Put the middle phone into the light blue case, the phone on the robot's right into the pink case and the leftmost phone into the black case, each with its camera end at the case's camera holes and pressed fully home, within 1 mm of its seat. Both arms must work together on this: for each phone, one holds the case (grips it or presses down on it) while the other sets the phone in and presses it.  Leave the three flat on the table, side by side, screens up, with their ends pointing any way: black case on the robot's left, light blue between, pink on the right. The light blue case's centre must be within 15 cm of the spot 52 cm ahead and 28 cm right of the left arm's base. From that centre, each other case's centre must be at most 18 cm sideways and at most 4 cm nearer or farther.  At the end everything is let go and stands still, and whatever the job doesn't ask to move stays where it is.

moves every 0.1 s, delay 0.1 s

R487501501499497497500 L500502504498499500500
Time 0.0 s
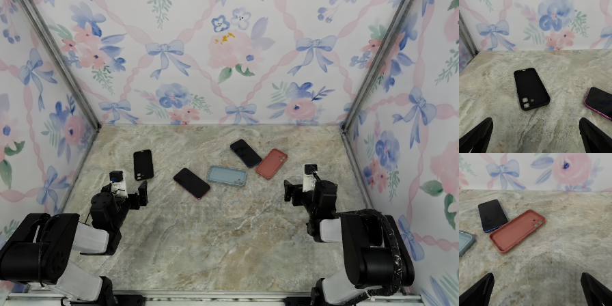C551 R562700379486542590599507512094 L413698373503529596600502496094

R475502503498494494500 L500503507495497499500
R462502504497492494500 L499504512493496499500
R458500508496491496500 L500501517493495500500
R461498510497493497500 L499497518494494500500
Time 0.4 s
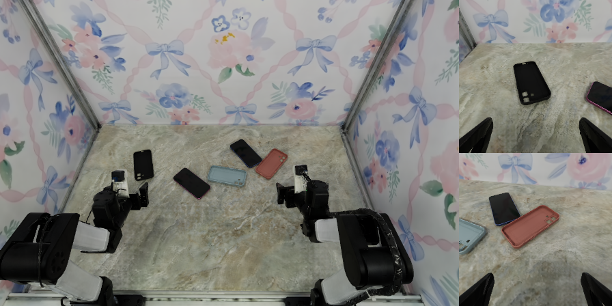C551 R553702378480545587598504520094 L414701374502535594600502498094

R462499510496493497500 L499499517493494500500
R461501509495493497500 L497502516492493499500
R461501509495493498500 L497502516492493499500
R461501509495493498500 L498503516492493499500
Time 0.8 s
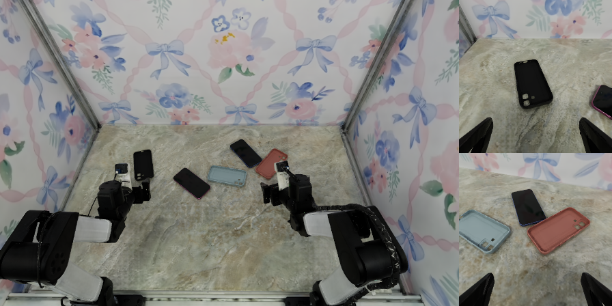C551 R539702380472550582595502531094 L414701378498541591600502502094

R460501508495493498500 L498506515491493499500
R460501508495494498500 L498507514491493499500
R459501508495493498500 L498506515491493499500
R458501508495493498500 L498505515491493499500
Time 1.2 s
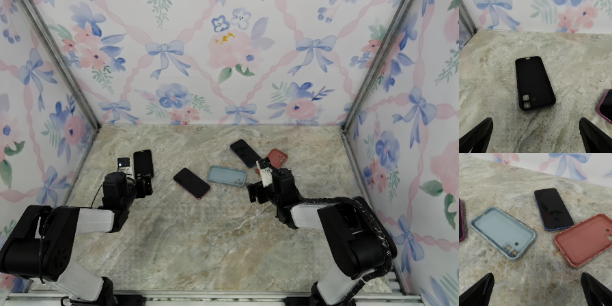C551 R525703382465554576591502541094 L414703382493549587600501507094

R460502507495493498500 L498504515491494499500
R458501507495493498500 L498505514491493499500
R458502507495493498500 L499506514490493499500
R458501507495493497500 L499506513490493499500
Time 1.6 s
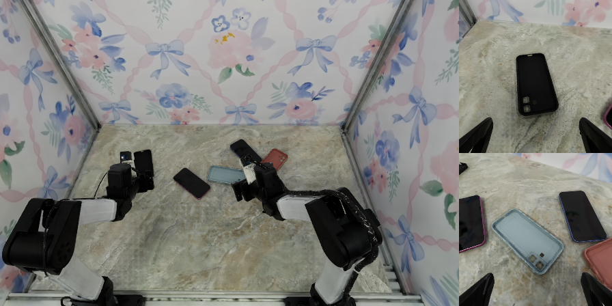C551 R511704384459559570587502550094 L414704386490556582599501512094

R458502506495493497500 L499506513491493499500
R457502506495492497500 L498506513491493499500
R459503505495492496500 L498506513491493499500
R458503505495492496500 L498505511492494499500
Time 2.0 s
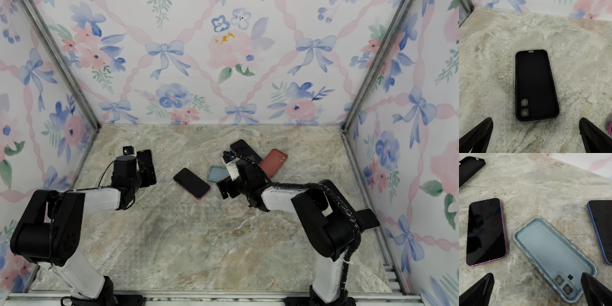C551 R497705386454563563582502558094 L414706389487563576599501516094

R457503504495491496500 L499503509493495500500
R457503504495491496500 L499503507494496500500
R459504502495490495500 L499501505496496500500
R463504500495491496500 L499500503497497501500
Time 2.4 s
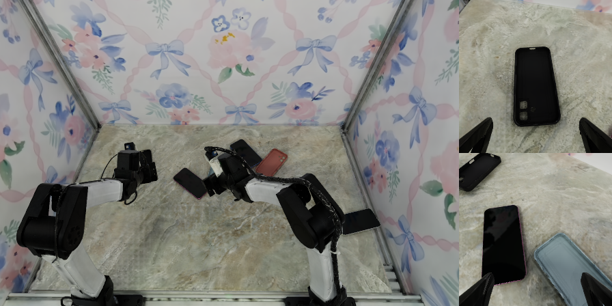C551 R484706388451567557577501564094 L414708392485568572598501520094

R467504499495491496500 L499498503
R472504498496492497500 L500497504
R477503498496493497500 L500495506
R481502498497494498500 L499496505
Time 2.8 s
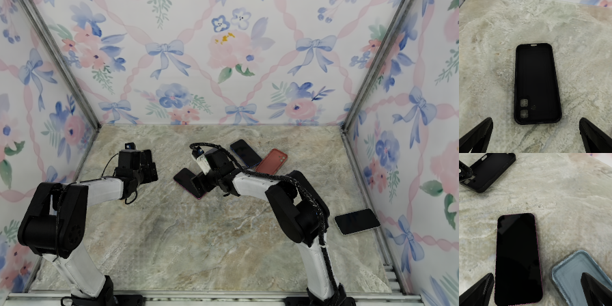C551 R474707389450570551572501570094 L414708391484570570598501521094

R483501498497495499500 L499498502
R485500498498496499500
R485500498498496499500
R485499499498496499500
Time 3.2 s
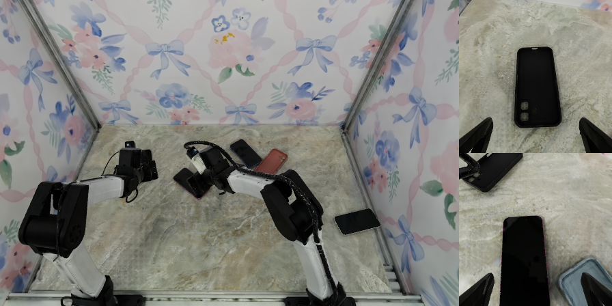C551 R471708389450572548569501572094 L414707392483570570598502522094

R485499499498496500500
R486499499499496500500
R489499498499497500500
R491499498
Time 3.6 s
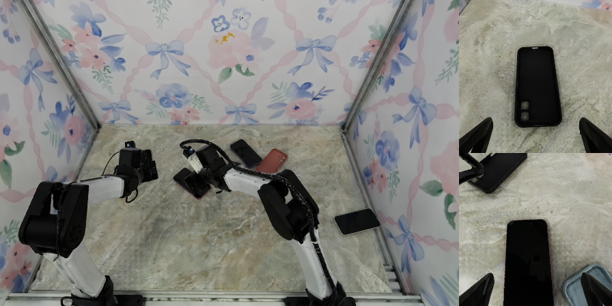C551 R468708390449573546568501573094 L414708392483570570597502522094

R493498498
R493498499
R493497500
R494498499
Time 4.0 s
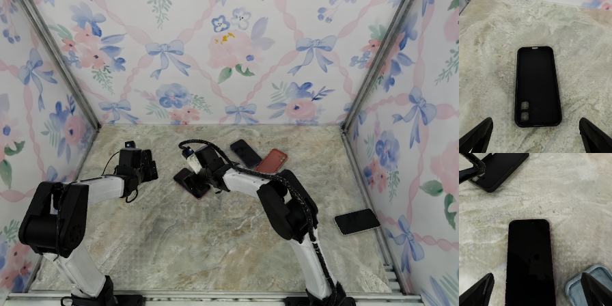C551 R467708389449573545568501574094 L414708392483570570597502522094

R496499499
hold
hold
hold
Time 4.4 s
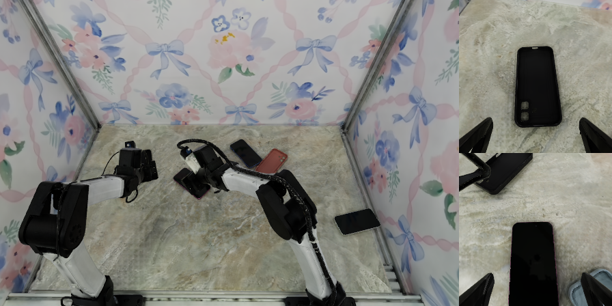C551 R466708389448573545567502575094 L414708392483570570597502522094

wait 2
R499504500500499500493 L501505501501500499495
R499510498500499500493 L501511502501499500495
R498518498 L502519502501498500500
R498521498 L502523501
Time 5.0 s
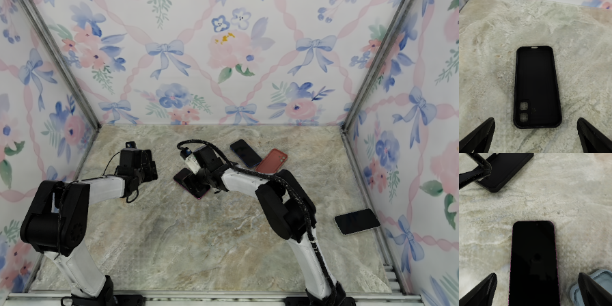C551 R466709389448574544566502575088 L414709393483570569598502522089

R498521497501499501500 L500520500501497500500
R500521496 L498517498501497500500
R501518497 L497515497501497500500
R501515498 L497516495
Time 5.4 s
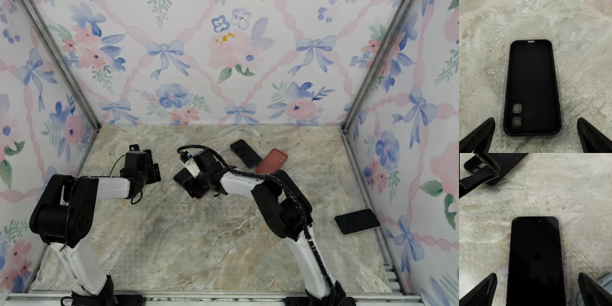C551 R465715389448574543566502576088 L415714394482570570597502523089

R501514498 L497516494
R501514498 L497516494
R502514497 L497513494
R502514497 L497513494
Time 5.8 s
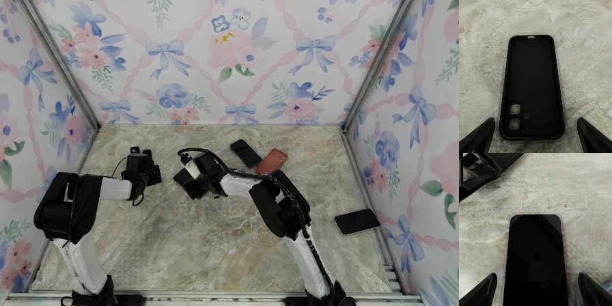C551 R465717389447573544565502576088 L415718394482569570597502524089

R502514496 L497513493
R502511497 L497511493
R502509497 L497510493
R502507496 L497507493
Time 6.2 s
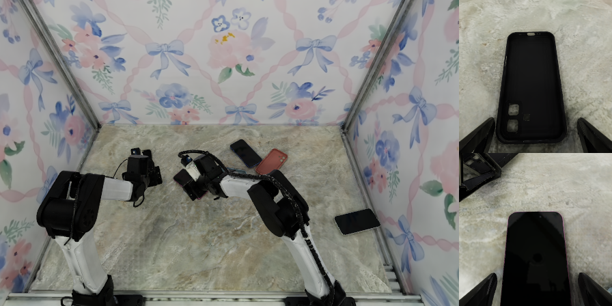C551 R464719389447573544565502576088 L415719395482569570597502524089

R503507496 L497507493
R503507496 L497508493
R503507496 L497508492
R502505497 L497507493
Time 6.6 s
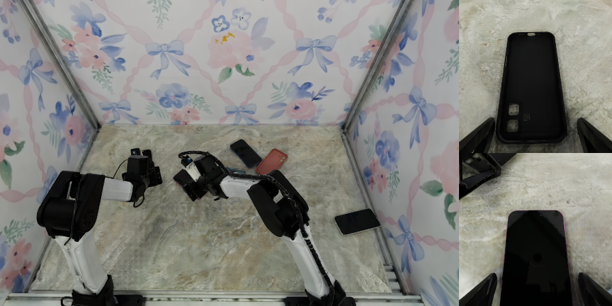C551 R465720389447573544565502576088 L415720394482569570597502524089

L498504496
hold
hold
hold
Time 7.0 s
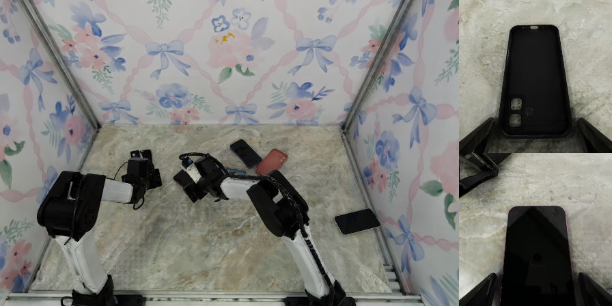C551 R465721388447573544565502576088 L414721393481569569597502525089

hold
hold
R501500500500499500473 L500500500500499500481
R501500500499499500473 L500500500500499500481
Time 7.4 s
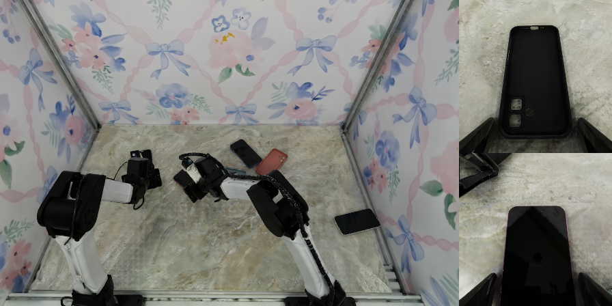C551 R465721388447573544565502576082 L414721393481569570597502525085

R500500500500499500485 L500500500500500500490
R500500500499500500490
R500499501499500500490
R500499501500500500490
L500500500500500500506
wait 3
L500491500
L501483500
L501480499500502500500
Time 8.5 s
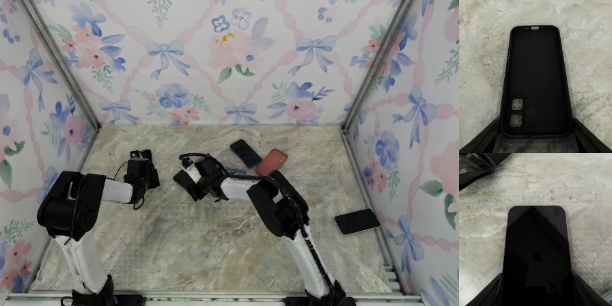C551 R465721388447573544565502576071 L414721393480569569597502525074

L502479499500503500500
L504479500501509500500
L506481500501514499500
L509484498501522499500
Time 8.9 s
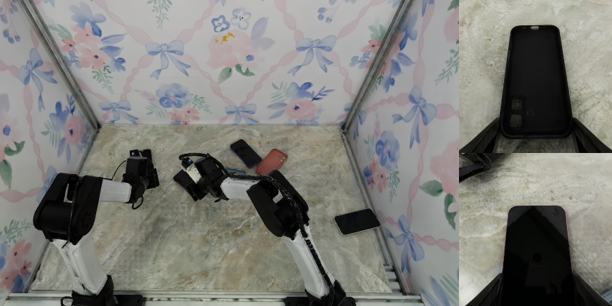C551 R465721388447573544565501576071 L415719392482570569597502523074

L510487495501526499500
R500485500 L511488495502529499500
R500470500 L514487498503530499500
R500466500 L515484502505525499500
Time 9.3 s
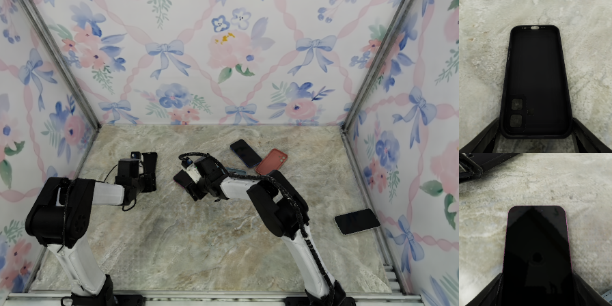C551 R465721388448574543565502576071 L415719389497573568600502503074

R503459499501499501490 L517484501505527499500
R505451499502498502490 L517484499505529499500
R508444497504496503490 L515483497505531498500
R509439498506495504490 L515484496505532498500
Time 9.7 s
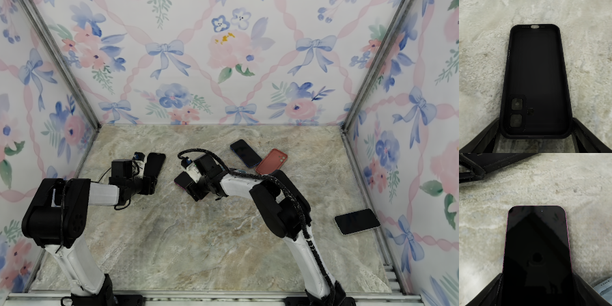C551 R467719385450578537563504577071 L417719388512573568598501481074

R515436497507494505490 L517484494504534498500
R521440493506492505490 L519483495504535498500
R526449487505491504490 L519483496504535498500
R527456484504490503490 L519484496505535497500
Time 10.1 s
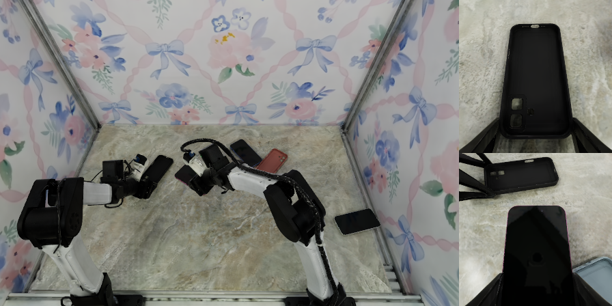C551 R471705383446576536558503581071 L419719386530572562590500456074

R527460482504490503490 L519488494503535497500
R526459482504490503490 L518493490501535497500
R526458481504489503490 L518493489501535496500
R526458481504489503490 L518492487501535495500
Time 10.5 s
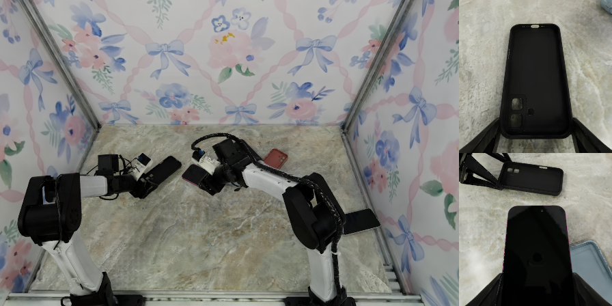C551 R480698378443576530551504586071 L421718386546572552573502432074

R525461479504489503490 L517493485500534495500
R526465477503489503490 L518493483500534494500
R517475475503488502490 L517493481499534494500
R509483475502488502490 L517493480499533493500
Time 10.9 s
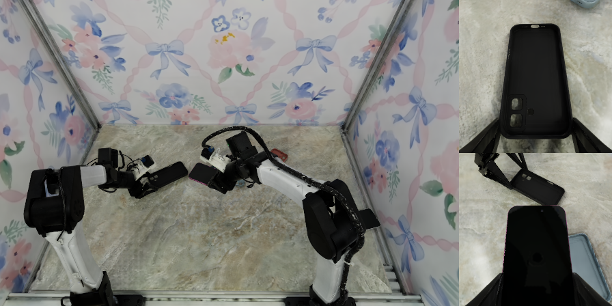C551 R487689374439575526543504590071 L424718386559573536550503413074

R493498484502488502490 L516493480498533493500
R482508494502489502490 L515493478497532492500
R474515503502489502490 L514494478497532492500
R468520509502489503490 L514495476496532492500
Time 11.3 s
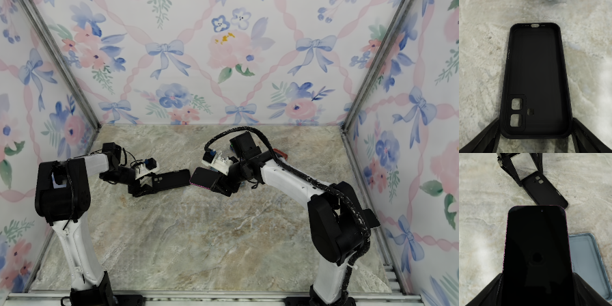C551 R487690370438576519534504594071 L426720386566573518522504402074

R465516514504489504490 L513500476495524492500
R465509517505489505490 L511504476494515492500
R464505519506489506490 L509502476493508493500
R464506518506489506490 L508502479493505494500
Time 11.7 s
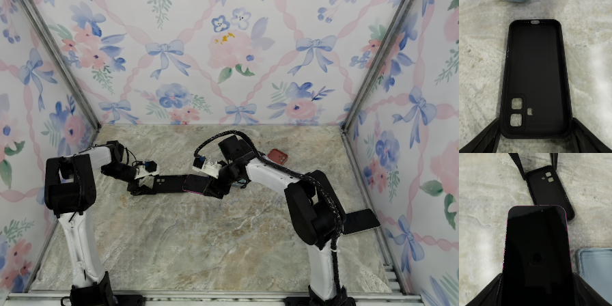C551 R479700374438577512525506597071 L427721385569572506501507400074

R465510515504489505490 L507502482492504495500
R466513513503489504490 L506503482492503495500
R465513511503488504490 L506503483491502495500
R468511507502489503490 L505502484492502496500
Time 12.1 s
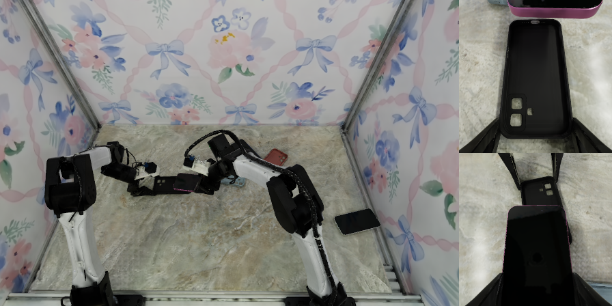C551 R469707380435576508516504599071 L427721385570571504499507400074

R476505502501491503490 L505502484492502496500
R479502499500493503490 L504502486492501496500
R480500498500494503490 L503502489494501497500
R480500499500495503490 L502502490494500498500
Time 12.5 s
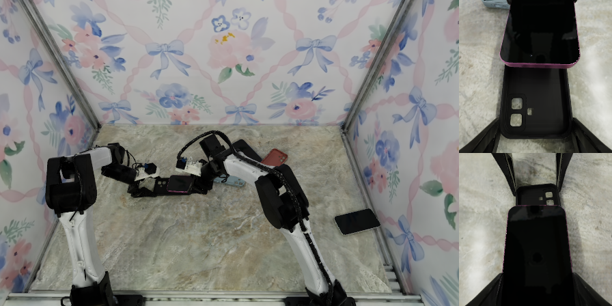C551 R462712383434575504509503600071 L428721383572569502498505400074

R481500497500495502490 L502502490494500499500
R485500496500495502490 L502502491494500500500
R486498496500496502490 L501502491495500500500
R487497497500497503490 L501501492495499500500
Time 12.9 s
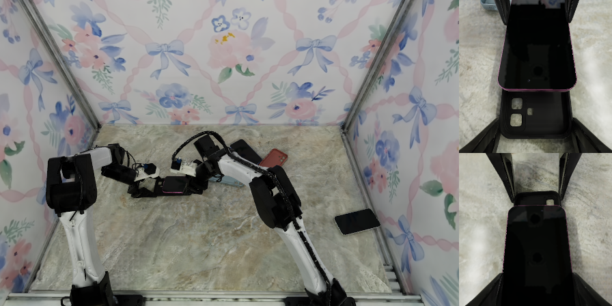C551 R457714383434575502505503600071 L428721383573568501497504400074

R487497497500498503490 L501502492495499500500
R486497497 L501502493495499500500
R488496497 L501502493496500501500
R490494498 L500502494496500501500
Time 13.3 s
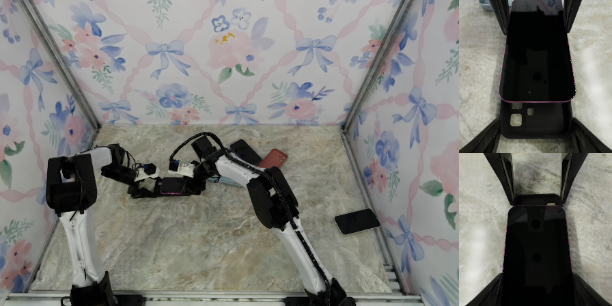C551 R455715383434575501504502600071 L428721382573568500497503400074

R493493498 L500502495497500501500
R494492499 L500502496
R494493499 L500502497
R494493499 L500502497
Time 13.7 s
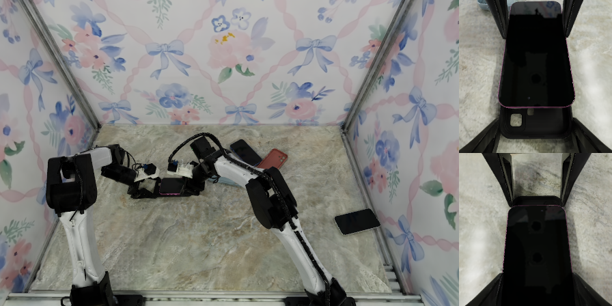C551 R454716383434575501503502600071 L429721381573568499497502400074

R494493499 L500502497
R495494499 L500502498
R497495500 L500502498
R498497501 L500502498
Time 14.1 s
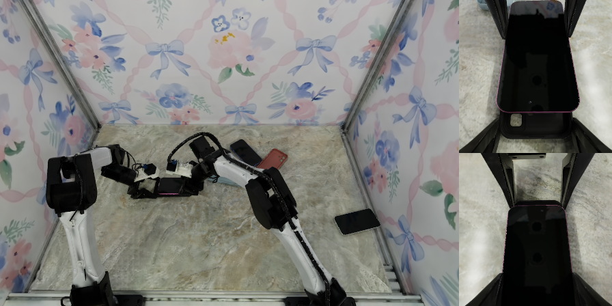C551 R453715382433574500503503600071 L429721381573568499497502400074

R499497502 L500502498
R499497502 L500502498
R500498502 L500502498
L500502498
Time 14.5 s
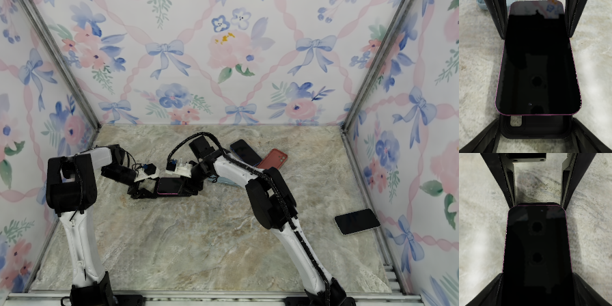C551 R453714382433574500503503600071 L429721381573568499497502400074

L500502498
L500502499
L500502499
R497500500 L500502498
R494501500 L500502499
R491502501 L500502498
R490506499499499500490 L500502498
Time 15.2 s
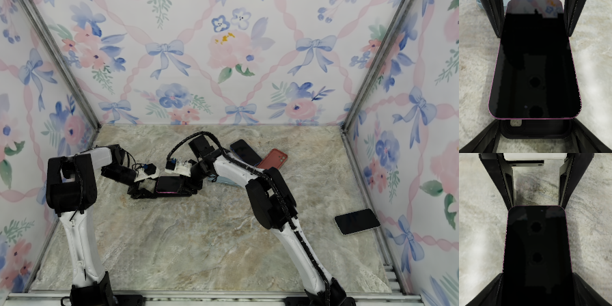C551 R452713383432573501503502600071 L429721381573568499497501400074

R492511498 L500502499
R494515496497500498490 L500502499
R497513496497500497490 L500502498
R499511496497500497490 L500502499
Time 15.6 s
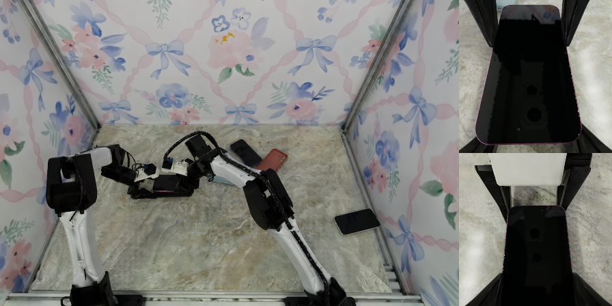C551 R448713384430572501502501600071 L429721381573568499497501400074

R500508496498500498490 L500502499
R501508496498500498490 L499502499
R502509496498500498490 L500502499
R502509496498500498490 L500502499
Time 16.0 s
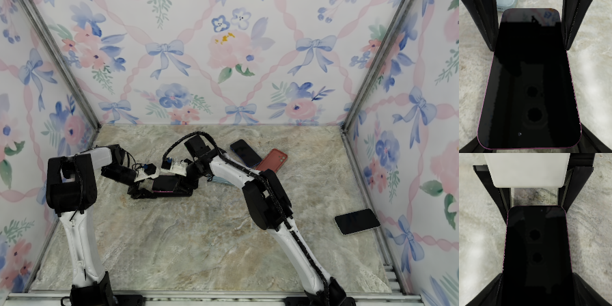C551 R448713384431572501502501600071 L429721381573568499497501400074

R502508496498500498490 L500502499
R502508496498500498490 L499502499
R502508496498500498490 L499502499
R502507497 L500502499
R502506498 L500502499
R502503499 L500502499
R502501500 L500502499
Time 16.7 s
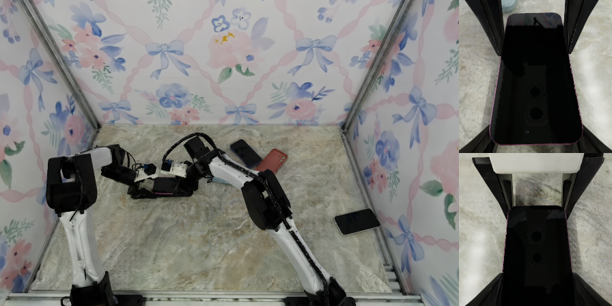C551 R448715383431573499502503600071 L429721381573568499497501400074

L500502499
L500502499
L500502499
R500498501 L500502499
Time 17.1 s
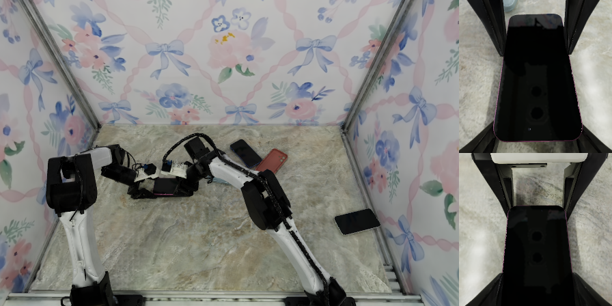C551 R448716383432573499502503600071 L429721381573568499497501400074

R500498502 L500502499
R500498502 L500502499
R500498502 L499502499
R500498501 L499502499
R500498501 L500502499
R500498501 L500502499
R500498501 L499502499
R500498502 L499502499
R500498501 L499502499
R500501501 L500502499
R499504501 L500502499
R499505501 L500502499
R499507501 L500502499
R499509502 L499502499
R499510501 L499502499
R499512501 L500502499
R500514501 L500502499
R500513501 L499502499
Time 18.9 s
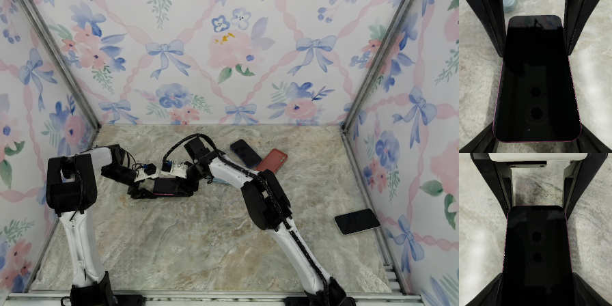C551 R448716383432573499502503600071 L429721381573568499497501400074

R500512500 L499502499
R500512500 L499502499
R500511500 L499502499
R500511500 L499502499
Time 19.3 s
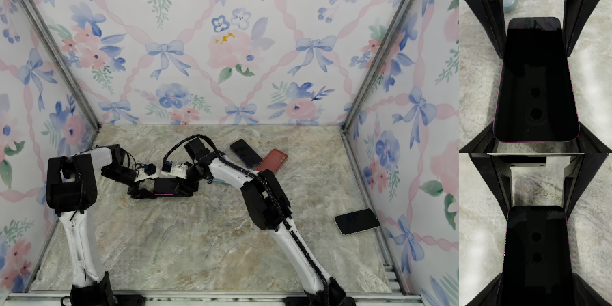C551 R448717383431573500502502600071 L429721381573568499497501400074

R500511500 L499502499
R501510500 L499502499
R500508500 L499502499
R500504500
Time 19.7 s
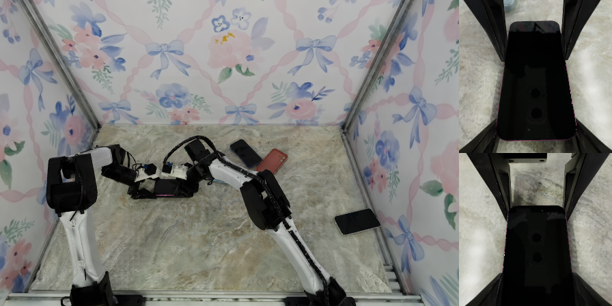C551 R448718383431573499502503600071 L429721381573568499497501400074

R501504500
R501504500
R500503500
R500503500
R500503500
R500503500
R500503500
R500503500
R500503500
R500502500
R500502500
R500502500500500499514
R500502500500500499513
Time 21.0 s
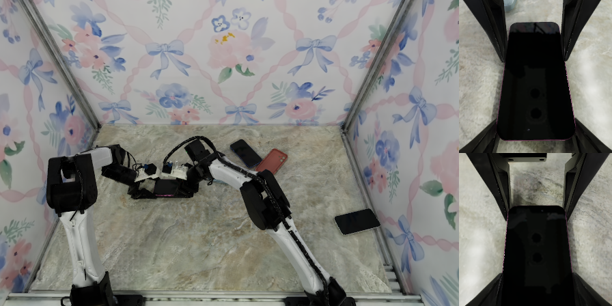C551 R448718383431573499502503600072 L429721381573568499497501400074

R501502500500500499510
R501496500
R501491500
R500491500
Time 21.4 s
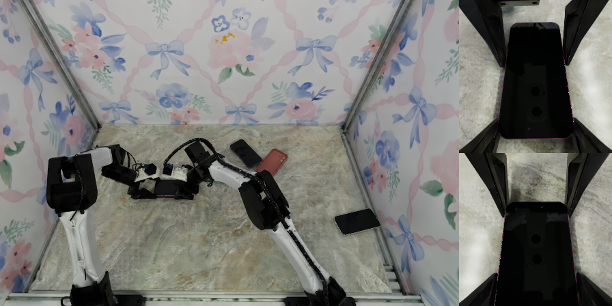C551 R448721383432573499502503600083 L429721381573568499497501400074

R501476500
R501460500
R499461500
R499466500
R500475499
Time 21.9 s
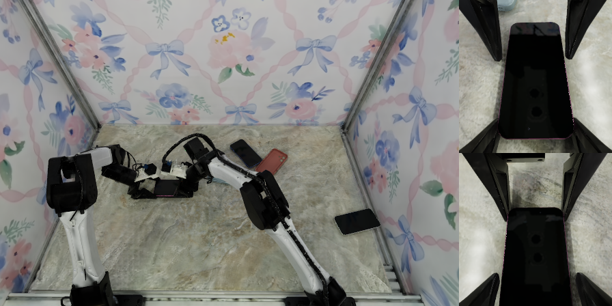C551 R448717383433574499502504600083 L429721381573568499497501400074

R500478499
R499478500502500503500
R498479501503500503500
R498483501503500503500
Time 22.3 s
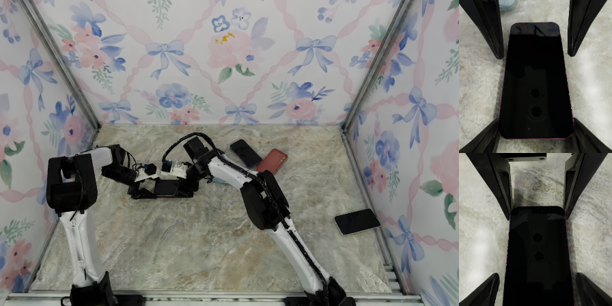C551 R449717383434575498502505600083 L429721381573568499497501400074

R498489501502500502500
R499495500502500502460
R499500500502500502460
R499505500501500502460
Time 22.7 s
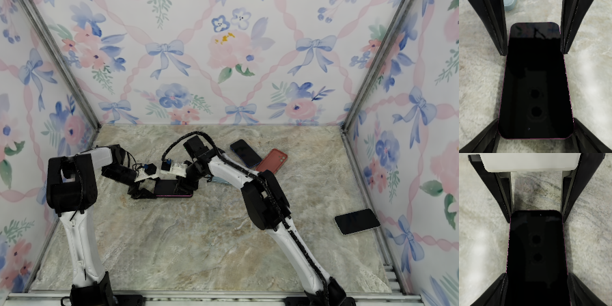C551 R448716383433574499502504600055 L429721381573568499497501400074

R498506500502500502480
R498510501502500502489
R499517500
R500523499
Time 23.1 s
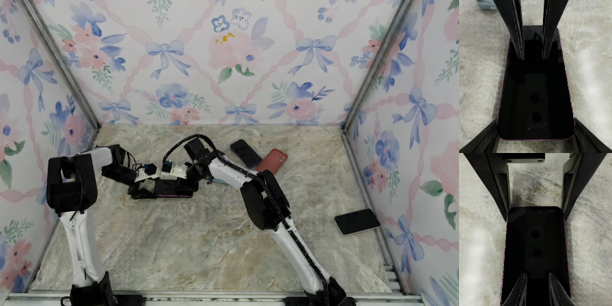C551 R448718383432573500502503600025 L429721381573568499497501400074

R501530498
R502537497
R503544496498500498500
R504549496497500497500
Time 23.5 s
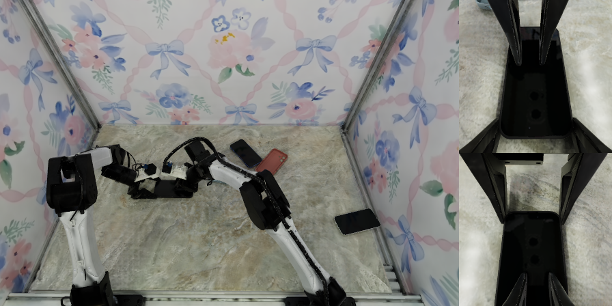C551 R447719384430571501502500600025 L429721381573568499497501400074

R506558494496500496500
R508558492495501495500
R511559490494501493500
R513558489493501491500
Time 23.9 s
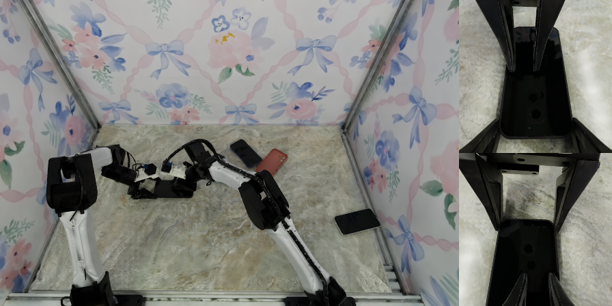C551 R444718386426567503501496600025 L429721381573568499497501400074

R514558488492502490500
R515558488492502489500
R515558488492502489500
R515541488492502489500
R515523488492502489500
R515512487492502489500
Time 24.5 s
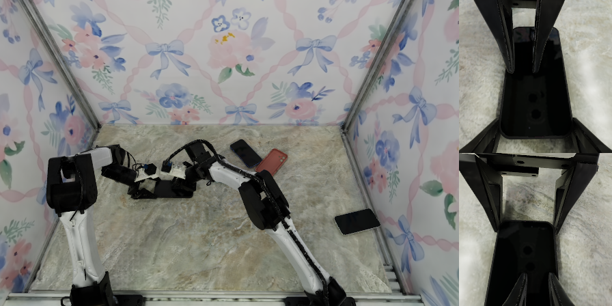C551 R444718386425566504501496600025 L429721381573568499497501400074

R515502488492502490500
R513490489493501491500
R511478490494501493500
R507478493496501495500
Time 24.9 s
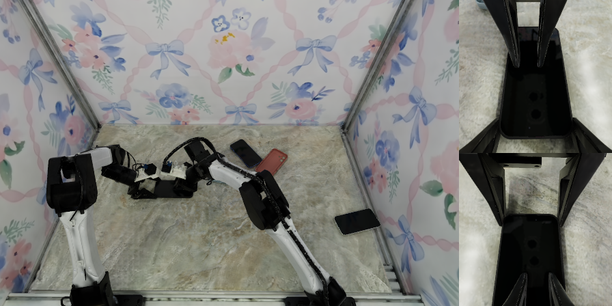C551 R447718384430572501502501600025 L429721381573568499497501400074

R504480496
R501482498
R500483499
R499482500
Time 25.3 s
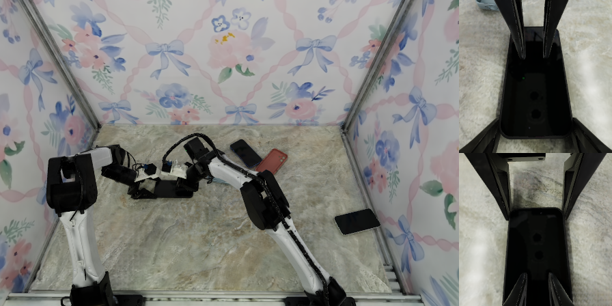C551 R449718383434575498503505600025 L429721381573568499497501400074

R498481501502500503500
R497483501502499503500
R498488501
R498497500
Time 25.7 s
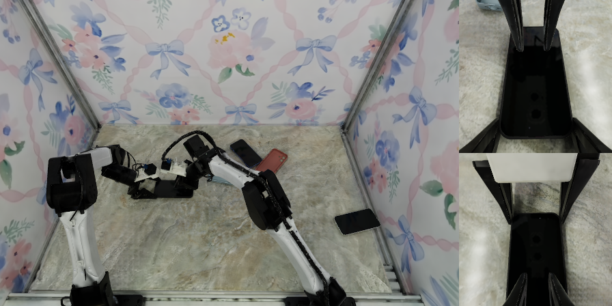C551 R448713383433574500503503600025 L429721381573568499497501400074

R499502499
R499503499
R499503499
R499503499
R500504498
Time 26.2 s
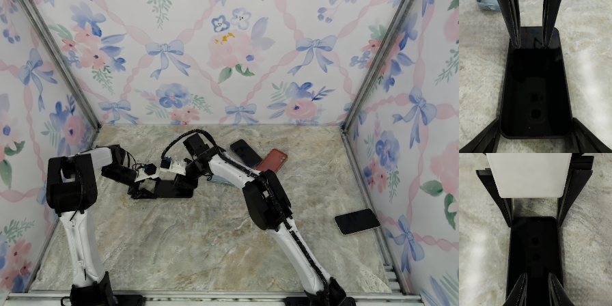C551 R448712383432573500503502600025 L429721381573568499497501400074

R500505498
R500506498
R501506498
R501506499
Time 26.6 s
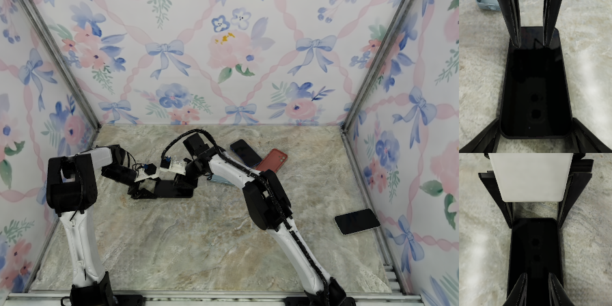C551 R448711383432573500502502600025 L429721381573568499497501400074

R501506499
R501506499
R501506499
R501506499
R501506499
R501506499
R501505500
R501505499 L499501499500500501514
R501505499 L499501499500500501513
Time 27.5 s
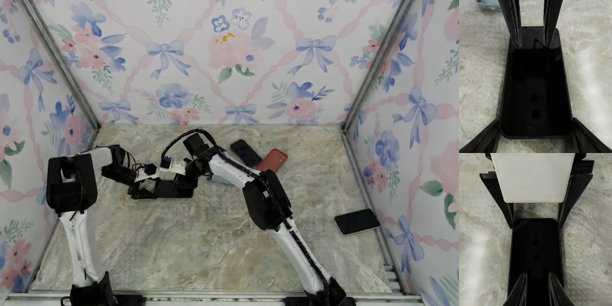C551 R448711383431573499502503600025 L429721381573568498497500400076

R501505499 L500500501501499500508
R501504500 L499501505
R500503500 L499501505
L498501505503500501500
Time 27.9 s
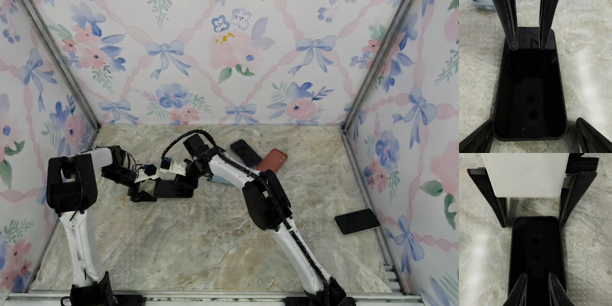C551 R448713383432573499502503600025 L429721379574567497497498400087

R500491501501501500540 L498501505503500501500
R501481501501501500540 L498501505503500501500
R503476500501502500540 L498486505503500501500
R504472500501503500531 L498471505503500501500
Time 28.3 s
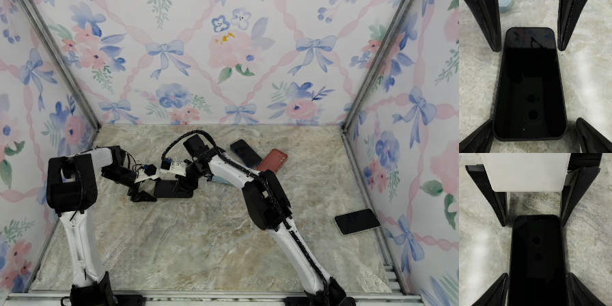C551 R448713382432574498502504600068 L429721379574567497497498400087

R505466501502503501522 L498457505503500501500
R514460500503509501507 L503450508504497501500
R524453499503515501500 L509445514508494500500
R534453500505522501500 L517445522512491499500
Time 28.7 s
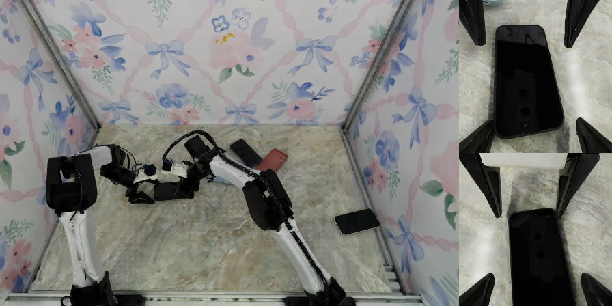C551 R451714379435575497504508600094 L428719375571570490498489401087

R536453507508526502500 L522450524514489497500
R525460513509522503500 L517461525514490496500
R527468517509524503500 L519467529515488496506
R532475516508526502500 L523467533516486496506
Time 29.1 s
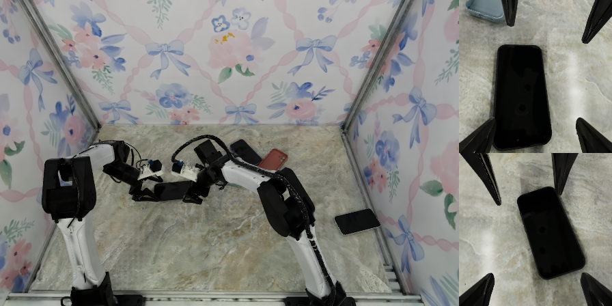C551 R462708374437577507522508597094 L434713374569572493505486401088

R529478512507522502500 L520466533518488496500
R530473514508524502500 L524463537520487496500
R532470516510526503500 L526464540520486496500
R527472514508522503500 L521465537519488495500
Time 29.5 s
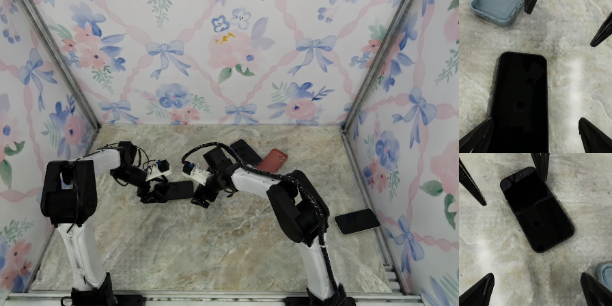C551 R472710372442579519539507592094 L440714373567574499516484403092

R531473514508524503500 L525464539520488494500
R534474515509526503500 L526463540521486494500
R530477512508522502500 L522461538521488494500
R533475512508524502500 L527458540521488494500
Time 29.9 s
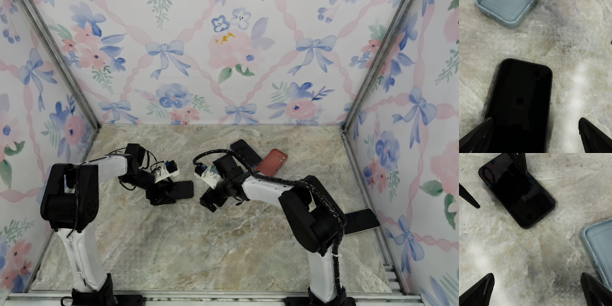C551 R483710370448581529556506583094 L446716373564576506528484405092

R535474514508527502500 L529457543522487494500
R530476512507523502500 L524457540521489493500
R534477511507525502500 L527457540521488493500
R538478511508527502500 L530457540521487493500
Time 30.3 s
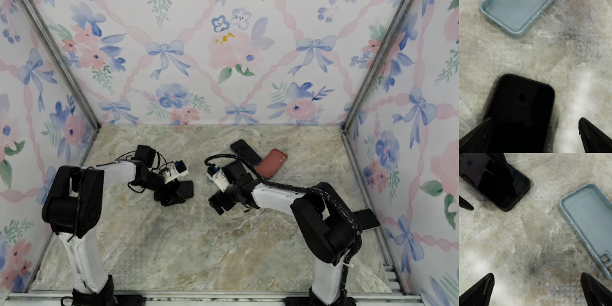C551 R493710369456581538571504571094 L452717374561578513538486409092

R533480509507522502500 L525456538521489493500
R536479510507524502500 L530456537520489492500
R538479511508527502500 L531457538519487492500
R533480509507523502500 L528456536519490491500
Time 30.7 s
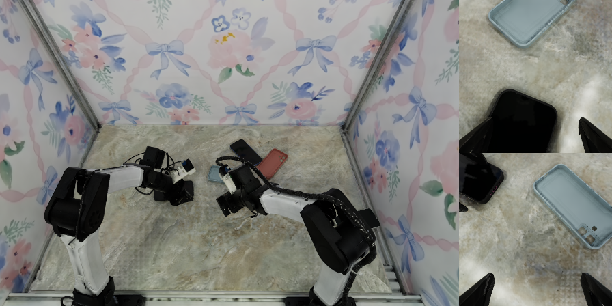C551 R503710367465582545582504557094 L458718376556580522549490413092

R537480508507525501500 L532456534519489491500
R541480508507527501500 L533456534518488491500
R536482507507523501500 L529456533518490491500
R540483505506525500500 L533455532518489490500
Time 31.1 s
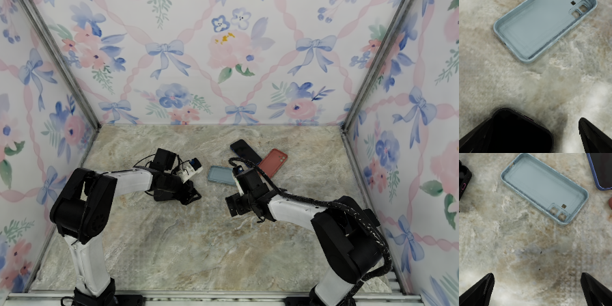C551 R513709365475582552592503540094 L465718378550581529558494419092

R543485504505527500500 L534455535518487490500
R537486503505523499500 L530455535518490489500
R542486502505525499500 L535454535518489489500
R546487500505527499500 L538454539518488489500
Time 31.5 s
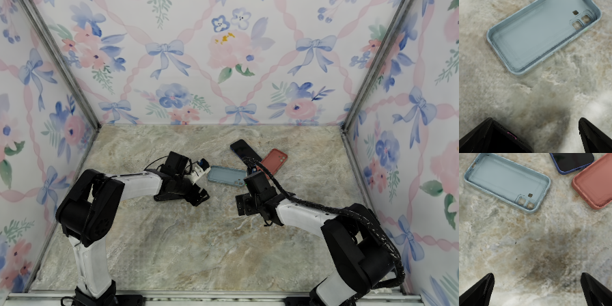C551 R522709364486582555598502522094 L470719377544583535566496425092

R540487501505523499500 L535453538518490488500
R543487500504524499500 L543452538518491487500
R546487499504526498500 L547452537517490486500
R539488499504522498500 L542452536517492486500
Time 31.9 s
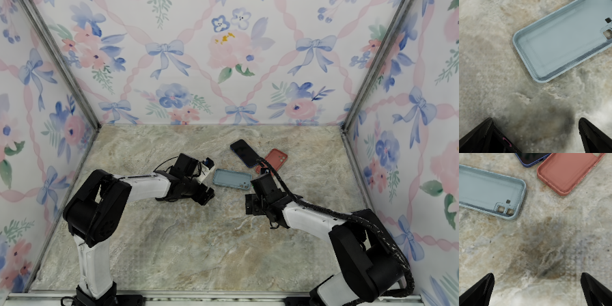C551 R532709362496583556600502503094 L475719379536583542575501433092

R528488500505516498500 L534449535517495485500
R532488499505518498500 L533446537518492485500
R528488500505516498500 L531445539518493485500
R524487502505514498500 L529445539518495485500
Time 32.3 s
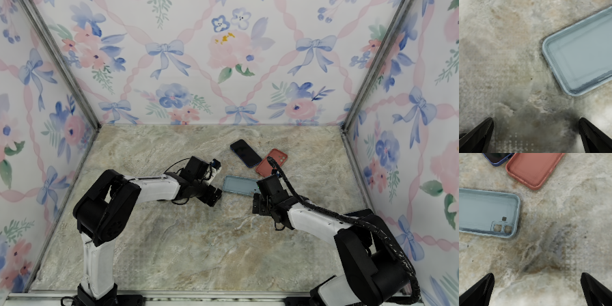C551 R540709360504583555599502489094 L480721379532584544579502439092

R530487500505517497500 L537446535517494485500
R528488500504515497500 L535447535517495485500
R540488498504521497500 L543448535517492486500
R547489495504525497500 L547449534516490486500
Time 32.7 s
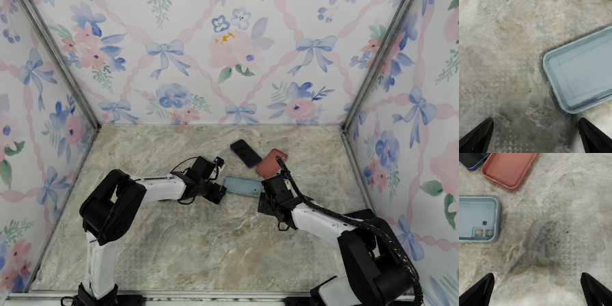C551 R545709359510584554598502478094 L484720381529583548583504444092

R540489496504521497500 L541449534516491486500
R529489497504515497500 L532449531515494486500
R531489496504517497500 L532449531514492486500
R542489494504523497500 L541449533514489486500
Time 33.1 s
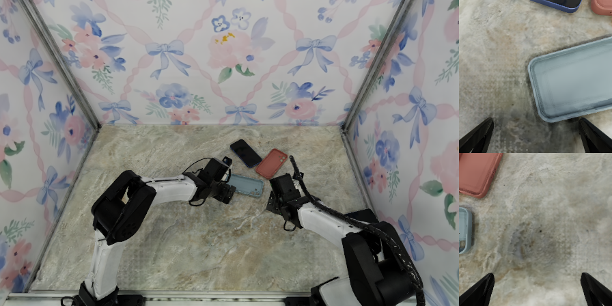C551 R553710357518584551593502464094 L490720381524582552586507450092

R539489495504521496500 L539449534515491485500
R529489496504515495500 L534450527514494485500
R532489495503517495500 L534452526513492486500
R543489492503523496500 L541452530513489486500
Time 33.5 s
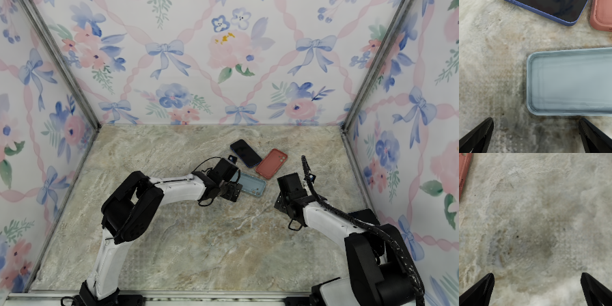C551 R561710355525585547587502450094 L495720383518581555590509457092

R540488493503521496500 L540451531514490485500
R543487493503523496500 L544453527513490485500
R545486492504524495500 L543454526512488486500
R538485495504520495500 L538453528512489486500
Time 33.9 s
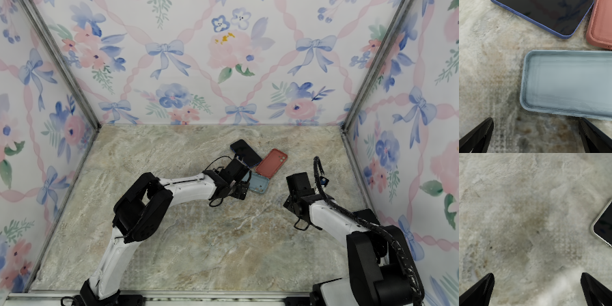C551 R570711352533586539576501435094 L501719385512580558593511466092

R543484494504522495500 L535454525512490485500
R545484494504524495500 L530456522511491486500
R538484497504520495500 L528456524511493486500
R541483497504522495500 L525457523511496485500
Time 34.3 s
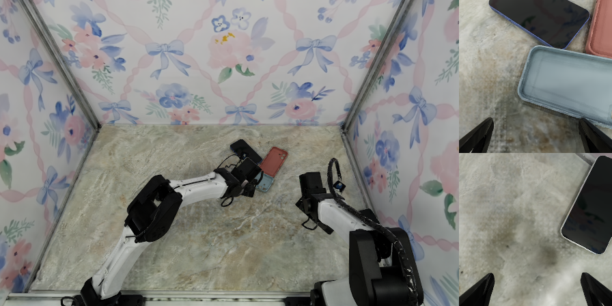C551 R581711349539586531562501421094 L507718386506579561596512474092

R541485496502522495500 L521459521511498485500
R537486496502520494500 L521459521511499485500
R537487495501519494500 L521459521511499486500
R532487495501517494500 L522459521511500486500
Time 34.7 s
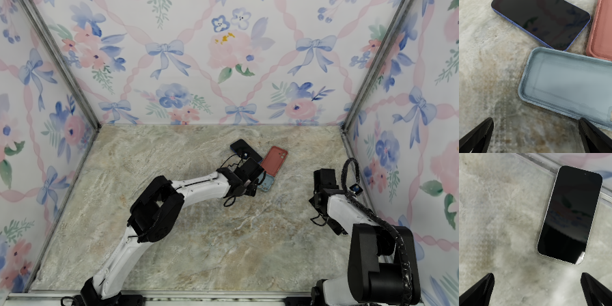C551 R590710347544587524546501411094 L507718386505579561597512477092

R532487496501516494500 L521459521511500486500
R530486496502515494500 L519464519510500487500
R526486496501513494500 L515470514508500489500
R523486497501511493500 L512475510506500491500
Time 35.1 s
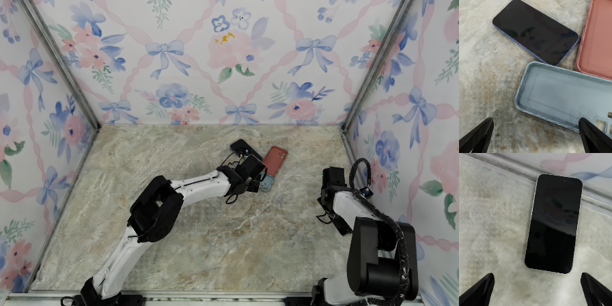C551 R596710345545587518535501406094 L511714389509576565597508478092

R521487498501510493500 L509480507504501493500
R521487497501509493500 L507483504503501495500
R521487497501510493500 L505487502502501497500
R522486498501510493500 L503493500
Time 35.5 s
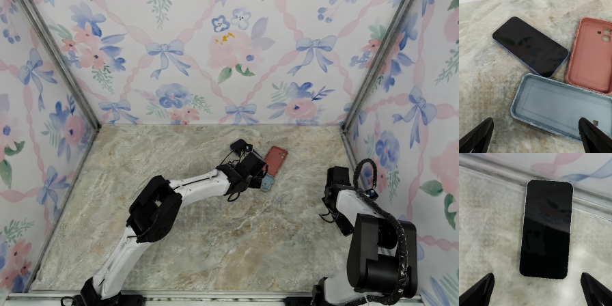C551 R599710344546588515529501404094 L513710391513572568598503478092

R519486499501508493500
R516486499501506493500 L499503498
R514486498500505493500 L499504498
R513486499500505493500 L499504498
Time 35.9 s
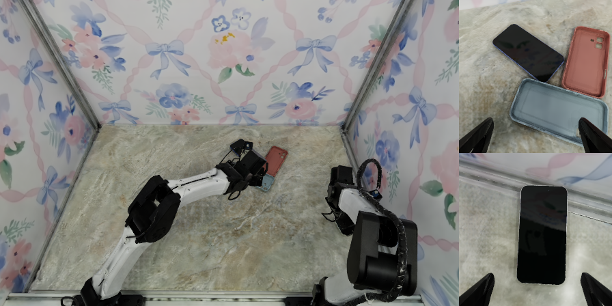C551 R601710344546588513525501403094 L514708392514571569597502478092

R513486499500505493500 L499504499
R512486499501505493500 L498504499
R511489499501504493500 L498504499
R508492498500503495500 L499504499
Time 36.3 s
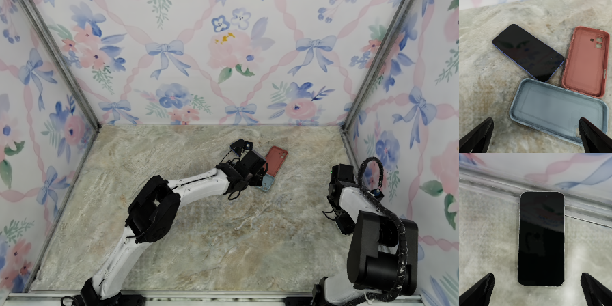C551 R602709344549586512523501403094 L514708392514571569597502478092

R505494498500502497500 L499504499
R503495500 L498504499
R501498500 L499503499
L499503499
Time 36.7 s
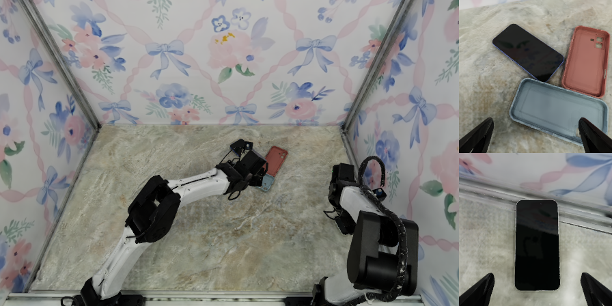C551 R604707344552585511521499402094 L514708391514571569597502478092

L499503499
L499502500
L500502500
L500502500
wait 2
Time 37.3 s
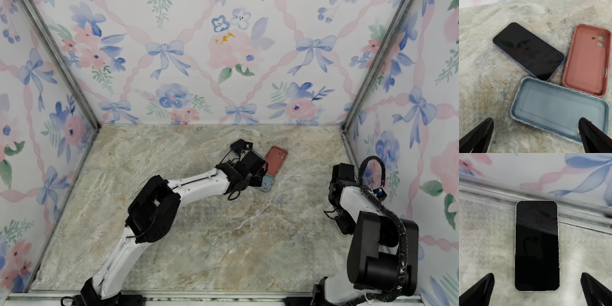C551 R604707344552584511521499402094 L514708391514572568597502478092

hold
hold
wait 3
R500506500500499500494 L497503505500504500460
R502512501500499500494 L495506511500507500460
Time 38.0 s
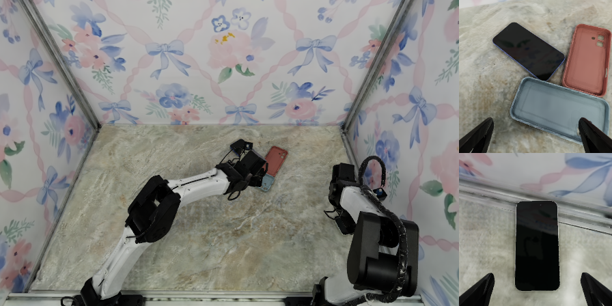C551 R604707344553584511521500402093 L514708391514572568597503477083

R503522500 L491510518500513500460
R503532498 L486514524500516499472
R501538498 L486519524500519500482
R500536499 L491517520500520499495
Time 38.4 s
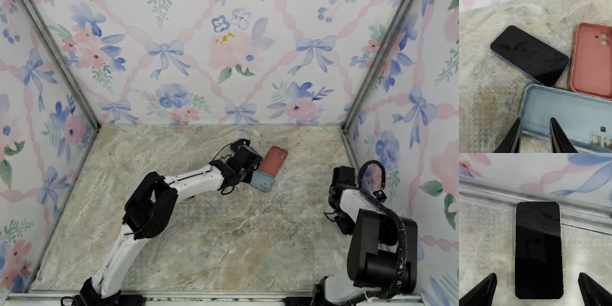C551 R605711344553584512520501402088 L510710397520573566595503468028

R500528501 L500514513501518498500
R500520502 L504519505501515499500
R499515500 L505525500500512500500
R498513499 L504528498499509500500
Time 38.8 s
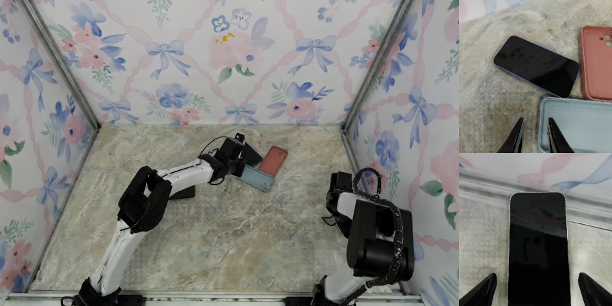C551 R606717344553584512520502402088 L506711404530571563590502456026

R498513496497499501500 L502529498499507500500
R497514495497499502500 L501528497499506500500
R497514494496499502500 L500524498499505500500
R497513494496499502500 L498523499499503500500
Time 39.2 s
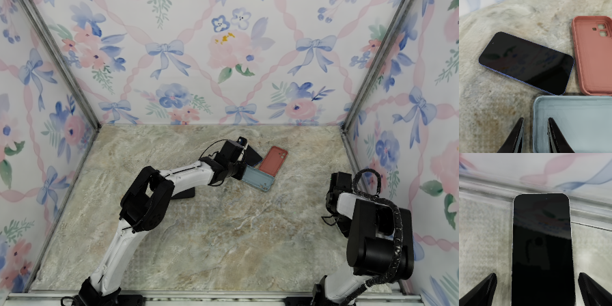C551 R606718345554583514520503402088 L508715403534572561586502449026

R497512494496499502500 L498523500
R497512495496499502500 L497522499
R497512495496499502500 L497521498
R497510495497499502500 L497518498
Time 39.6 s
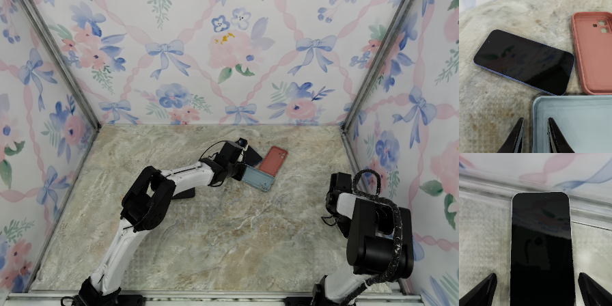C551 R606719345553584513520502402088 L508717403535572560585502448026

R498506496 L497517498
R499502499 L497517498
L497516498
L498510499
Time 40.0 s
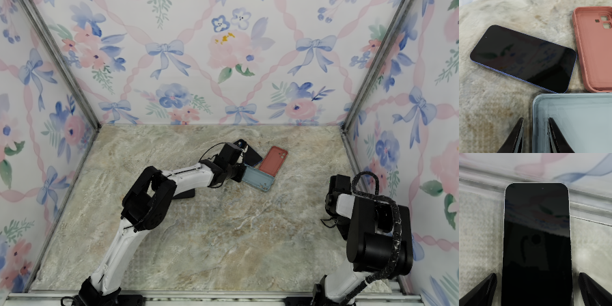C551 R605721344552585511521500402088 L508719403535572560585501448026

L500503500
hold
hold
hold
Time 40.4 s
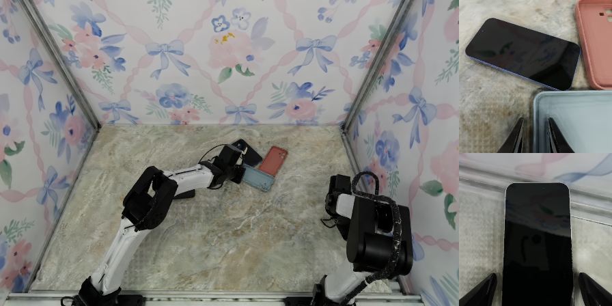C551 R605721344552585512521500402088 L508721403536572559585501448026

hold
R500500500500500499472 L500500500500500500474
R500500500500500499472 L500500500500500500474
R500500500500500499485 L500500500500500500491
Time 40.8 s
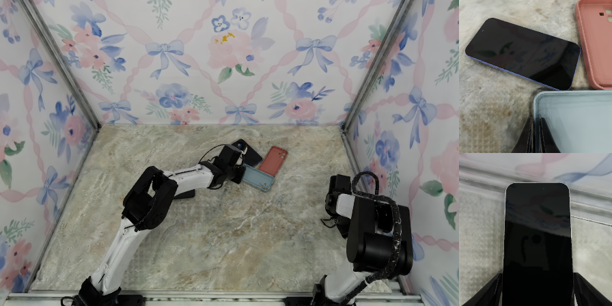C551 R605721344552585512521500402073 L508721403536572559585501448005

R500500500500500500490
R500500500500500500490
R500500500500500499490
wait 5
R497493498 L500485500
R494486498 L500470500
R493484497 L500467500
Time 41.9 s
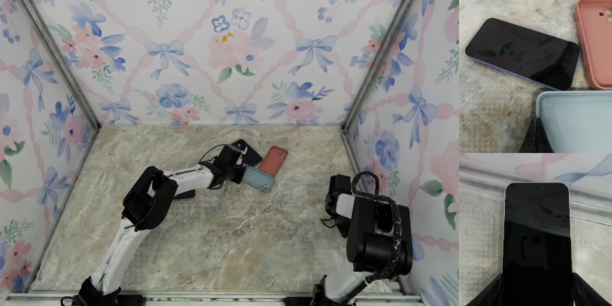C551 R605721344552585511521500402071 L508721403536572559585501448001

R491481497500499500490 L499463498500502500499
R492477499502498499490 L498458496501504500499
R488477500503496499490 L498456493502510499499
R483479499503494499490 L497455492503514497499
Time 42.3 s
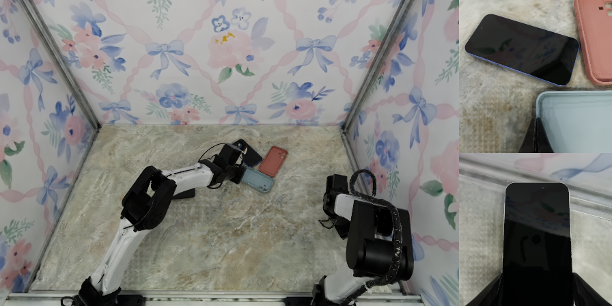C551 R602719342551585511524498403071 L507720401535575557584502446001

R476485496502491499490 L495460487503519497499
R472490492501489499490 L495466484502523497499
R470492491501488499490 L497471481503526497499
R470492492501487499490 L500473480503528496499
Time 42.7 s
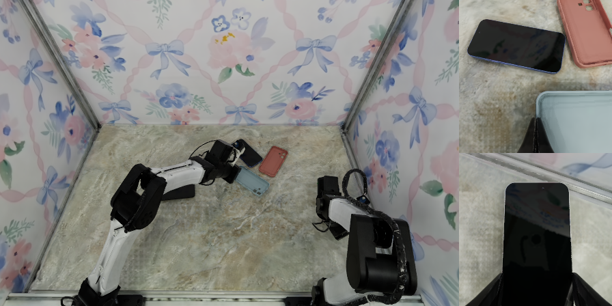C551 R594716341550585517535499406071 L503716398543576549574501433001

R471492493502488499490 L501474478504529495499
R471492493502488499490 L502473479505530495499
R471493493502488499490 L501472478505530495499
R471493493502488499490 L501472478505530494499
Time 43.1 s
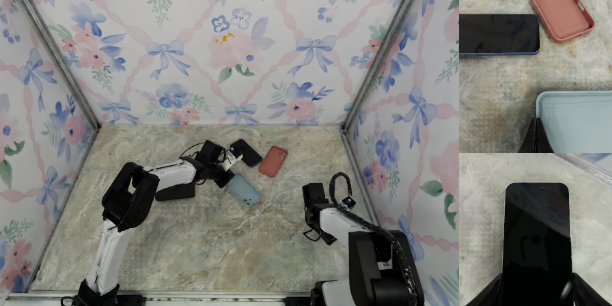C551 R584716339546585525549499413071 L500717393554576536555499417001

R471494493502489499490 L500473475503530495499
R472494492502489499490 L498475472502531496499
R473494492502490499490 L497476471501531496499
R474494492503490499490 L497475471501531496499
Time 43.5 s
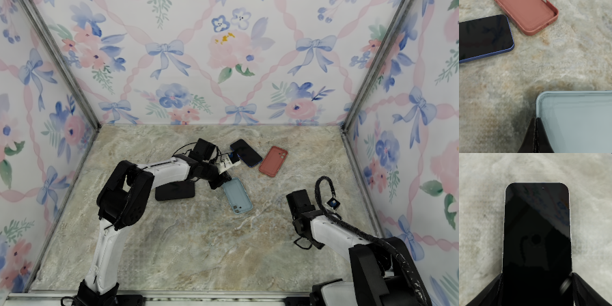C551 R573717337541586532563499422071 L498717388563575521532499405001

R474493492503490499490 L497472472501531495499
R474493492503490499490 L498471473502531495499
R474493493503490498490 L498475472501531495499
R474493493503490498490 L496482470499531496499
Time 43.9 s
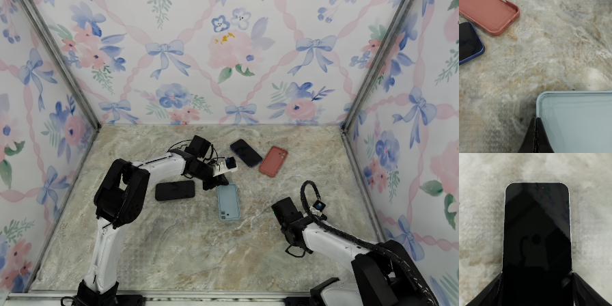C551 R562717335534586538574500433071 L495714382567574504505501400001

R475494492503490498490 L494489468497530496499
R476494492502490498490 L492497466495530497499
R476495493502490498490 L491502465494530498499
R478497494502491498490 L492502467494528498499
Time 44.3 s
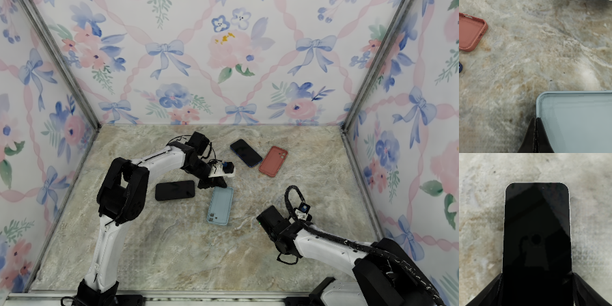C551 R552717332528586543584500445071 L494713378566574488478504403001

R485496497503495498490 L494498472494522498499
R489499499503496498490 L495499475493518497499
R491501502504497499490 L496500479493515497499
R491503502504497499490 L497502481493513497499
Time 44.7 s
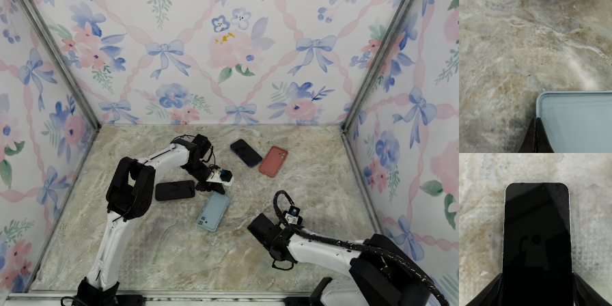C551 R546719330524586545589499454071 L492717374562574474457504410001

R493503502504498499490 L497501482492510498499
R496500503504499499490 L498496484492507498499
R498499504504500500490 L498497486493505498499
R499500503 L498500487494503499499
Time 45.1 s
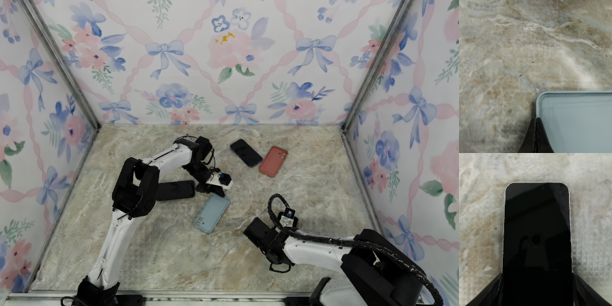C551 R544721330523585547590499457071 L492720373560573468450504414001

R499501502 L498503488494503499499
R500503502 L498506488494502500499
R500503501 L498507489494502500499
R500503501 L498507488494502500499
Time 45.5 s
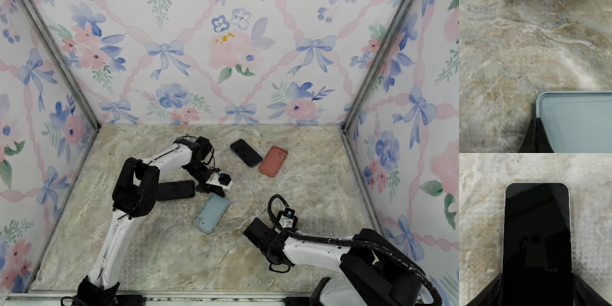C551 R544721331523584548590500457071 L492720373560573468449504414001

R500503499 L497507487493502500499
R501503498 L497506487493502501499
R501503497 L497506487493502501499
R501503497 L497506487494502501499
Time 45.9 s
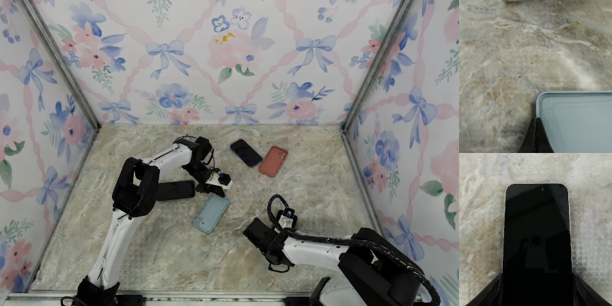C551 R544721331523584549590500457071 L492720373561572467449504414001

R501503497 L498506489495502501499
R501503497 L497506490495502501499
R501503497 L497505490496502502499
R501503497 L497503493497501502499
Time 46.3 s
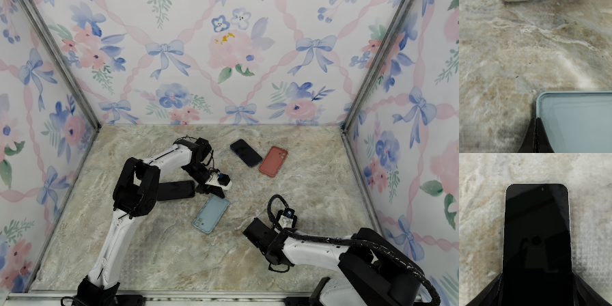C551 R544721331523584549590501457071 L492721372561571466449503414001

R501503497 L497501494497501502499
R501503497 L497502495497500502499
R501503497 L497501496498500502499
R501503497 L498501497498499502499
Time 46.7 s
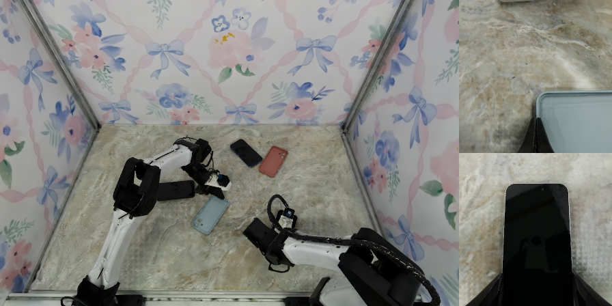C551 R544721331523584549590501457071 L492721371561571464448502415001

R501503497 L498501497498499502499
R501503497499500500515 L498501497498499502523
R501503497499500500515 L498501497498499502523
R501502497498500500512 L499500498498499501517
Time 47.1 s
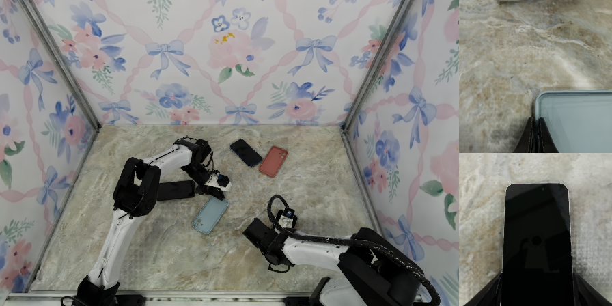C551 R544721331523584550590501457079 L492721371561571464448502415014

L498501498
R500500498 L498501498
R500500498 L499501498
R500479498 L499479499
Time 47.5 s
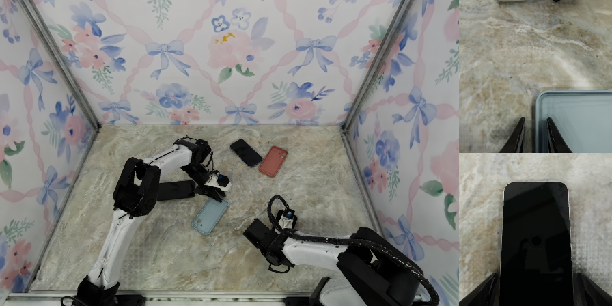C551 R544722331523584550590501457085 L492721371561571464448501415023

R500458498 L499458499
R497452506500498501500 L499450499500497500500
R496458513501496500500 L503444504504495497500
R499478518498492497500 L504444504506489495500
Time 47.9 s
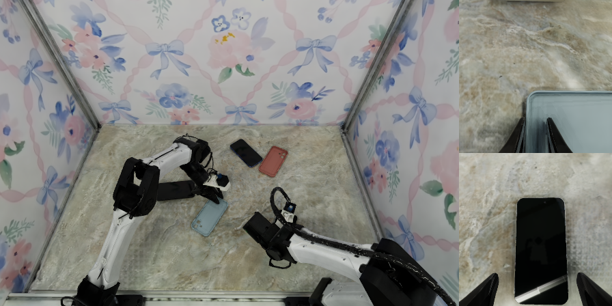C551 R542711332521584551590503457085 L489718368557571459448492415023

R498488524498489496500 L503445502508485494500
R491491535499485498509 L503452501509480494540
R484492545501482500509 L505458507511477493540
R482491540503484502505 L509465514512481492540
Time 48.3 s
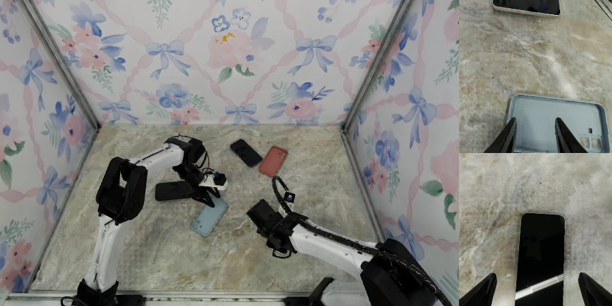C551 R544709338521585548593497464091 L485710361559572465461487409052

R479490543505483503500 L510469517513481491531
R478490547505481503500 L510472516513479491521
R480490542505484503500 L509472514513483492506
R480488547506484504500 L510468515514481491500
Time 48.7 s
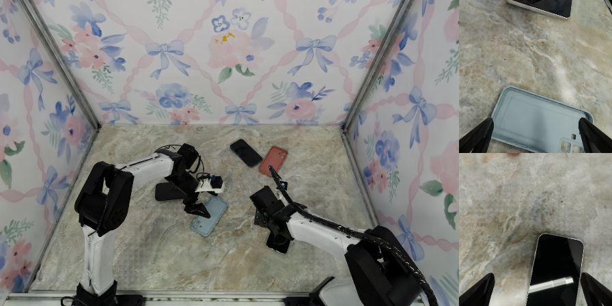C551 R542710348515586549597496476093 L482710356562574476480485403092

R478487549506482504500 L512467518516479490500
R480487544506485504500 L511469515514483491500
R481487547507484504500 L511468517515481491500
R479487548507482504500 L512468519516479490500
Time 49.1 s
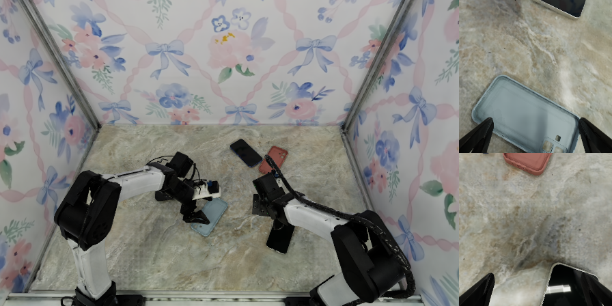C551 R539710359508586550599497489093 L481711353564576488497487401092

R482487543507485504500 L510469516515483490500
R481486547507484504500 L510467517515481490500
R480485549507483504500 L511465520516479490500
R482486544507486504500 L511466518516482490500
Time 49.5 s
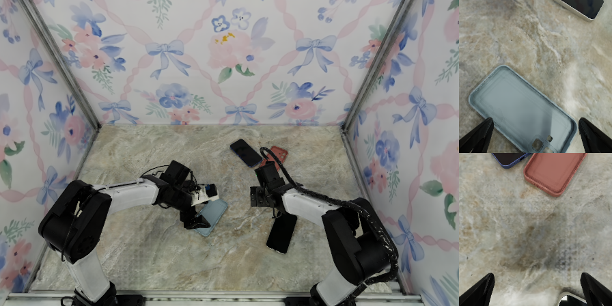C551 R536711369501586551600498501093 L478712349563578501515488402092

R482486547508484504500 L511465518516481490500
R481486548507483504500 L510465519517479489500
R483486543507485504500 L510465519516482489500
R483485546508485504500 L510464518516481489500
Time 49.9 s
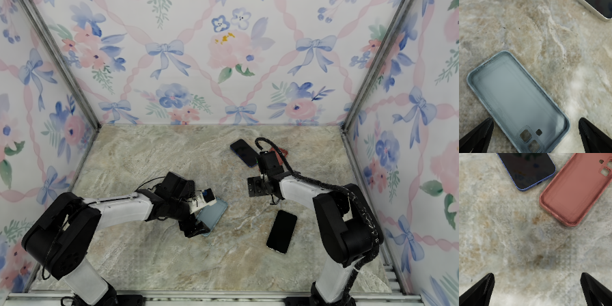C551 R533711381494586551599499514093 L476713345559579513533491406092

R483486546507483504500 L510462520516478489500
R484486542507485503500 L511463518516482489500
R485487543506484503500 L510463517516480489500
R484488543505483503500 L509463518516478488500
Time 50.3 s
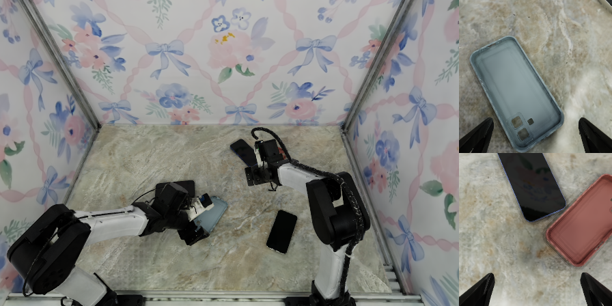C551 R530710393486585552597500525093 L474714342554581525548495412092

R486488538505485503500 L510463518515481488500
R487490539505485503500 L510462517515479487500
R486490537504484502500 L510462518516478487500
R486490535504485503500 L511463516515481487500
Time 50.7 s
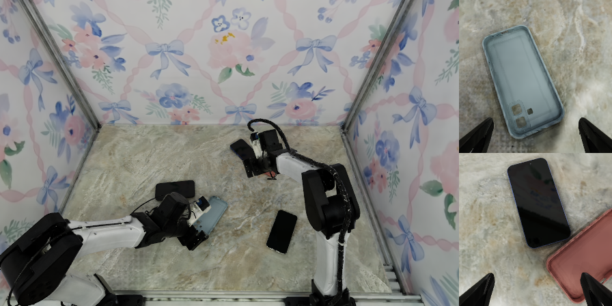C551 R528710404479584551593501537093 L472715339546581536562499422092

R488490533504486503500 L511462517515481487500
R490491526503487503500 L511462519514482486500
R490491527503488503500 L512463517514483486500
R490491524504489503500 L512463516514485486500
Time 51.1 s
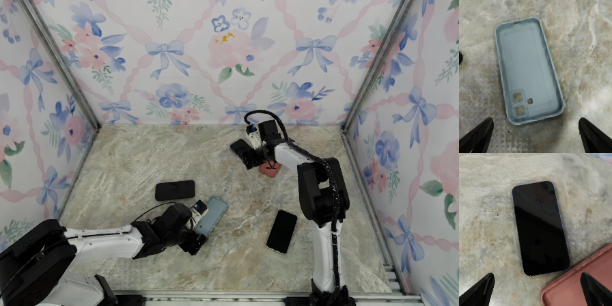C551 R525710413473583549589501546093 L470715336538581545573503432092

R491492519503490502500 L513464517513487486500
R492492516503491502500 L514464517513489486500
R493491515503492503500 L515464517512491486500
R494491515503493503500 L515465515512492486500
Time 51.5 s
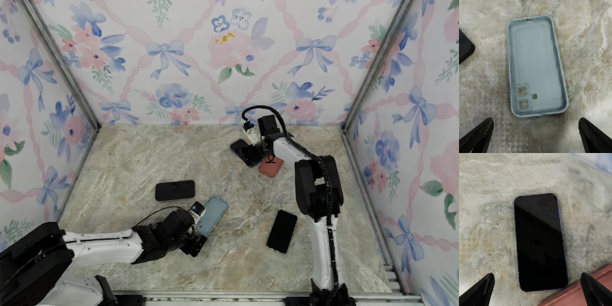C551 R523710418470583547585501553093 L469715336533579551580506440092

R495491515504494503500 L515466515512492486500
R495491516504494503500 L515467514511493486500
R495491514504495503500 L516467515511494486500
R495490512504495503500 L517467515511495486500
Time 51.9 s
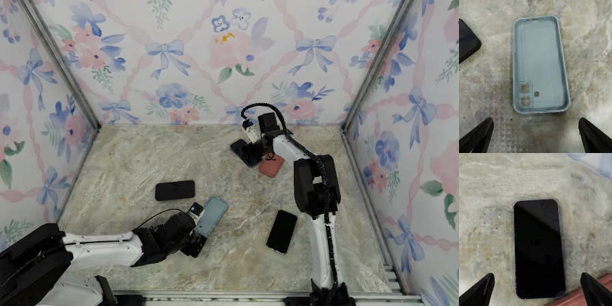C551 R523710420468583545583502556093 L469715335530579554583507444092

R496490509503496503500 L517467515511496487500
R496490508504497503500 L518467515510497487500
R496490508504497503500 L518467516510498487500
R497491508504498503500 L518467516510498487500
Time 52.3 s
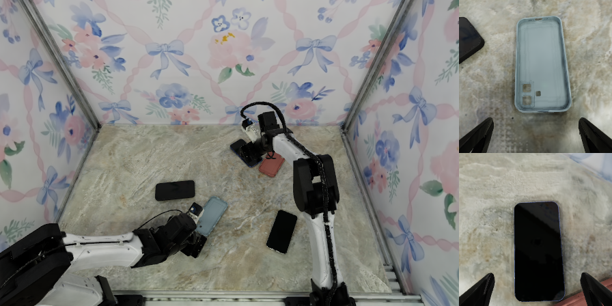C551 R522710421467583545582502557093 L468715335529578555584507446092

R497491508504498503500 L518469515510499487500
R497492507504499502500 L516474513508499489500
R498495506503499501500 L514481510506500492500
R498497504 L510487507504500494500
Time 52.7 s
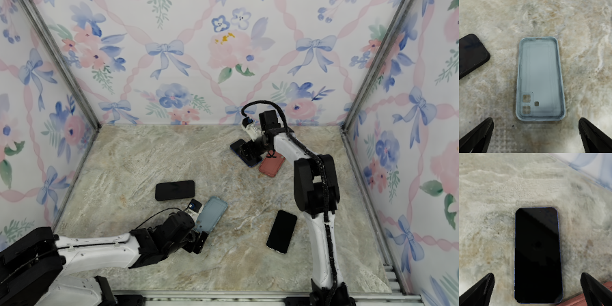C551 R522708422465582546581502558093 L471710337534573560585504448092

R499498502 L508490505503500496500
L506493504502500497500
L504495502
L502498501
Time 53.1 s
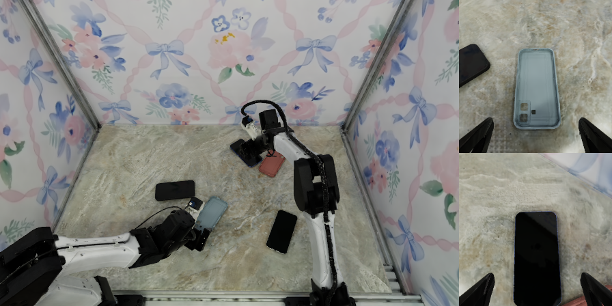C551 R522708423464581547581502559093 L473707339537569562585502448092

hold
L499502499
L499502499
L499502499
L499502499
L499502499
L499502499
L499502499
L499502499
L499502499
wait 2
R501506500500500500494 L499508499
R501512499500500500494 L499513499
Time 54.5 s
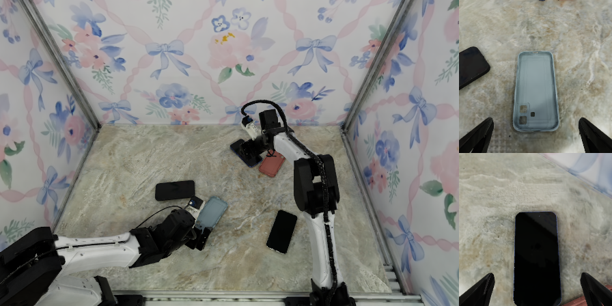C551 R522708423464581547581502559092 L473707339537569563585501448092

R500520499 L499522498
R500526498 L498528497
R500524500499499500500 L496526497
R500523500 L497520498
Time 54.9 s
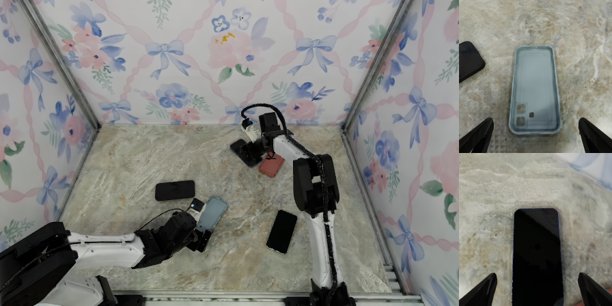C551 R522712423464581547581502559088 L473712339536570562585502448092

R500519500 L499515499
R500517500 L499515499
R500516500 L497515498
R501516499 L497514498
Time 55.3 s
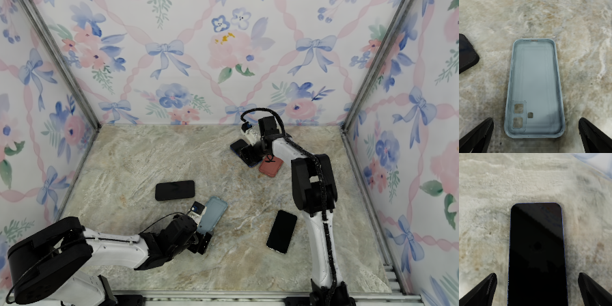C551 R522716423464581547581502559088 L474716339537569562585502448092

R501515498 L497513498
R501515498499498500500 L496513497
R501514499 L495514497
R501513498 L495511497
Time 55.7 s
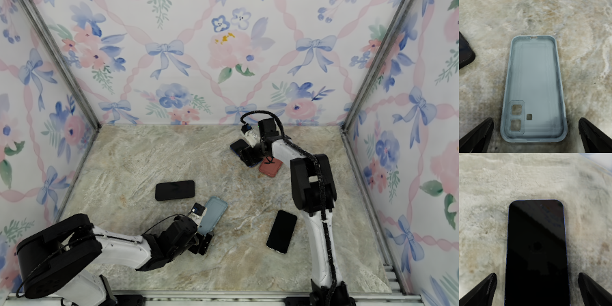C551 R521718423464581547580501559088 L474718339537568563585501448092

R501510498 L496509497
R501507498 L495507496
R501507498 L495507496
R501508497 L495508496
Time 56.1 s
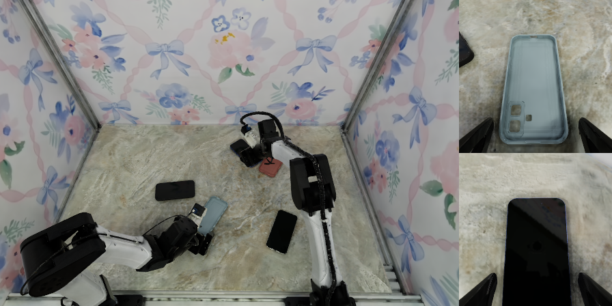C551 R521719424464581547580501560088 L474719339538568563585501448092

R501507498 L495508496
R501507498 L495508496
R500505498 L497505498
R500503499 L499502499
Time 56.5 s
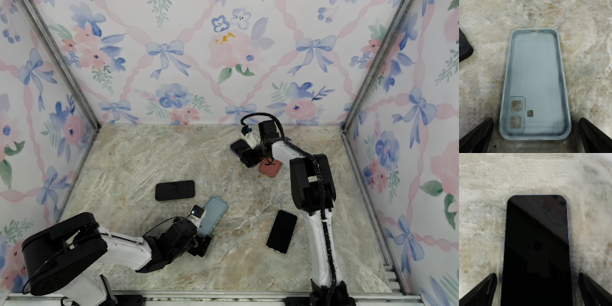C551 R522721423464581546580502560088 L473720339537569562585502448092

hold
hold
hold
hold
R500499500501500500472 L499500500500499501478
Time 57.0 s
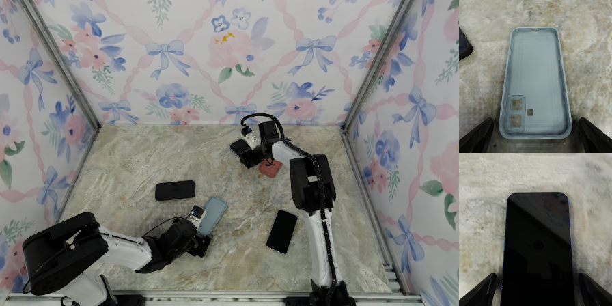C551 R522721423463581546580502560088 L473721338537569562585502448092

R499499500501500500472 L499500500500499501478
R500500500500500500485 L499500500500499501488
R500499500500501500490
R500499500500501500490
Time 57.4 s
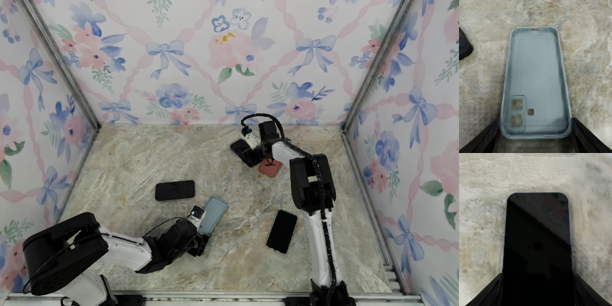C551 R522721423463581546580502561071 L473721338537569563585502448074

R500500500500500500490
L500500500499500500506
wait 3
L500486500
L500472500
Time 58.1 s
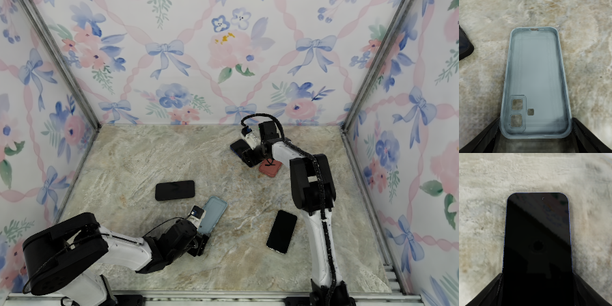C551 R522721423463581546580502561071 L473721338536569563586502448074

L500470503500502500500
L503474507501505499500
L502486512500510500500
L501492516499515501500
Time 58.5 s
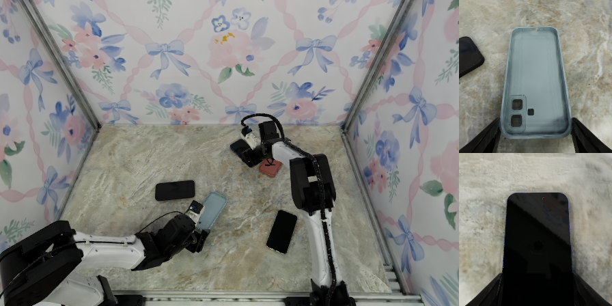C551 R522721423463581546580502561071 L472713339537569562585502448074

L505489524501522499500
L511486528502528497500
L514488529503532496500
L516491527503535497500
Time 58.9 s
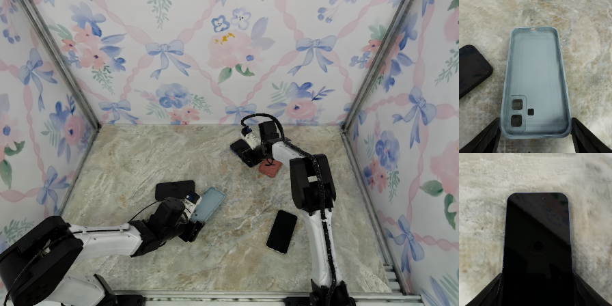C551 R522721423463581546580502561071 L468713348542572555579501438074

L516491525503537497500
L516490525504538496500
R500485500 L514490523504537495500
R500469500 L513491520503536495500
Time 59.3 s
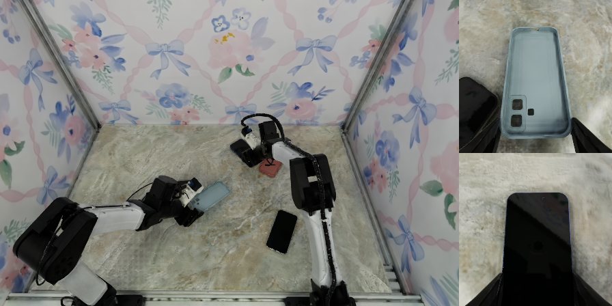C551 R522721423463581546580502561071 L468713359555573542560500420074

R500466499 L512493511503529496500
R498461496500498500490 L510493511502529496500
R497455494502496500490 L508495513502530496500
R493453486503491501490 L506498520501532495500
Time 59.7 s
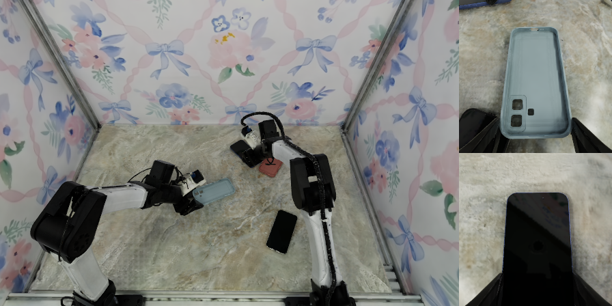C551 R522721421464583543579503561071 L470713367563572527539500408074

R490451480504487502490 L504501520501533495500
R485454472505481503490 L504512510500533495500
R482460466505477503490 L505520501499532495500
R480467462505474503490 L504522491498524494500
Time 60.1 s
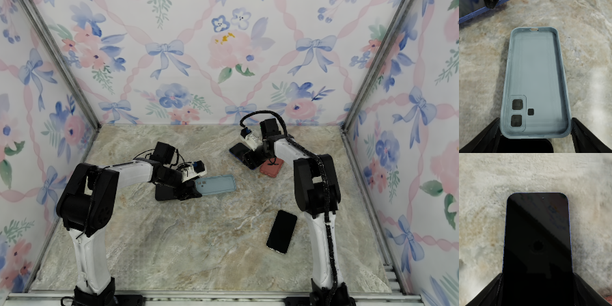C551 R521716414460584537573504569071 L469715379568573511515502401074

R478471459505472503490 L504519487498516494500
R476473457505471504490 L504508487498510493500
R474472457506471505490 L505503489498507494500
R475471457506471505490 L505503489497505495500
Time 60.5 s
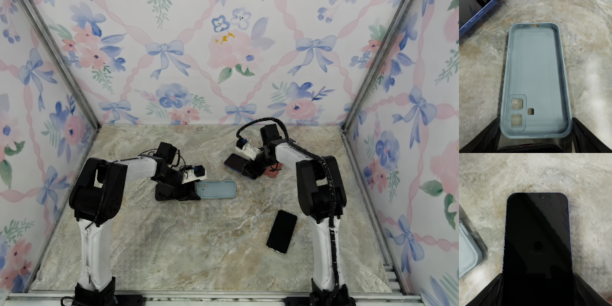C551 R518716402453585526555505584071 L469721379569572503502502400074

R475472457505471505490 L504503490496504495500
R475474457505471505490 L504503490496504495500
R475477457504472505490 L504503490496504495500
R480478466503479505490 L504503490496503496500
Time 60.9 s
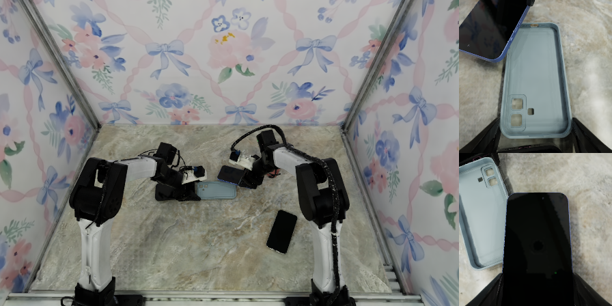C551 R512716390447584514532504595071 L470721379570571502500503400074

R479480473502481505490 L503502492496502497500
R478480478502483505490 L501502494497501499500
R477481480502484505490 L500502495
R478482481501485505490 L500502497
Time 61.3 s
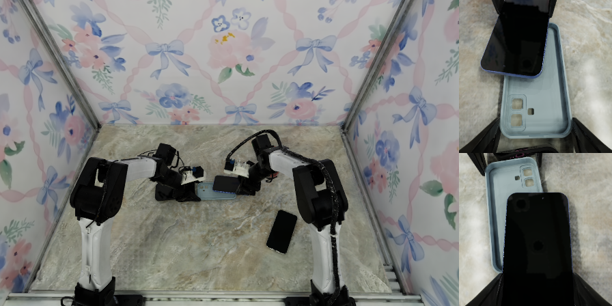C551 R507716383446584506515503599071 L470721378573569500498502400074

R478484485500489505490 L500502498
R481485491500493505490 L500502498
R483486496499496505490 L500502498
R483487497499497505490 L500502498
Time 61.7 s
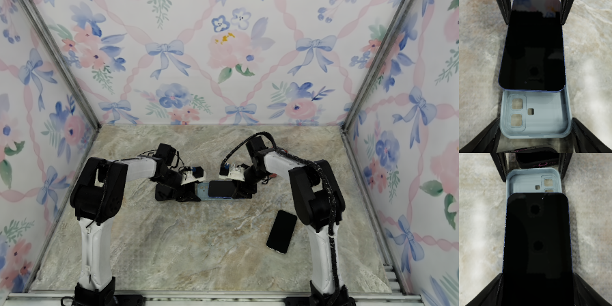C551 R503716379445584502506502600071 L470721378573569500498501400074

R482488499499497505490 L500502498
R482490498499498505490 L500502498
R484490499499498505490 L500502498
R487489499499499504490 L500502498
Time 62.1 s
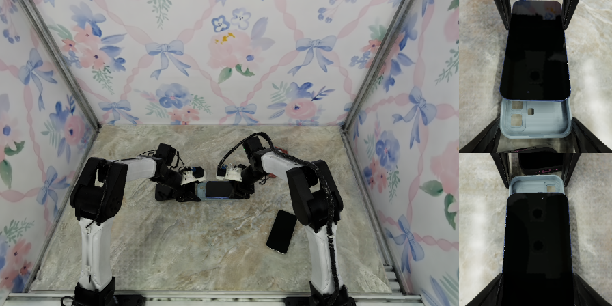C551 R500716379445583501504501600071 L470721378573569500498501400074

R489489499498499504490 L500502498
R490489500498499504490 L500502498
R491490500498499504490 L500502498
R491489499498499504490 L500502498
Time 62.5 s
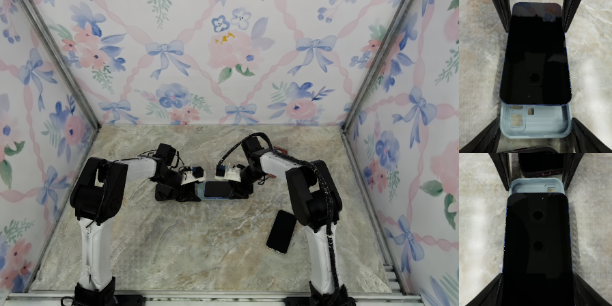C551 R499716379445583502504501600071 L470721378573569500498501400074

R492490498498499504490 L500502498
R495493496498499503490 L500502498
R498497496 L500502499
R500498498 L500502499
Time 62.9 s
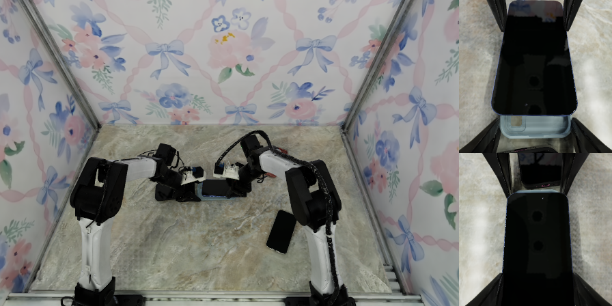C551 R497714379442581500503502600071 L470721378573569500498501400074

L500502499
L500502499
L500501499
L499502499
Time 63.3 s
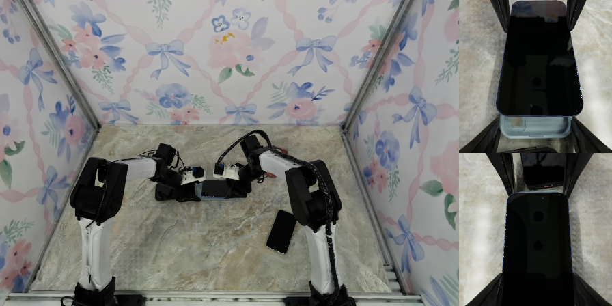C551 R497714378442581499503503600071 L470721378573569500498501400074

L499501499
L500501499
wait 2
L499501499
L499501499
R496500502
R493501502500498501490
R491502503
R489506501499497501490
R491510497497497500490
R492513495496497500490
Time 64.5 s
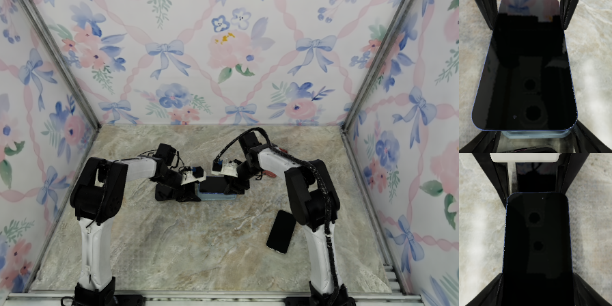C551 R495712381440580501502500600071 L470721378573569500498501400074

R493514495497498499490
R494512495
R496510495
R497509497
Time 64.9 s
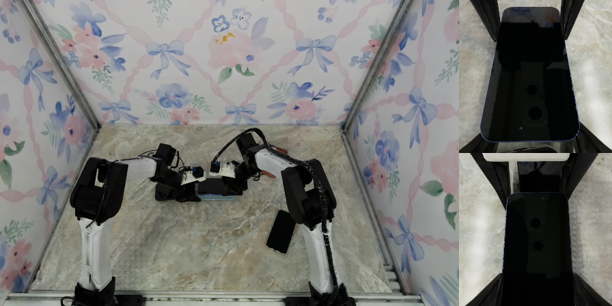C551 R493714380440580499501502600071 L470721378573569499498501400074

R499509498
R499508498
R499508498
R499507498
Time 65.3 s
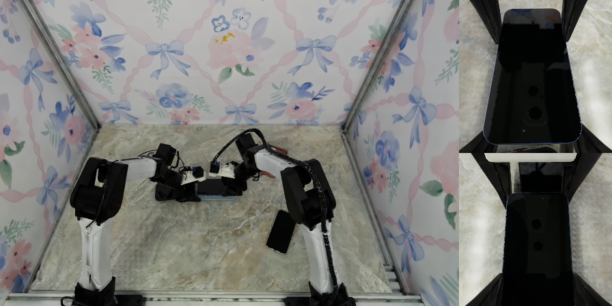C551 R493714380440580498500503600071 L470721378573569499498501400074

R499505499
R499502500
hold
hold
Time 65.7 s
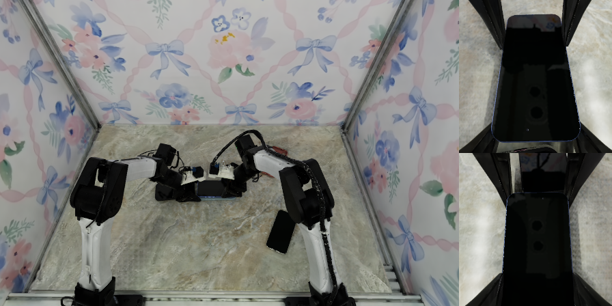C551 R493716380441581497500503600071 L470721378573569499498501400074

hold
R499502500
R499503500
R499504499
R499505499
R500506499
R501507499
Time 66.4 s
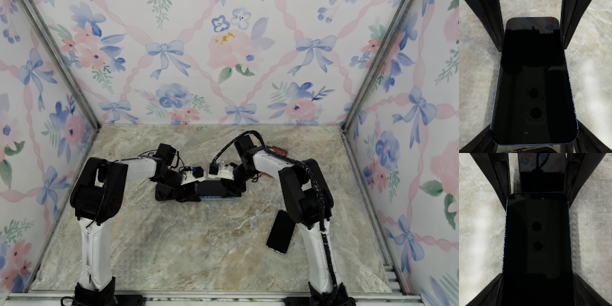C551 R492716380441580498500503600071 L470721378573569499498501400074

R501508499
R502509499
R502509498
R502510498
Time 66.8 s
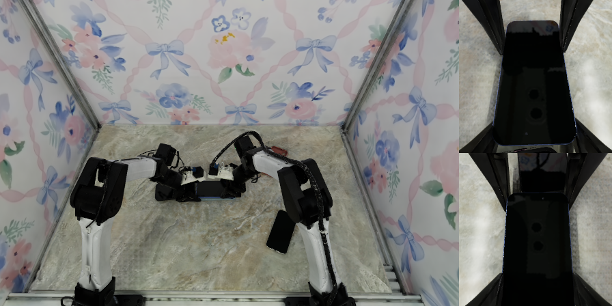C551 R492717380440580497499503600071 L470721378573569499498501400074

R502509498
R502509498
R502508498
R503509498
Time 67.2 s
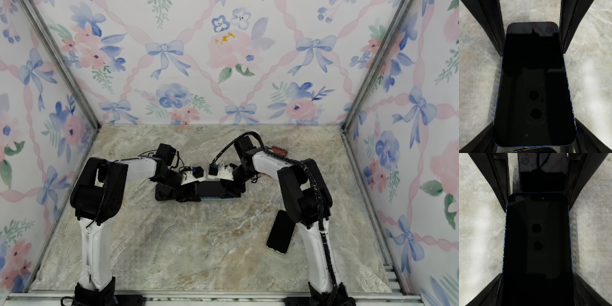C551 R491717380440580497499503600071 L470721378573569499498501400074

R504509498
R504508498
R503507499
R501505499
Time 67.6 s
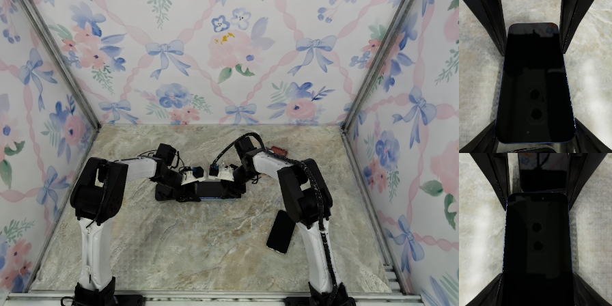C551 R492718380440580497500503600071 L470721378573569499498501400074

R500504500
R500504500
R500504500
R500504500
R500504500500500499514
R500504500500500499513
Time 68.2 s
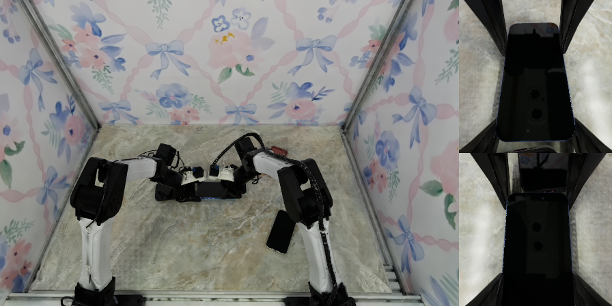C551 R492719380440580497500503600072 L470721378573569499498501400074

R501504499500500499510
R503502497
R505500497
R504499498
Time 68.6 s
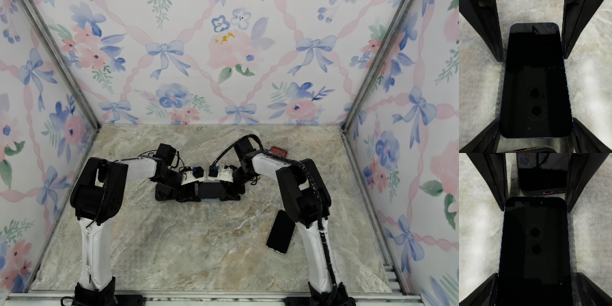C551 R491720380439580498499502600083 L470721378573569499498501400074

R504482498
R504464498
R503463501
R500464504
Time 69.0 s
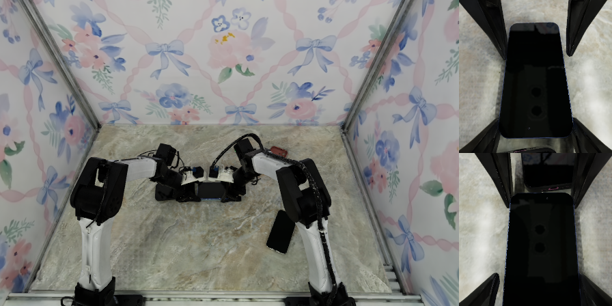C551 R492719379441581495500506600083 L470721378573569499498501400074

R500471504503500501500
R500478504503500502500
R499481505504500502500
R498482506505500502500
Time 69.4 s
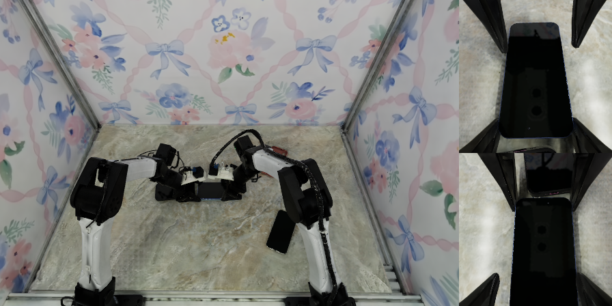C551 R492717378442581494500508600083 L470721378573569499498501400074

R498485506505500502500
R498488506504500502500
R499493506504500502460
R498497506504500502460
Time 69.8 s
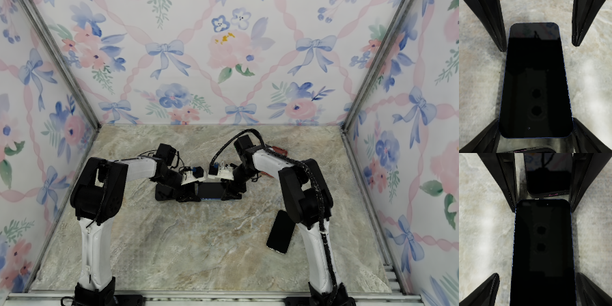C551 R492716378442581494500507600074 L470721378573569499498501400074

R498502505504500502460
R499508503503500501480
R500515502502500501489
R500519502
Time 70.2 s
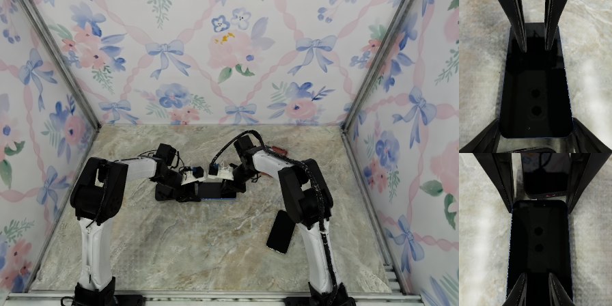C551 R492717379441580496500505600025 L470721378573569499498501400074

R500524502
R500529501
R501535500
R502540499
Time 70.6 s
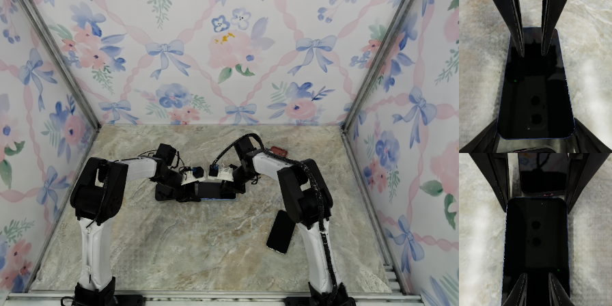C551 R491718380439579498499501600025 L470721378573569499498501400074

R504540497497500498500
R505537495497501496500
R507537494497501494500
R509537493497501493500
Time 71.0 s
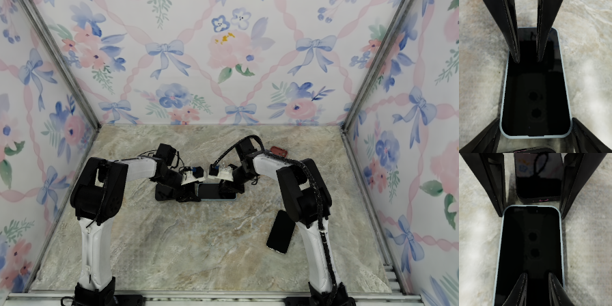C551 R490719382435576499499500600025 L470721378573568499498501400074

R510517493496501492500
R510498492496501492500
R510486492496501492500
R509475494497501493500
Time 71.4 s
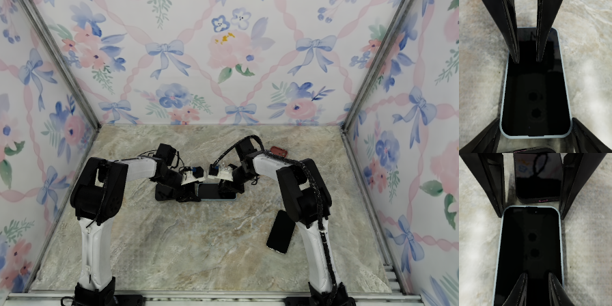C551 R490719381436577499499501600025 L470721378573568499498501400074

R506475496499500495500
R502476500
R500482501
R500486501
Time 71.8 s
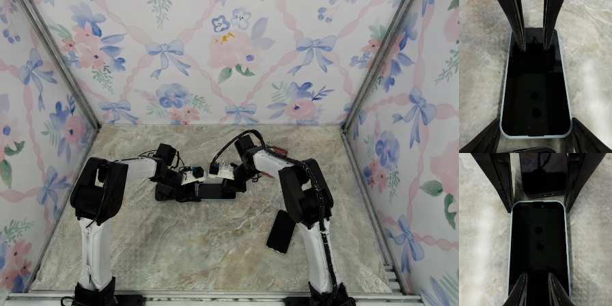C551 R492716379440580496500506600025 L470721378573568499498501400074

R499487502
R498487503503499501500
R498487504503499501500
R498490504503499501500
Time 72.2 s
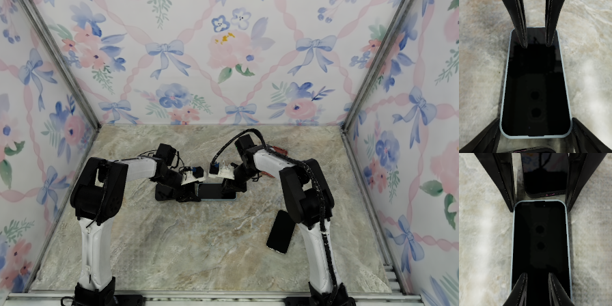C551 R493715379441581496501506600025 L470721378573568499498501400074

R499494502
hold
hold
R500502500
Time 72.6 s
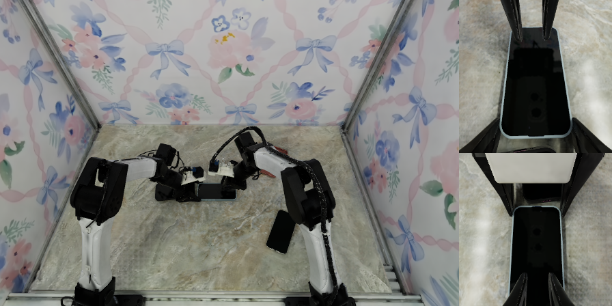C551 R492712380440580497500504600025 L470721378573568499498501400074

hold
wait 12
L499501499499500500514
L500501499499500500513
L500500501501500500508
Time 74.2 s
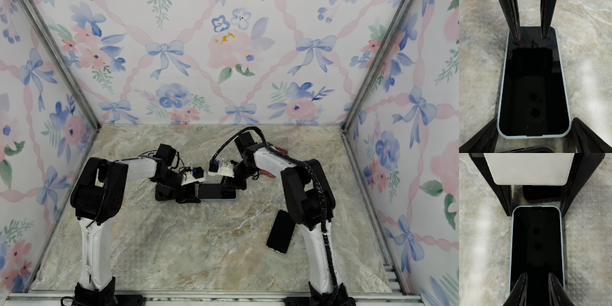C551 R492712380440580497500503600025 L470721376573569498498499400082

L499500506
L499500505
L499500505
R500493500500500500540 L499500505
R500484500501500500540 L499500505
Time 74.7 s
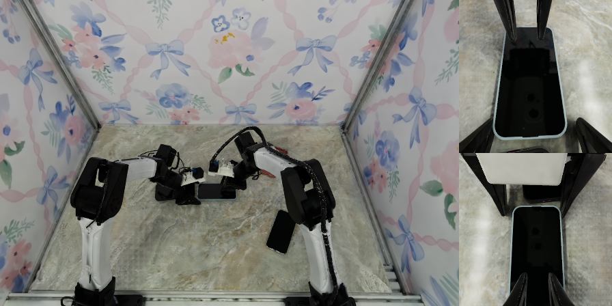C551 R492712380440580497500503600033 L470721376573568497497498400087

R502480499501502500540 L499500506
R504478496500503499531 L499500506
R509477493500509498522 L499500505
R514475491500514498507 L499500506
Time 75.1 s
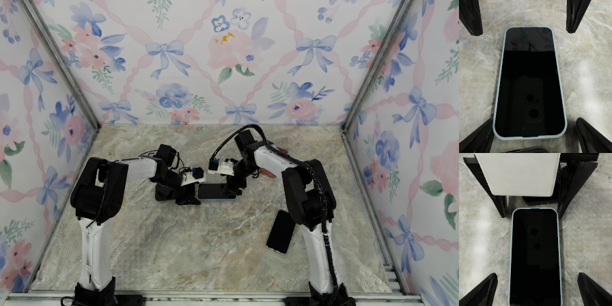C551 R492710380441581498501503600090 L470721376573568497497498400087

R520481487499521496500 L499500505
R523487488500525496500 L499500506
R525494490500528495500 L499500506
R525498492500529495500 L499500505
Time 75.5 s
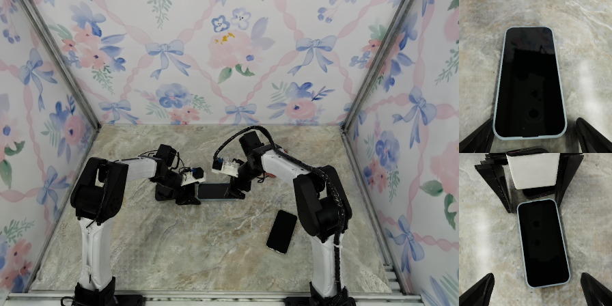C551 R499705375445583507518504598094 L470721376573568497497498400087

R524498495500530496500 L499500505
R525498496500531496500 L499500505
R523498497501529497500 L499485506
R521497497501527497500 L499470505
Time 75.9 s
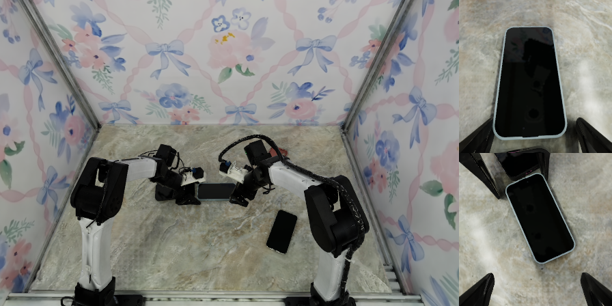C551 R507706371454587518544504590094 L470721376573568497497498400087

R519497498501524498500 L499459505
R521498496500525498500 L504454508503497499500
R524499494500527497500 L511450516507494497500
R526499491499529497500 L523451528511490495500
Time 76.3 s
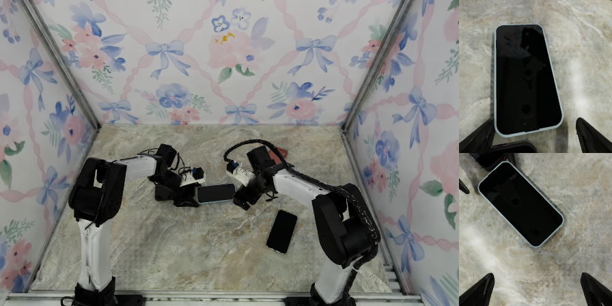C551 R513706368463589526563503578094 L469719371570571491499489401087

R527499491499530497500 L533451536515487494500
R527499492499530497500 L544454543517483492506
R528500491498530497500 L550457548519479491506
R521500493499523498500 L538458546520483490500
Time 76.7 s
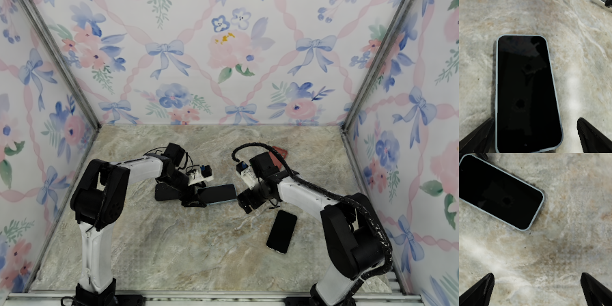C551 R520706364474591532581502559094 L477718371567574494510484402090

R516501494499516498500 L527455547520486490500
R518501492499517498500 L530452550521485489500
R522502489498521498500 L540453552522481489500
R520502490498518498500 L537452549522485488500
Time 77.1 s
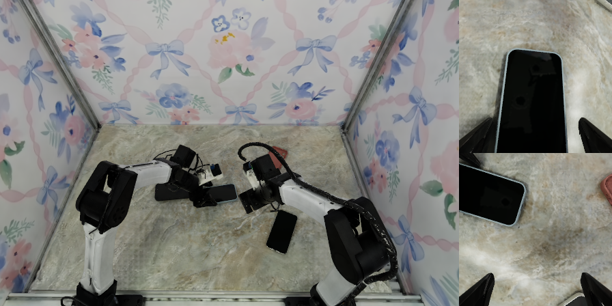C551 R524706363481592534590502544094 L483719373564576504524485404092

R515501492499514499500 L533453544521489488500
R517501491498516499500 L534454548520486488500
R522502488497521498500 L541455553520481488500
R520501489498517498500 L537455551520484488500
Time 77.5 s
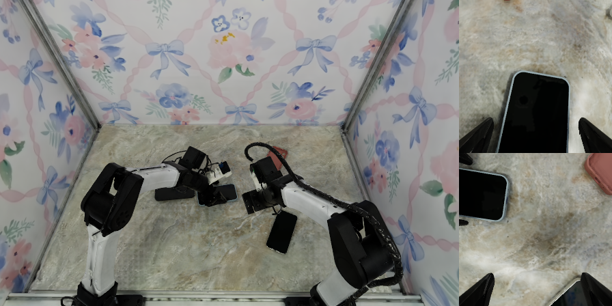C551 R528706360487593534595502531094 L490719376562577513535488407092

R516501492499512498500 L533451546521490487500
R513502494499509498500 L524449544520492486500
R517502491498514498500 L533448550521488486500
R516502492499512498500 L533448549521490486500
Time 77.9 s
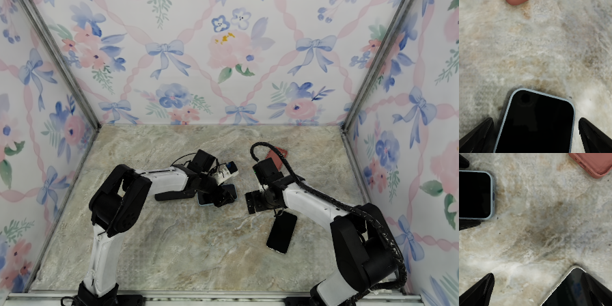C551 R531706358491594533598502520094 L496720377559578520544490411092

R514501493499510498500 L529448546521492486500
R518501491499514498500 L537448547521489486500
R517502492499512498500 L532448545520490486500
R514501493500510499500 L530447543520492486500
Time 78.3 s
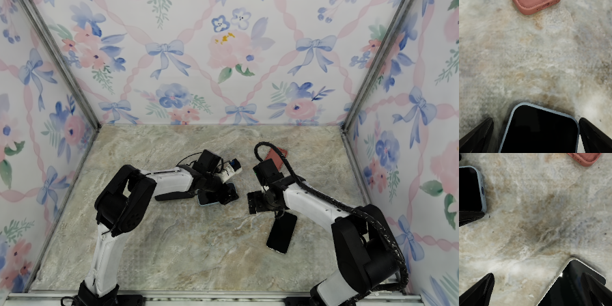C551 R533707356494595532599502511094 L500721380556578527551493414092

R512501494500507499500 L525447539519494486500
R518502491498513498500 L535447544519489486500
R517502492499512498500 L535447544519490485500
R516502494499510498500 L532447540519493485500
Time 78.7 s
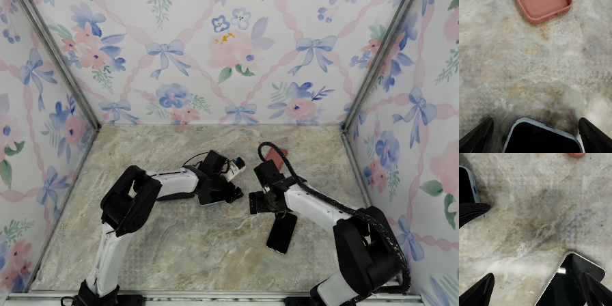C551 R534707355496595531600502505094 L504721383553578532557496418092

R520502491498514498500 L537447540518489485500
R518501492499512498500 L533446541518490485500
R516501493499510498500 L531446539518492485500
R514501494500508498500 L525446534517495485500
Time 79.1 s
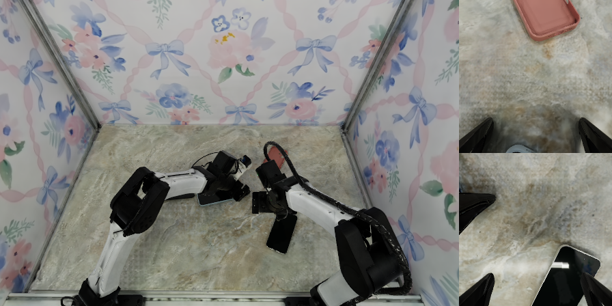C551 R537706353499596530600502496094 L509721385550578538562498422092

R519502491498514498500 L535446540517489485500
R519502492499513498500 L535445540517491485500
R517502492499510498500 L532445536517493485500
R519502490498513498500 L534446534517490486500
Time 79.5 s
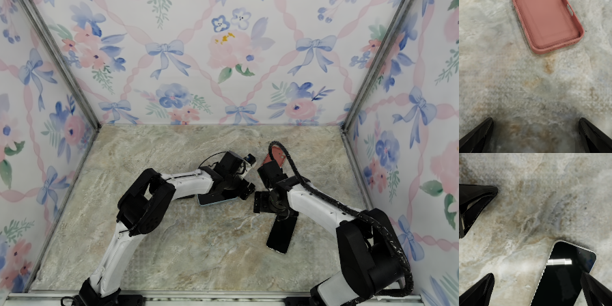C551 R539706352501596528599503488094 L514722387548577543567500426092

R519502490498513498500 L534445538517489486500
R518502491498511497500 L532445536516491485500
R519502491498513497500 L533446534516490485500
R520502490498514498500 L533446536516488486500
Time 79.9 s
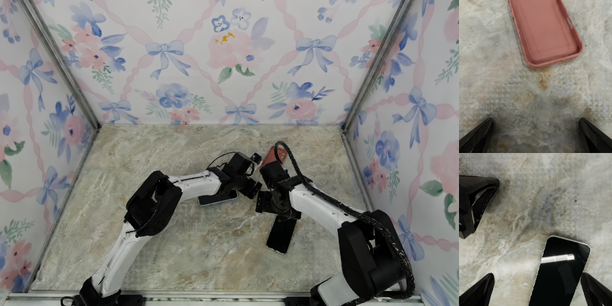C551 R541706351503596526598502479094 L519722389544576547572502430092

R518502491499512498500 L531446537516490486500
R518502491499512498500 L531447533515491486500
R517502490499511497500 L527447531515491486500
R518502491498511497500 L528447533515490486500
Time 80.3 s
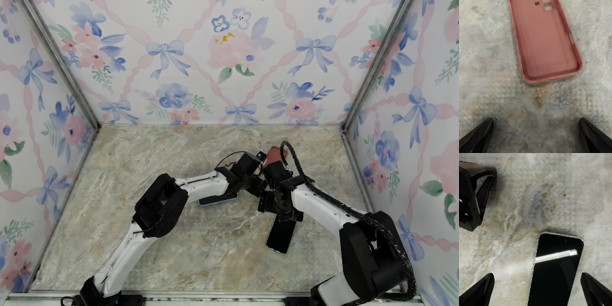C551 R543706349505597524595503470094 L524721391540575552577504436092

R517503491498510497500 L527448531515491486500
R516503491499510498500 L526448530514492486500
R515502492499509498500 L524448529514493486500
R515502492499509497500 L523449529514493486500
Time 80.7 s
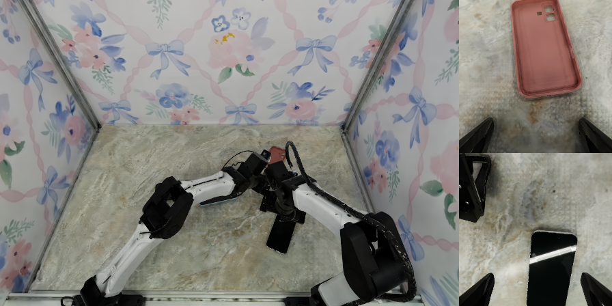C551 R545707348506597522593502463094 L528721393537574556581505441092

R515502492499508497500 L523449528514493486500
R514502492499507497500 L522449527514494486500
R513502493499506497500 L519449525514495486500
R512502493499504497500 L517449524513497486500
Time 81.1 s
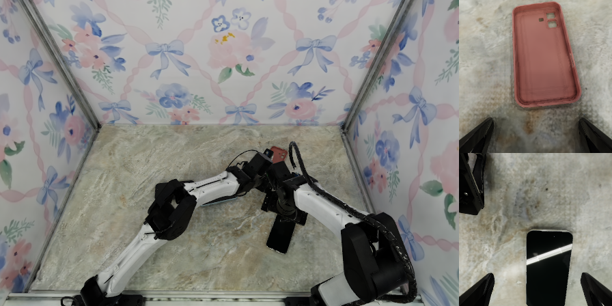C551 R546707347507597521591502459094 L530721394534574559583506445092

R511502494500504497500 L516449524513497486500
R511502494500503497500 L516450524513498486500
R510502495500503497500 L517449525513498486500
R509502496500503497500 L516451523513498486500
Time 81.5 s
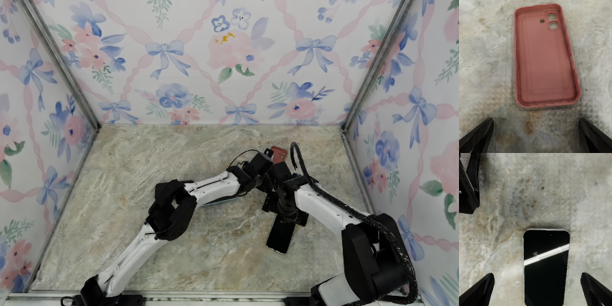C551 R547707346508597521590502457094 L530720395533573559584506446092

R505501498 L515457521512499487500
R503501498 L511468515510499489500
L510473512508500491500
L509476509507500492500
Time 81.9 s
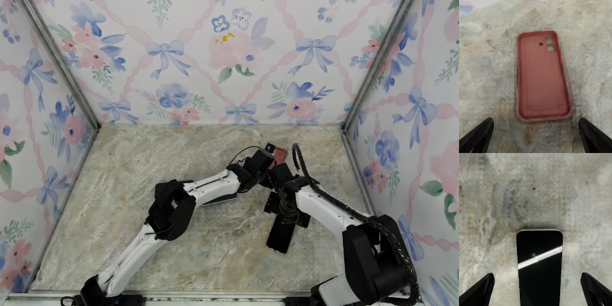C551 R549707346511597521589500455094 L533715398537568564584504446092

L507480506505500494500
L505483505504500496500
L503487503502500497500
L501490501
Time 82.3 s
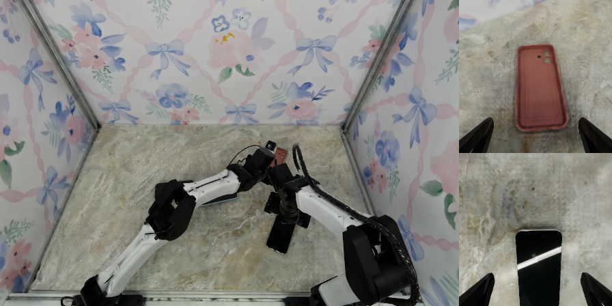C551 R549707346511597521589499455094 L535712400540563566585503447092

L501491501
L500492500
L500493500
L500495500
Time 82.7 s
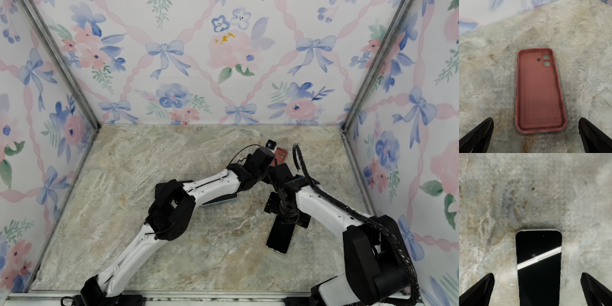C551 R549707346511597521589499455094 L535710400541562567585502447092

hold
L500502499
L500503499
L500503499
L500503499
L500503499
L499503500
R501506500500499501494 L501508499500499501500
R502512500500499501494 L503512499500498501500
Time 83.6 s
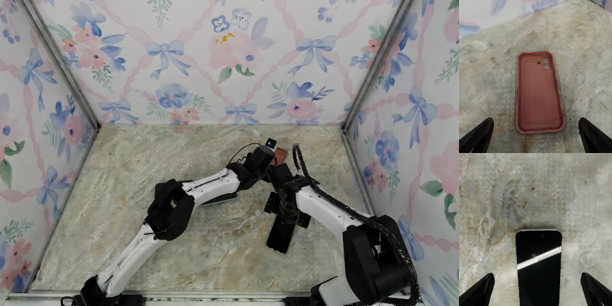C551 R549707345511597521589499455093 L536709400541562567585502447092

R501519501 L505520498500496501500
R500521504 L504526500500495501500
R498519506 L503534499499495502500
R497519507 L503543497498496503500
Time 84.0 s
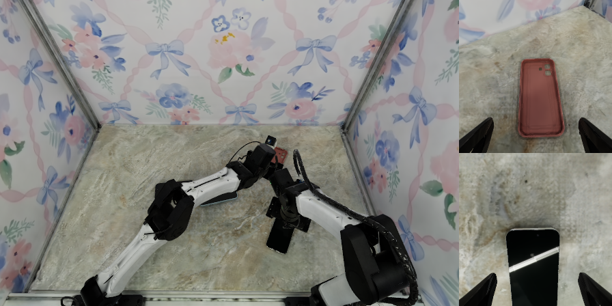C551 R551712344512597520589499455088 L536706401540559570587500450092

R497517507501498501500 L502545496498497504500
R497515507 L502541496498498503500
R497514506 L502535498
R497513505 L502532498
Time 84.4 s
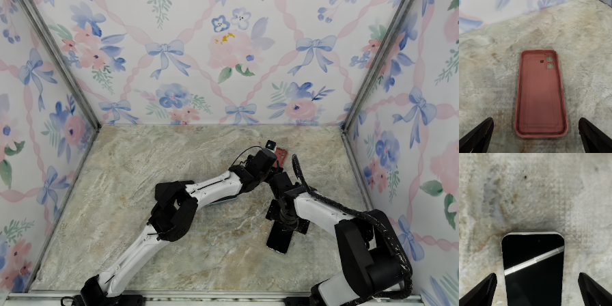C551 R551716344511597520589499455088 L536712401538561570588501452092

R498512504 L502533498
R498511504 L501535497499499503500
R498511504 L501537497499499503500
R498509504 L500535496499499503500
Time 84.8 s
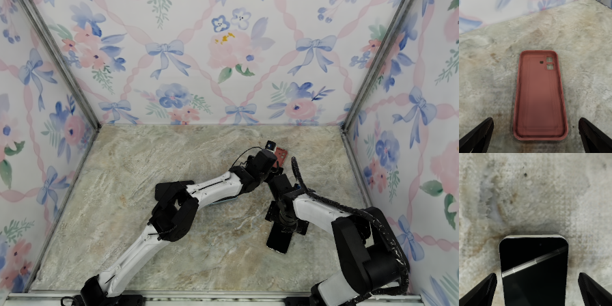C551 R550719344511597521589499455088 L537713401538560570588500452092

R498507503 L500533496499499503500
R498505503 L500532496498499504500
R498505503 L500533495498500504500
R499505502 L500533494498500504500
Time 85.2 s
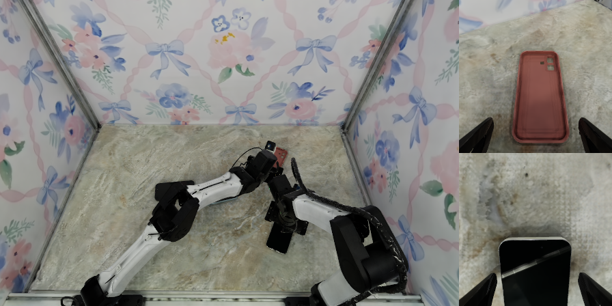C551 R550720345511597521589500455088 L537713402538559571588500453092

R499505502 L500532494498500504500
R499504502 L499529495498500504500
R499503501 L499521496498500503500
R498501501 L498509498
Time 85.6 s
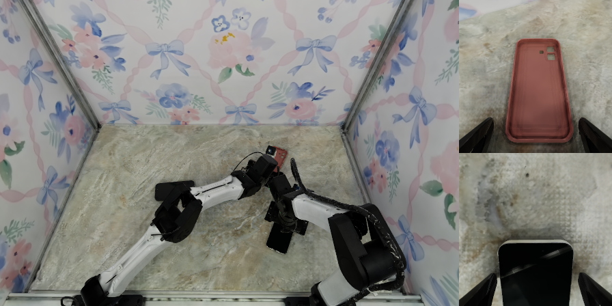C551 R550721345511597521590499456088 L537720400537561570588501453092

hold
L498499501
hold
hold
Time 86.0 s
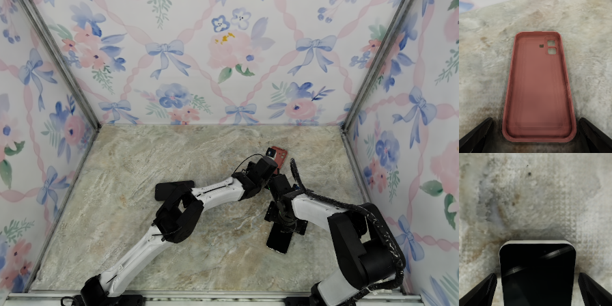C551 R550721345510597521590500456088 L537722400536562570588502453092

hold
hold
hold
hold
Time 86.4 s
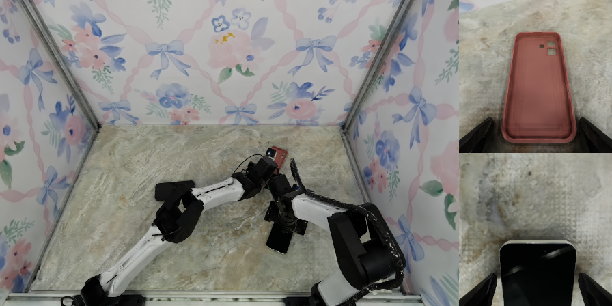C551 R550721345510597521590500456088 L537722400536561570588501453092

hold
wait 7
R500499500500500500472 L500499499500500501478
R500500500500500500472 L500499499500500501478
R500500500500500500485 L499499499500500501488
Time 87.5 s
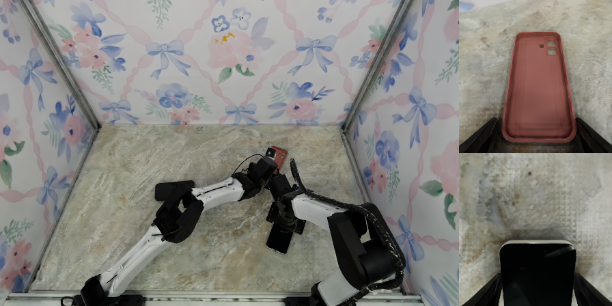C551 R550721345510597521590500456073 L537722400536561570588501453078

R500499500500500500490
R500499500500500500490
R500499500500500500490
L500499500500500501506
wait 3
R500483500 L500489500
R500466501 L500479500
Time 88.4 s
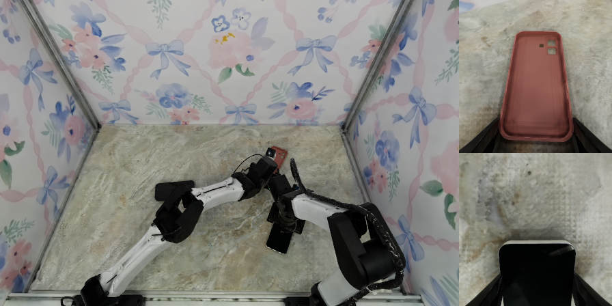C551 R550721345511597520590499456071 L537722400536562570588502453074

R503459498 L499472497
R506459495 L499465494
R515469481 L497461484503501496500
R523476471 L496459474504502495500
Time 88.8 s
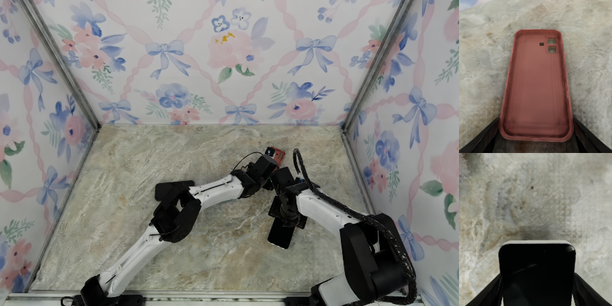C551 R551710345510597522590501456071 L533719398532567567588505453074

R519483474499500500490 L502464478505502493500
R523491471498500500490 L507466477507502490500
R527497470497500500490 L506471476508502489500
R531498468497500500490 L499478471507501490500
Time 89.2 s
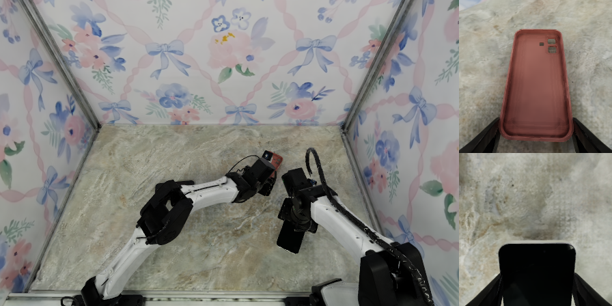C551 R557704339510597522589501454071 L528715387531569565587507451074

R521498492498500500490 L501477470507501489500
R509500516 L503475471508501487500
R501503534 L504476472508500486500
R496499546502499501490 L503484474508500486500
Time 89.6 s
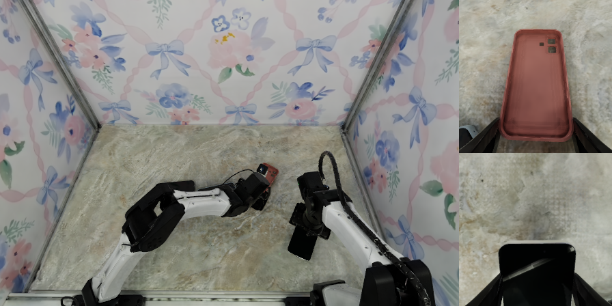C551 R564704335511598516588498452071 L522716374532570564585509448074

R493496551505500501490 L504492475507499486500
R490496551506500501490 L503499475506499487500
R492497537505500501490 L507495485506499487500
R490498536504501501490 L512495496506499487500
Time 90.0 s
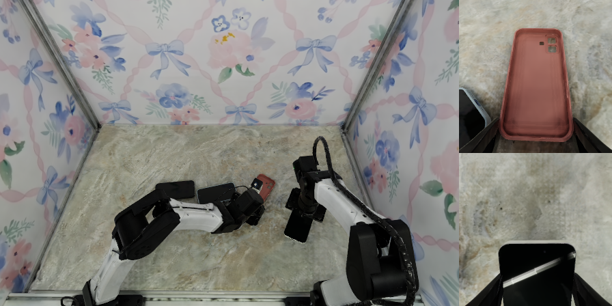C551 R563704349511598516588498452071 L518719363533569564584509447074

R488499539504502501490 L514499503505499488500
R484501545503502501490 L514505505505499489500
R481502546503503501490 L513506505504498490500
R480502545503503501490 L512507504503499492500
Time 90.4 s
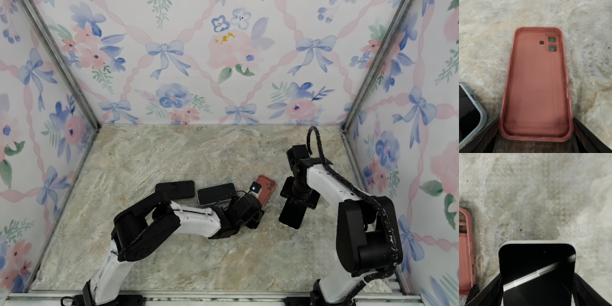C551 R560705360511598516588498452071 L518720362536566566584507447074

R480502543503503500490 L510507503502499493500
R480504541503503500490 L510505502502499493500
R480505539502503500490 L510505502502499493500
R480505538501504499490 L509505502502499493500
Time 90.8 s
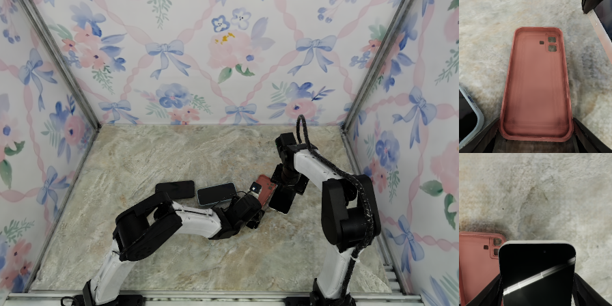C551 R553707374510598517587500451071 L519720362537565567585506447074

R478505534501504499490 L508505502502499494500
R478505527501504499490 L506501501501499495500
R481505519501503498490 L505501501501500497500
R485504514501503498490 L504500500
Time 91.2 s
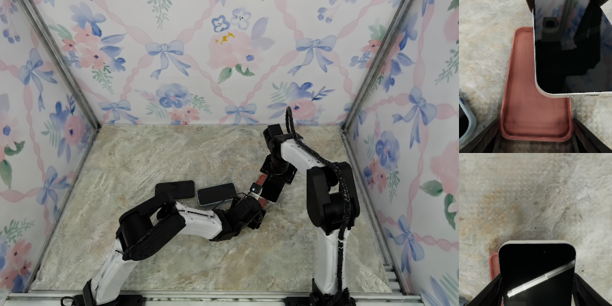C551 R545710385509598518586501450071 L520721362539563568585503448074

R491503511501503498490 L503500500
R494503504501503498490
R496503498501503498490
R496503495501502498490
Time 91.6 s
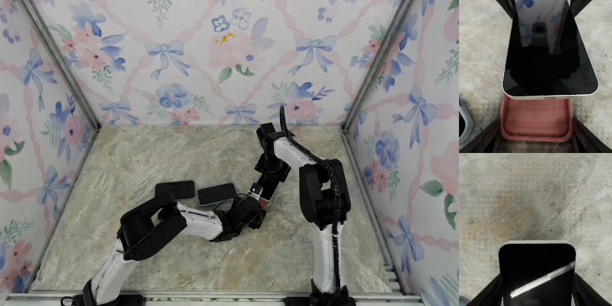C551 R541711388509598517586501448071 L521721363540561568586503448074

R497505493
R498506492
R498505493502502498490
R497502496503502498490
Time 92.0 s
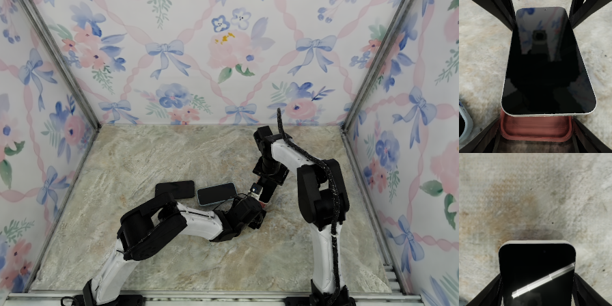C551 R540714385510598514585499448071 L521721363540561568586502448074

R498498499504501499490
R499495501505501499490
R501494502505501499490
R502493502504501499490
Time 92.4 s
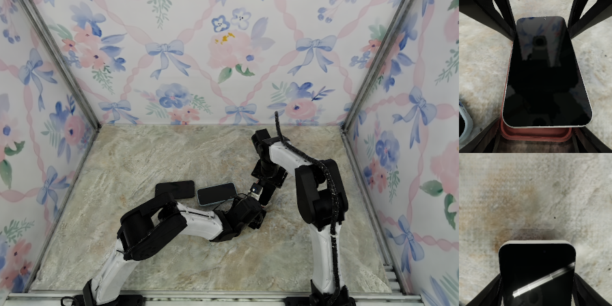C551 R539716384510598514585499448071 L521721363540561568586503448074

R502492502504501499490
R502491502504501499490
R501491502504501499490
R501491502503501499490
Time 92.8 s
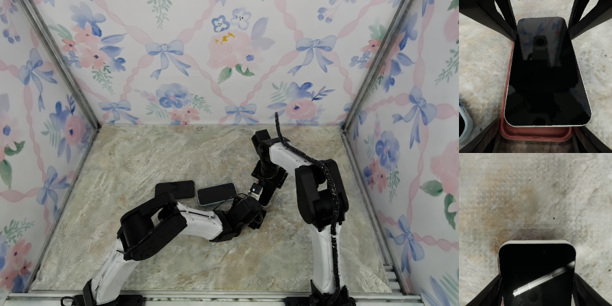C551 R539716384511598515585499448071 L521722363540561568586503448074

R499493502
R499497501
hold
hold
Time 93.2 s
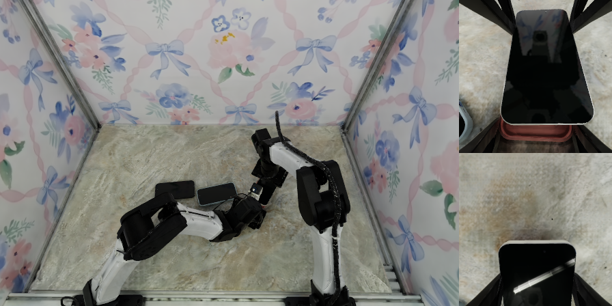C551 R539714384512598517585499447071 L521722363540561568586503448074

hold
R497501499501501500490
R495502498502503501490
R493503497502504501490
R494504496502503501490
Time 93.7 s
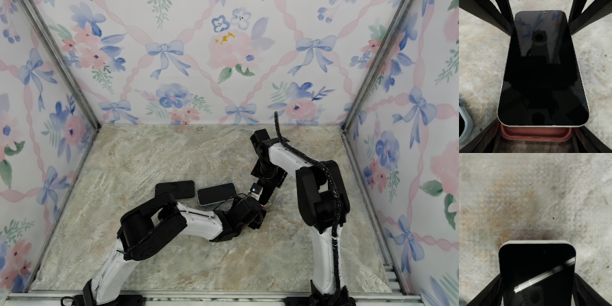C551 R538714384512598518584500446071 L521722363540561568586502448074

R495504496
R497504496
R498502498
hold
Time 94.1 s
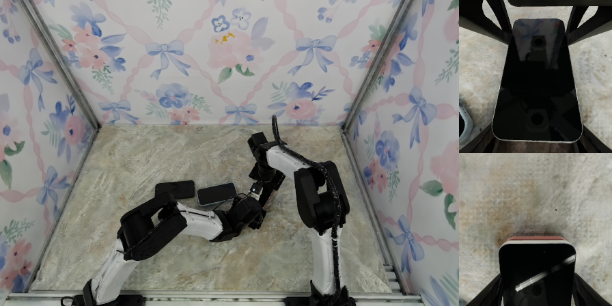C551 R537716382512598519583501444071 L521722363540561568585502448074

hold
hold
hold
hold
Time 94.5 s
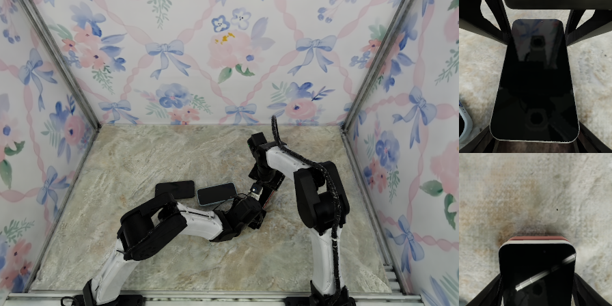C551 R536716382512597519583501444071 L521722363540561568585502448074

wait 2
R500502499
R500504498
R500506499
R499506500
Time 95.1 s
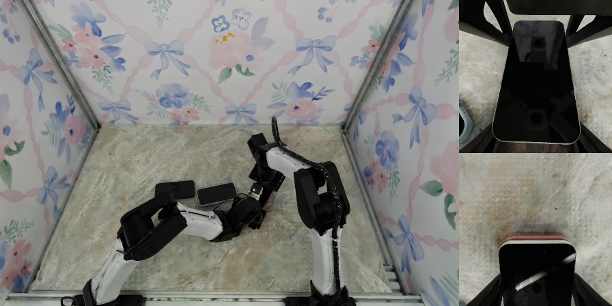C551 R537716382512597519583501444071 L521722363540561568585502448074

R499506501
R499507501
R500509500
R500510500
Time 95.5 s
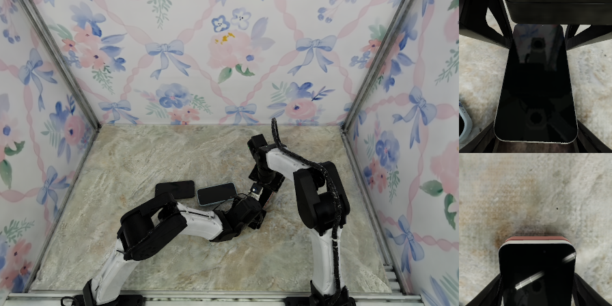C551 R536717382511597520583502444071 L521722363540562568585502448074

R500509500
R500508500
R500507500
R500507499
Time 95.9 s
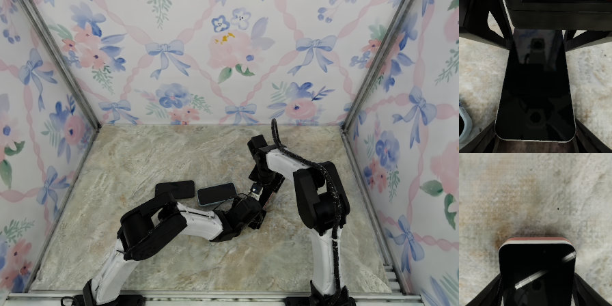C551 R536718382511597520583502444071 L521722362540562568585502448074

R500507500
R500507499
R500507499
R500507500
R500507499
R500507500
R500506500
R500505500
R500504500
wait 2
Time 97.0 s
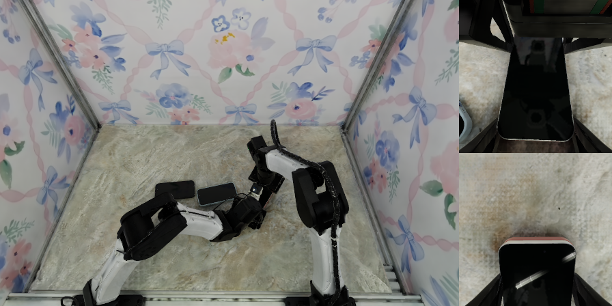C551 R536719382512597520583501444071 L521722362540562568585502448074

hold
R500501500499500500514
R500501500499500500513
R500501499499500500510
hold
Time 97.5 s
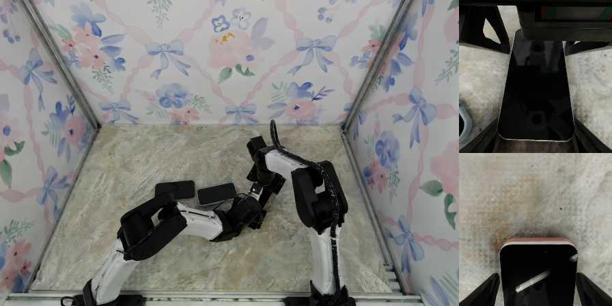C551 R536720382512597520583501444083 L521722362540562568585502448074

R500495500
R500495500
R500479500
R500464500
R500465500
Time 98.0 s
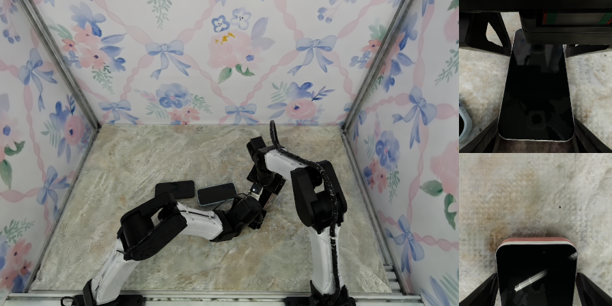C551 R536719382512598518583500444083 L521722362540562568585502448074

R500472499
R501482496
R501489497
R500491499
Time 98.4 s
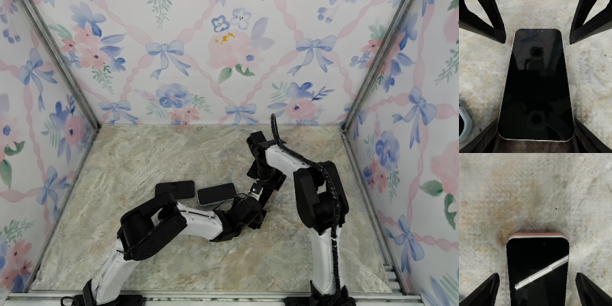C551 R536714382513598518583500444083 L521722362540562568585502448074

R499492500
R499494500
R499496500
R500500500502500501460
R499504500502500501460
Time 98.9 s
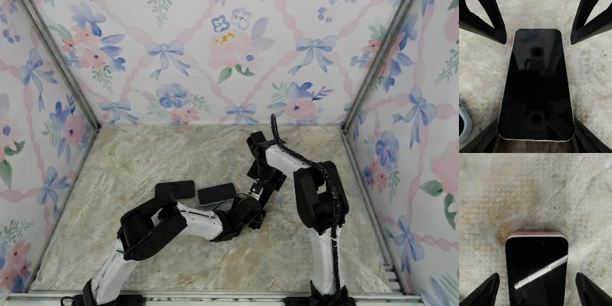C551 R536714382513598518583499444074 L521722362540562568585502448074

R500509500501500501460
R500514499501500501480
R500519499501500500490
R500525498
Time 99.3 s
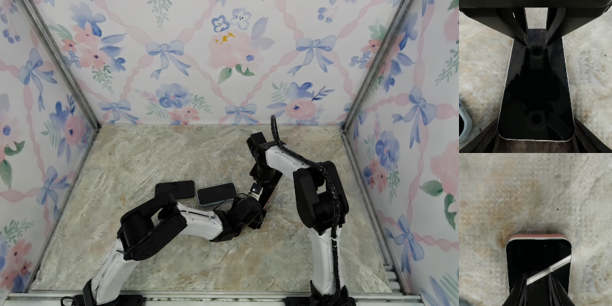C551 R536716382512597519583501444025 L521722362540562568585502448074

R500529499
R501533499
R501531498
R501529497
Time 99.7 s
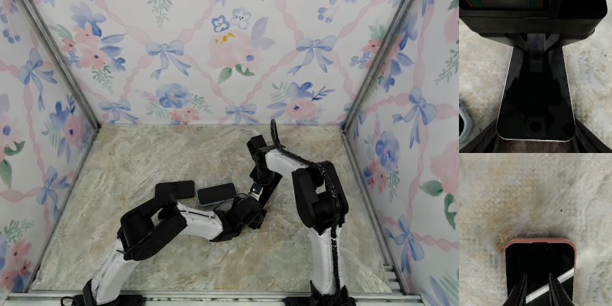C551 R536719383512597521583502444025 L521722362540562568585502448074

R501527496
R501526496497500500500
R502512496497500500500
R501499496497500500500
R500487495497500500500
R500476495497500500500
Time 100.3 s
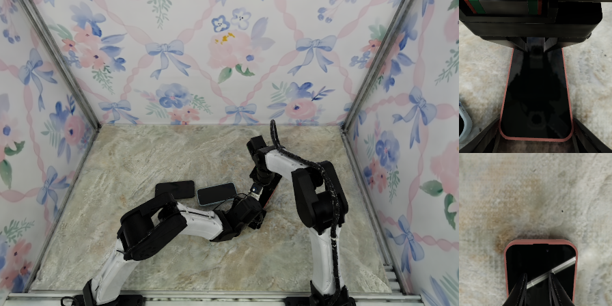C551 R536719383512597521583502444025 L521722362540562568585502448074

R500478497
R500484497
R500490496
R499492498
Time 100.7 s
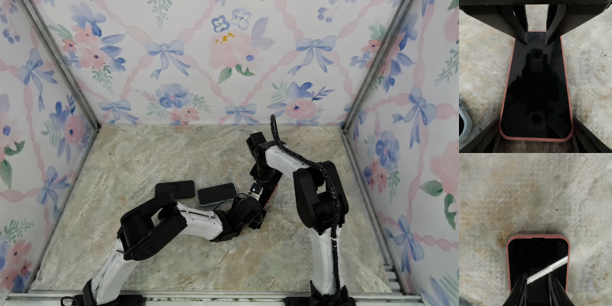C551 R536715382513597518583500444025 L521722362540562568585502448074

R498492500
R498492500
R498492501
R498493501
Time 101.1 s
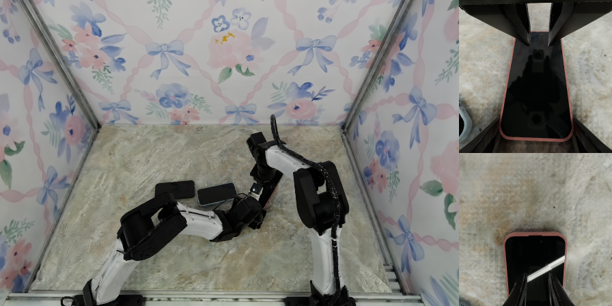C551 R536714382513598518583499444025 L521722362540562568585502448074

R499497501
hold
hold
hold
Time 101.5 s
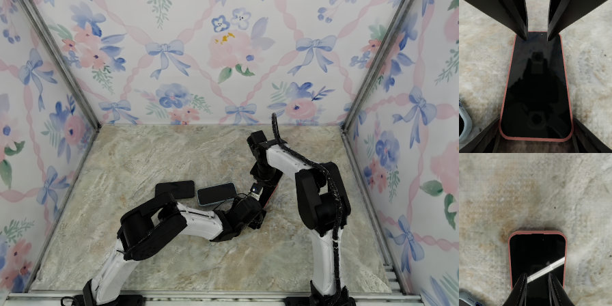C551 R536713382512597519583501444025 L521722362540562568585502448074

L499500500500500500514
L500500500500500500513
L499500500500499499508
hold
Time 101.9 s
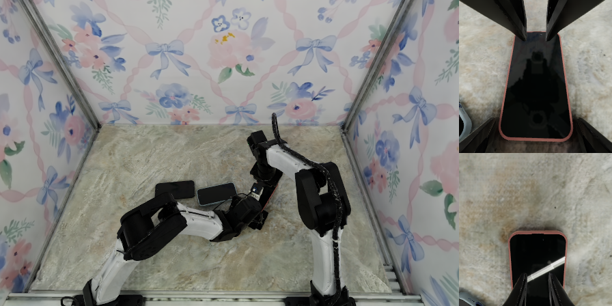C551 R536713382512597519583501444025 L521722362540562568585503448087

hold
hold
R500493500499500499540
R500485500499500498540
R500482499499500498540
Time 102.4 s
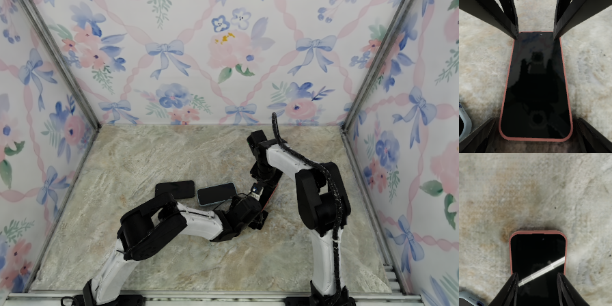C551 R536712382512597519583501444054 L521722362540562568585503448087

R503484497498500498530
R505479493498500498521 L499480501
R506470493498500498507 L499460501
R507459492 L500455497
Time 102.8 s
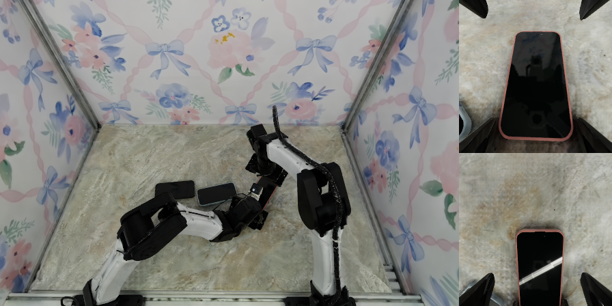C551 R536706383512598519583501444093 L521721362539562568585502448087

R508451491 L504452495501499499500
R509456489 L507459495502498498500
R517475479 L508466487502496499500
R526493471497499498500 L508467480502494498500
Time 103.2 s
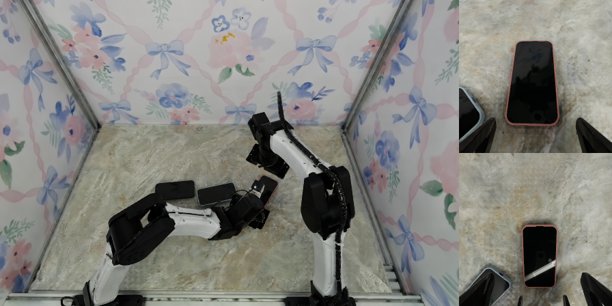C551 R536693383511597521583503444094 L521713359539564567585503447087

R526512472496499497500 L510463473502492498506
R518522482498499498500 L512459469503490496506
R507524494 L509460476504490496500
R503518499 L505464479504489496500
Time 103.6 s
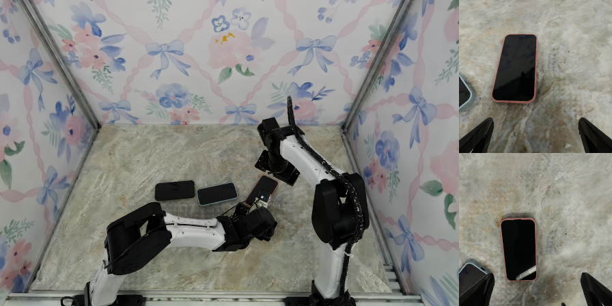C551 R543694374513598517582499443094 L525709347537564567586504449092

R501508502 L502468484503489497500
R501503503 L502469487503490497500
R502503500 L502470489503491497500
R502504498 L501472492503492497500
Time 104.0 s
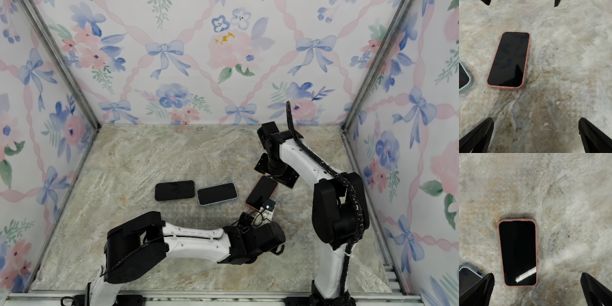C551 R543697375512598518582500443094 L527706338533564569589504454092

R502503498 L500473495503493498500
R502501499 L500473498503493498500
L501474499503494497500
L501475499503495497500
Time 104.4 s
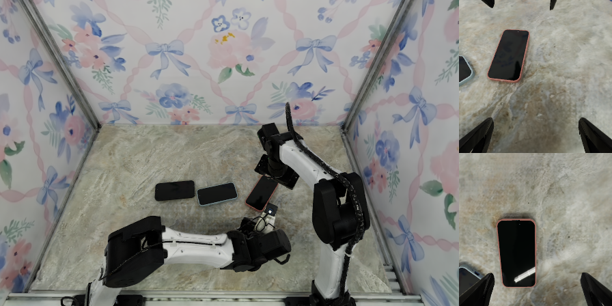C551 R543698375512597518583500444094 L528704334531564570590504457092

L501477498503495498500
L502476497504495498500
L502476500504496497500
L500479503504496498500
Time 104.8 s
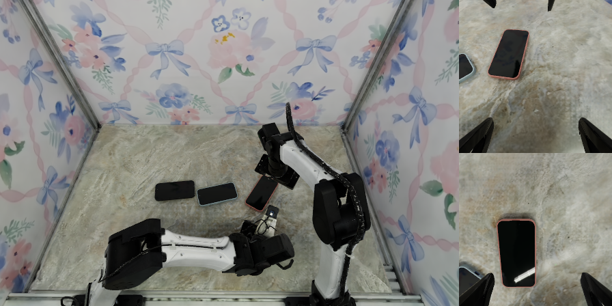C551 R543697375512597519583500445094 L528703332530564571591503459092

L498482506503496499500
L498481507503496499500
L500481507503497498500
L501481507503497498500
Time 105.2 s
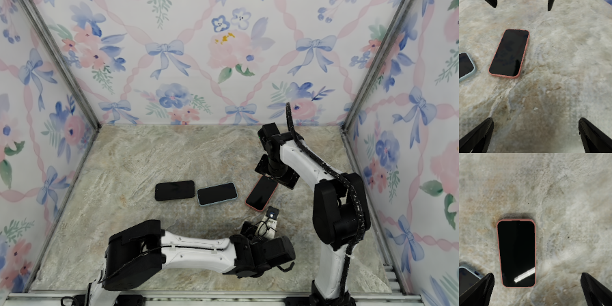C551 R543697375512597519583500445094 L528702331529563572592504460092

L501483506503498498500
L499487505502498499500
L498491503
L499495501
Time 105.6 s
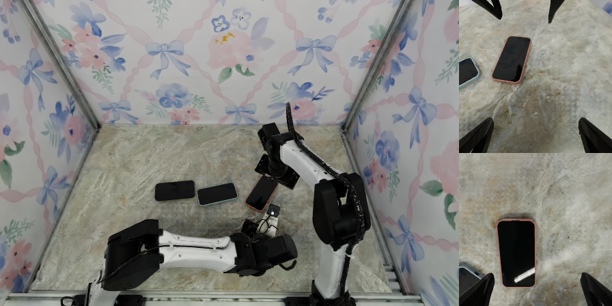C551 R543697375512597519583500445094 L529699332528561574592503461092

L500498500
hold
hold
hold
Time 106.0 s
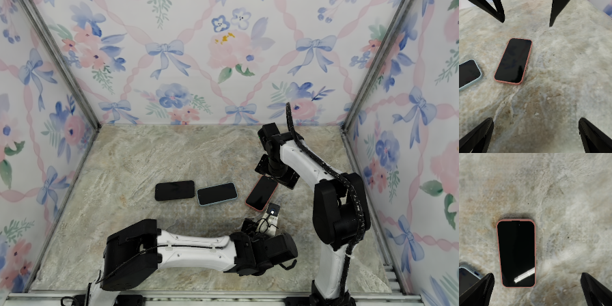C551 R543697375513597519583500445094 L528698332528561574592504462092

hold
hold
hold
hold
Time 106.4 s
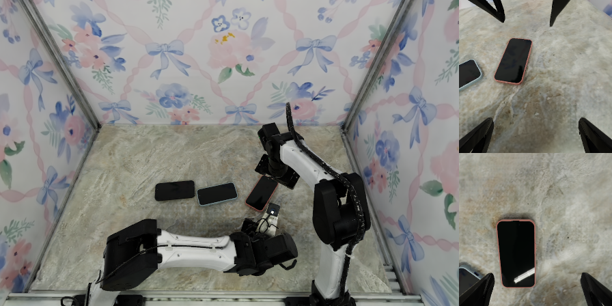C551 R543697375513597519583500445094 L528698332528561574592504462092

hold
hold
hold
hold
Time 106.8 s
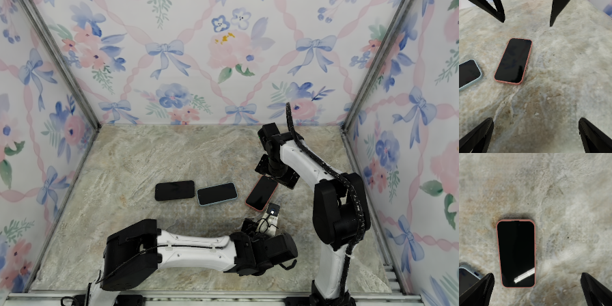C551 R543697375513597519583500445094 L528698332528561574592504462092

hold
hold
hold
hold
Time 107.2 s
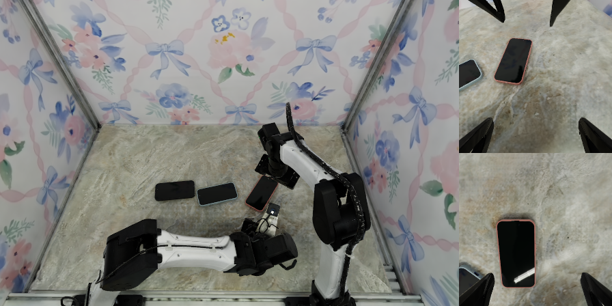C551 R543697375513597519583500445094 L528698332528561574592504462092

done
